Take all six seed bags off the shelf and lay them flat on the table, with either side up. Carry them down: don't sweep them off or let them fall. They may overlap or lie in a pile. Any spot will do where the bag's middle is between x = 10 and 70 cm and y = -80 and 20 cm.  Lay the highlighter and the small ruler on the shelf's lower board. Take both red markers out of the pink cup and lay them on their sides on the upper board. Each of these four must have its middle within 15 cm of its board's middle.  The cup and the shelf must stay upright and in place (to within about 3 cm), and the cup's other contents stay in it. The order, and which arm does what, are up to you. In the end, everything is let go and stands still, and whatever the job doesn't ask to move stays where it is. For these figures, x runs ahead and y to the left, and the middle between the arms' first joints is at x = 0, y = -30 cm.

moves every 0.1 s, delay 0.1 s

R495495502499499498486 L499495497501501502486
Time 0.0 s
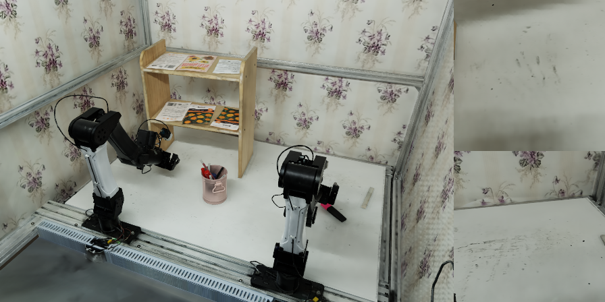C533 R582698501548516586587503451090 L439714562535552578589508455090

R491491503498498495486 L497491494502502503486
R479477507497496489492 L494478486505505507492
R469464512496495483500 L491466480508507511500
R462454515494494479500 L490459474509509515500
R463452516492495476500 L488460471509510518500
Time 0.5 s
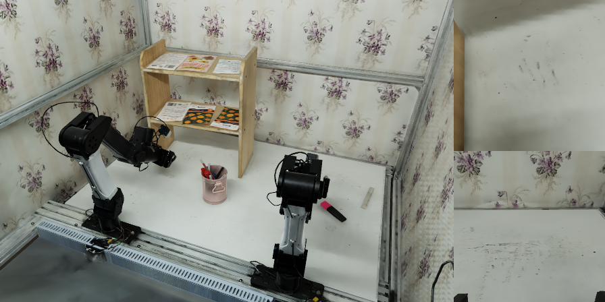C533 R572689504542512590591491459076 L437703557536547581586518452076

R464456514489496475500 L487465470507511521500
R464462512487497474500 L488465472506511523500
R464463512486497474500 L490460478506511523500
R464462512487497473500 L491455482507511523500
R464459512488497473500 L492453487508512523500
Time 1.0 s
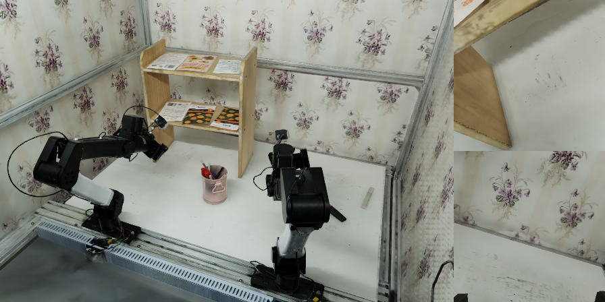C533 R553671511534508594587460472076 L434684548536544582572543445076

R464457511489497473500 L493454490508512523500
R463456511489497473500 L494452494508512523500
R463455512489497473500 L495449496508512522500
R463458513489496473500 L497446497509513521500
R462462514488496472500 L499447498509513521500
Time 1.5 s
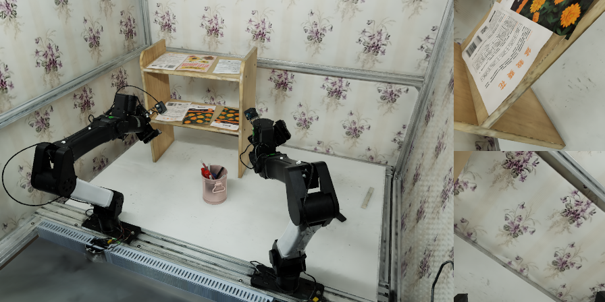C533 R535651517527506596573433484076 L432662548535543583551566445076

R462464513487496472500 L499449498508514521500
R461463513488495472500 L499449498508514521500
R461461513488495472500 L499448498509514520500
R461462513488495471500 L500448497509514520500
R460462513488495471500 L500448497509514520500
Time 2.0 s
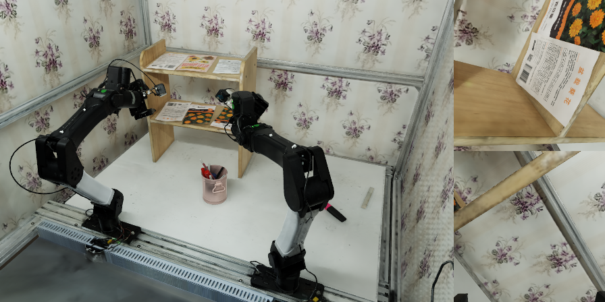C533 R517634524520509598549413498076 L432639550536541584525582449076

R460464513488494471500 L500448497509514521500
R460465512488494471500 L500449496509515521500
R460466512488494471500 L500450496508515521500
R460467512487494471500 L500451495508515520500
R460469512487494470500 L500453495508514520500
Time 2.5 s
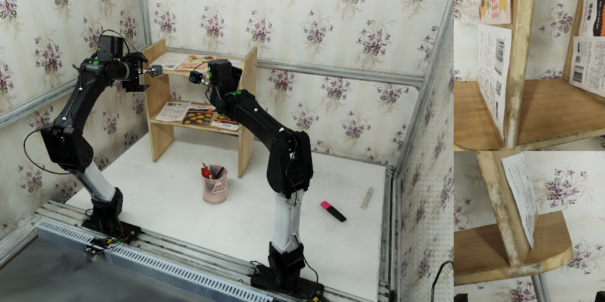C533 R498614531512511599520402509076 L431615552539537584497592461076

R475486506488496477500 L501474493504511515500
R490505500490499483500 L502493491500508510500
R502519496490501487500 L502508491497505506500
R503514498494501492500 L502507494497504503500
R502508499496501496500 L502501496499503501500
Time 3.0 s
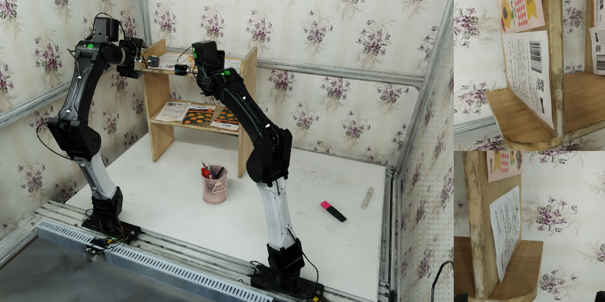C533 R492609532511517598502401517076 L431608551540540583482592465076

R502505499498501497500 L502499497
R501502499 L501497497
L501497498
L500497499
L500498499
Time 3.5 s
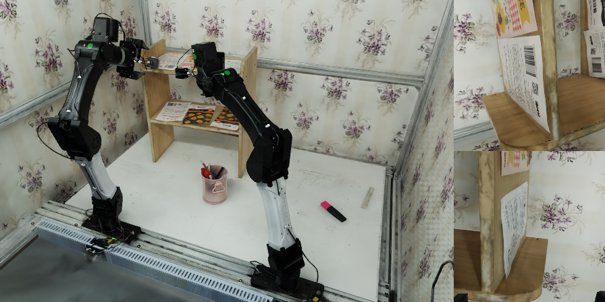C533 R492611532512519597499402519076 L432609550542540581481591464076

hold
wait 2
R499502505503501500500
R499504510506502500500
R502511519509503500500
R507507522514503501500
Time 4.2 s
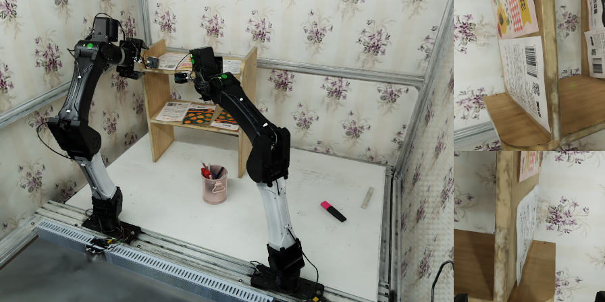C533 R490620536514520597495402521076 L432608550542540581481592465076

R513496526516502504500
R519485530517502505500
R515473523516501507500
R510480529512499505500
R506494537507498503500
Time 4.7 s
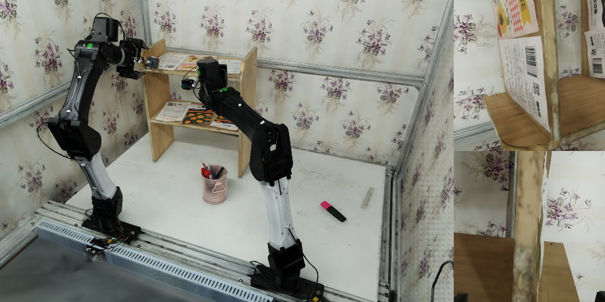C533 R497622546519508598497400509076 L432608550542540581481592465076

R503500536504497502500
R507501537503497501500
R507496536503497502500
R505493530504496502500
R504500524503497501500
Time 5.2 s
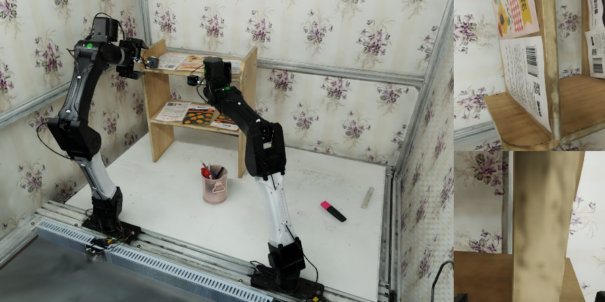C533 R500624561519506598498400506076 L432608550542540581481592465076

R500516512497497501500
R496523505493497502500
R496525502494497502500
R497529501495497502500
R496521495497498502500
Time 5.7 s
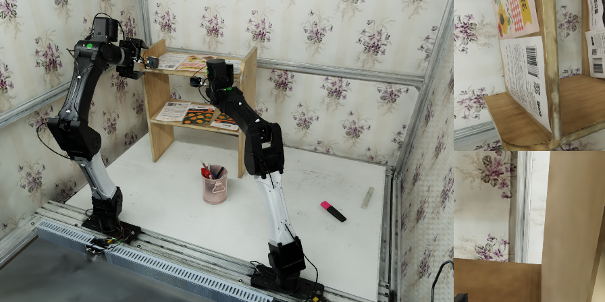C533 R500631564517510598498401511076 L432608550542540582481592465076

R497510487498499502500
R495511483496499501500
R495510481495499500500
R494501485499499499500
R495492490503500498500
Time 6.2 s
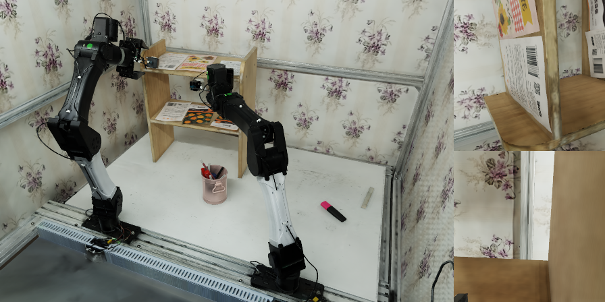C533 R500631559517508598500400509076 L432608550542540582481592465076

R499484502503500498500 L501505504503500498500
R503476510 L502510508505500497500
R504479515 L505518517509500495500
R503491517 L508516525514500494500
R504508515 L508508524514500494500
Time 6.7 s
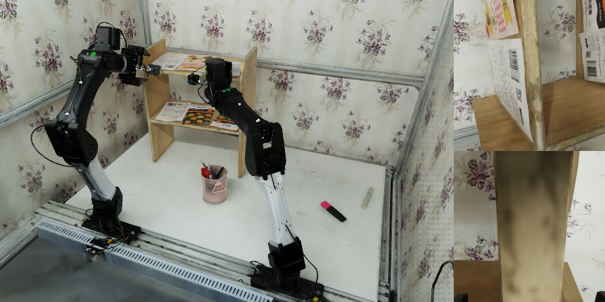C533 R500624561518503598500400503076 L432619553542538582484593466076

R502519511494498499500 L511500530515501494500
R499521506491498500500 L512493534517501493500
R498515502492497501500 L511495530514501494500
R498514501495498502500 L514495534511501496500
R498516501498498503500 L517492538509501497500
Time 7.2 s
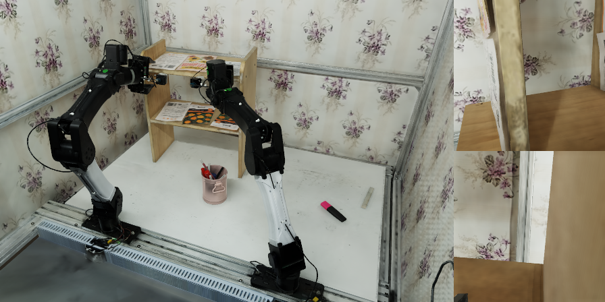C533 R501630563518511598497401512076 L435624564543526586489597477076

R498515501499498503500 L516494534506501498500
R496510492 L514496535504500498500
R494510483497498501500 L514491534505500498500
R492510475495499500500 L513490530506500498500
R491510472495499499500 L511494524505500499500
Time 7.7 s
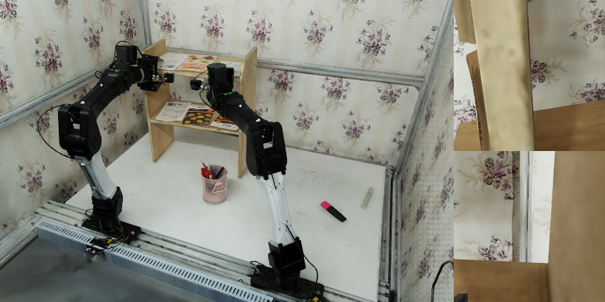C533 R501631560517508598500400508076 L440627579544523587490597479076

R489509471495499499500 L507506513503500499500
R489508471496499499500 L505514506503500499500
R491497478501500499500 L504520503
R494486484506500498500 L503520500
R495473485507500498500 L500516490
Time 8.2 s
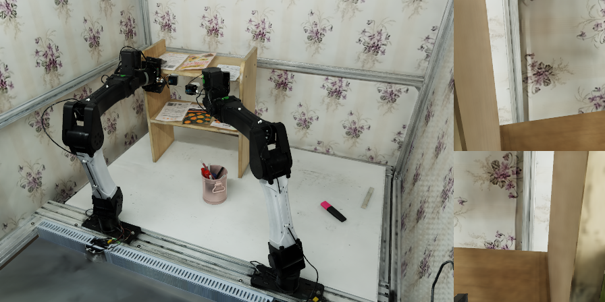C533 R496632552517508598499400508076 L441630582544517588492599485076

R496460482507500499500 L497516482497501502500
R497459482506499500500 L494516476495501502500
R500457484506499502500 L493516474494501502500
R504464487505500502460 L493515474494501502500
R506471489504500502460 L494513474494501502500
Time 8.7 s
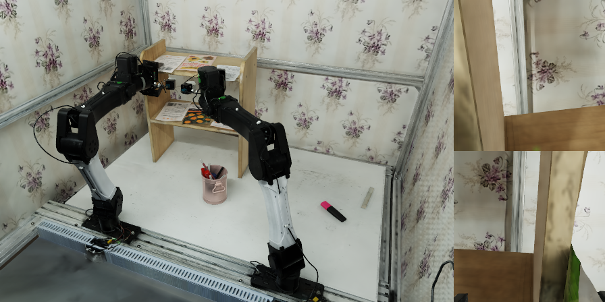C533 R494627549517505598496400506057 L439630574544514588493599488076

R505476490504500502460 L496502480498501500500
R504477490504500502463 L497494487502501498500
R504480491503500502472 L499492493503501498500
R504483492502500501482 L499489494504501497500
R504483492502500501483 L499484494506501497500
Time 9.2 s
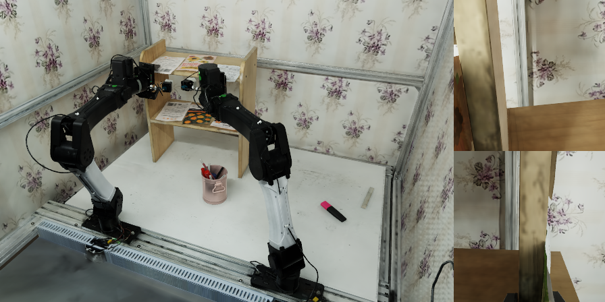C533 R494625549517504599497400504018 L438629568544513589494599489076

R503483492502500500483 L499482493506501497500
R504483493 L499483494506501497500
R504483493 L499485495505502497500
R504483493503500501490 L499487496505502497500
R503483493503500501490 L499488496504501498500
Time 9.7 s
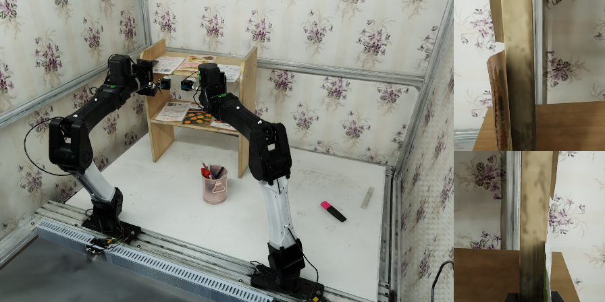C533 R494625549517504599497400505017 L437624567545506589497600495076

R503483493503500501490 L500489496503501498500
R503492495501500500495 L500489496
R502510504498501499495 L500490497502501499460
R500514507498501499495 L501491497502501500460
R500513507 L501491497502501500460
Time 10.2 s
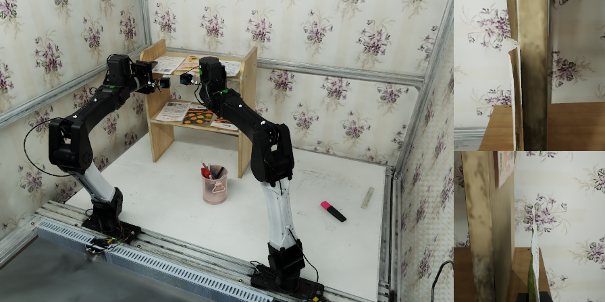C533 R494617545515500599498400500005 L437623566545504589499600496037

R500513507 L500491497502501500463
R500512507 L500491497502501500472
R500510506 L501495497500501500494
R500507506
R500505504 L500497499
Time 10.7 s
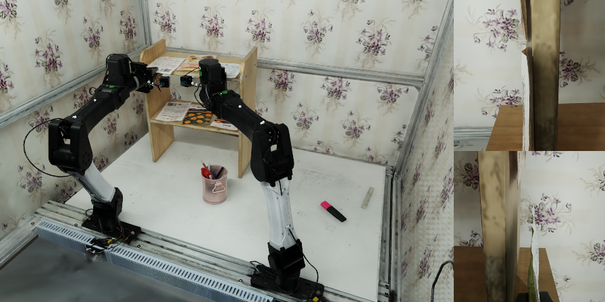C533 R495620546516502599497400502005 L437621566545503589499600498005

R499501502 L501498499
R499498500 L500499500
R499497500
R499497499
R499497499
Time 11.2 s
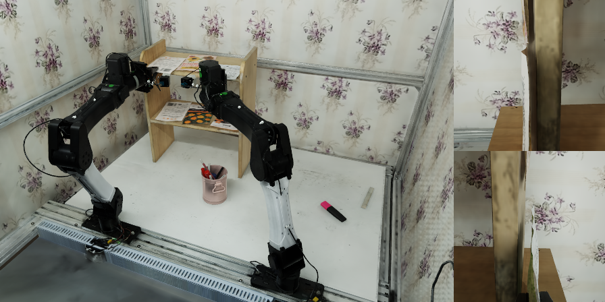C533 R495621547516502599497400502005 L437621565546503589499600497005

R499498500
R499498500
R499498499
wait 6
R497498494 L498498495
R496498489 L496498489
R492497477 L492497475
R491495466 L488496462
R492489465 L490501466
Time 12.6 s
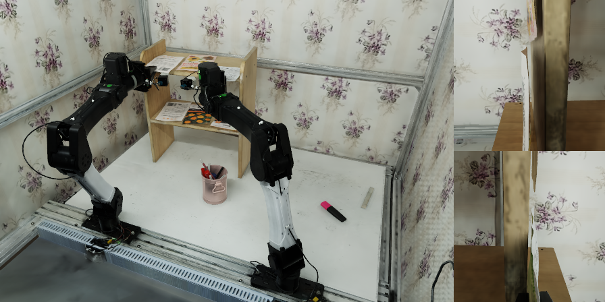C533 R493623544517502599497400503005 L435617560545500589499600500005

R492488462 L490509466497501501496
R495489461 L490518469494501501496
R496490459 L489523468493501502496
R496490456 L489520463494501501496
R497490455 L489517460494502501496
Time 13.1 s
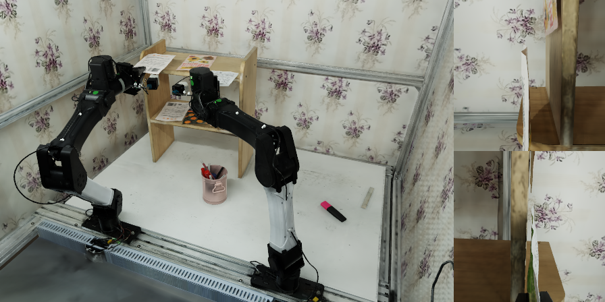C533 R488622531515503599496400503005 L429614545545497589500600504005

R499491457 L490519463493501501496
R503495458500502502496 L490522464492501501496
R506499458500502502496 L492524463491502501496
R508502462499502502496 L493526468490502501496
R512508463498503502496 L499534469487503502496
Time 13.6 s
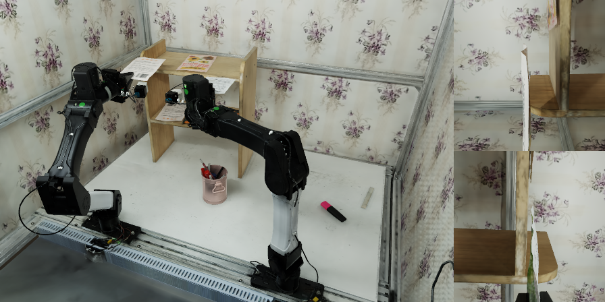C533 R486623517515503599496400504005 L423614528543496590499600504005

R515514465497503502496 L505542469485504502496
R516517469496502501496 L507541473485504502496
R519520471496502501496 L508547478484503503496
R521521473496502501496 L510555484482502504496
R523526472495502501496 L509562487480500505496
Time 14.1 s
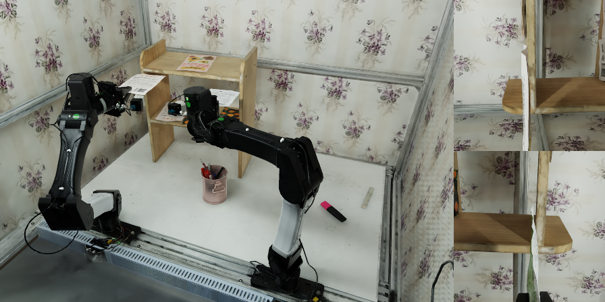C533 R491630506517507598498400508005 L427623516550508586498600492005

R523528473494501501496 L501565496479495506496
R524530473494501502496 L491565506480489507496
R525531474494501502496 L488564512481486507496
R524532474494501501496 L493563511482490507496
R523532475494501501496 L497559509483494506496
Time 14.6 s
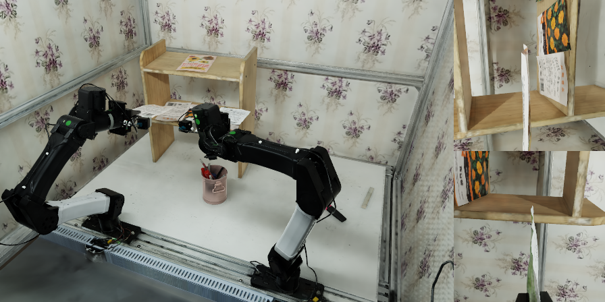C533 R499642498518514597500401514005 L430645515549531582491595470005

R523533475494501501496 L497556510484495505496
R517524481495501500496 L498543507488496504496
R516525482495501500496 L502543506487499504496
R516528482495501500496 L505546506486500504496
R520535480494501500496 L507555508483501504496
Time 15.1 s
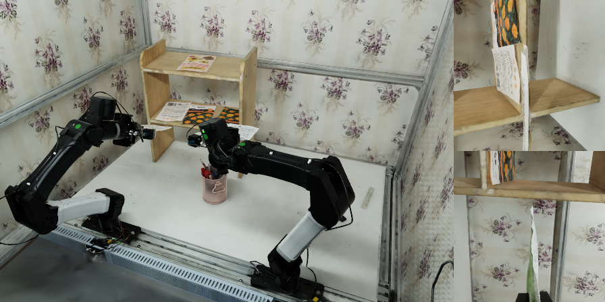C533 R506652491519520596503402520005 L429659518543544579488589456005

R516527483495501499496 L506546506486501503496
R514526485495501500496 L506543506487501502496
R513530485495501500496 L507543506488502502496
R515538483494501500496 L508550507486502503496
R512530486495500500496 L507541505489501502496
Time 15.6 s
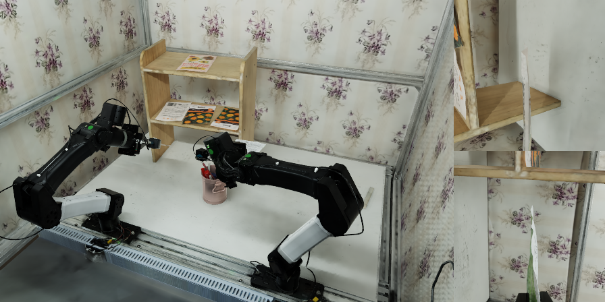C533 R511664486521526594504403526005 L431676522540560569484579441005

R511531487495500500496 L507538505490501501496
R510535487494500501496 L507538505490501501496
R510541486493500501496 L507543506489502501496
R510544486493499501496 L506543504490501501496
R510545487493499501496 L504537502494501500496
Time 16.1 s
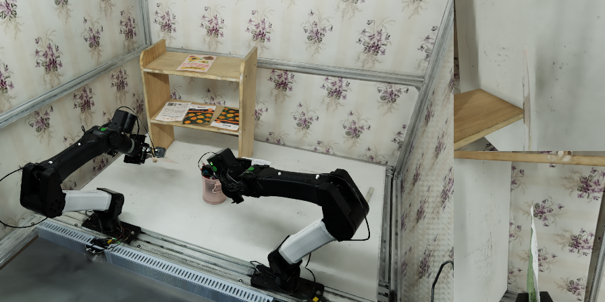C533 R515677483522532592504405532005 L432691524537571560482569430004

R509543487494499502495 L504530500497502499496
R507542489494500503495 L504524499
R507541490495500504495 L503522499
R506539491495500504495 L503519498
R506542491495500503495 L502520497499501500532
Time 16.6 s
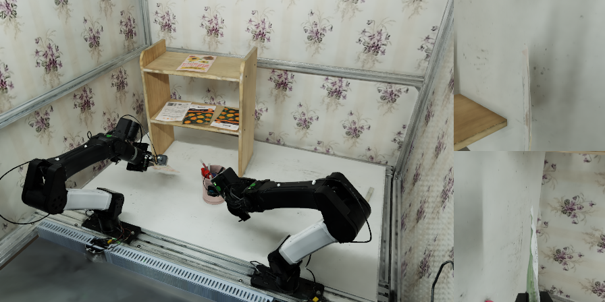C533 R519695478522540589505408540005 L433699525538571559482568429004

R505543492496500503495 L502520496499501500532
R503534493497500502495 L501518495498501500522
R502530495498500503495 L500523493
R500526497499500504495 L499528492
R500526497 L499535489
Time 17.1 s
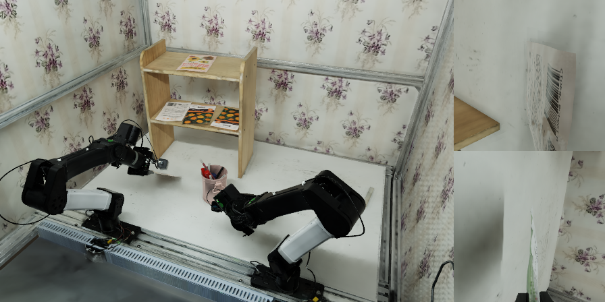C533 R521708476523544587507410544005 L433704525538571559483568429035

R500525497 L499536489
R498517498500499502531 L500532491
R498512498500499502531 L500528493
R498509498500499502522 L500523494
R500507498 L500517495
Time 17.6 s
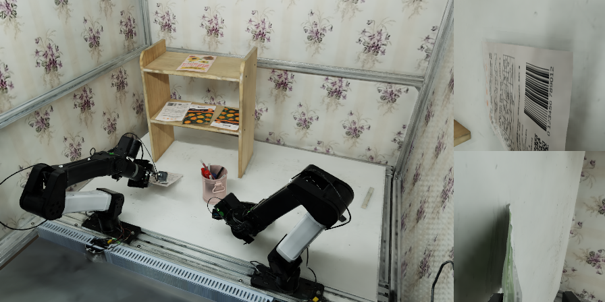C533 R521715476522545587508411544035 L432715522538572557482567428035

R500510496 L500515495
R501511495 L500515495
R501513494 L499517494
R501512494 L498518494
R501511494 L498518494
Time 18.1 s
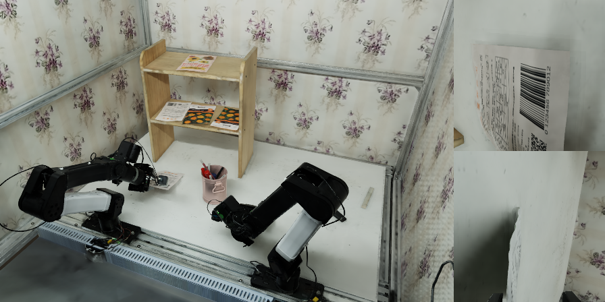C533 R521718476522545587509411544035 L432718521539571558483568428035

R502510494 L498518494
R502508495 L499515494
R503506496 L499512495
R503504496 L499509496
R503503496 L499509496
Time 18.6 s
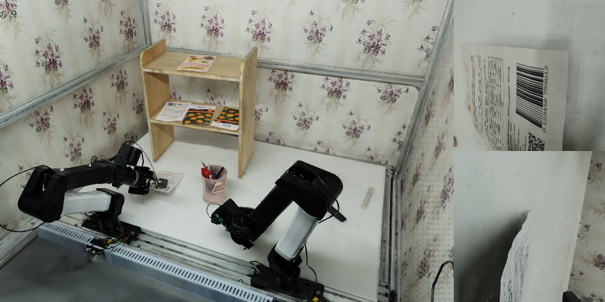C533 R520719475521545587510411544035 L432720521539571558483568429035

R504503496 L498510495
R504504496499500497500 L498510495
R504503496500500497500 L498509496
R503502497 L499506497
R503501498 L500502499
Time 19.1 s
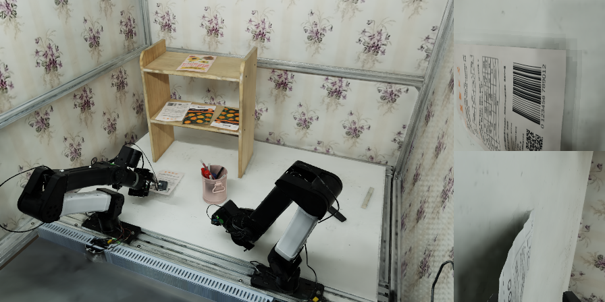C533 R521720474521545587509411545035 L432722520538572558482567428035

R502500500
hold
hold
hold
hold
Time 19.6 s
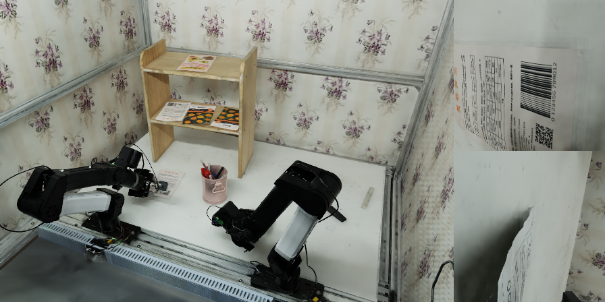C533 R521720474522545587508411544035 L432722520538572558482567428035

R499499495498500500500 L499500496
R498498489496500501500 L498499492498500501500
R495494477491500502500 L495498483494500502500
R492488468488501504500 L492500475490500504500
R506488473484505507519 L490493473489500504500
R526494478480510506519 L491487474490500504500
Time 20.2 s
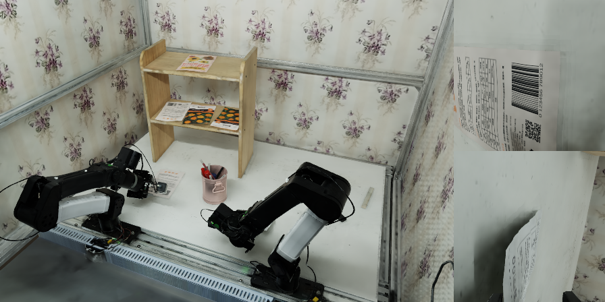C533 R516716467516552584511415551044 L432721515539574555481565426035

R546500490479513506510 L491483482492499503540
R546502498479512507500 L492482488495499503540
R535501502482508507500 L493484493497499503522
R528501505482503508500 L495477503501500502500
R524498508482501509500 L497470512505500501500
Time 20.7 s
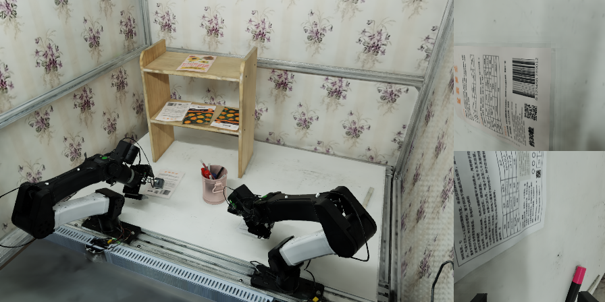C533 R536716468529569567533427560054 L430714512538576552480562424075

R520495510485500510500 L498469516506501501500
R518493513487499512500 L501466519508502500500
R519493514487499513500 L504463522510503499500
R518494514488499512500 L506463521510504498500
R518493515488500513500 L507460524512504498500
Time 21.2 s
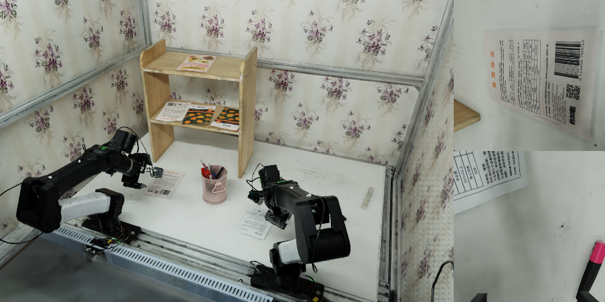C533 R552714472531582548552443564054 L429703519535572560481568429075

R519493515488500514500 L507458525512504498500
R519491515491501513500 L506461523512504498500
R522491516491502513500 L506458525513504498500
R523492515490502514500 L506457525513504498500
R521492514491502514500 L506459524512504498500
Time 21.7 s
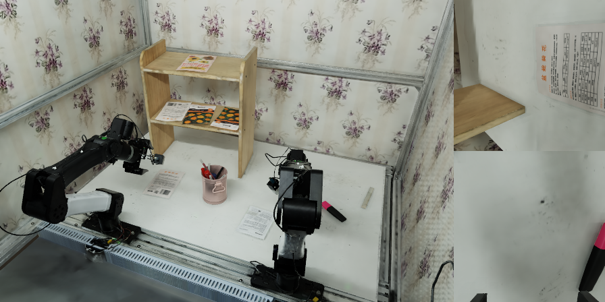C533 R565713478525591532565460565054 L430691527537564567480576438075

R523491513491504514500 L507457525513504498500
R523492512490504514500 L506456525514504498500
R521493510490505514500 L506458523513504498500
R523494510489506514500 L505455525513503498500
R521494507489506515500 L505456524513503498500
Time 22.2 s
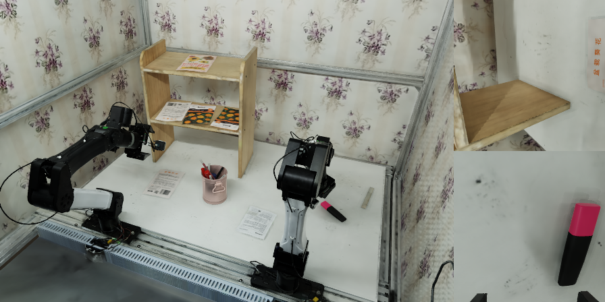C533 R579710485518597518577475559054 L431679536538555574481583448075

R520494507489506514500 L505457523513503498500
R509495502492503512500 L504467516511503498500
R503496498493502512500 L504470514510503498500
R501496497494502512500 L503472512509503499500
R505496500494503511500 L503471513508503499500
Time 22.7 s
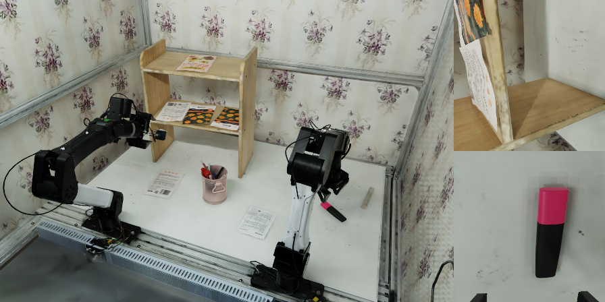C533 R589709488511599507583487554054 L432671542540548578481588456075

R505496501495503510500 L502472512508502499500
R501497500495502510500 L502476510507502499500
R499497499496502509500 L502479508507502499500
R498497498496502509500 L501478507507502499500
R498497499497502509500 L501477508507502499500
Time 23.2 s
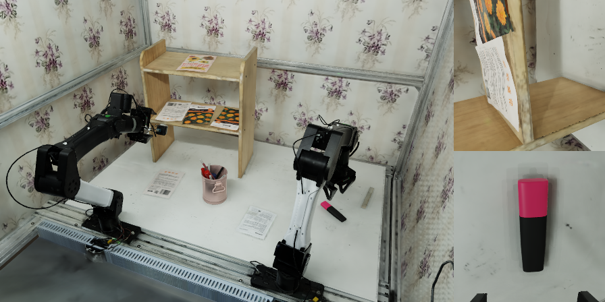C533 R593708490507600502585493552054 L433667546541545580481589459075

R499497499497503509500 L501477508507502499500
R498497499498502509500 L501480507506502499500
R495498498498502508500 L501483505505502499500
R492498497499501507500 L501485503504502499500
R491498497499500507500 L501485503504502500500
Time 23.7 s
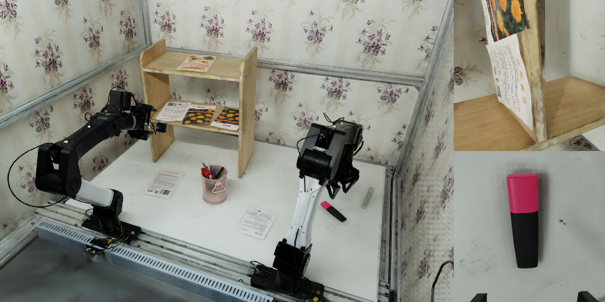C533 R595708491505600499587496550054 L433665547541543581482590461075

R491498498500500507500 L501485502504502500500
R492498498500500507500 L501486502504501500500
R494498499500500505500 L500489502503501499500
R496499499500500504500 L500495501
R497500499 L500498501
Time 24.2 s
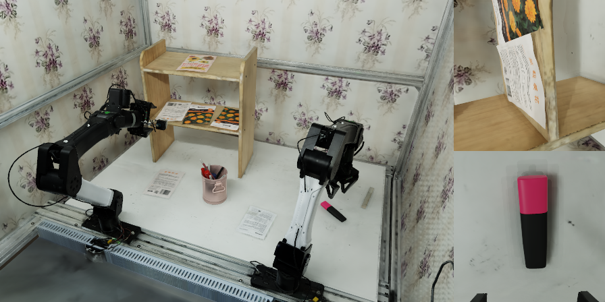C533 R594707490501600499587500549054 L433661548542540582482592464075

hold
hold
hold
hold
L503505504503500499500
L506510508505500498500
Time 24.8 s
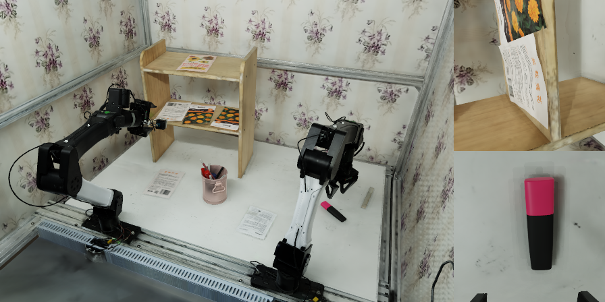C533 R593707490499600499587502549054 L433661548543539582482592466075

L509523517508499496500
L511535524508499495500
L509530523508498495500
L509520529510498494500
L509511533513498493500
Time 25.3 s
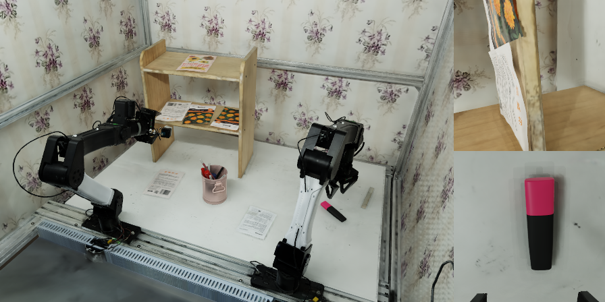C533 R593707490499600499587502549054 L436673556544533584485595471075

L509505530512498493500
L510505532509498495500
L510499535508498496500
L509497531506498496500
L509494534505498497500
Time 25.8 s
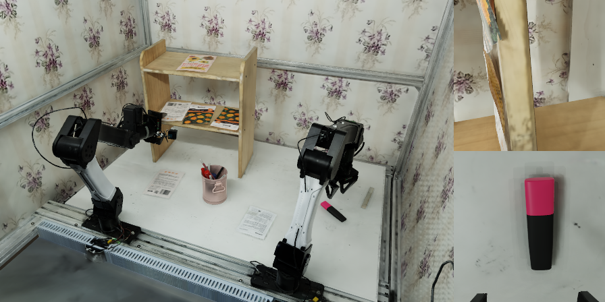C533 R593707490499600499587502549054 L440679570545525586488597478075

L510491535505498497500
L509497532504498498500
L506506523502498498500
L502518511
L501525505
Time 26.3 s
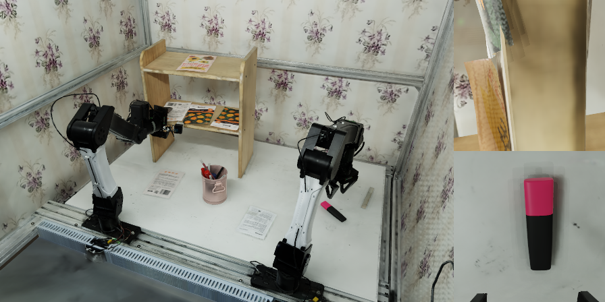C533 R593707490499600499587501549054 L443679581545521587489598482075

L500527501
L498530496
R500506502500499500500 L496522487
R500512503500498500500 L494517478
R501525506500496500500 L492517472496498500500
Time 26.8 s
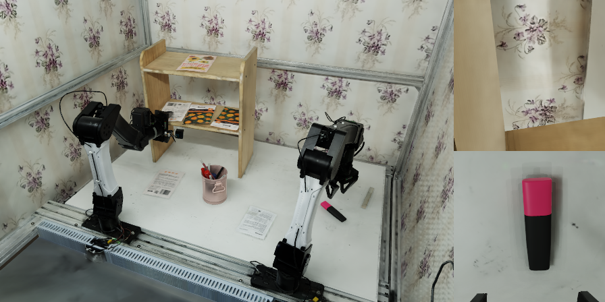C533 R594708491500600500587501550054 L443683580545515588491599487075

R500536508499494500500 L491517468494498500500
R498543507499494500500 L491516468494498501500
R498543507500495500500 L491514468494498501500
R499536505501496500500 L494504474498499498500
R499529506502497499500 L496495481502499496500
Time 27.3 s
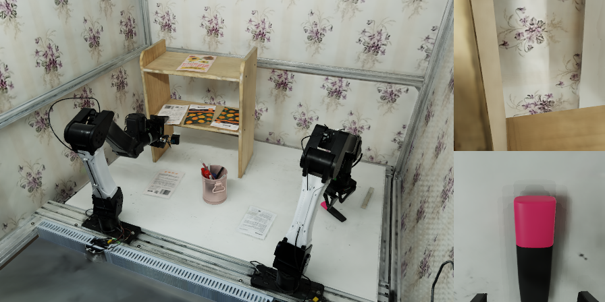C533 R595722492499600498585502553054 L440683570545515588491599488076

R498520504 L498495488502498496500
R497514502 L498493489503499496500
R496511502 L498491489503499496500
R496510501 L497491489503498496500
R494510499 L498493490503498496500
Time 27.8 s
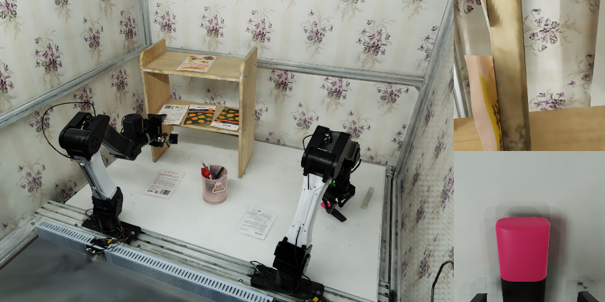C533 R596727494501600501584499554054 L440677567546507589495600494076

R493510497 L498496491502499496500
R493509497 L498498492501499497500
R493509497 L498498492501499497500
R493508497 L497497492500498498500
R493507497 L497499493
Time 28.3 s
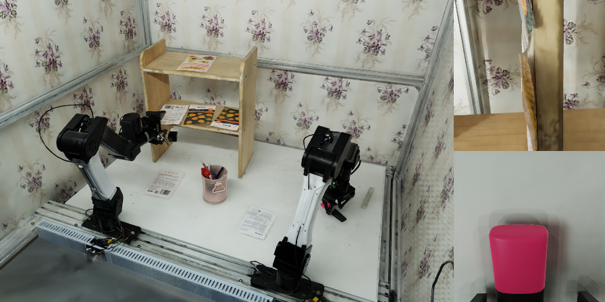C533 R596728494501600501584499554054 L440673566546502589497600499076

R493506497498499502460 L498503494498498498460
R493505497498499502460 L498509495496499499460
R494504497498499502465 L499512496496499499460
R494504497498499502476 L499512496496499499463
R494504497498499502476 L498512497496498499473
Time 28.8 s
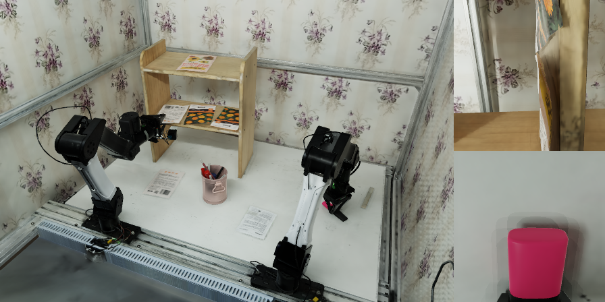C533 R596729494501600500584499554025 L440671565546500589498600501005

R494504497499500502476 L499510497496498500495
R494504497 L499506498
R495504497 L499503499
R495504497 L498502500
R494504497 L499502500
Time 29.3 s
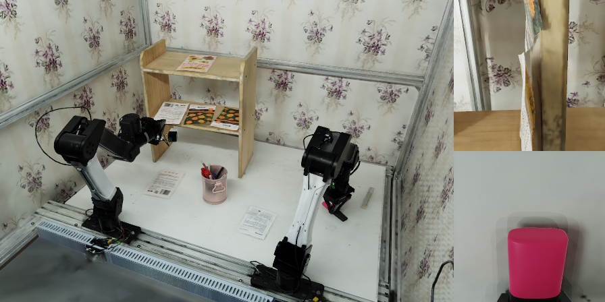C533 R596729494501600500584499554025 L439673564545502589498600498003

R495504497
R495503497
R495503497
R495504497
R495503497
R495504497
R495504497
R495503497 L498499493
R495504497 L497498487
R495504497 L493497474
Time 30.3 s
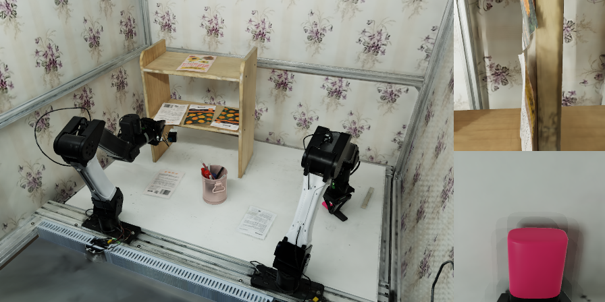C533 R596729494501600500584499554025 L439674562545503589498600498003

R495504497 L491497466
R495503497 L492500469
R495503497 L492504469
R495504497 L491509467496500501498
R495504497 L490512463495500501498
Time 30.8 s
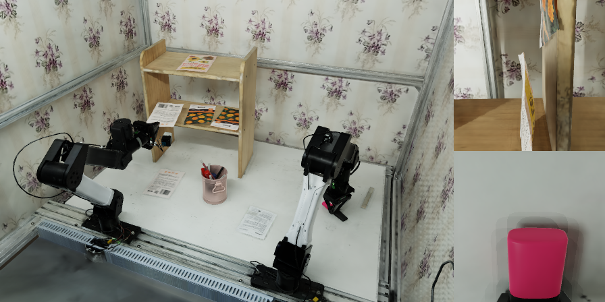C533 R596729494501600500584499554025 L435669548545498589500600502003

R495503497 L490511461495501501498
R495503497 L490513462493500502498
R495504497 L491519464491500502498
R495503497 L491520463488500503498
R495504497 L490525464484500504498
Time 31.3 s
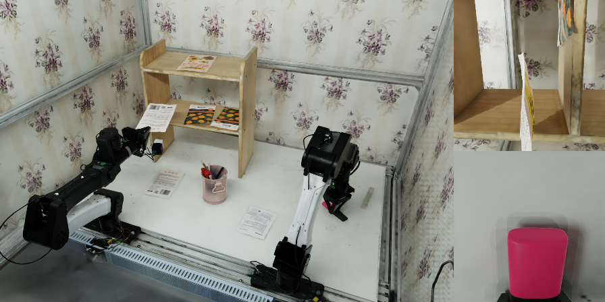C533 R596729494501600500584499554025 L431665530546492588502600508003

R495504497 L492523476484500505498
R495504497 L494514480483500505498
R495503497 L495509482481500505498
R495503497 L497502485478501505498
R495503497 L498497490476502505498
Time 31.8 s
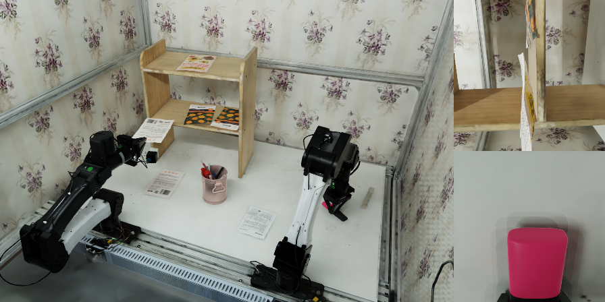C533 R596729494501600500584499554025 L429668521547510588497600491003

R495504497 L501500498472502506498
R495504497 L504503501470503505498
R495504497 L508506499471505504498
R495504497 L508507498472505504498
R495504497 L509522498473506503498
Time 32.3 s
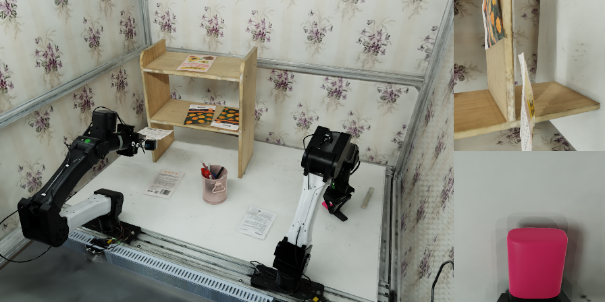C533 R596729494501600500584499554025 L429668522545543578489590457003

R495503497 L509535499473505503498
R495504497 L507531498480504501498
R495504497 L507532498484504501498
R495503497 L508535499487504500498
R495503497 L508544501486504500498
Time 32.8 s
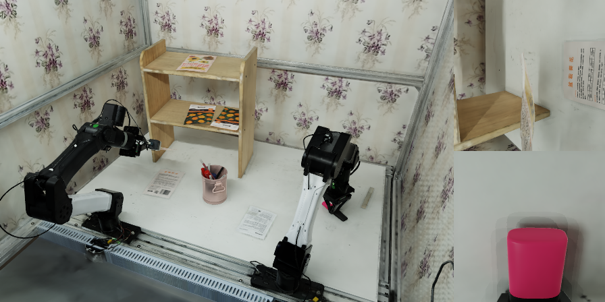C533 R596729494501600500584499554025 L431680523545563564483576437003

R495504497 L508546503488503500498
R495503497 L509540504492503498498
R495504497 L508529504497502497498
R495503497 L507520505500502496498
R495503497 L507512505501502496534
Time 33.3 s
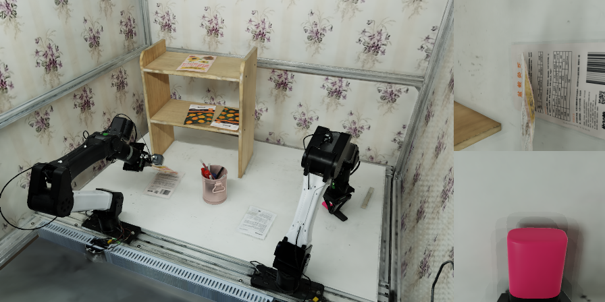C533 R596729494501600500584499554025 L431699523543573554481566427003

R495504497 L506509503502502496534
R495503497 L506513500502502496522
R495504497 L505519497501502496500
R495503497 L504523495501502497500
R495503497 L504524495501503497500
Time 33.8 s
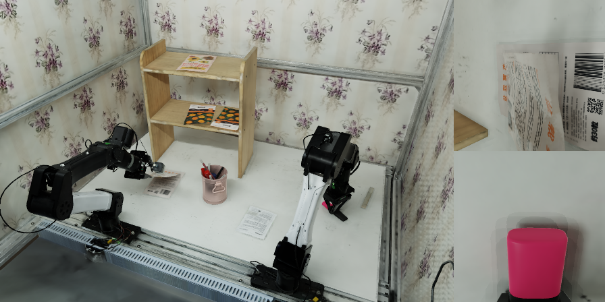C533 R596729494501600500584499554025 L431708522543572554481566427035

R495504497 L505521496501503497500
R495503497 L505517498501503497500
R495503497 L506512499502503496500
R495503497 L506504500503503496500
R495504497 L506503500502503496500
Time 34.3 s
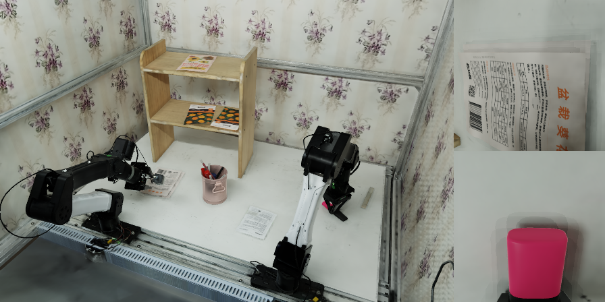C533 R596729494501600500584499554025 L430717520543572554481566427035

R495504497 L506503500502502497500
R495503497 L506505499501502497500
R495503497 L505507498500502497500
R495503497 L504506499
R495504497 L503506499
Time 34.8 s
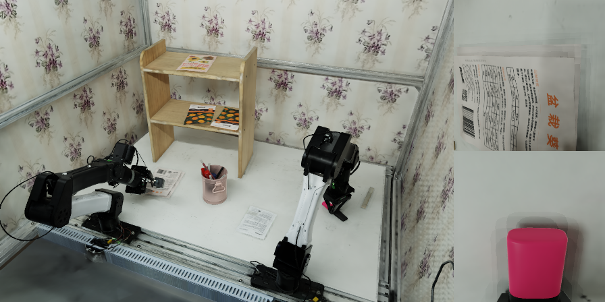C533 R596729494501600500584499554025 L431720519544571554481567428035

R495504497 L504503499
R495504497 L504500500501502498500
R495504497 L504498500501502498500
R495503497 L504498500
R495503497 L504499500
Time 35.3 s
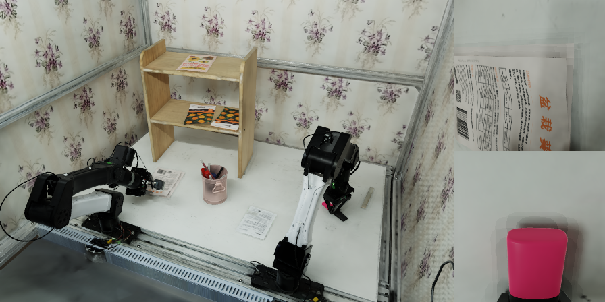C533 R596729494501600500584499554025 L431721519544571555482567428035

R495503497 L504499499
R495503497 L504500499
R495503497 L503500498
R495504497 L502501498
R495504497 L502501499
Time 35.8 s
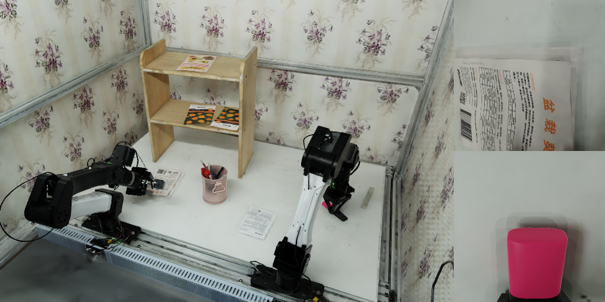C533 R596729494501600500584499554025 L432720519546570555482568429035

R495503497
R495503497
R495504497
R495504497
R495503497
R495503497 L498498495498500500500
R495503497 L497497490497500501500
R495504497 L494494478492500502500
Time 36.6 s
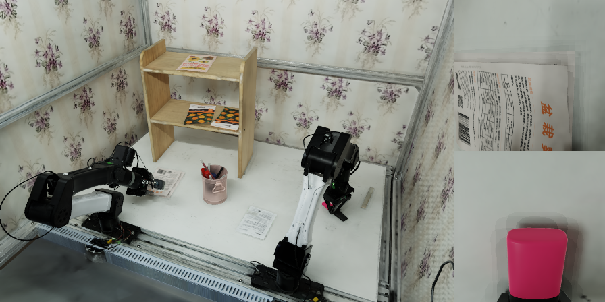C533 R596729494501600500584499554025 L432720518546570554481567428035

R495504497 L491491467488500503500
R495503497 L498480468489500504540
R495504497 L505474472491500505540
R495503497 L516465486496499507522
R495504497 L520457503503495508500
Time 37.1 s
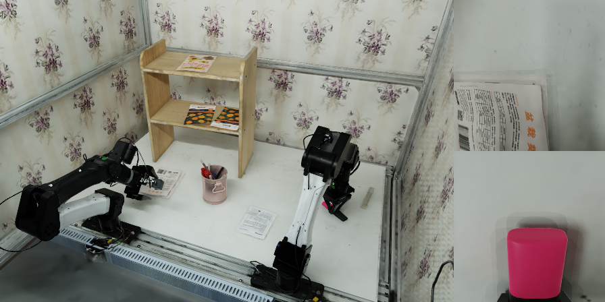C533 R596729494501600500584499554025 L437712508550575544472562426075

R495504497 L524450517509492508500
R495503497 L526446526514489506500
R495504497 L529441532518489502500
R495503497 L533438534520490500500
R495503497 L537437535521491498500
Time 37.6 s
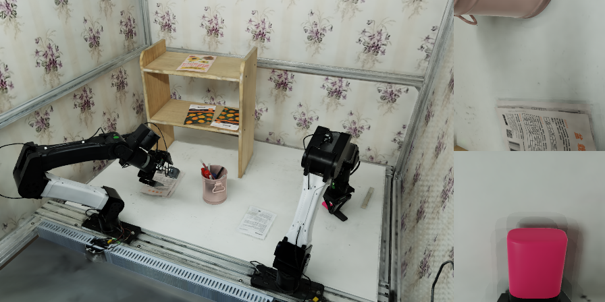C533 R596729494501600500584499554025 L451695511544575550463566434075

R495503497 L540437534521493496500
R495503497 L543439533521493494500
R495504497 L544440533521494493500
R495504497 L548440532522495491500
R495503497 L551442533522496490500
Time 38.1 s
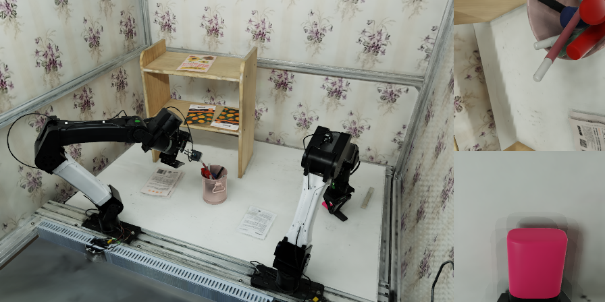C533 R596729494501600500584499554025 L471678520545563564465578448075

R495503497 L542451528519496490500
R495503497 L531458523516496490500
R495503497 L520464518513495491500
R495503497 L515467515511496492500
R495503497 L513470514509496493500
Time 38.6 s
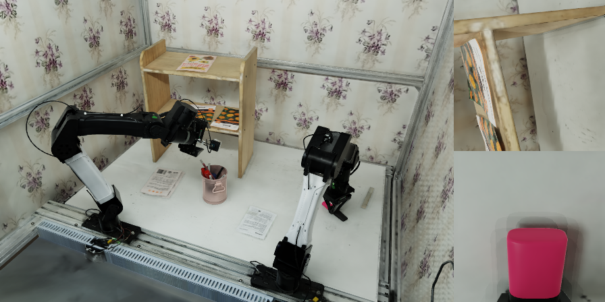C533 R596729494501600500584499554025 L484669526549550571470587460075

R495503497 L510473512508496494500
R495504497 L509475511507496495500
R495504497 L508476510507496495500
R495503497 L508477510507496495500
R495503497 L507477510506496495500
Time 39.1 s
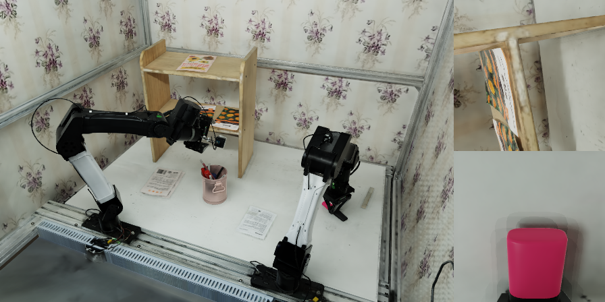C533 R596729494501600500584499554025 L488667528550546573472589464075

R495504497 L505479509506496495500
R495504497 L503480508505496495500
R495503497 L501481507504496496500
R495503497 L500483506504496496500
R495503497 L500484506504496497500
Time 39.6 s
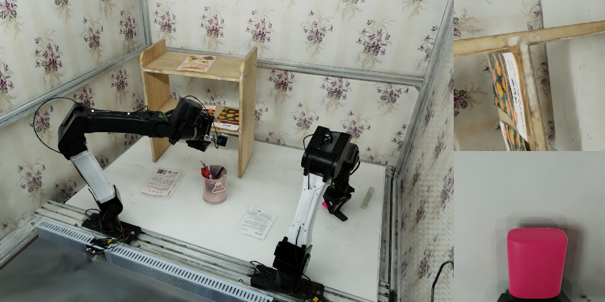C533 R596729494501600500584499554025 L489665529551544574473590465075

R495503497 L499484506504496497500
R495503497 L500486506503496497500
R495503497 L500490504502497498500
R495503497 L499496502
R495503497
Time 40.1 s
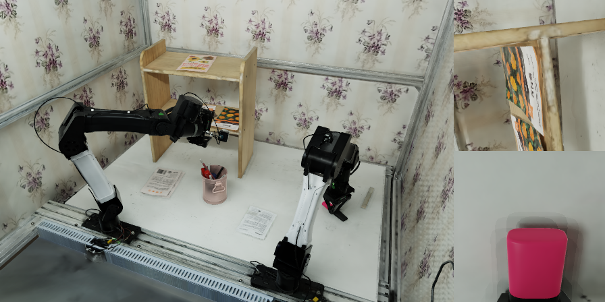C533 R596729494501600500584499554025 L489661531549539577477592468075

R495503497
R495503497
R495503497
R495503497
R495503497
R495503497 L502506505502500498500
R495503497 L503510511504500497500
R495504497 L506521521508500495500
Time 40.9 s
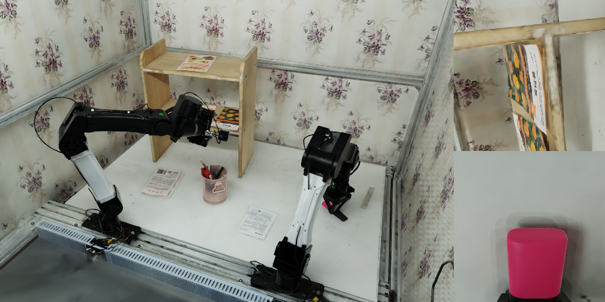C533 R596729494501600500584499554025 L490661531550537578479593469075

R495504497 L509530528510501495500
R495503497 L509526528510501495500
R495503497 L513516530510502493500
R495503497 L516506532511503490500
R495503497 L514503530510502491500
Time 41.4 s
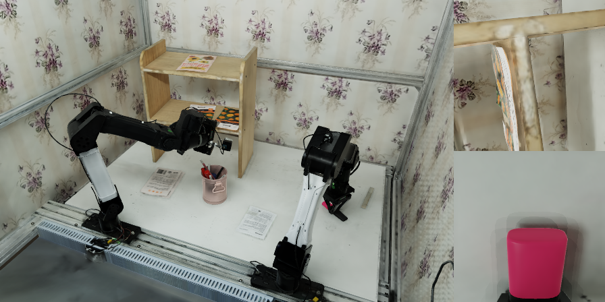C533 R596729494501600500584499554025 L493673542550528582483596477075

R495504497 L514505533507502494500
R495504497 L516502535505503496500
R495503497 L514498531504503496500
R495503497 L515493533504503496500
R495503497 L516493531504504497500
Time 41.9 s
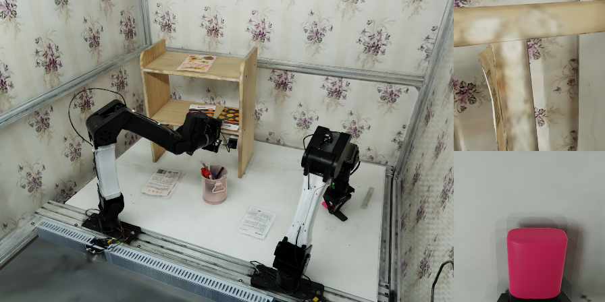C533 R596729494501600500584499554025 L497677555550523583486597481075

R495503497 L514498529503503498500
R495504497 L510505523502503499500
R495503497 L506516512501503499500
R495503497 L504524506501503499500
R495503497 L502525503
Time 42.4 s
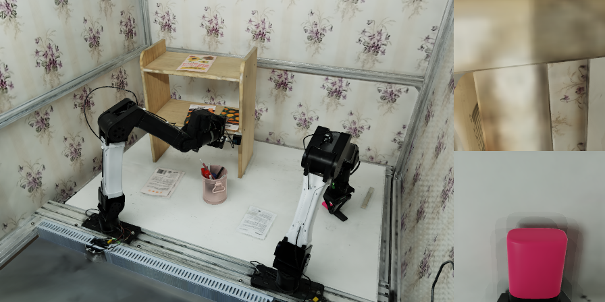C533 R596729494501600500584499554025 L501680562551521583488598483075

R495503497 L498527501
R495503497 L494519493
R495503497 L491515485
R495503497 L489515479499502503500
R495503497 L486515475498501505500
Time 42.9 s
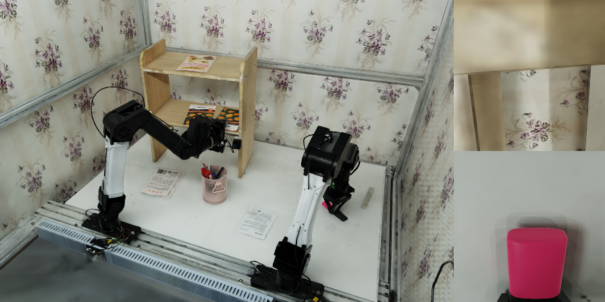C533 R596729494501600500584499554025 L500683561553516583493599486076

R495504497 L486514472497501505500
R495503497 L486513472497500505500
R495504497 L488502478501500502500
R495503497 L489491484505500499500
R495503497 L490478487509499496500
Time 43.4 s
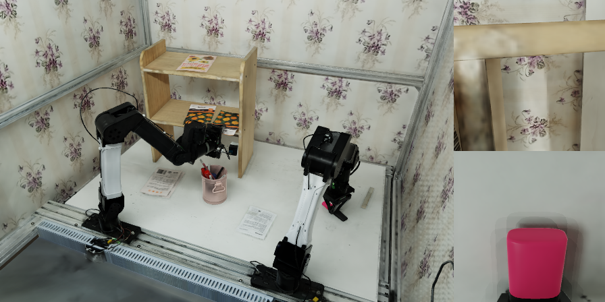C533 R596729494501600500584499554025 L498683551554515583492599487076

R495503497 L490466487513499494500
R495503497 L492465490511499494500
R495504497 L493470494508499495500
R495503497 L493482497505499497460
R495503497 L494491498503500499460
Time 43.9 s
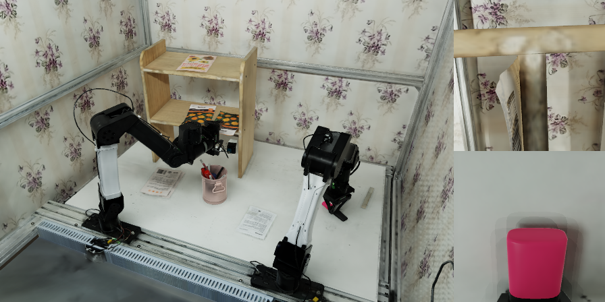C533 R596729494501600500584499554025 L496675548554505584497600496057

R495503497 L495494498502500500460
R495503497 L495495498502500500463
R495503497 L495495498502500500472
R495503497 L495495498502500500495
R495503497 L496502499
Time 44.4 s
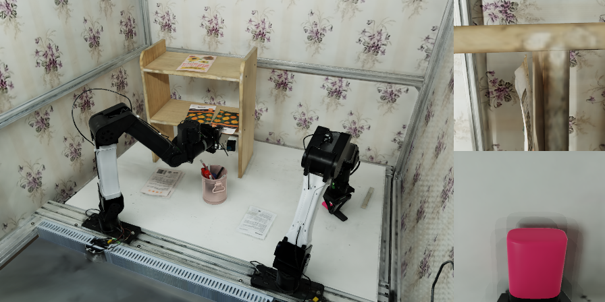C533 R596729494501600500584499554025 L496673548554502584498600498005

R495503497 L497502499
R495503497
R495503497
R495503497
R495503497
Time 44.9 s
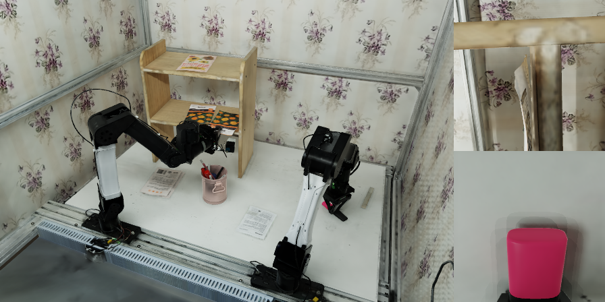C533 R596729494501600500584499554025 L495673548554503584497600499005

R495503497
R495503497
R495503497
R495503497
R495503497
R495503497 L498499494
R495503497 L496498488
R495503497 L491496475
R495503497 L488494465
R495503497 L489496468
R495503497 L487496469
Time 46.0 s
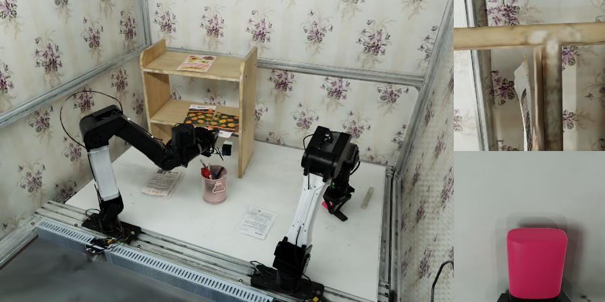C533 R596729494501600500584499554025 L492670537556501583498600500005

R495503497 L486499468499497501496
R495503497 L484501463498497502496
R495503497 L483499462499497502496
R495503497 L482498464499497502496
R495503497 L481501465498496502496
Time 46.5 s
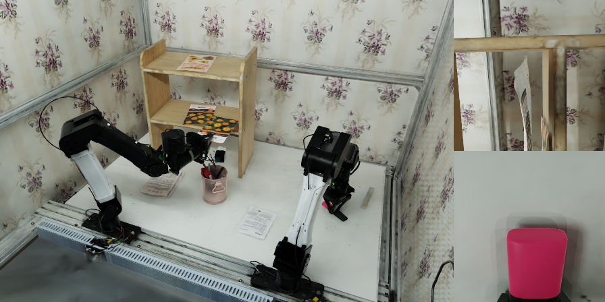C533 R596729494501600500584499554025 L487666521557499582500600501005

R495503497 L478503467497496504496
R495503497 L474504469495495505496
R495503497 L476506478495495505496
R495503497 L469510488492495508496
R495503497 L463517495488495511496
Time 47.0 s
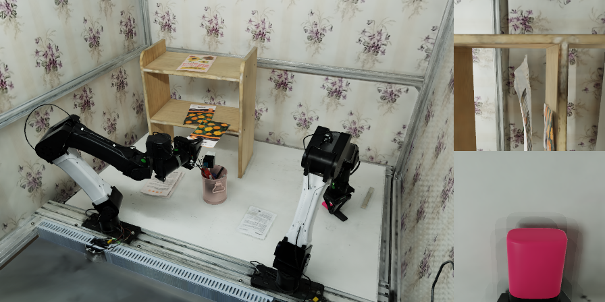C533 R596729494501600500584499554025 L478663508557502582501600497005

R495503497 L457519503485496514496
R495503497 L456519508482497514496
R495503497 L463520511483498514496
R495503497 L464525512480499517496
R495503497 L464530509478501518496
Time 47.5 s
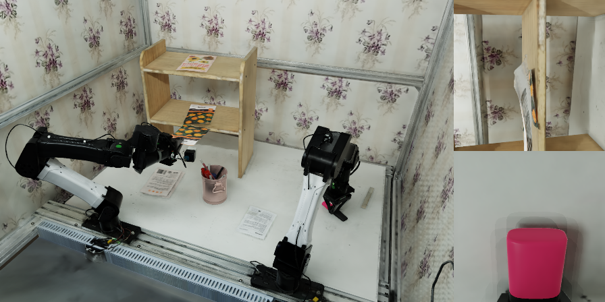C533 R596729494501600500584499554025 L461665512551521583493598480005

R495503497 L472525505481502515496
R495503497 L475530500479502515496
R495503497 L477534497478501516496
R495503497 L474535502476499512496
R495503497 L470534507475498508496
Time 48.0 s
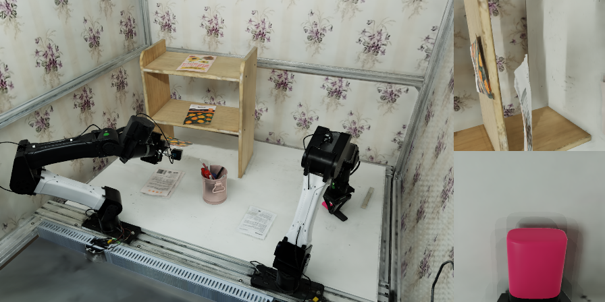C533 R596729494501600500584499554025 L448674517542547578480588457005

R495503497 L475531506477499504496
R495503497 L479528504478501501496
R495503497 L484528504479504500496
R495503497 L489524502482505500496
R495503497 L496528499485506500496
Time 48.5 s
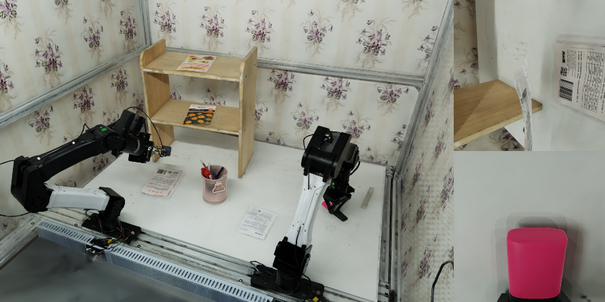C533 R596729494501600500584499554025 L433684525530566569486575435005

R495503497 L502533495487508500496
R495503497 L503534495490507500496
R495503497 L504530497494505500496
R495503497 L508521498497505499532
R495503497 L507516498499504498532
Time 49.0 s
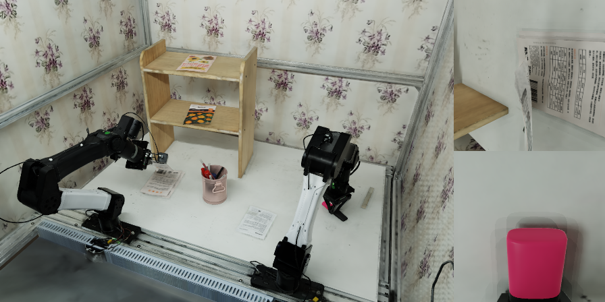C533 R596729494501600500584499554025 L432696523532573560482567428013

R495503497 L505518497500503498522
R495503497 L504522495500503498500
R495503497 L504527494
R495503497 L504528493
R495503497 L505525494
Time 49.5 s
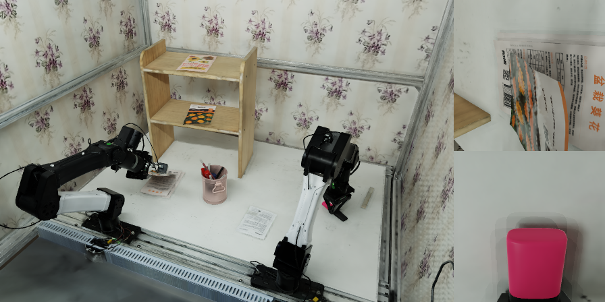C533 R596729494501600500584499554025 L431706521533573559481567428035

R495503497 L505520495
R495503497 L504516497
R495503497 L504509499
R495503497 L503508500
R495503497 L503507499
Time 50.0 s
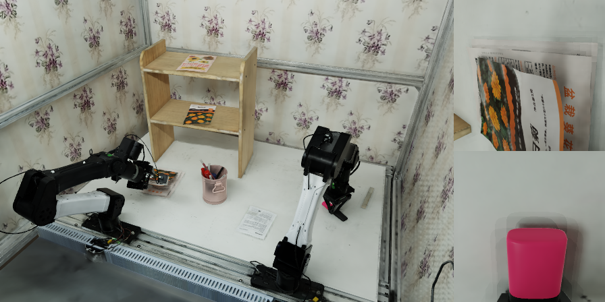C533 R596729494501600500584499554025 L432713519535573559481567429035

R495503497 L502509498
R495503497 L501509498
R495503497 L501509498
R495504497 L501509498
R495503497 L501507498
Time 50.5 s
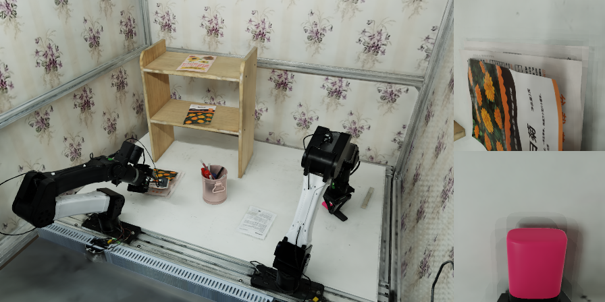C533 R596729494501600500584499554025 L432717518535572559481568429035

R495503497 L501504499
R495503497 L502502500
R495503497 L502501500
R495503497 L502502499
R495503497 L501503499
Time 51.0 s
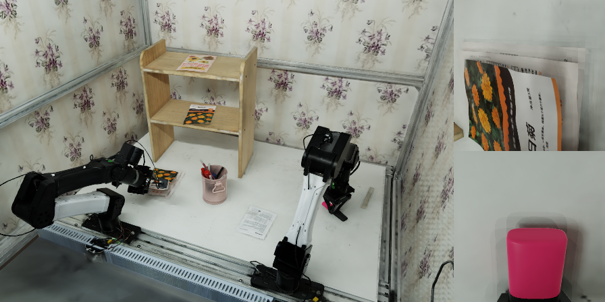C533 R596729494501600500584499554025 L432717518536572560481568429035

R495503497 L500503499
R495503497 L500503499
R495503497 L500502499
R495503497
R495503497
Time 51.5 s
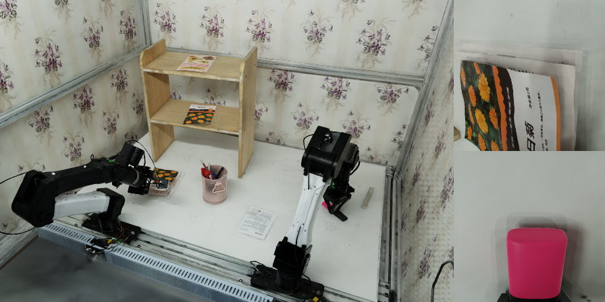C533 R596729494501600500584499554025 L432718518535573559482567428035

R495503497
R495503497 L499499496498500501500
R495503497 L498498491497500501500
R495503497 L494495479493500502500
R495503497 L491490470489499503500
R495503497 L495480473491499503540
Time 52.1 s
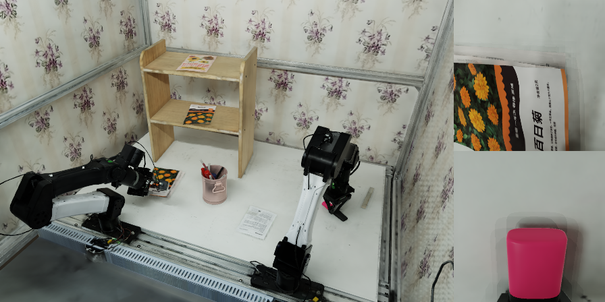C533 R596729494501600500584499554025 L432717514536575555480564426035

R495503497 L498474479493499504540
R495503497 L506466497501499503522
R495503497 L513458513508498502500
R495503497 L519451525513498501500
R495503497 L525443532517498499500
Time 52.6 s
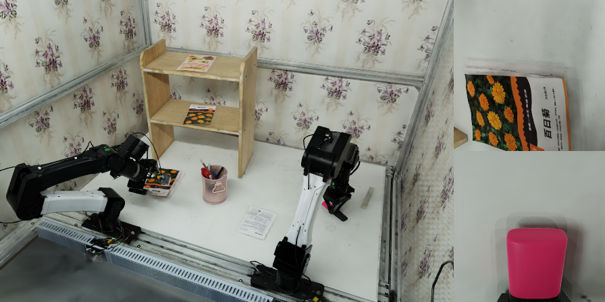C533 R596729494501600500584499554025 L437706511535576554475563427075

R495503497 L529437537520498497500
R495503497 L531434539522499495500
R495503497 L531433539523499495500
R495503497 L531432538523499495500
R495503497 L532430537522499495500
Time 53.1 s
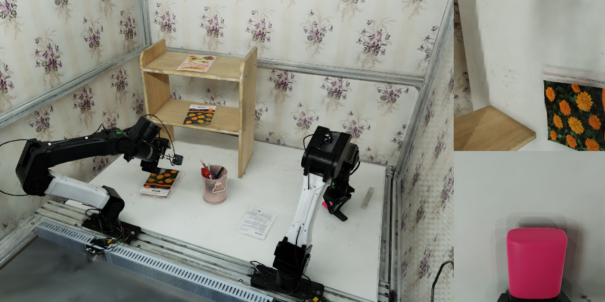C533 R596729494501600500584499554025 L449686524536563569476578442075

R495503497 L532428537522499494500
R495503497 L531428537522498494500
R495503497 L530428536522498494500
R495503497 L521445525517499495500
R495503497 L510462515512499496500
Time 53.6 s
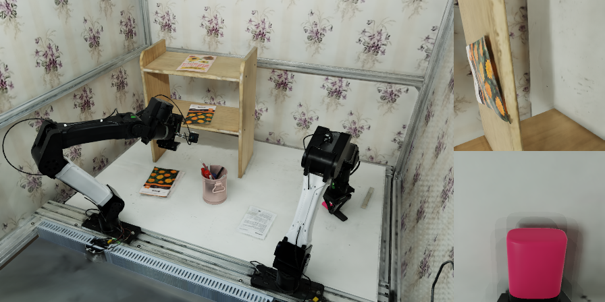C533 R596729494501600500584499554025 L462666538537546581480589459075

R495503497 L502476506507499498500
R495503497 L500482503505499498500
R495503497 L500483503504500498500
R495503497 L500484502504500498500
R495503497 L500485502503500498500
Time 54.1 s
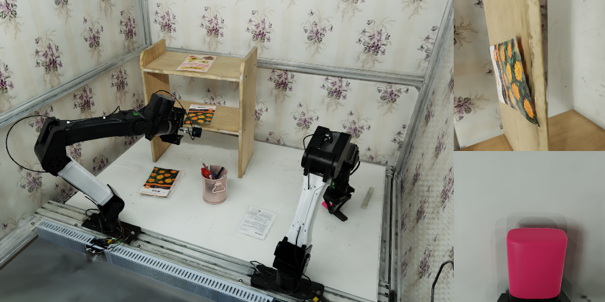C533 R596729494501600500584499554025 L462663539538542582481591462075

R495503497 L500489502
R495503497 L499494501
R495503497 L499498501
R495503497
R495503497
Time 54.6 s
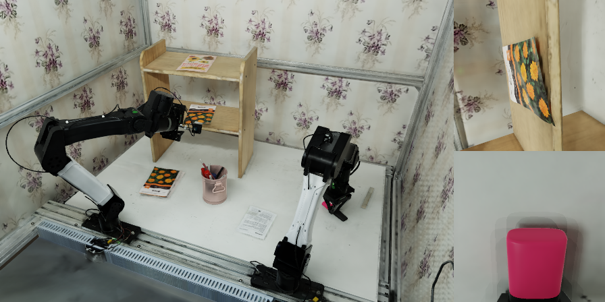C533 R596729494501600500584499554025 L463660539538540583482592464075

R495504497 L503506504503500499500
R495503497 L507512508506500498500
R495503497 L510524517509500496500
R495503497 L512535524510500496500
R495503497 L511530525509500496500
R495503497 L513521529510500495500
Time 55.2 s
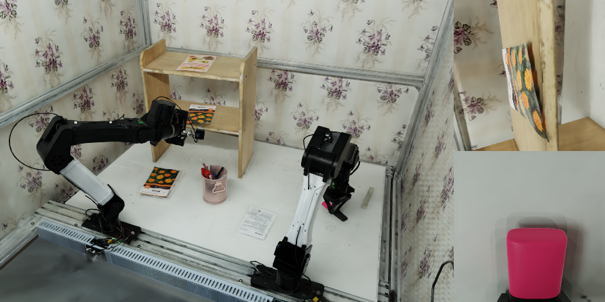C533 R596729494501600500584499554025 L465670545537533587484594471075

R495503497 L514512533511502493500
R495503497 L513510530510502493500
R495503497 L512511532507503495500
R495503497 L513506534505504496500
R495503497 L512502530504504496500
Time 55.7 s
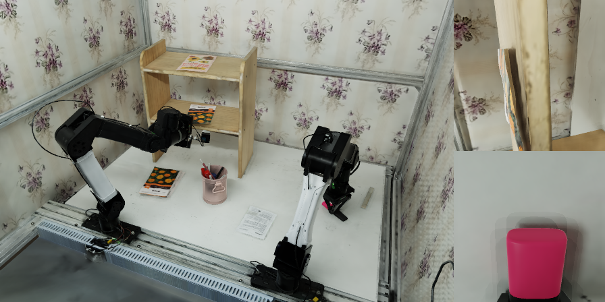C533 R596729494501600500584499554025 L468676558537524590488597479075

R495503497 L513499533503504497500
R495503497 L515497534503505497500
R495503497 L513503531502504498500
R495503497 L511511523501504499500
R495503497 L509523509500504499500
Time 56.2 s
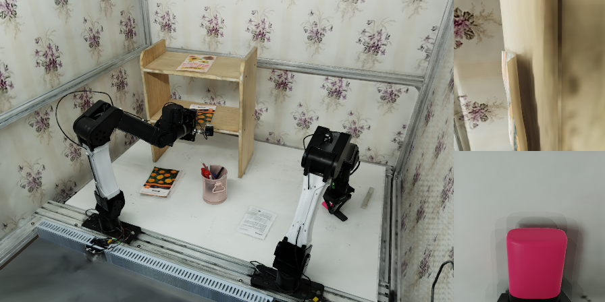C533 R596729494501600500584499554025 L470676572537520591490598482075

R495503497 L507529504500504499500
R495503497 L504530500500503499500
R495503497 L501533497499503500500
R495503497 L499526488498503501500
R495503497 L498517480
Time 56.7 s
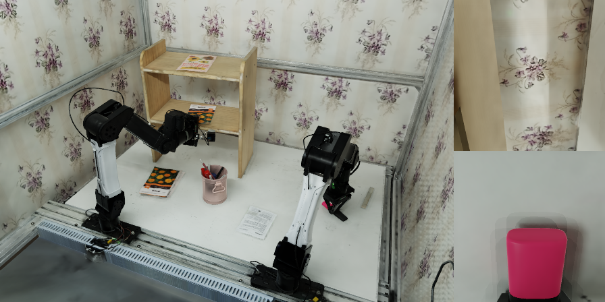C533 R596729494501600500584499554025 L472683573539518590492598484075

R495503497 L496515472498502501500
R495503497 L494516467497502502500
R495503497 L495514466496502502500
R495503497 L494513468496501502500
R495503497 L495502475500500500500
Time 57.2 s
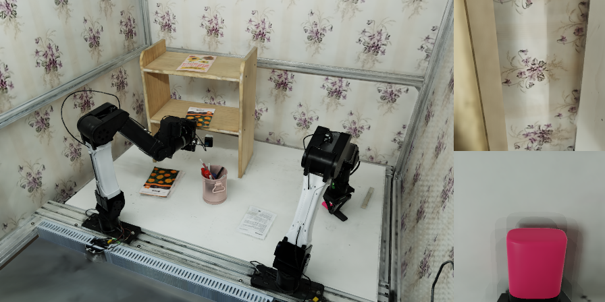C533 R596729494501600500584499554025 L470683563541516590492599486075

R495503497 L495491481505500498500
R495503497 L496480484509499496500
R495503497 L496472483512500494500
R495503497 L497476486510500495500
R495503497 L497484490506500497500
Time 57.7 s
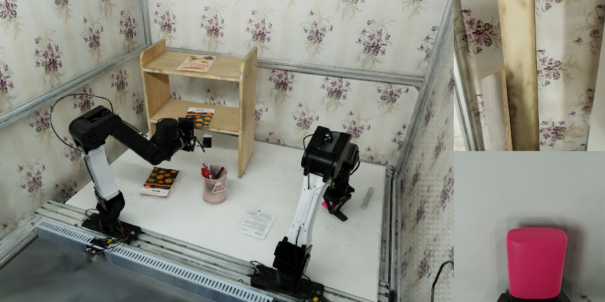C533 R596729494501600500584499554025 L470674557542504591497600496075

R495503497 L497495494502500500460
R495503497 L498503495500500501460
R495503497 L499505495499501501460
R495503497 L500507496499501501463
R495503497 L500507496499501501473
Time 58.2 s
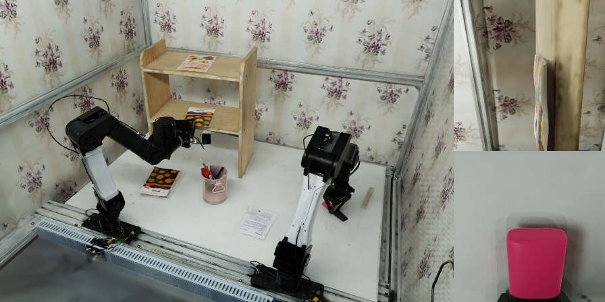C533 R596729494501600500584499554025 L469671557541501591499600499005

R495503497 L500507495499501501495
R495503497 L500507496
R495503497 L500505497
R495503497
R495503497
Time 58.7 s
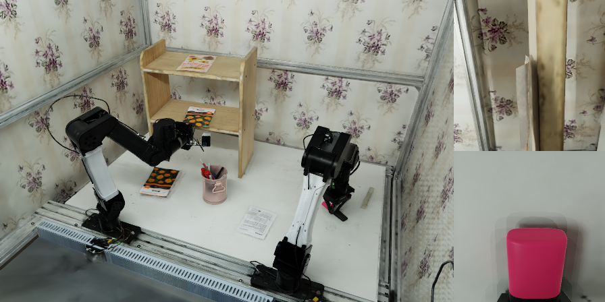C533 R596729494501600500584499554025 L469673556541503591497600498003

R495503497
R495503497
R495503497
R495503497
R495503497
R495503497
R495503497
R495497497 L499499495
R495491497 L498499489
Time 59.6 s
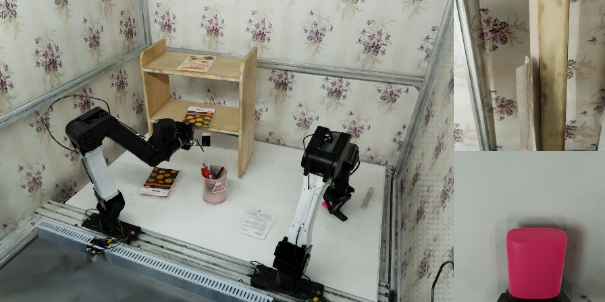C533 R596729494501600500584499554025 L469673555541502591498600499003

R494476498 L496498480
R493461498499499501490 L494499474
R494459500 L494502480
R491452508506498497490 L492506478498498503498
R485447512510497495490 L491509475497497504498
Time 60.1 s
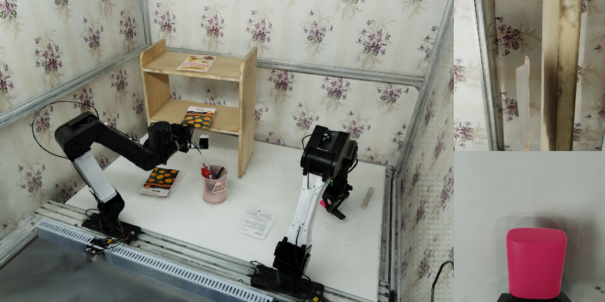C533 R592725492498600495583504556025 L468669545544498590501600502003

R483446513511497494490 L491510474497497504498
R477450516513496493490 L491508474497497504498
R473458515514497493490 L489509476497496504498
R469462516514496492490 L489511473497496505498
R480467516513498493490 L490512482497495505498
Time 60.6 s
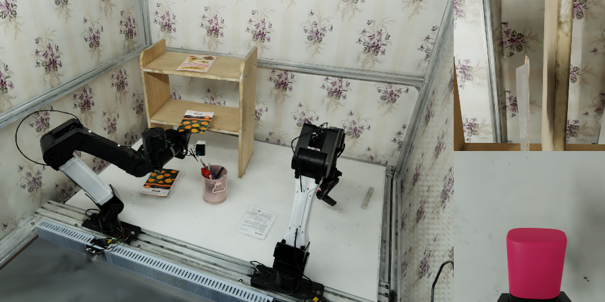C533 R580713496503600505576494565025 L467668532546498589502600502003

R483465520515499492490 L490512483497495505498
R482464521516499491490 L489513482497495506498
R477462521518498490490 L489512475497496506498
R482464519516498491490 L490510483497496505498
R483462520517499491490 L488511486496495506498
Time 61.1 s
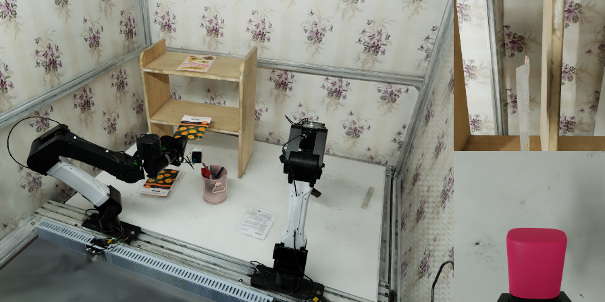C533 R567706501508598516568483571025 L465668521546498589502600501003

R483462522518499491490 L486514486495495506498
R478460523519498491490 L486515481495496506498
R482463520517499493490 L487514487496496506498
R483461522518499493490 L485517492495495508498
R482460522519499492490 L482519493493496508498
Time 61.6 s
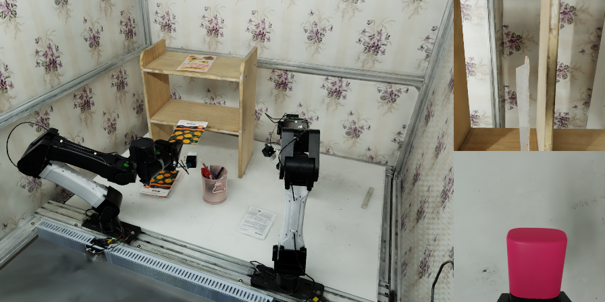C533 R555701506512596527561471574025 L461668514545501589502600497003

R477456524520498491490 L481518491492497508498
R481459521519499493490 L485515493493498507498
R482457522520499494490 L484514497492498507498
R482455524521500494490 L481513498491498507498
R477451527522498493490 L478512497490499506498
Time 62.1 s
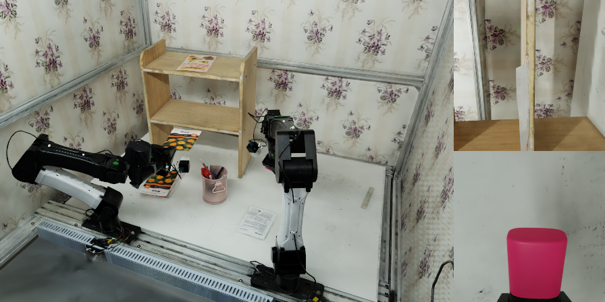C533 R545696511517591537552459575025 L455673511545511589499599489003

R481453524521499495490 L482510497492499506498
R481448526522499495490 L481512499490500507498
R480445529524500495490 L480515501489501508498
R475440531526498494490 L476514502487502507498
R479446528523499497490 L481512501489501506498
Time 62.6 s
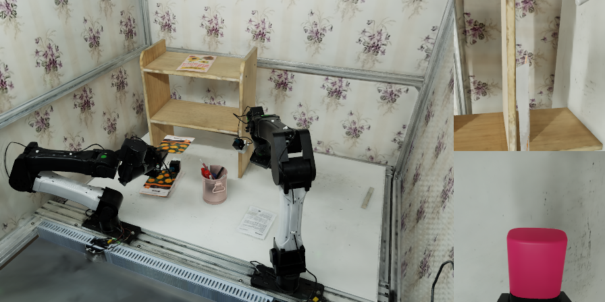C533 R532690515520585549540447575025 L447675511546521586498597478003

R480447527523499497490 L483514501488503507498
R479447528523499496490 L483516501486504507498
R474445531524498495490 L479514504485503506498
R478450527521498497490 L486511500488504505498
R478452528520498497490 L491511498487507506498
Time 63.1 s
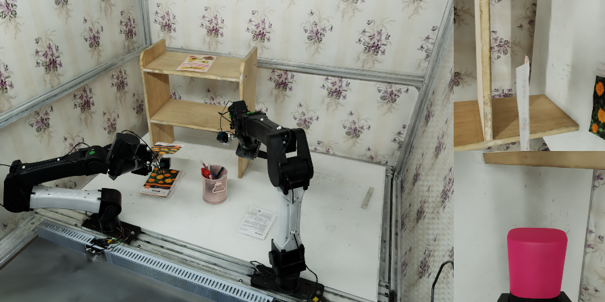C533 R520682521519575563529435570025 L438679514543534584497593464003

R478453528520498496490 L493512498486509506498
R472449531522497495490 L490510502485508506498
R477452526521498497490 L496506497488510504498
R477450525521498498490 L505506495487513503498
R477448526522498498490 L508507496486514503498
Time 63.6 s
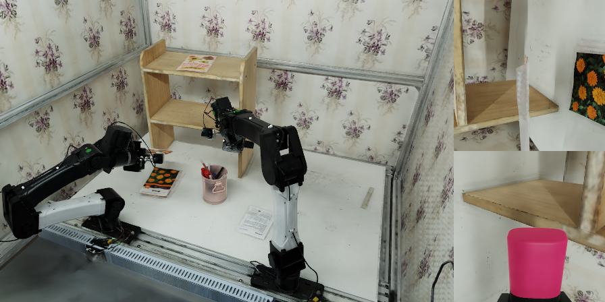C533 R509677526518567572518426565025 L433682517542546578493587452003

R471444530523497497490 L505508502484512504498
R477449525521498499490 L506506500487511503498
R477449527520498499490 L509505499487512502498
R479448530521498499490 L509505500486512501498
R478447532521498499490 L505505504486509501498
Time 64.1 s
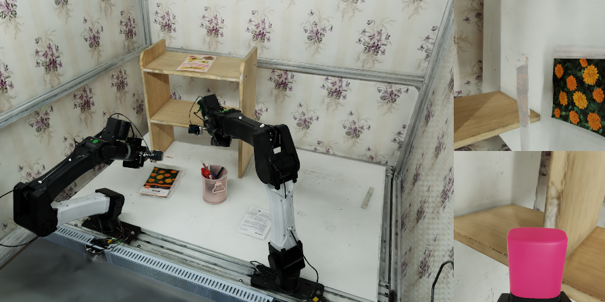C533 R498670533516557581507418557025 L433685521544559567487578439003

R479450537521498500490 L503508504487508501498
R481451542520498500490 L505511502487508501498
R489454536518499502490 L504508499490507500498
R498459539516500502490 L504509498492505500498
R504463542515501503490 L503510497495504499498
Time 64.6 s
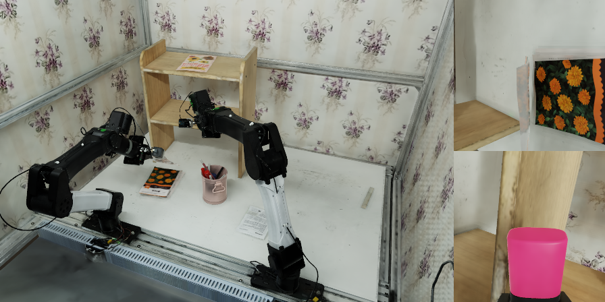C533 R489667544512548587498413549025 L433690524546568557483570431003

R505463540514501504490 L503509497495504499498
R510468544513502505490 L502513497495503499498
R512471544511502505490 L501515497495502499498
R511469543512502506490 L501516496496502499498
R514474544510502506490 L501515496496502499534
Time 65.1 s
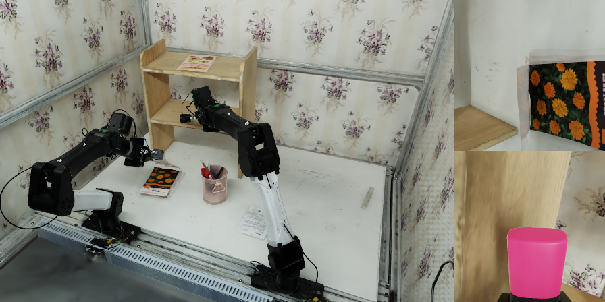C533 R490668560512544589498411545025 L433693524547569555482569430003

R514479543509501505490 L501514496497502499534
R512477534509501505490 L501510496498502499522
R512483527508501504490 L501514494
R510486522507501503490 L500518493
R508486521509501504490 L500524492497501499500
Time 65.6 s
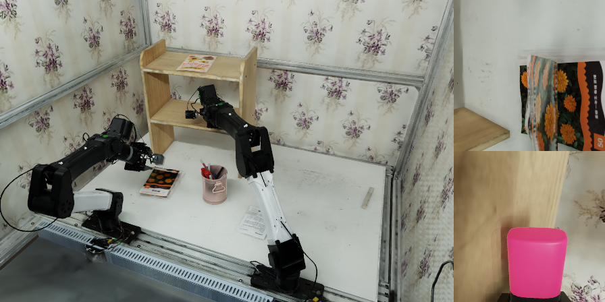C533 R492672571512544589498411545025 L433698523547568556482569430035

R508489519509502504490 L500527491496501499500
R509486514508502504490 L500525492497501499500
R509486512508503504490 L500524493
R509486510507503503516 L500522493
R509485509506503503516 L500520494
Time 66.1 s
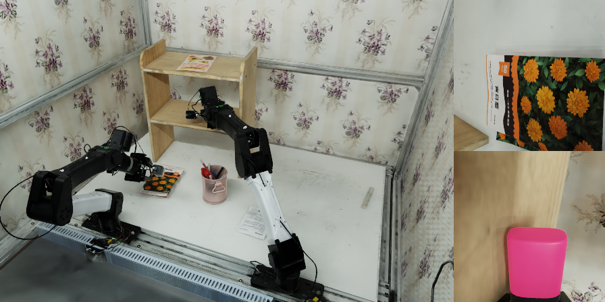C533 R492673574511542590499410543025 L432708521547569555481569430035

R509486509506503503514 L500517494
R509492506503502502500 L501511496
R509492506503502502500 L501509496
R507492505503502502500 L501509496497501499500
R504492503503501502500 L500512494497501499500
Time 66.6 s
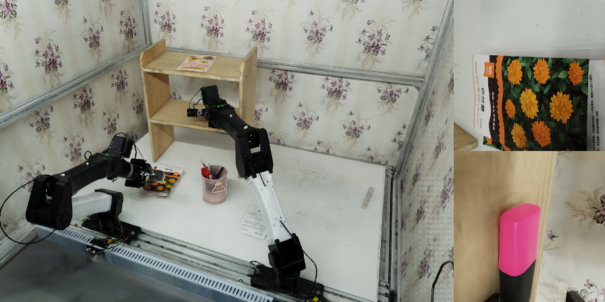C533 R494671576512540591501408540039 L432712520547568556482569430035

R500492501 L500513494496501499500
R498493500 L500513493496501499500
R498493500 L501510494497501499500
R498493500 L502507494497501499500
R498493500 L502504496497501499500
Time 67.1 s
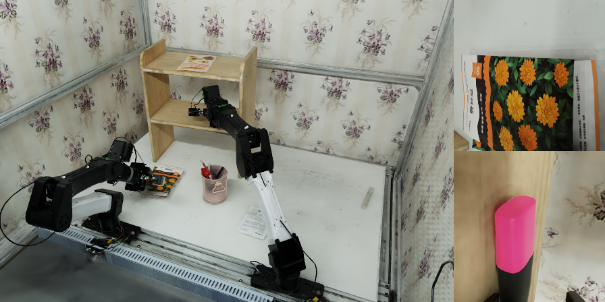C533 R495671576512539591502408539039 L432715519547568556482570431035

R498494500 L501504496496501499500
R499495499 L501504496496501500500
R499496499 L501505495496501500500
R499497499 L501505495496501500500
R499498498 L501504496496501499500
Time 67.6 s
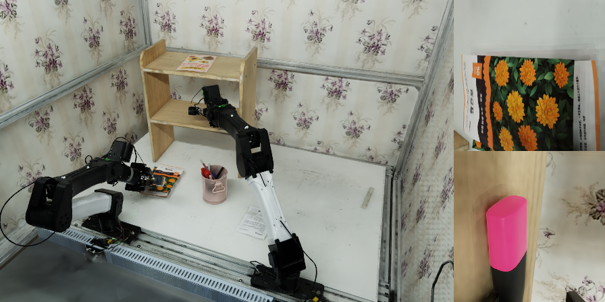C533 R495670577512538592503407538039 L432715519547568556482569430035

R499498498 L501503496497500499500
R499498498 L500502497
R500496498 L500501498
R501495499
R501495499
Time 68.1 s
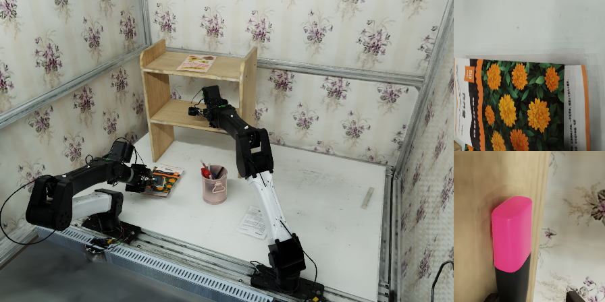C533 R495671577512538592502408538039 L432716518548570553482567428035

R500495499
R500495499
R500495499
R501495499
R501495499
R501496499
R500496499
R500496499
R500496499
R501496499
R500496499
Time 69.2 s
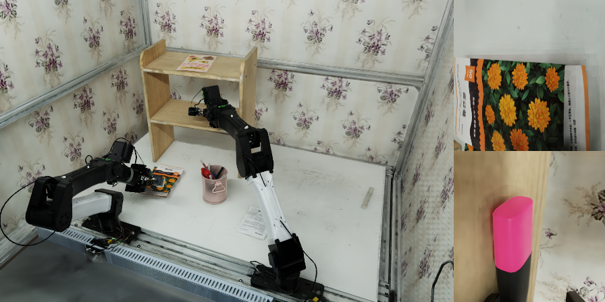C533 R495671576512538592502408538039 L432716518548569554482568428035

R500497499
hold
hold
R500502500
R500502500
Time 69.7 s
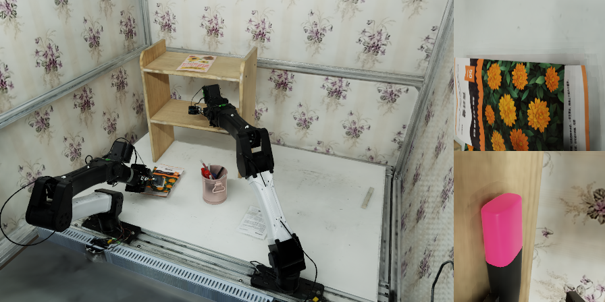C533 R495669576512538592503407538039 L432716518548569554482568428035

R500500496
R499499492
R498494479
R496489470
R492484462
R490478461504501501500
R492479461504502501500
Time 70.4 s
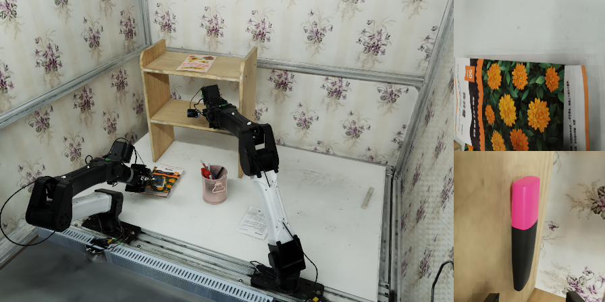C533 R493666563510540591501409541039 L432716518548569554482568428035

R497488476503503501500
R502494475502504501500 L499499497499500501500
R504499472501505501500 L498498495498500501500
R505502464499505501500 L498498493497500501500
R509498462500507504509 L497496488495500502500
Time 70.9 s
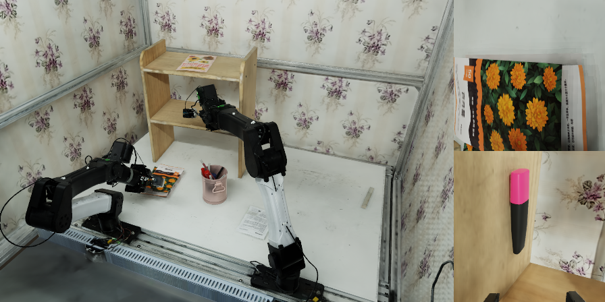C533 R493661550512539591502408539039 L432717517548570553482567428035

R515499461500509506509 L496493484494500502500
R519505469498510506505 L496490484495500502500
R526514474497513507500 L496487484494500502500
R531522476495515508500 L496487482493500502500
R533527476494515508500 L497486483493500502500
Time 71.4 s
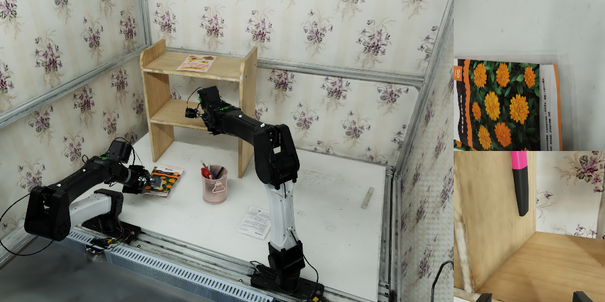C533 R498658536516540590516409538048 L430715512547574548481562424035

R536526475494516509500 L499481486495500502540
R538524476495517510500 L501478490497500502540
R541523477495517510500 L501476493498499502522
R542524479494518510500 L503470500501498502500
R543526480494518511500 L505467506502497502500
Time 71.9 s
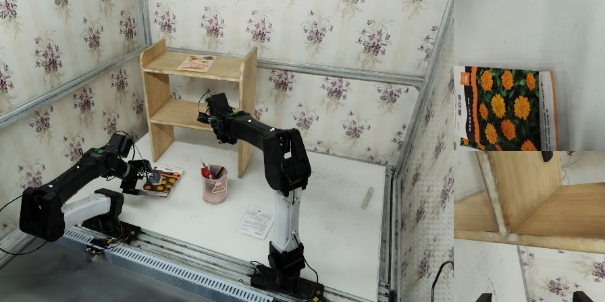C533 R511663526525548584534414539048 L432707508547575546479560423075

R541527481494517510500 L506466509503497502500
R542529482493517510500 L505464512505496501500
R542528485493516511500 L506462513506496501500
R539527487493515511500 L506463513506496501500
R540528489493514511500 L507462514506497501500
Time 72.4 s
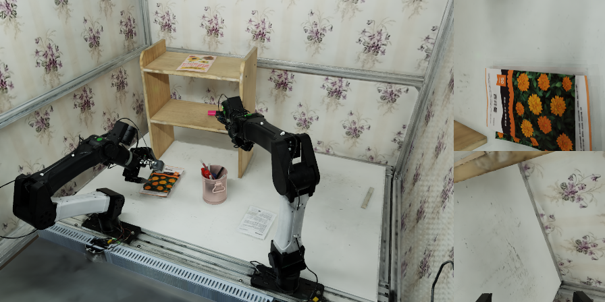C533 R528668521534555576554422532048 L436693512546573550478564427075

R540529490493514511500 L506462515506496501500
R539529492493513511500 L506462514507497500500
R539529492492513512500 L507461513507497500500
R539528493492513512500 L507461513507497500500
R537528493493512512500 L508461513507497500500
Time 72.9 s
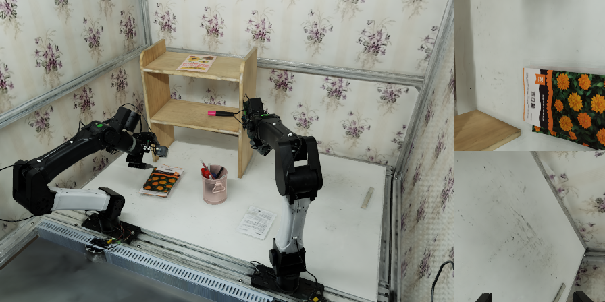C533 R544673518539564566570433524048 L439680516546569556479570431075

R537529493493512512500 L508461514507497500500
R537530493492512512500 L508461514507497501500
R536531493492512512500 L507462513507497501500
R537532494491512513500 L507461513507498500500
R537534496491512513500 L507461513507497500500
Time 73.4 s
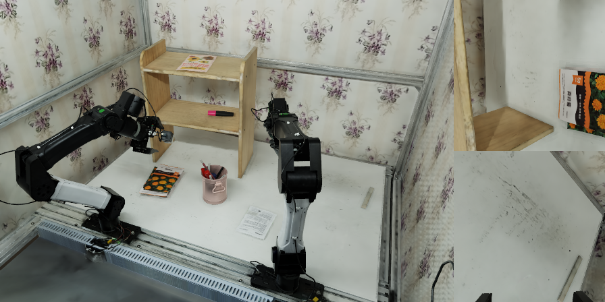C533 R561677515540572557582444512048 L443667521545564562480575437075

R535534497490512513500 L507461513507498500500
R535532498491512513500 L508461513507498501500
R536529499492512514500 L507461513507498501500
R536528498493512514500 L507462512507498501500
R537530497492512514500 L507461512508498501500
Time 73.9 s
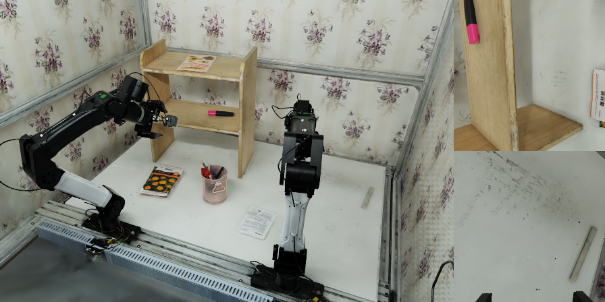C533 R578684514538580546591458498048 L447653526545560567481579442075

R536531497492512514500 L508461511508499501500
R534531497492511514500 L507462511508499501500
R535531496492512515500 L507461512508499501500
R536532495491512515500 L507460512509499502500
R535532495491512515500 L508462511508499502500
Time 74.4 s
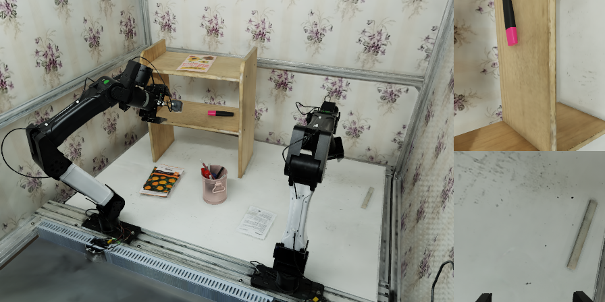C533 R595689513534587536594471483048 L452639530544554571482583448075

R535534494491512516500 L508462511508499502500
R534535492491512516500 L507462512508498502500
R532534492491512516500 L507463512508498502500
R532535491491512517500 L507463511508498502500
R532535491491512517500 L507464511507499502500
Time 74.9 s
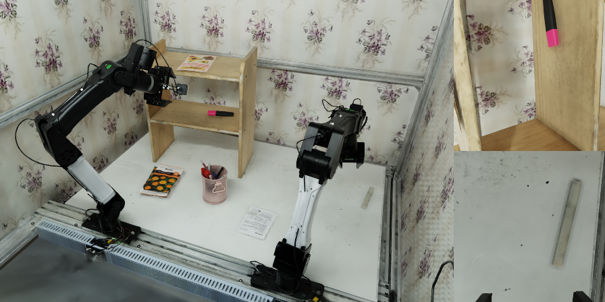C533 R612694512527592528593483468048 L456625535544548576482588455075

R529536490491511517500 L506466511507499502500
R517534490491508515500 L503476508506499502500
R511533490491507514500 L502481506505499503500
R508531491492506513500 L502483505504499503500
R510529492493506512500 L504481506504499502500
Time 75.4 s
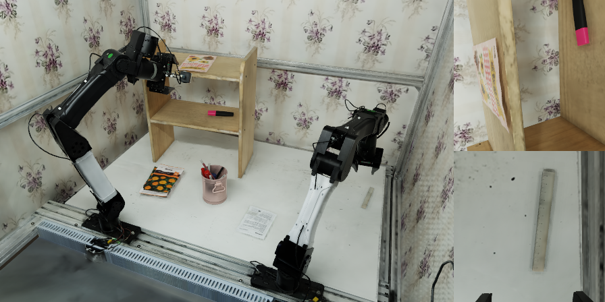C533 R623697512520595522590492457048 L458615538543544579482590460075

R508531491493505512500 L504484505504499501500
R507531490492505511500 L502487504503499502500
R505530491492504511500 L502489504503499502500
R503529493493503510500 L502488504503499501500
R502529492493503510500 L502490504503499501500
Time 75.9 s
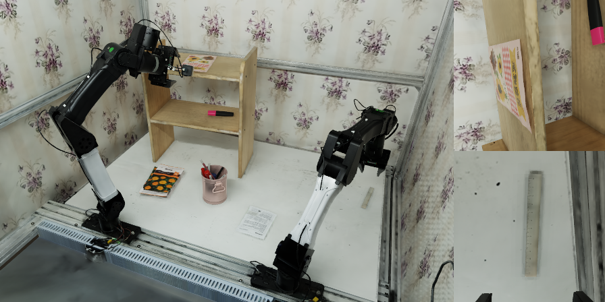C533 R629699511516597520587495451048 L460611539543542580482591463075

R502530491493503510500 L502490504503499501500
R502529492493502510500 L502490503503499501500
R500529492493501509500 L502492503503499501500
R496528492493501509500 L501494502
R494528492493500508500 L501496502
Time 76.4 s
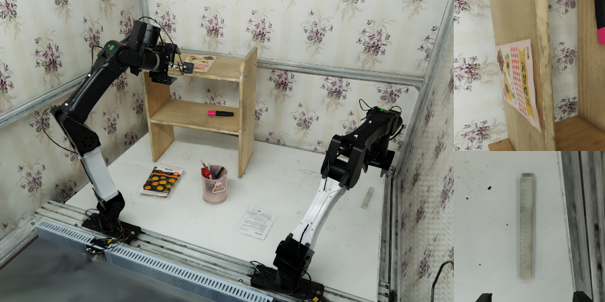C533 R631700511514597519586497449048 L460609540543540581482591464075

R495527494494500507500 L501496502
R496527495495500507500 L501496502
R497524495495500506500 L501496502
R498517496496500504500 L501496502
R499508497 L500496501
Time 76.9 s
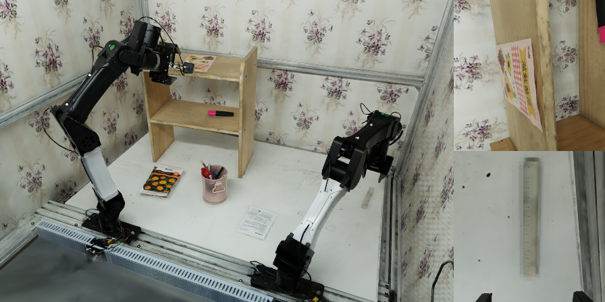C533 R630706509508599513586500449048 L460609540542540581481592465075

L500497501
R501496500 L500498500
R501496500
R501496501
R501496500
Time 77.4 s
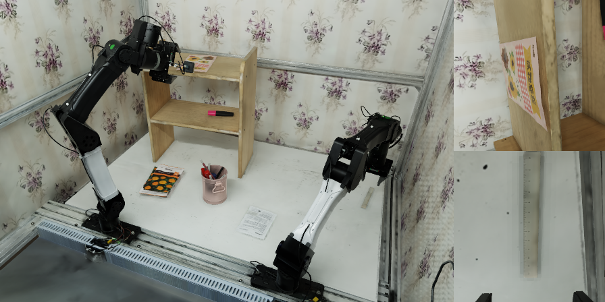C533 R630707509507599513586500449048 L460608540542539582481592465075

R501496501
R501497500
R501497500
R500497500
R500497500
R500497500
R500497500
R500497500
R500497500
R500496500
R500496500
R500496500
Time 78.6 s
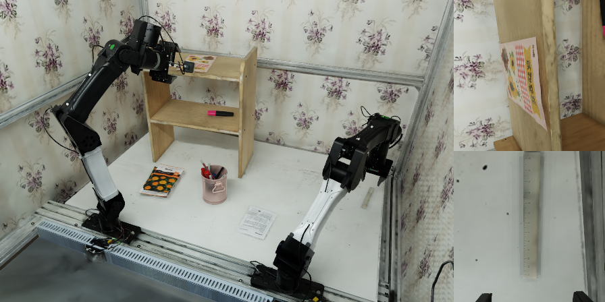C533 R630707509507599513586500449048 L460608540542539582481592465075

R500497500
hold
hold
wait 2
L503505505502500499500
L506510510505500498500
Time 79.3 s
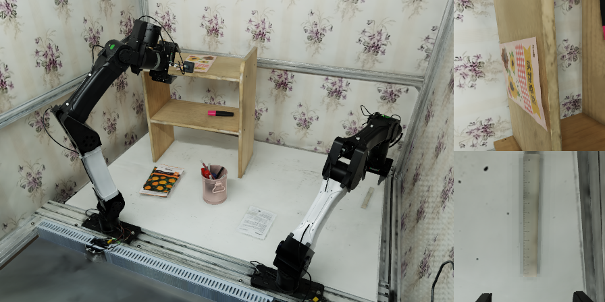C533 R630706509508599513586500449048 L461608540542539582481592465075

L509518519509500496500
L509515525513500492500
L507503524515500490500
L508492529516500488500
L511487533517501488500
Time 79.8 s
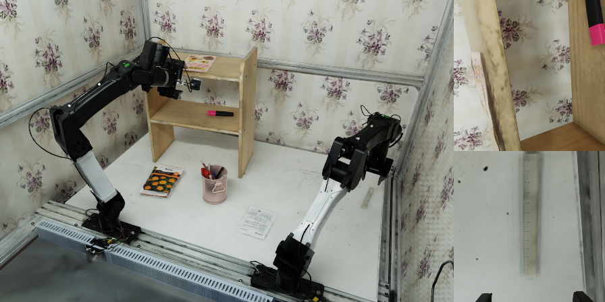C533 R630706509508599513586500449048 L465624548541536584481593470075

L509487530515501489500
L509488534512501492500
L511486538509502494500
L510489535507502496500
L511491536505502497500
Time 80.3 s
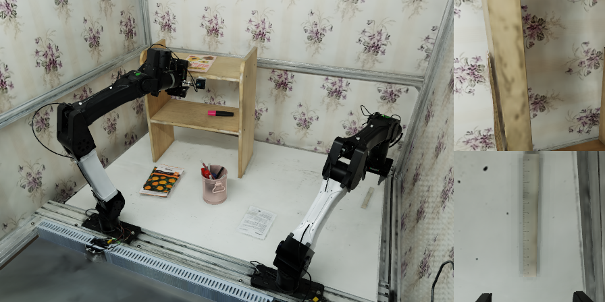C533 R630706509508599513586500449048 L468627563542525587487597478075

L511487535505503496500
L508485531506502496500
L505491524505502497500
L503503512504502498500
L501510506504502498500
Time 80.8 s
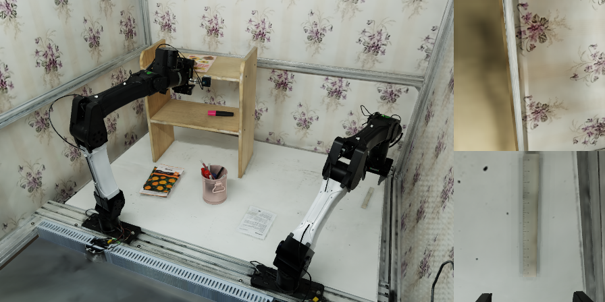C533 R630706509508599513586500449048 L471628573543523587489597480075

L500517503503501498500
L497517501
L494517491
L492517483498501503500
L491517476496501504500
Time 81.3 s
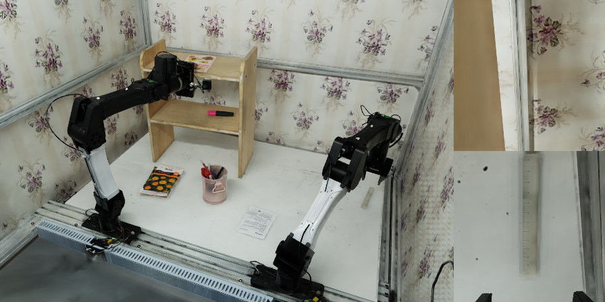C533 R630706509508599513586500449048 L471630572544514588494599487076

L490517473495500505500
R502506503 L492515472495500505500
R503512505 L491514472495500505500
R507525511 L491503479499499502500
R510539515500501501500 L492492486504498500500
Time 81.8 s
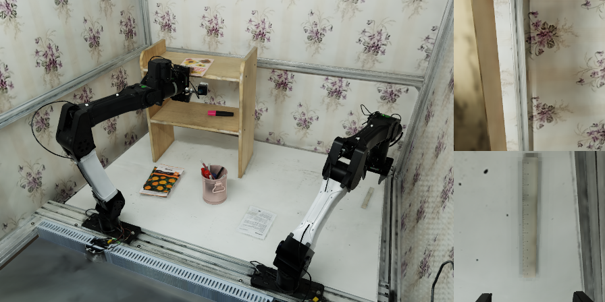C533 R630706510509599514586500449048 L469630561546514587493599487076

R509539513 L494492493504498499500
R508545511498502503500 L494481493507498497500
R506542510498502502500 L494473491510499496500
R506540510 L494467489511499495500
R504539508 L494471491509499496500
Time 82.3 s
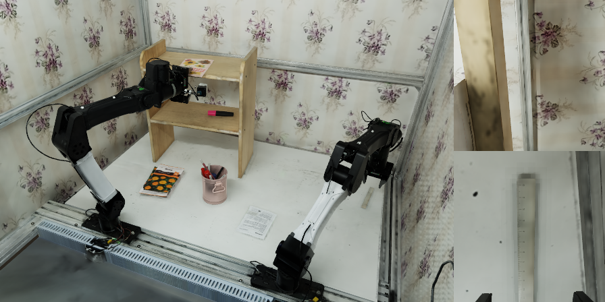C533 R634714513510598515586499449048 L468627559546509588495600492076

R502537506498501502500 L494477494507499497500
R500539505498501503500 L494483497505498498500
R498539503497501504500 L495485497504498498500
R497537502497501504500 L495485497503499498500
R496535501497501504500 L495485497503499498460
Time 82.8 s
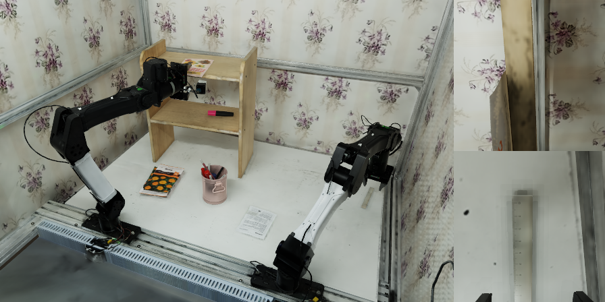C533 R636719515511598516586499449048 L468624558546506589496600495076

R496535501497501504500 L495485497503499498460
R496535501497501503500 L495486497503499498460
R496534501497501503500 L495485497503499498462
R495532500497501503500 L495486497503499498472
R496526501498501503500 L497497499501499501494
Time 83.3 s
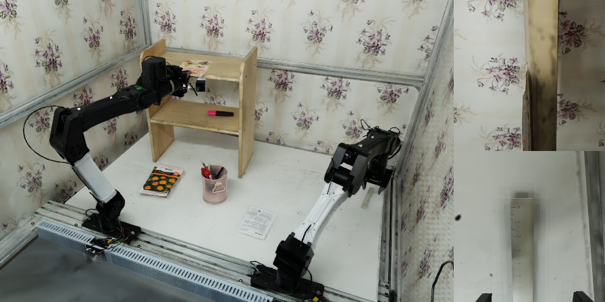C533 R636723515510598515586499449048 L467620557546501589499600499005

R496524501498501503500 L499503501499500502495
R496522501498501503500 L500503501499500501495
R496522500498501503500
R496522500498501503500
R495521500498501503500
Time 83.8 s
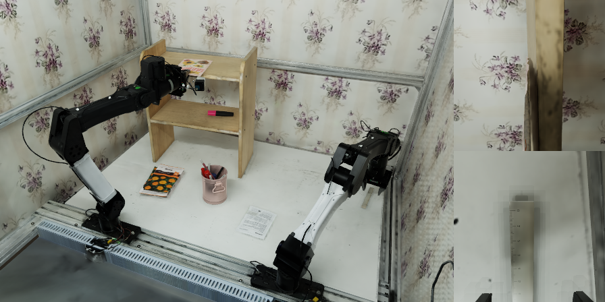C533 R636724515510598515586499448048 L467620557545502589498600498005

R495517499498501503500
R497510500
hold
R500497501
R500497501501500500460
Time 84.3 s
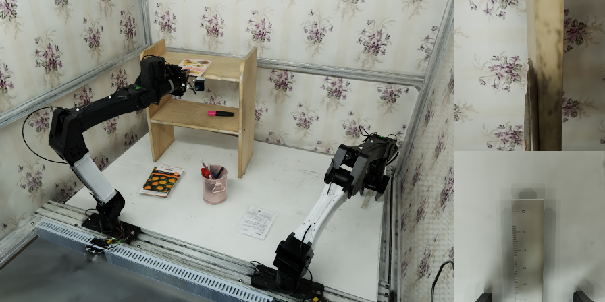C533 R634729515508599513585500448048 L467620557545503589498600498005

R500497501500500500460
R500497501500500500471
R500497500500499500486
R500498500500499500486
R500498499500499500486
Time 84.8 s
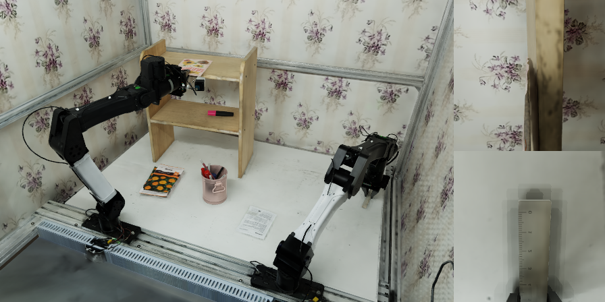C533 R635729515508599513585500447015 L467620557545503589498600498005

R500499499
R500498500
hold
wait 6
R500492500
R500486500
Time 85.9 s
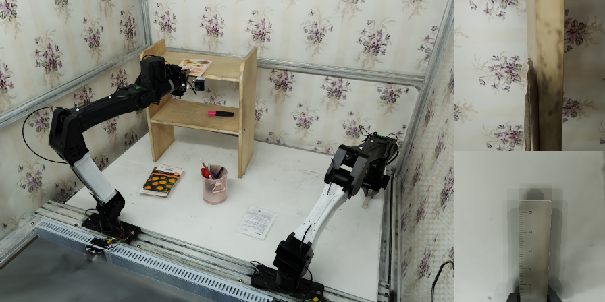C533 R635729515508599514585500448015 L467620557545503589498600498005

R499473499 L499500496
R496463498 L498499491
R494472496 L497499491
R481480494498496500490 L495499482
R468489492496493500490 L493498475
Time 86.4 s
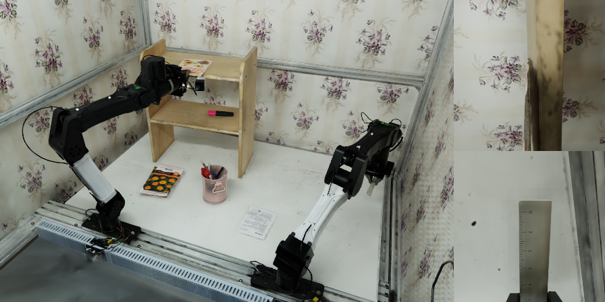C533 R636714517512598518586499448015 L467620556545503589498600498005

R467488495497492499490 L492499475
R473466508506489490490 L490501474
R476457513510488485490 L490505474
R472460508510487485490 L491509472
R471464511510486485490 L489508469
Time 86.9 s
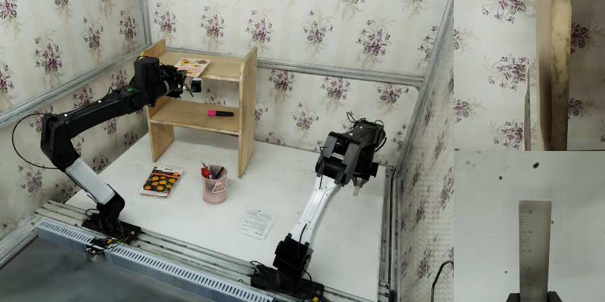C533 R618712514509599515592498462015 L465617545547501588499600499005

R471469512510486485490 L487507468
R470473510509487485490 L486507468499498502495
R469473509509487485490 L486508469499497502495
R469471509509486485490 L486509470499497502495
R470469509509487486490 L486510471499496503495
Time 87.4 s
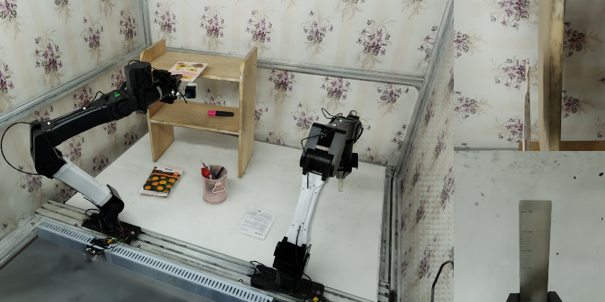C533 R601705516516596525598489481015 L462616531548500587500600500005

R470470508509487486490 L486511472498496503495
R468472507509487486490 L484512472498495503496
R468473505509487486490 L484513474498495503495
R467473506509487486490 L483516476497495504496
R468472506509488487490 L482518479496495504495
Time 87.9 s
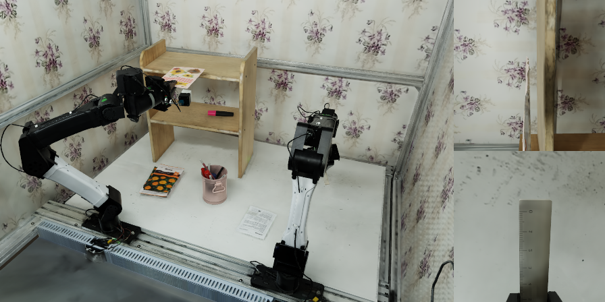C533 R584698518521591535597477500015 L460616517550501587500600499005

R468473506509488487490 L482520480496495504495
R468474505509488487490 L480525484494495504495
R467474504509488487490 L479530487493495505496
R467474505509488487490 L479534489492494505495
R467473505509488488490 L479539493490495506496
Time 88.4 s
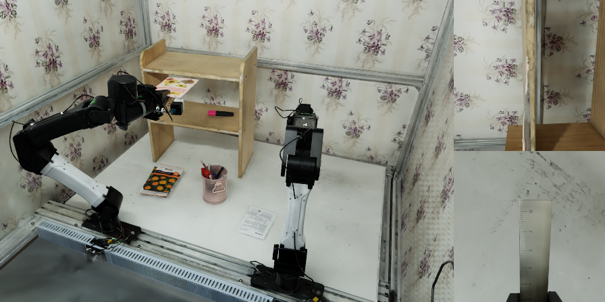C533 R567691520523586545592466518015 L454621509549508587499600492005

R467474505509489488490 L479542498488496506496
R468475504509489488490 L478543502488496506496
R468475504509489488490 L478543504487498504496
R468474503509489488490 L482545505486500504496
R468474504509489488490 L485548506486501505496
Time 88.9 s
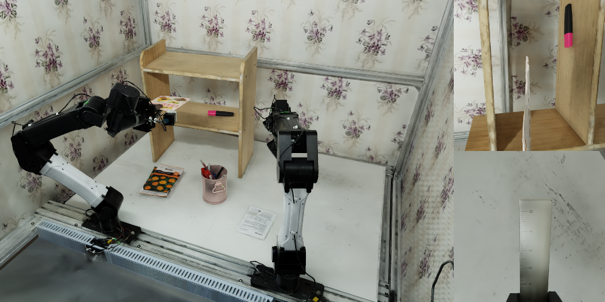C533 R550685522522580555582454534015 L447634509545522586496597477005

R467474504510489488490 L490549505486502506496
R467473504510489489490 L492548505485504506495
R468472504510489489490 L493546505485505505496
R468471506511489489490 L494546505485506504496
R468468508512489490490 L497546503485508505495
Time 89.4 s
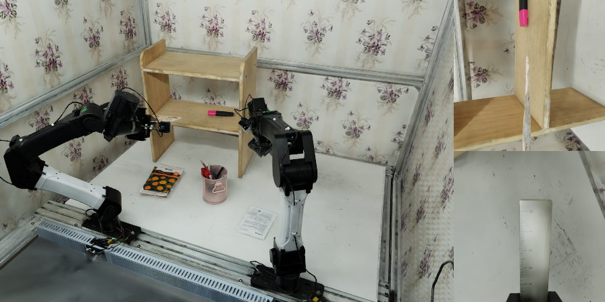C533 R533681522520576562567443548015 L440650515540539583493591460005

R468464510513489490490 L500544502486509504496
R467461513513489491490 L501542502486510503496
R466462516513489491490 L502542502486510502496
R467467517512489491490 L503539503487510502496
R467475520510489490490 L505537502488511501496
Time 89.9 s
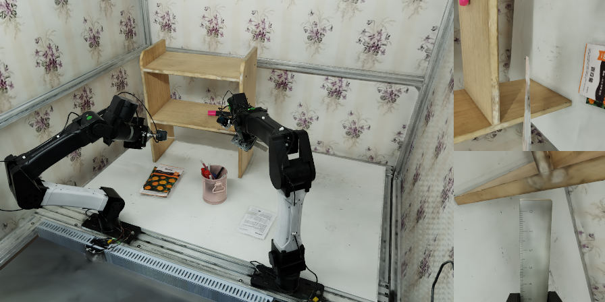C533 R517671524514567573550432554015 L435666519536557574490581443005

R466479521509489490490 L505536503489511501496
R466478522509489490490 L505537503489510501496
R465475522510489491490 L505536503490510501496
R466474523510488491490 L505534502491510501496
R466475524510488491490 L504531502493509500495
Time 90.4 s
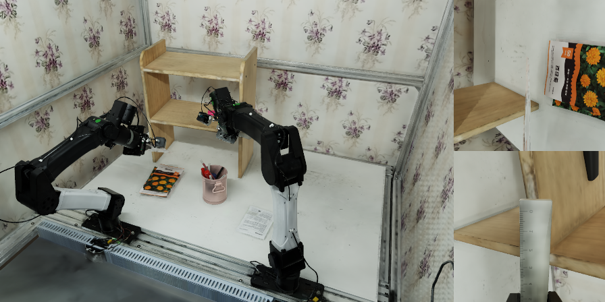C533 R501666530507562578531424558015 L433679522537568563486571431005

R466477527509488491490 L505529501495508500496
R466478529509488491490 L505529500496507500496
R472482526508490493490 L506523500498507499496
R478487530507491493490 L505520500499505499496
R482491536506491494490 L505518499500505499496
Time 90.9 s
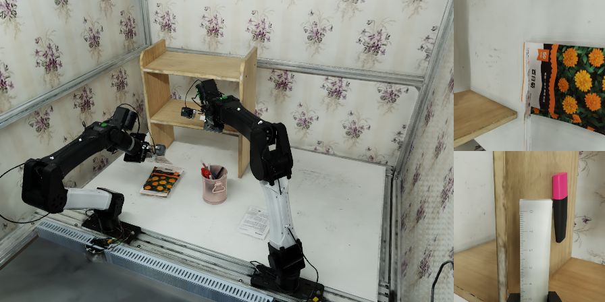C533 R489660540500556583513418556015 L432688523538572558483567428005

R490496544505494496490 L505517498500504499496
R498504546504496497490 L504517497500504499496
R507507539502498498490 L504513497501504499496
R513509538 L503514496501504499531
R512509539 L503515495501504499531
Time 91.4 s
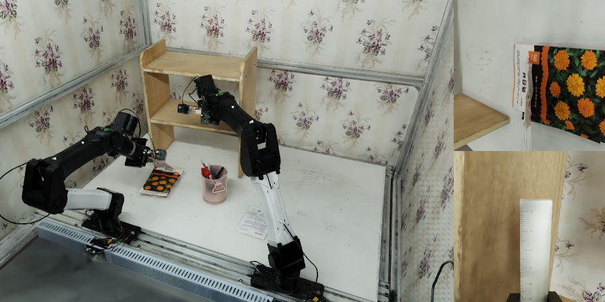C533 R486662555497554584505416554015 L433693523539572557483567427013

R508506531 L503514495501503499522
R507512526 L503518494501503499500
R506517521 L502521494501503499500
R503518519 L501526493
R503520518 L502526492
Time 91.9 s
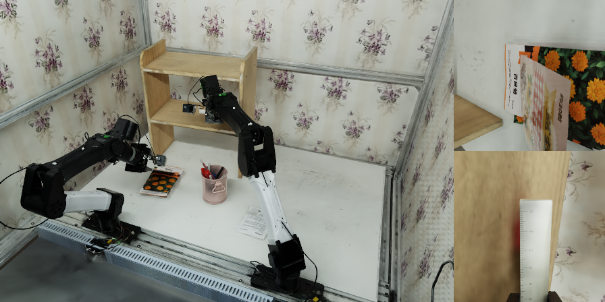C533 R488667564496555583504417555015 L432699522539572557483567428035

R503512514503502502490 L502525493
R503507512504502502490 L502525493
R503504510503502502516 L502524494
R503504509503502502516 L502521494
R504504508503502502514 L502518495
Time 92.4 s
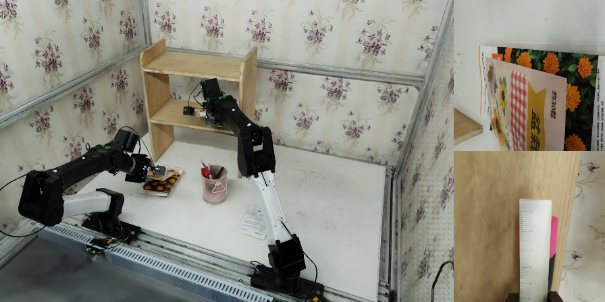C533 R488670566496554584504416555029 L432708519540572556482566427035

R504504508503502502500 L502512497
R504504507 L501512497
R503499505 L501512497
R501498503 L501514496
L501515496
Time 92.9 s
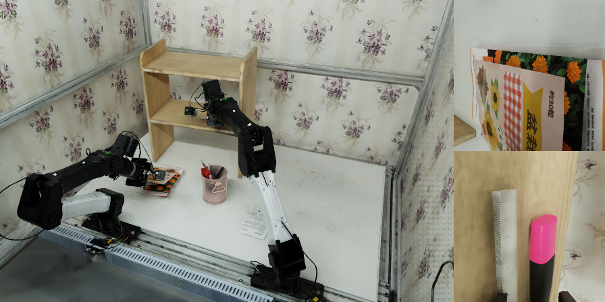C533 R489670568496552585506415552030 L432711519540572557482567428035

R500502499 L501515496
R500502499 L500512497
L500509498
L501506498
L501506498
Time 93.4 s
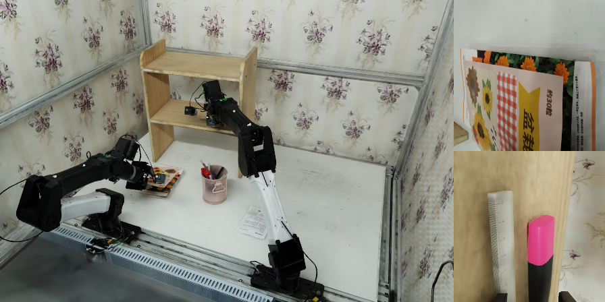C533 R489670568496552585507415552030 L432713518540572557482567428035

L501506498
L501506498
L500506498
L500503499
hold
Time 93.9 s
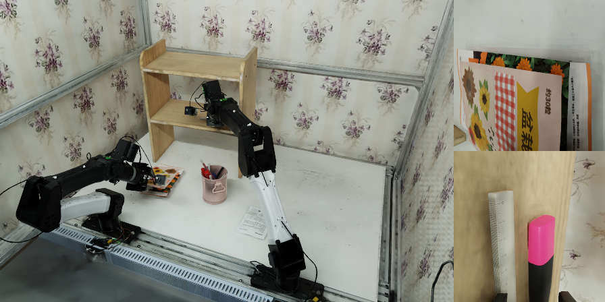C533 R489671568496552585506415552030 L432715518541572557482567428035

hold
hold
hold
hold
R499498500
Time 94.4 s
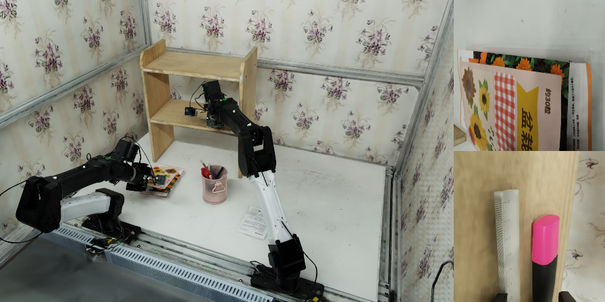C533 R489671568496553585506415553030 L432714518541571557482568428035

R499498500
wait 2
R500496496
R500494492
R501487479 L500500496498500500500
R503479467 L499499492497500500500
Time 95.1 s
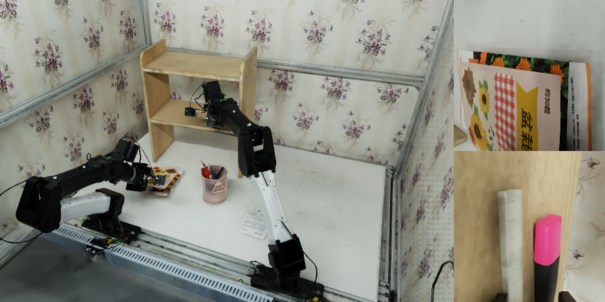C533 R489672568496553585506415553030 L432714518541571557482568429035

R504472455 L497498487495500501500
R503466451 L496496483493500501500
R504462451503501501500 L496494481492499502500
R505466466504501502500 L497493485494499501500
R512469467504502502540 L498493484493499502500
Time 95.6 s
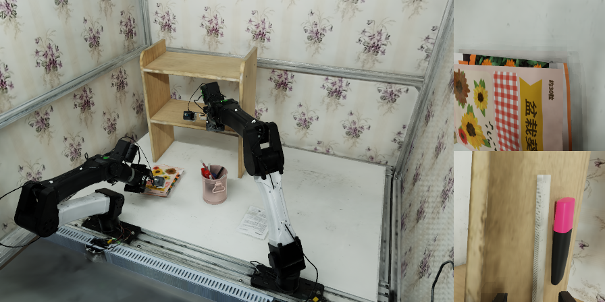C533 R489666551495555584505417555030 L432714513541574553479564426035

R519477464503502501540 L496492484493498503500
R523481458502503500540 L498489483493498504500
R530477461504503501521 L500486485494498504493
R535474466506503502511 L502485487494497506493
R540478468505503502500 L503485489494497507500
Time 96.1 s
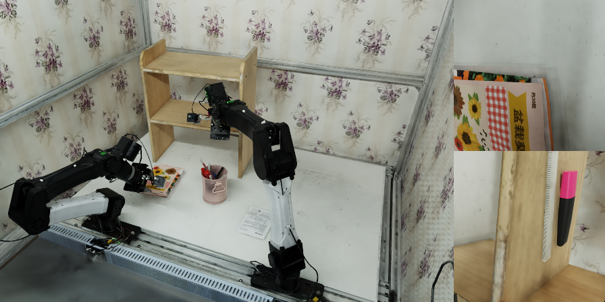C533 R496663538497556583505417556089 L435710507542578546474559423029

R532482478505503502500 L500489494495495506500
R534485483504504501500 L503486498497495506500
R535489484504505501500 L508482500498496506500
R543492482503506500500 L516476501499499507500
R535489485504504500500 L511480503500497505500
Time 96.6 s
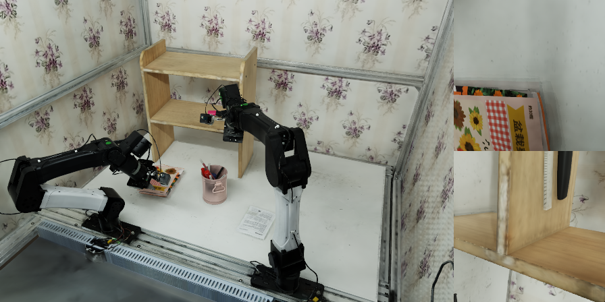C533 R511662531504556583510417555089 L440705504538584540467552421029

R535485489505506501500 L511481504501496505500
R536487491504507501500 L512481503501497506500
R545491491503510500500 L517476503501499507500
R538492492503508500500 L513480504501498505500
R537492491503509500500 L512482503502498505500
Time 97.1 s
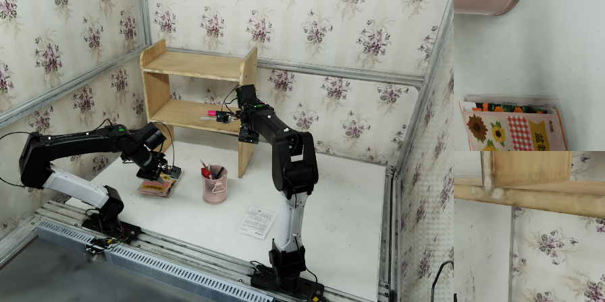C533 R526661530513555583516416553089 L449698504534586538462549422029

R538492491503510500500 L513483501501499507500
R546491491503512500500 L518479501501500507500
R540491491503511500500 L514482503502499506500
R540491490503511500500 L513486503501499506500
R541492490503511500500 L514486501501500507500
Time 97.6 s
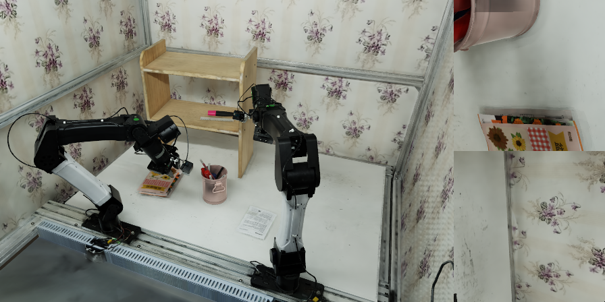C533 R540660530523554581522416550089 L457693504530588537456547423029

R548493489502513500500 L520484502501501507500
R540493490502511500500 L516487502502500506500
R538493490502511500500 L515488501502500507500
R539493490502512500500 L516489501502501508500
R545493490502513499500 L521487501501501508500
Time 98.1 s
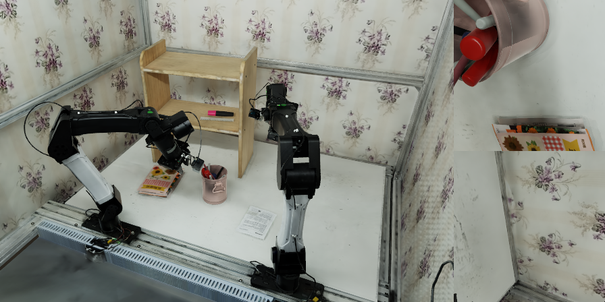C533 R555660530534554577529416546089 L467688504526590535450544425029

R539493491502512499500 L516490502501500507500
R533493493502510499500 L511492501502500507500
R527494496502509499500 L508493501502500507500
R526494497502508500500 L508494501502500507500
R524495497501508500500 L507494502502500506500
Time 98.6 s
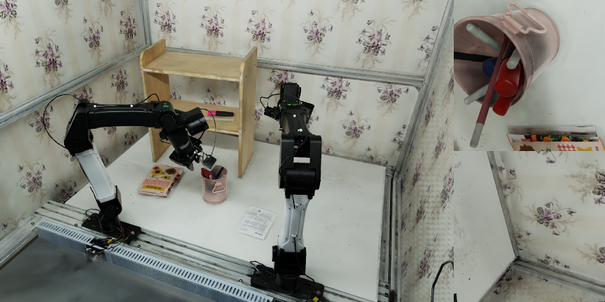C533 R568660528544553572534416542089 L475686504523591534446541427029

R520495497501506499500 L504495502502499506500
R517495496501505499500 L502496501502499505500
R515496496501505499500 L501496501502499505500
R514496496501505499500 L500497501501499505500
R514495497501505499500 L501496502501499505500
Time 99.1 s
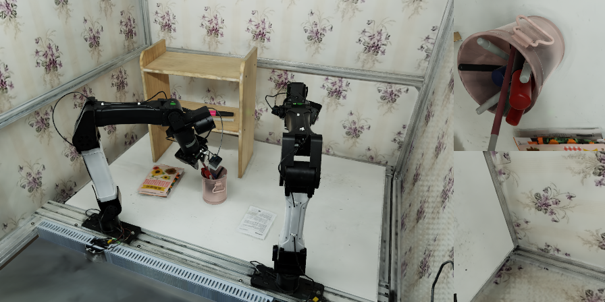C533 R574660528547553570537416540089 L479685503521592534444540428029

R514495496501505499500 L502496502502499505500
R512495496501504499500 L500497501502499504500
R509495496501503500500 L498498501502499504500
R506496496 L496499501502499504500
R505496497 L496498502502499504500
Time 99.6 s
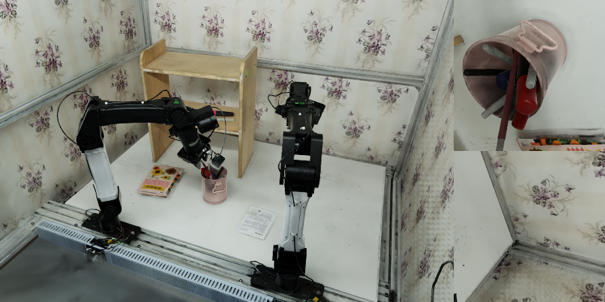C533 R577660528549553569538416538089 L480684503521592533443539428029

R504496496 L496498502502499504500
R504497496 L496498502502499503500
R503497497 L496499502501499503500
R502496497 L497500501
R501496498
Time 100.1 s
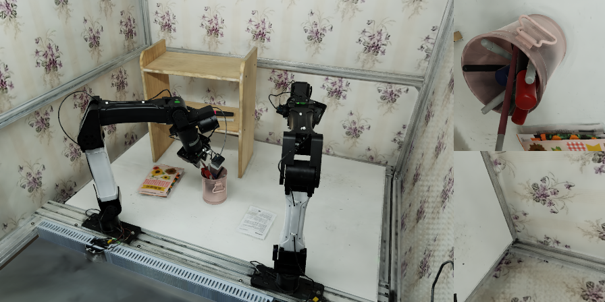C533 R577660528550553568538416538089 L479684504518592535442538428029

R501496498
R500496498
R500496499
R500496499
R499496499
R499497499
R500497499
R499497499
R499497499
R499498499
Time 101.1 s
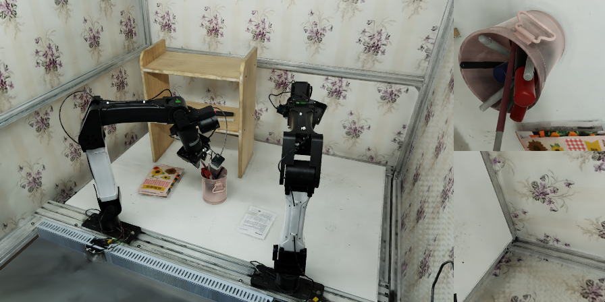C533 R578659528550553568538416538089 L479684504517592535442538428029

hold
hold
hold
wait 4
L506502499502500501500
L511504498503500502500
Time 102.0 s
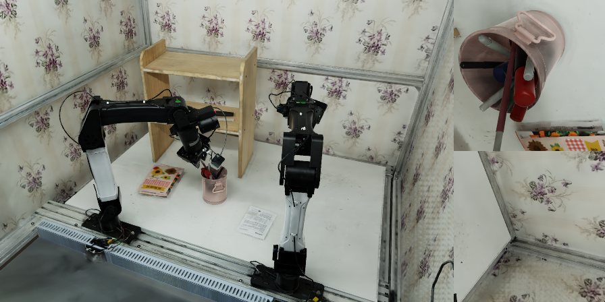C533 R578658527551553568538415537089 L479684504517592535442538428029

L513510500504499503500
L511514504504498503500
L506517509504498502500
L504518511503499500500
L502520511
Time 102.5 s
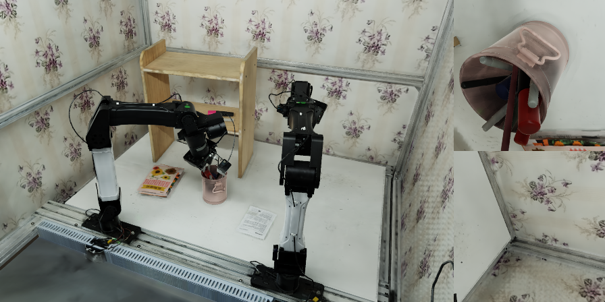C533 R578658527551553568538415537089 L484688504515592537441539429029

L500521511
L500516510
L500515510
L499515510
L498515509
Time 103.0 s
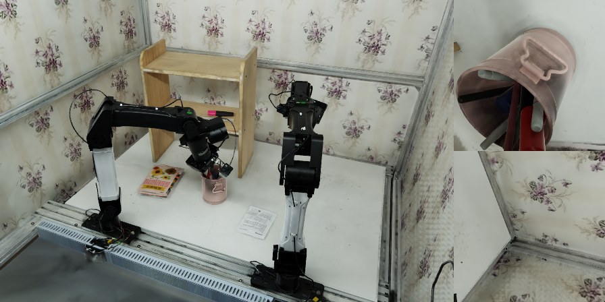C533 R578658527551553568538415537089 L486693505517591538441540429029

L497515509501499503500
L496515508501500503500
L496516508501500503500
L495514507501500503500
L495510506
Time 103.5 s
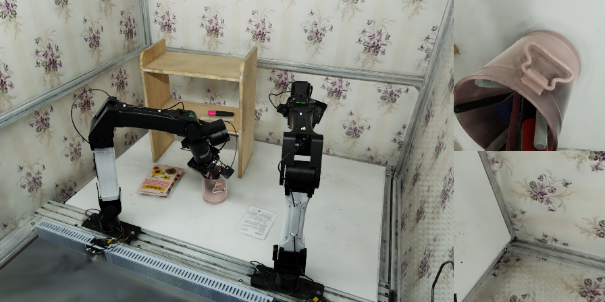C533 R578658527551553568538415537089 L487696507516591538441540429029

L495508506
L494508505
L493508505501499503500
L493508505501499503500
L494506504
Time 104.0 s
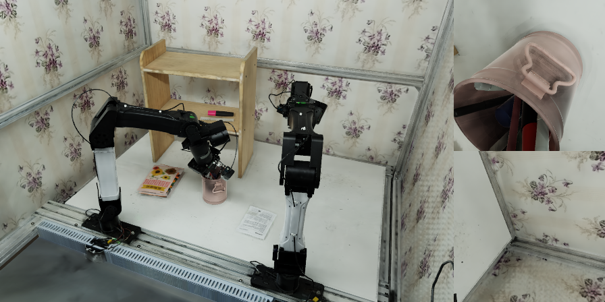C533 R578659527550553568538415537089 L486697507516591538441540429029

L496503503
L499502502
hold
hold
hold
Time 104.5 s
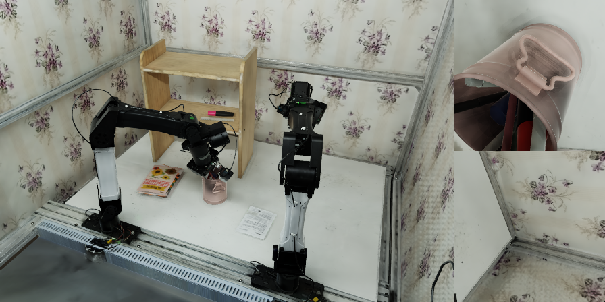C533 R578659527550553568538415537089 L485698508514591539441540430029

hold
L499500499499500500495
L499500500499500500495
L500500500499500500490
L500500499499501500490
L500500498499501500490
L500500498499501500490
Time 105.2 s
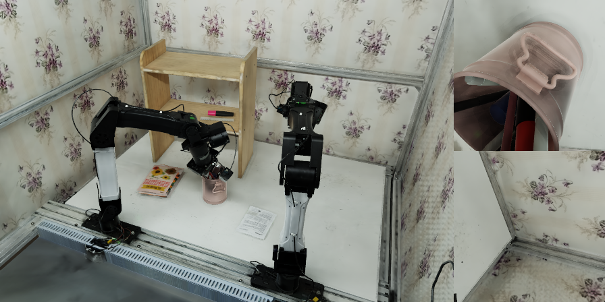C533 R578659527551553568538415537089 L485698509514591539441540430020

L500500498499500500495
L500500498500500500495
L500499499500500500495
L500499499500500500505
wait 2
L500497498
L499494498
L498485496
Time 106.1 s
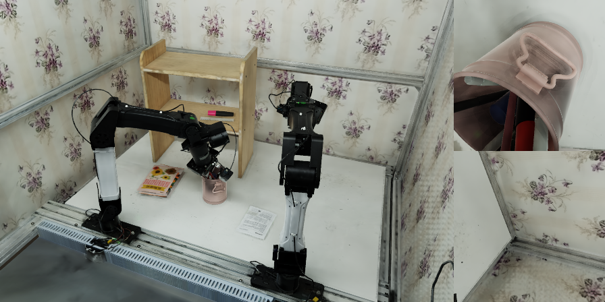C533 R578659527551553568538415537089 L485698509514591539441539430019

L496477494
L496467493
L497461492
L496454493
L494449494
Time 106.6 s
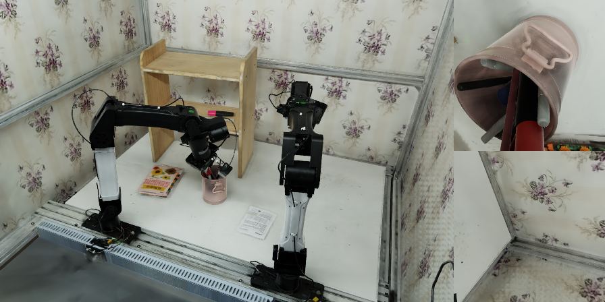C533 R578659527551553568538415537089 L484689507513591538440538429019

L493444496
L491444497
L485445498500499497500
L479449499499498496500
L471450501498496491500
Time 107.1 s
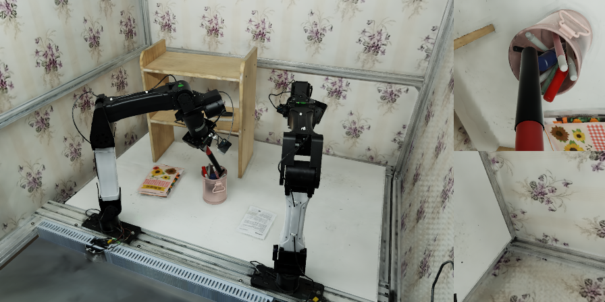C533 R578659527551553568538415537089 L484667506519590540443543430019

L466444503498495485500
L462439505499494478500
L463435504500494474500
L469441504500493473500
L475447504500493474500
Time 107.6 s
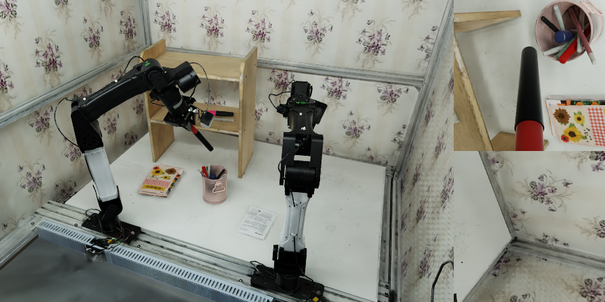C533 R578659527551553568538415537089 L470646510536584542462554425019

L481455505500491474500
L485458507500490473500
L487457508501489471500
L488456509502488471500
L490457509502488471500
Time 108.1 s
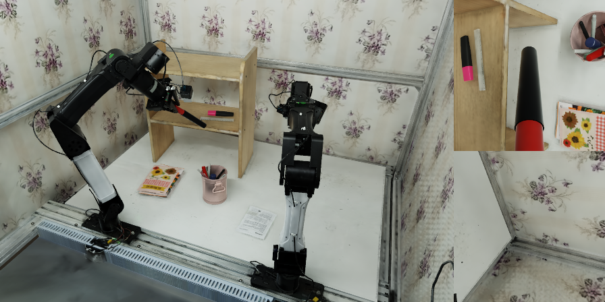C533 R578659527551553568538415537089 L460633513550572548489561421019

L491457510502488470500
L490457511502488470500
L489455511503488469500
L490453511503488469500
L491453512503488469500
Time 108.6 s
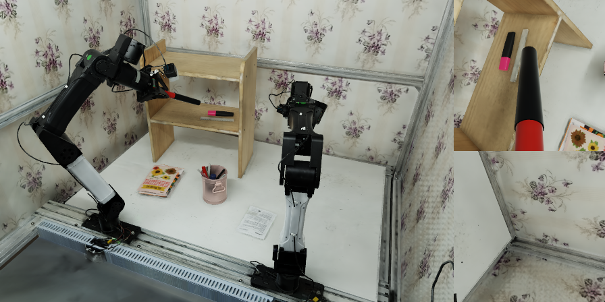C533 R578659527551553568538415537089 L452621517559555559522559423019

L494455514503488470500
L497458517503487471500
L500462520502486472500
L502464523502484473500
L502467528501481474500
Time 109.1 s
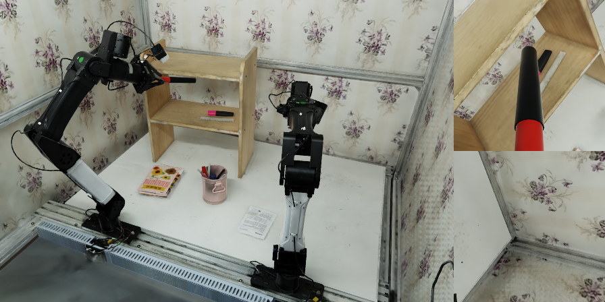C533 R578659527551553568538415537089 L449612523560540569550548428019

L503469532501479474500
L503471535500477475500
L503472534500477475500
L503472534500477475500
L501469533501477474500
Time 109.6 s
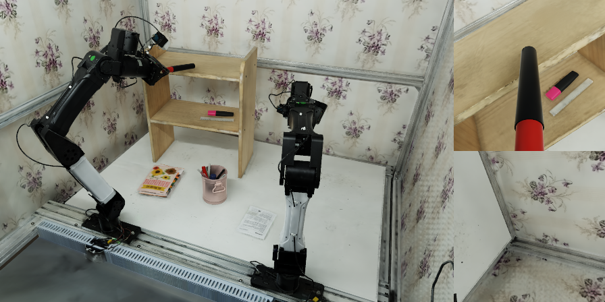C533 R578659527551553568538415537089 L451611536548535580575530441019

L499464531503477473500
L498462530504477473500
L500468533504480476500
L502475537503482479500
L504483540504487483500
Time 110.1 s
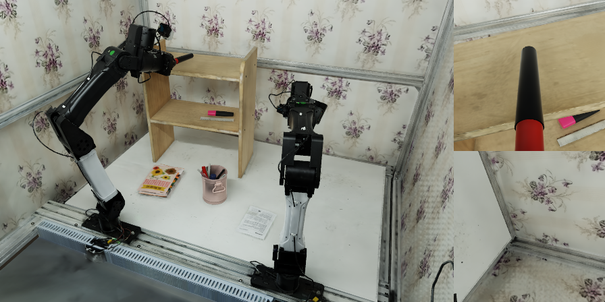C533 R578659527551553568538415537089 L454608549534531589591511461019

L505487542505490486500
L502486534506493488500
L505489532507496490500
L509492533507498492500
L508492528507499493500
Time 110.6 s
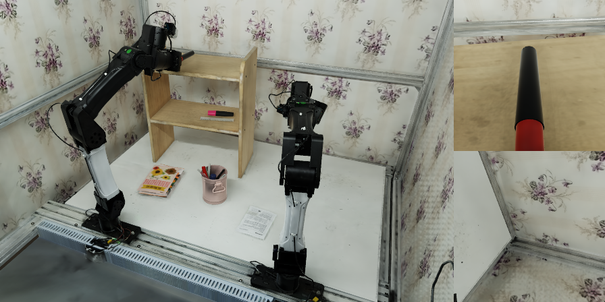C533 R578659527551553568538415537089 L455611563527529592595504470019

L510497527506500494500
L509499523506501495500
L507495518507501495500
L506495515507501495500
L505495512507501495500
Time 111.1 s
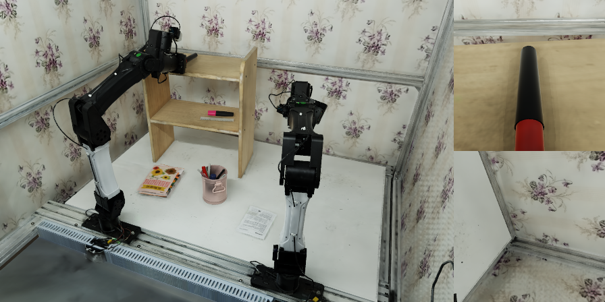C533 R578659527551553568538415537089 L458617571528528592595503470019

L504497510506500496500
L502496507505500497500
L501496505504500498500
L500498505504500498500
L499501505503500498500
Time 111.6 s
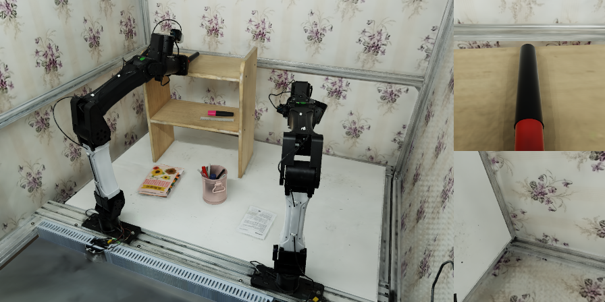C533 R578659527551553568538415537089 L459618574528525593596501470019

L499502505503500499500
L498503503
L498502501
L497501500
L497501500
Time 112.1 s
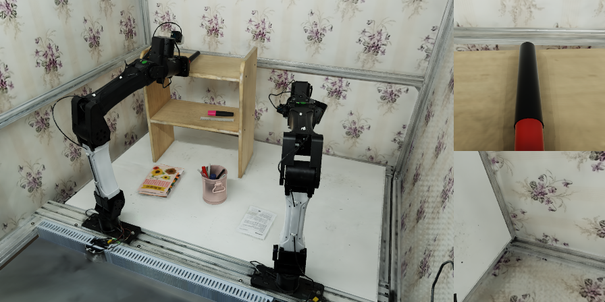C533 R578659527551553568538415537089 L460619575529523593596500471019

L498502500500500501514
L497501500500500501511
L498502500500500501507
L498501500
L498502500
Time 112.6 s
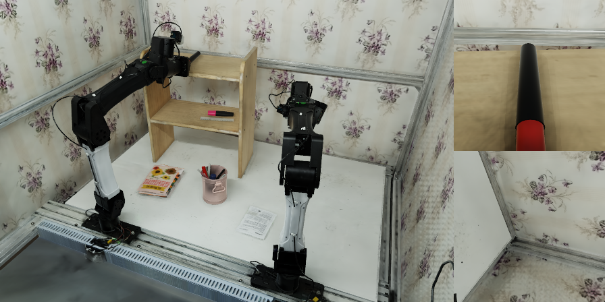C533 R578659527551553568538415537089 L460619575529522593596500470031

L498502500
L498502500
L498502500
L498502500
L498501500
L499502500
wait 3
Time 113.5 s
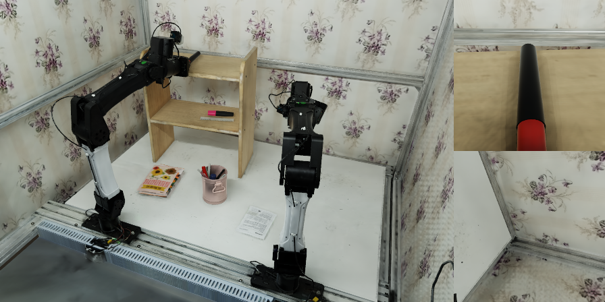C533 R578659527551553568538415537089 L460619575529522593595500470031

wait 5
L498500497
L497499493
L495495484
L493492476
L490487466
L490483458
L491479460502500497500
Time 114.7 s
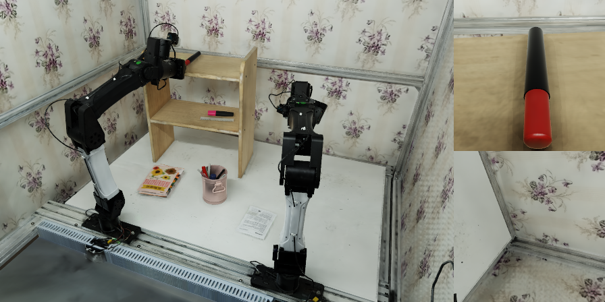C533 R578659527551553568538415537089 L456621567528527592595504470031

L496489463498498495495
L500499466494496493495
L503501475494496492495
L505508478491495492500
L505512479488493491500
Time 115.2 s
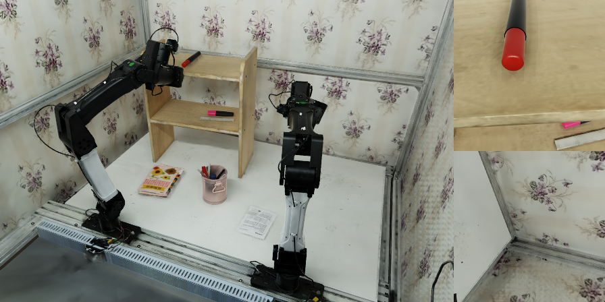C533 R578659527551553568538415537089 L456626554526539589595504470024

L508510480489493490500
L511513481488492490500
L512517482487491490500
L512514484488492490500
L512515483487492490500
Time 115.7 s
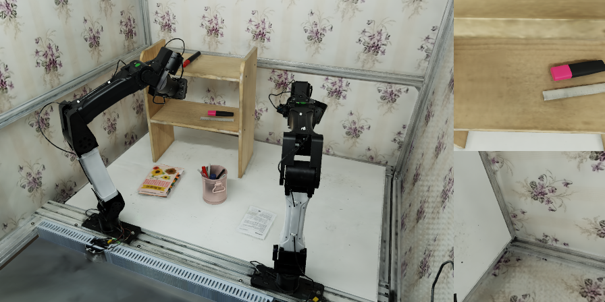C533 R578659527551553568538415537089 L459639545521557579597498476024

L513516482486491489500
L514513483488492489500
L517517482487493489500
L519520480485493489500
L519518482486494489500
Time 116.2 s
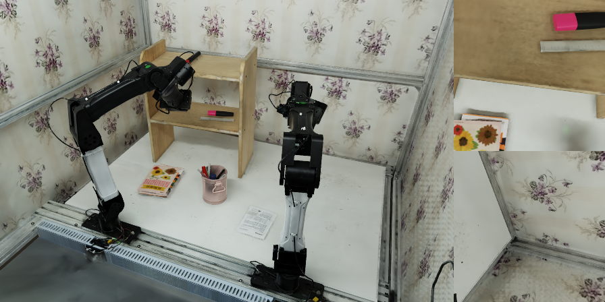C533 R578659527551553568538415537089 L461651538515572568599493485024

L521522480485493490500
L522524479484493490500
L521522480485494491500
L522526480483494491500
L522530478482493492500
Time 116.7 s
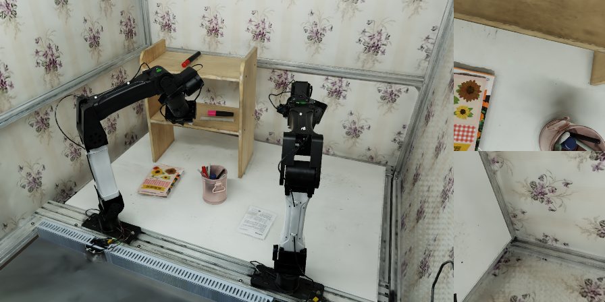C533 R578659527551553568538415537089 L464662530513584552599488494024

L522527480484494492500
L523529478483494492500
L523527479483494492500
L523526480484494492500
L521517485489495493500
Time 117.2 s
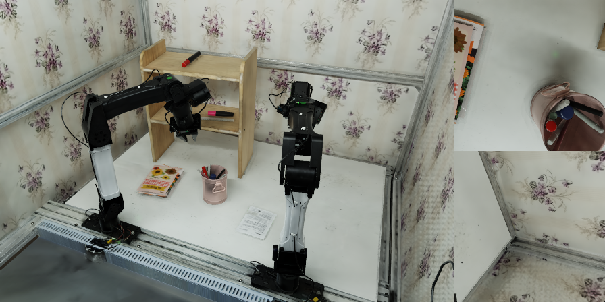C533 R578659527551553568538415537089 L467675522512594533599486504024

L520514487491496493500
L520510490493496493500
L520510491493496493500
L520510492494497493500
L520508493495497493500
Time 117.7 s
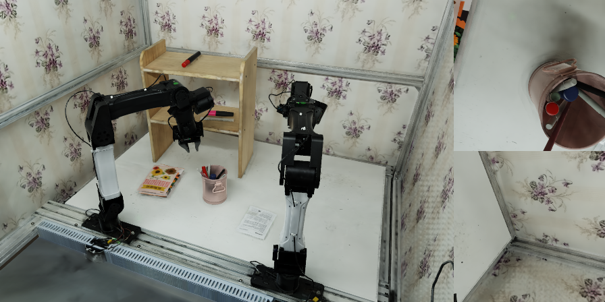C533 R578659527551553568538415537089 L469682517511597522599486509024

L519506494496497493500
L520505496496497493500
L519505496497497494500
L519506496497498494500
L517504497498498494500
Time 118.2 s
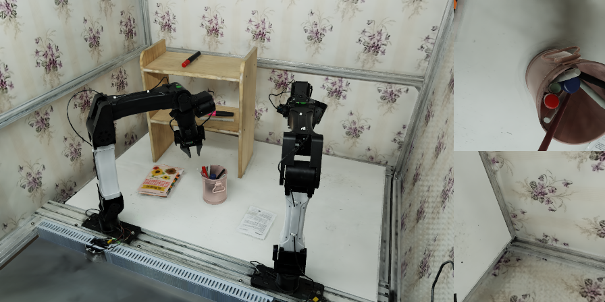C533 R578659527551553568538415537089 L470685515512598517598486512024

L517501499499498494500
L516498500500498494500
L516497501501498495500
L515497501501499495500
L515497501501499495500
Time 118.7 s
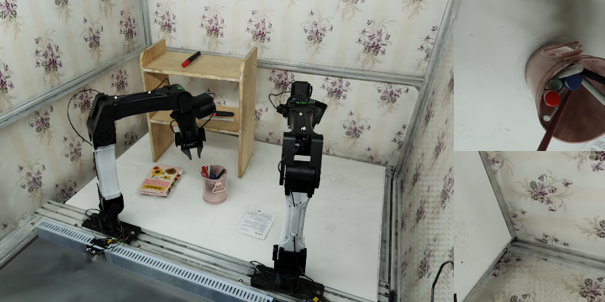C533 R578659527551553568538415537089 L471686514512598515598486512024

L514496502501499495500
L510495502501499496500
L507495502501499497500
L504496501
L501498500
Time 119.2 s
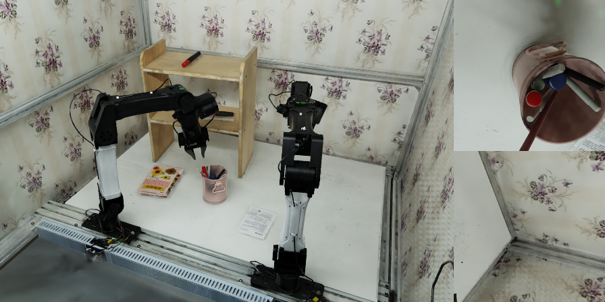C533 R578659527551553568538415537089 L474685515516597516597481514024

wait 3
L501503501499498501500
L502506502499496502500
L505513505498491505500
L506519506497487507500
L505522507498487506500
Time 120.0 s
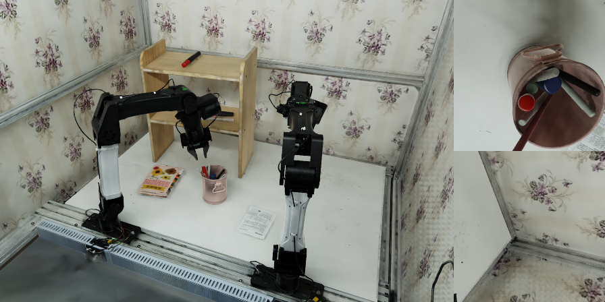C533 R578659527551553568538415537089 L477688516514598514597484520024

L500523507499489506500
L497520506500493504500
L496520506501496503500
L494519505501497503500
L494518505501498503500
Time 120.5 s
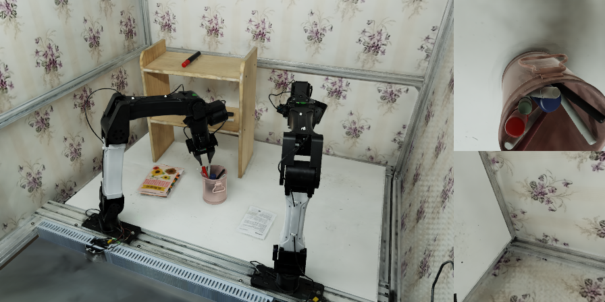C533 R578659527551553568538415537089 L479694516510599513595487528024

L495516505501498503500
L494516506501499503500
L494516505501499504500
L493517505501499504500
L493517505501499504500
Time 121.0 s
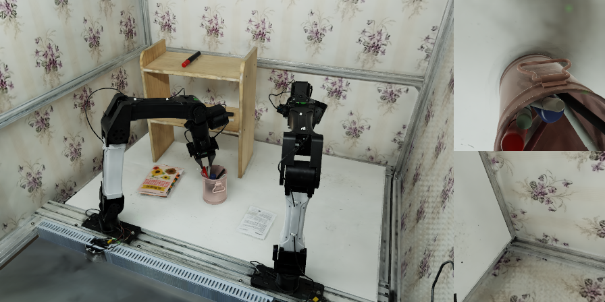C533 R578659527551553568538415537089 L480697517511598514595486528024

L492516504501499504500
L492513503500499504500
L493509503501499503500
L492508503501499503500
L492508503500499504500
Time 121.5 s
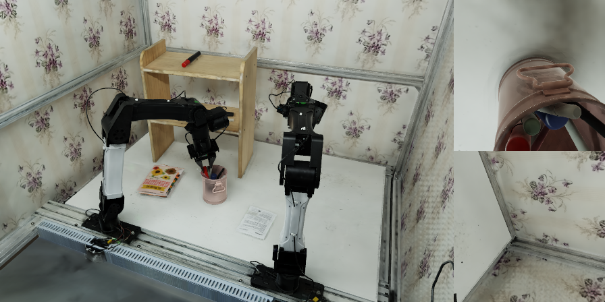C533 R578659527551553568538415537089 L480699517511598514595486528024

L492507503500499504500
L493506502501499503500
L493505502
L495503502
L498499502
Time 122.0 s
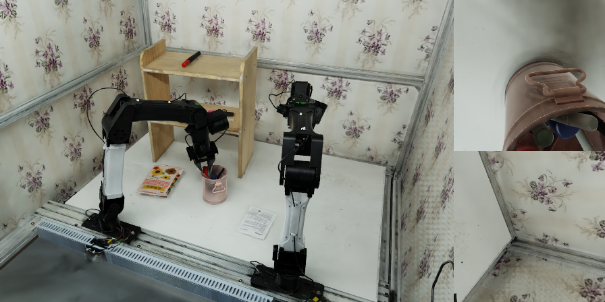C533 R578659527551553568538415537089 L478701517508599514595488528024

L498499502500500501495
L498499502500500501495
L499499501500500500490
L501499500500500500490
L501499498500501500492
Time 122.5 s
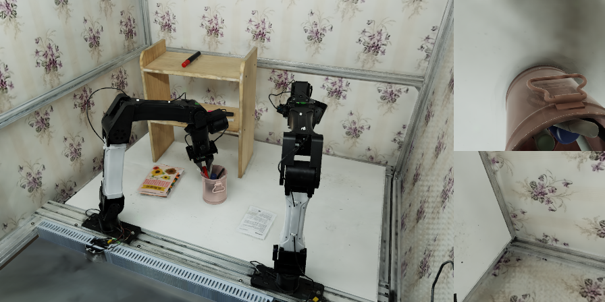C533 R578659527551553568538415537089 L478701518507599515595488529015

L501499498500501500493
L502499499500501499495
L501499499500500499495
L501499499500500500505
hold
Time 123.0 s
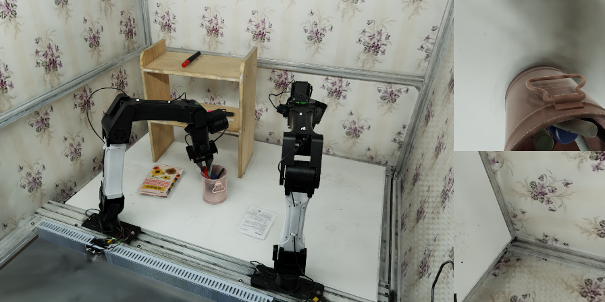C533 R578659527551553568538415537089 L478701518507599515595488529014

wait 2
L500496501
L500493502
L501485505
L501478507
L500471509500501499500
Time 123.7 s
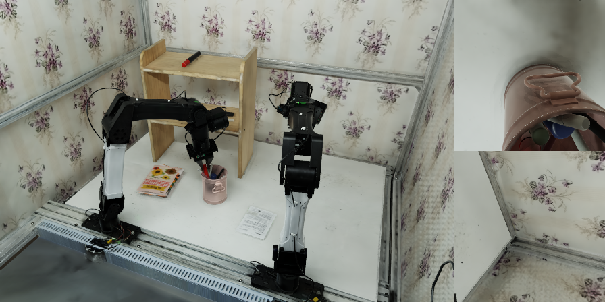C533 R578659527551553568538415537089 L479698519508598516595487529014

L497468509500501499500
L494464508500501498500
L493461507500501497500
L492457506501501496500
L492454505502501495500
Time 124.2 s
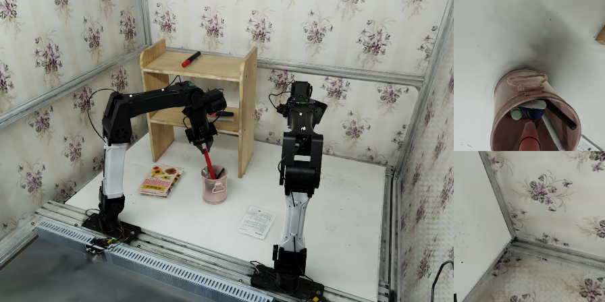C533 R578659527551553568538415537089 L478682524513597519594482529014

L491456502505503496500
L490458500508504497500
L488462497514505500500
L487460496520506502500
L487457495525507502500
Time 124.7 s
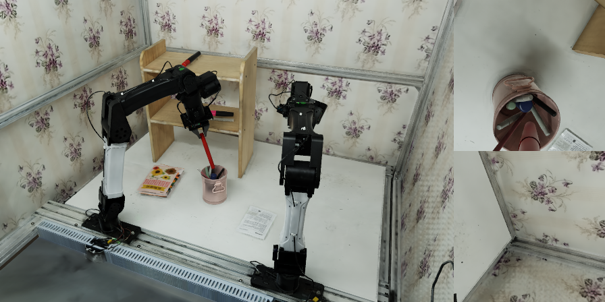C533 R578659527551553568538415537089 L476669526515594529595477524014

L488455496527507502500
L487456499529506503500
L487458501530506504500
L488460502530506505500
L488461503530505505500
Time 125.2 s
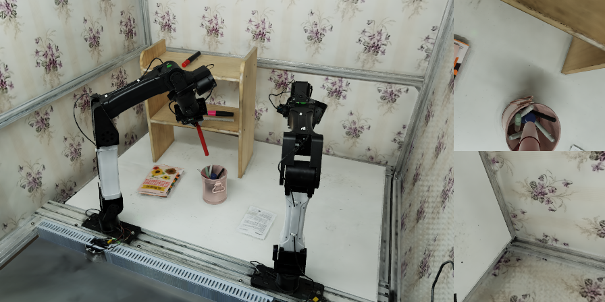C533 R578659527551553568538415537089 L472655522515582556597478505014

L489460503531505504500
L489459503531505503500
L490457502531505503500
L490455503532505502500
L491455502532505502500
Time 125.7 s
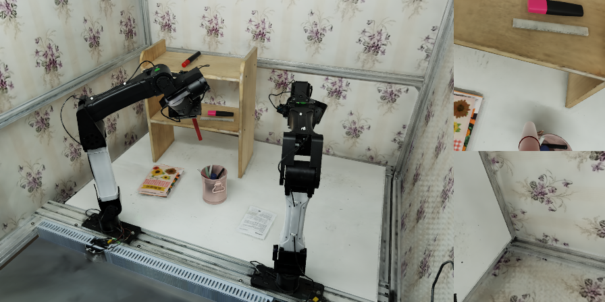C533 R578659527551553568538415537089 L469642522517560578599487489014

L491456501531505502500
L492453501531505501500
L492452500531505501500
L492452499531505501500
L493450498531505500500
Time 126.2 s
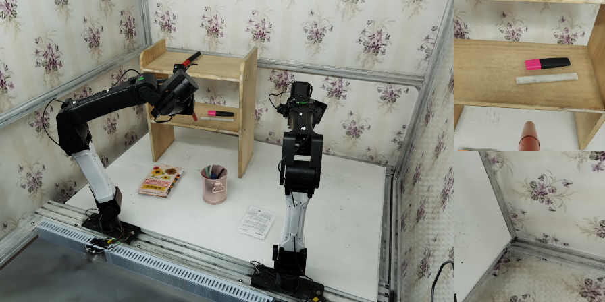C533 R578659527551553568538415537089 L466631521522531592597501476014

L494449497531505500500
L494446496530505499500
L494444495530506498500
L493442494530507498500
L492442496530507497500
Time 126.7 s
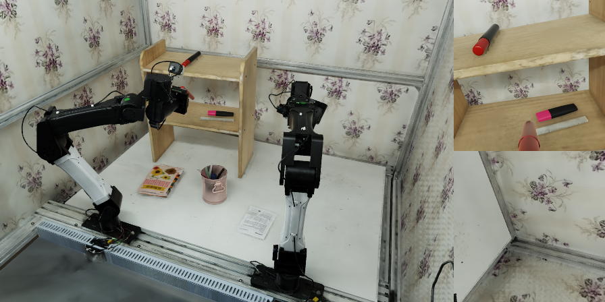C533 R578659527551553568538415537089 L463619520529501596594519472014

L492442498530509497500
L492444503531510498500
L492447506531511499500
L497456511529512499500
L504464514527513499500
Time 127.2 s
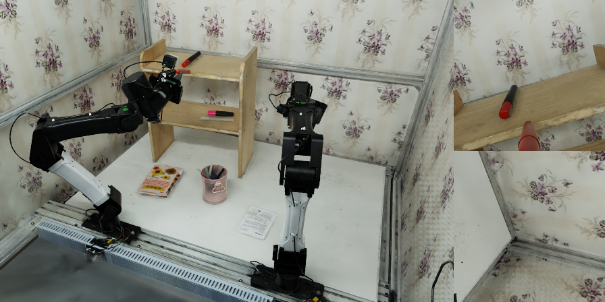C533 R578659527551553568538415537089 L460605525533474591592532475014

L512478520521513499500
L519488523516513499500
L520492516512512498500
L519496517509511496500
L516496519508510494500
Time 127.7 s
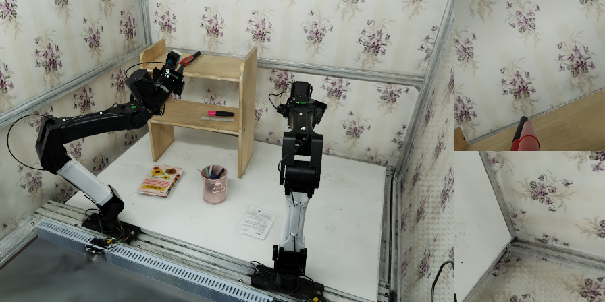C533 R578659527551553568538415537089 L464606538539465585589539475014

L512495521507508494500
L513498523506508494500
L513497523507508493500
L509491515507508492500
L507491512508507492500
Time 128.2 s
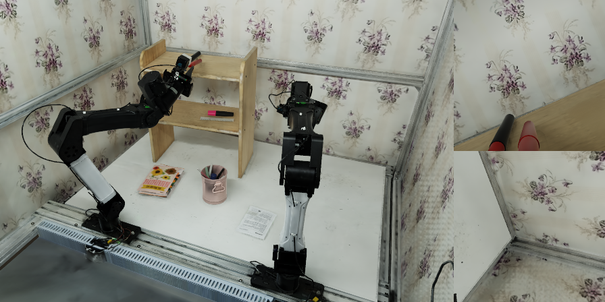C533 R578659527551553568538415537089 L469614553541467585588540474015

L505488507508507492500
L505489506508506493500
L504493503507506494500
L504496501506505495500
L503498500505505495500
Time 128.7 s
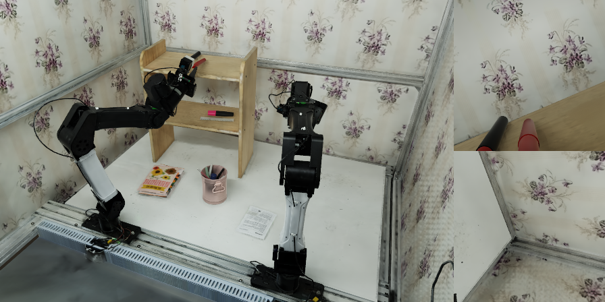C533 R578659527551553568538415537089 L470615558541463583589538473014

L503498498505505496500
L502500498504504497500
L503503498504504497500
L503505499503504498500
L503507500503504498500
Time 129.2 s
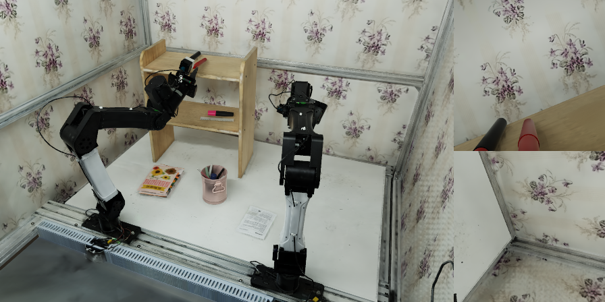C533 R578659527551553568538415537089 L470616559541460582589536473014

L503508501502504499500
L504508501502504499500
L504507500501503500500
L504507500501503500500
L504507500500503500514
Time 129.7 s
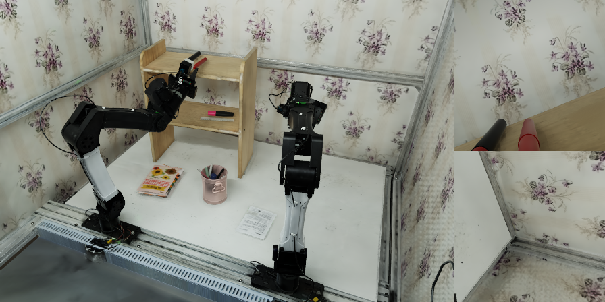C533 R578659527551553568538415537089 L470617559541458581590535473014

L504506499500503500512
L504507500500503501507
L504508500500503501500
L504508500500503501500
L504507501
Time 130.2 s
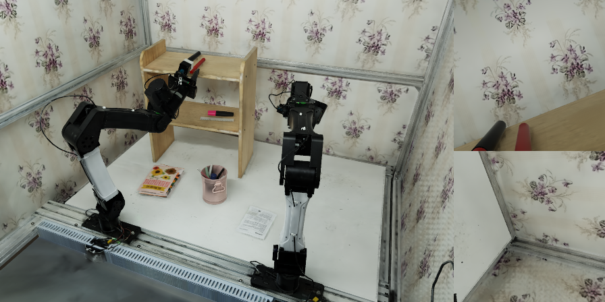C533 R578659527551553568538415537089 L470617559541456580590535472026

L503506502
L503506502
L502506502
L502506502
L502506502
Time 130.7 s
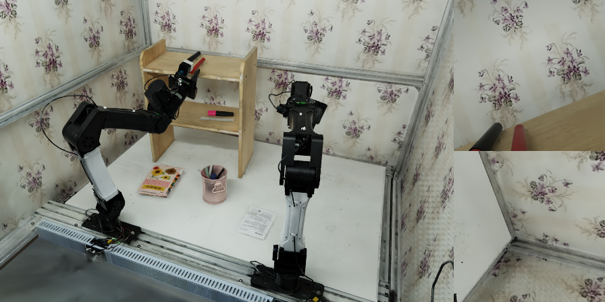C533 R578659527551553568538415537089 L471617558543456579589535471026

L501505502
L501505502
L501505502
L501505502
L501505502
L501504502
L501503502
L501503502
L501503502
L501503502
L501503502
L501503502
L500502498
L499500494
L495497485
L493493475
L488487465
L484477456
L477457450507499493500
L474446459511498488540
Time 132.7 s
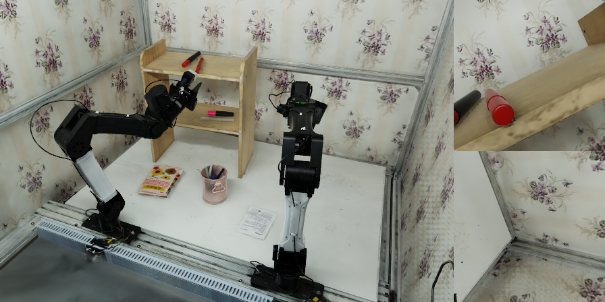C533 R578659527551553568538415537089 L472627551549471583584542466026

L474444464511498487540
L477450468510498488540
L479451466509499489525
L476448466510499487515
L475448470510499486500
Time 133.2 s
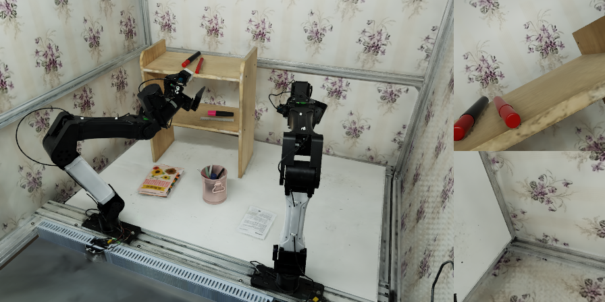C533 R578659527551553568538415537089 L470622543548471583584544467089

L476450473510499486500
L478452475510499486500
L478451475510500486500
L477450474510500485500
L476449474511500485500
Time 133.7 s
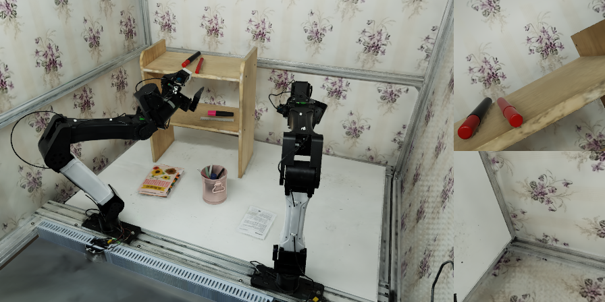C533 R578659527551553568538415537089 L469621539548472583583545467089

L477449476511500484500
L477451479510500484500
L478452481510500484500
L478452482510500484500
L478451481510501484500
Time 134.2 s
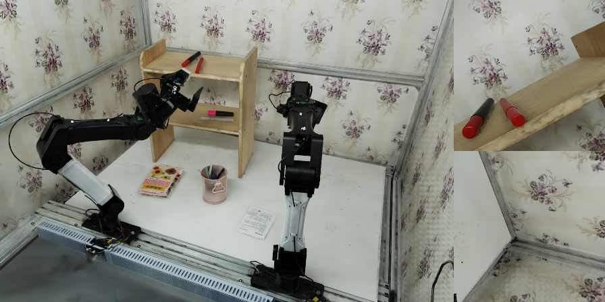C533 R578659527551553568538415537089 L468620538547471583583545468089

L478451481510501484500
L480454483510501485500
L484461488509500487500
L490473493506500490500
L495485496504500493500
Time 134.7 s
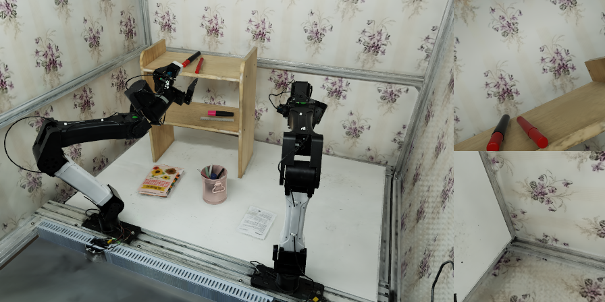C533 R578659527551553568538415537089 L464610534544461581588538471089

L498493498502500496500
L499496499
hold
L502502501
L502503501
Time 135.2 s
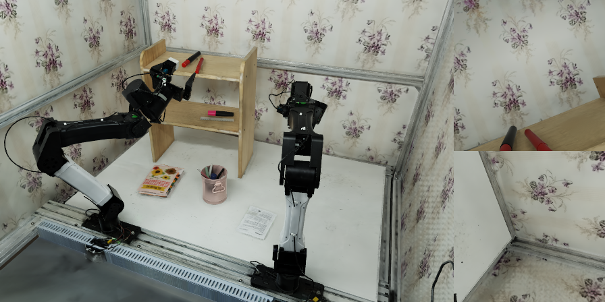C533 R578659527551553568538415537089 L462607533542457580589535472089

L502503501
L502503501
L501502501
L501502501
hold
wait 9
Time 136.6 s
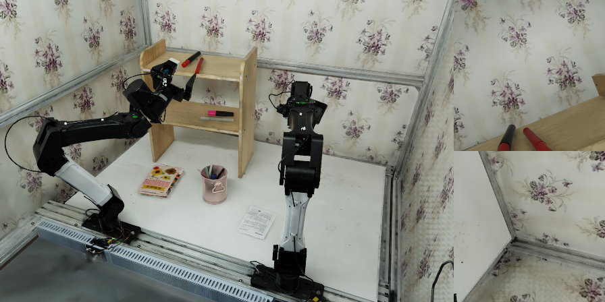C533 R578659527551553568538415537089 L463608533543458580589536472089

hold
hold
hold
hold
hold
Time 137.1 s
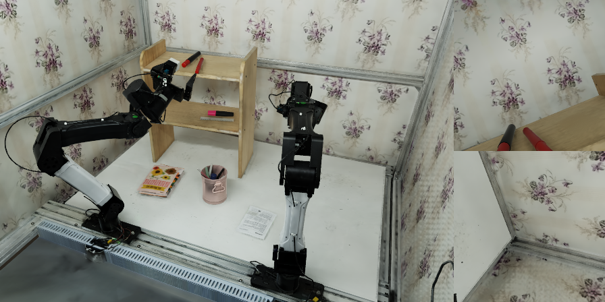C533 R578659527551553568538415537089 L463608533543458580589536472089

hold
hold
hold
hold
hold
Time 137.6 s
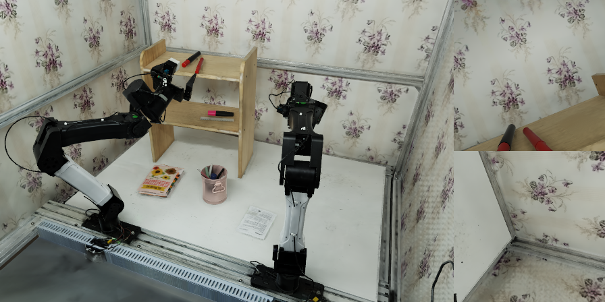C533 R578659527551553568538415537089 L463608533543458580589536472089

done
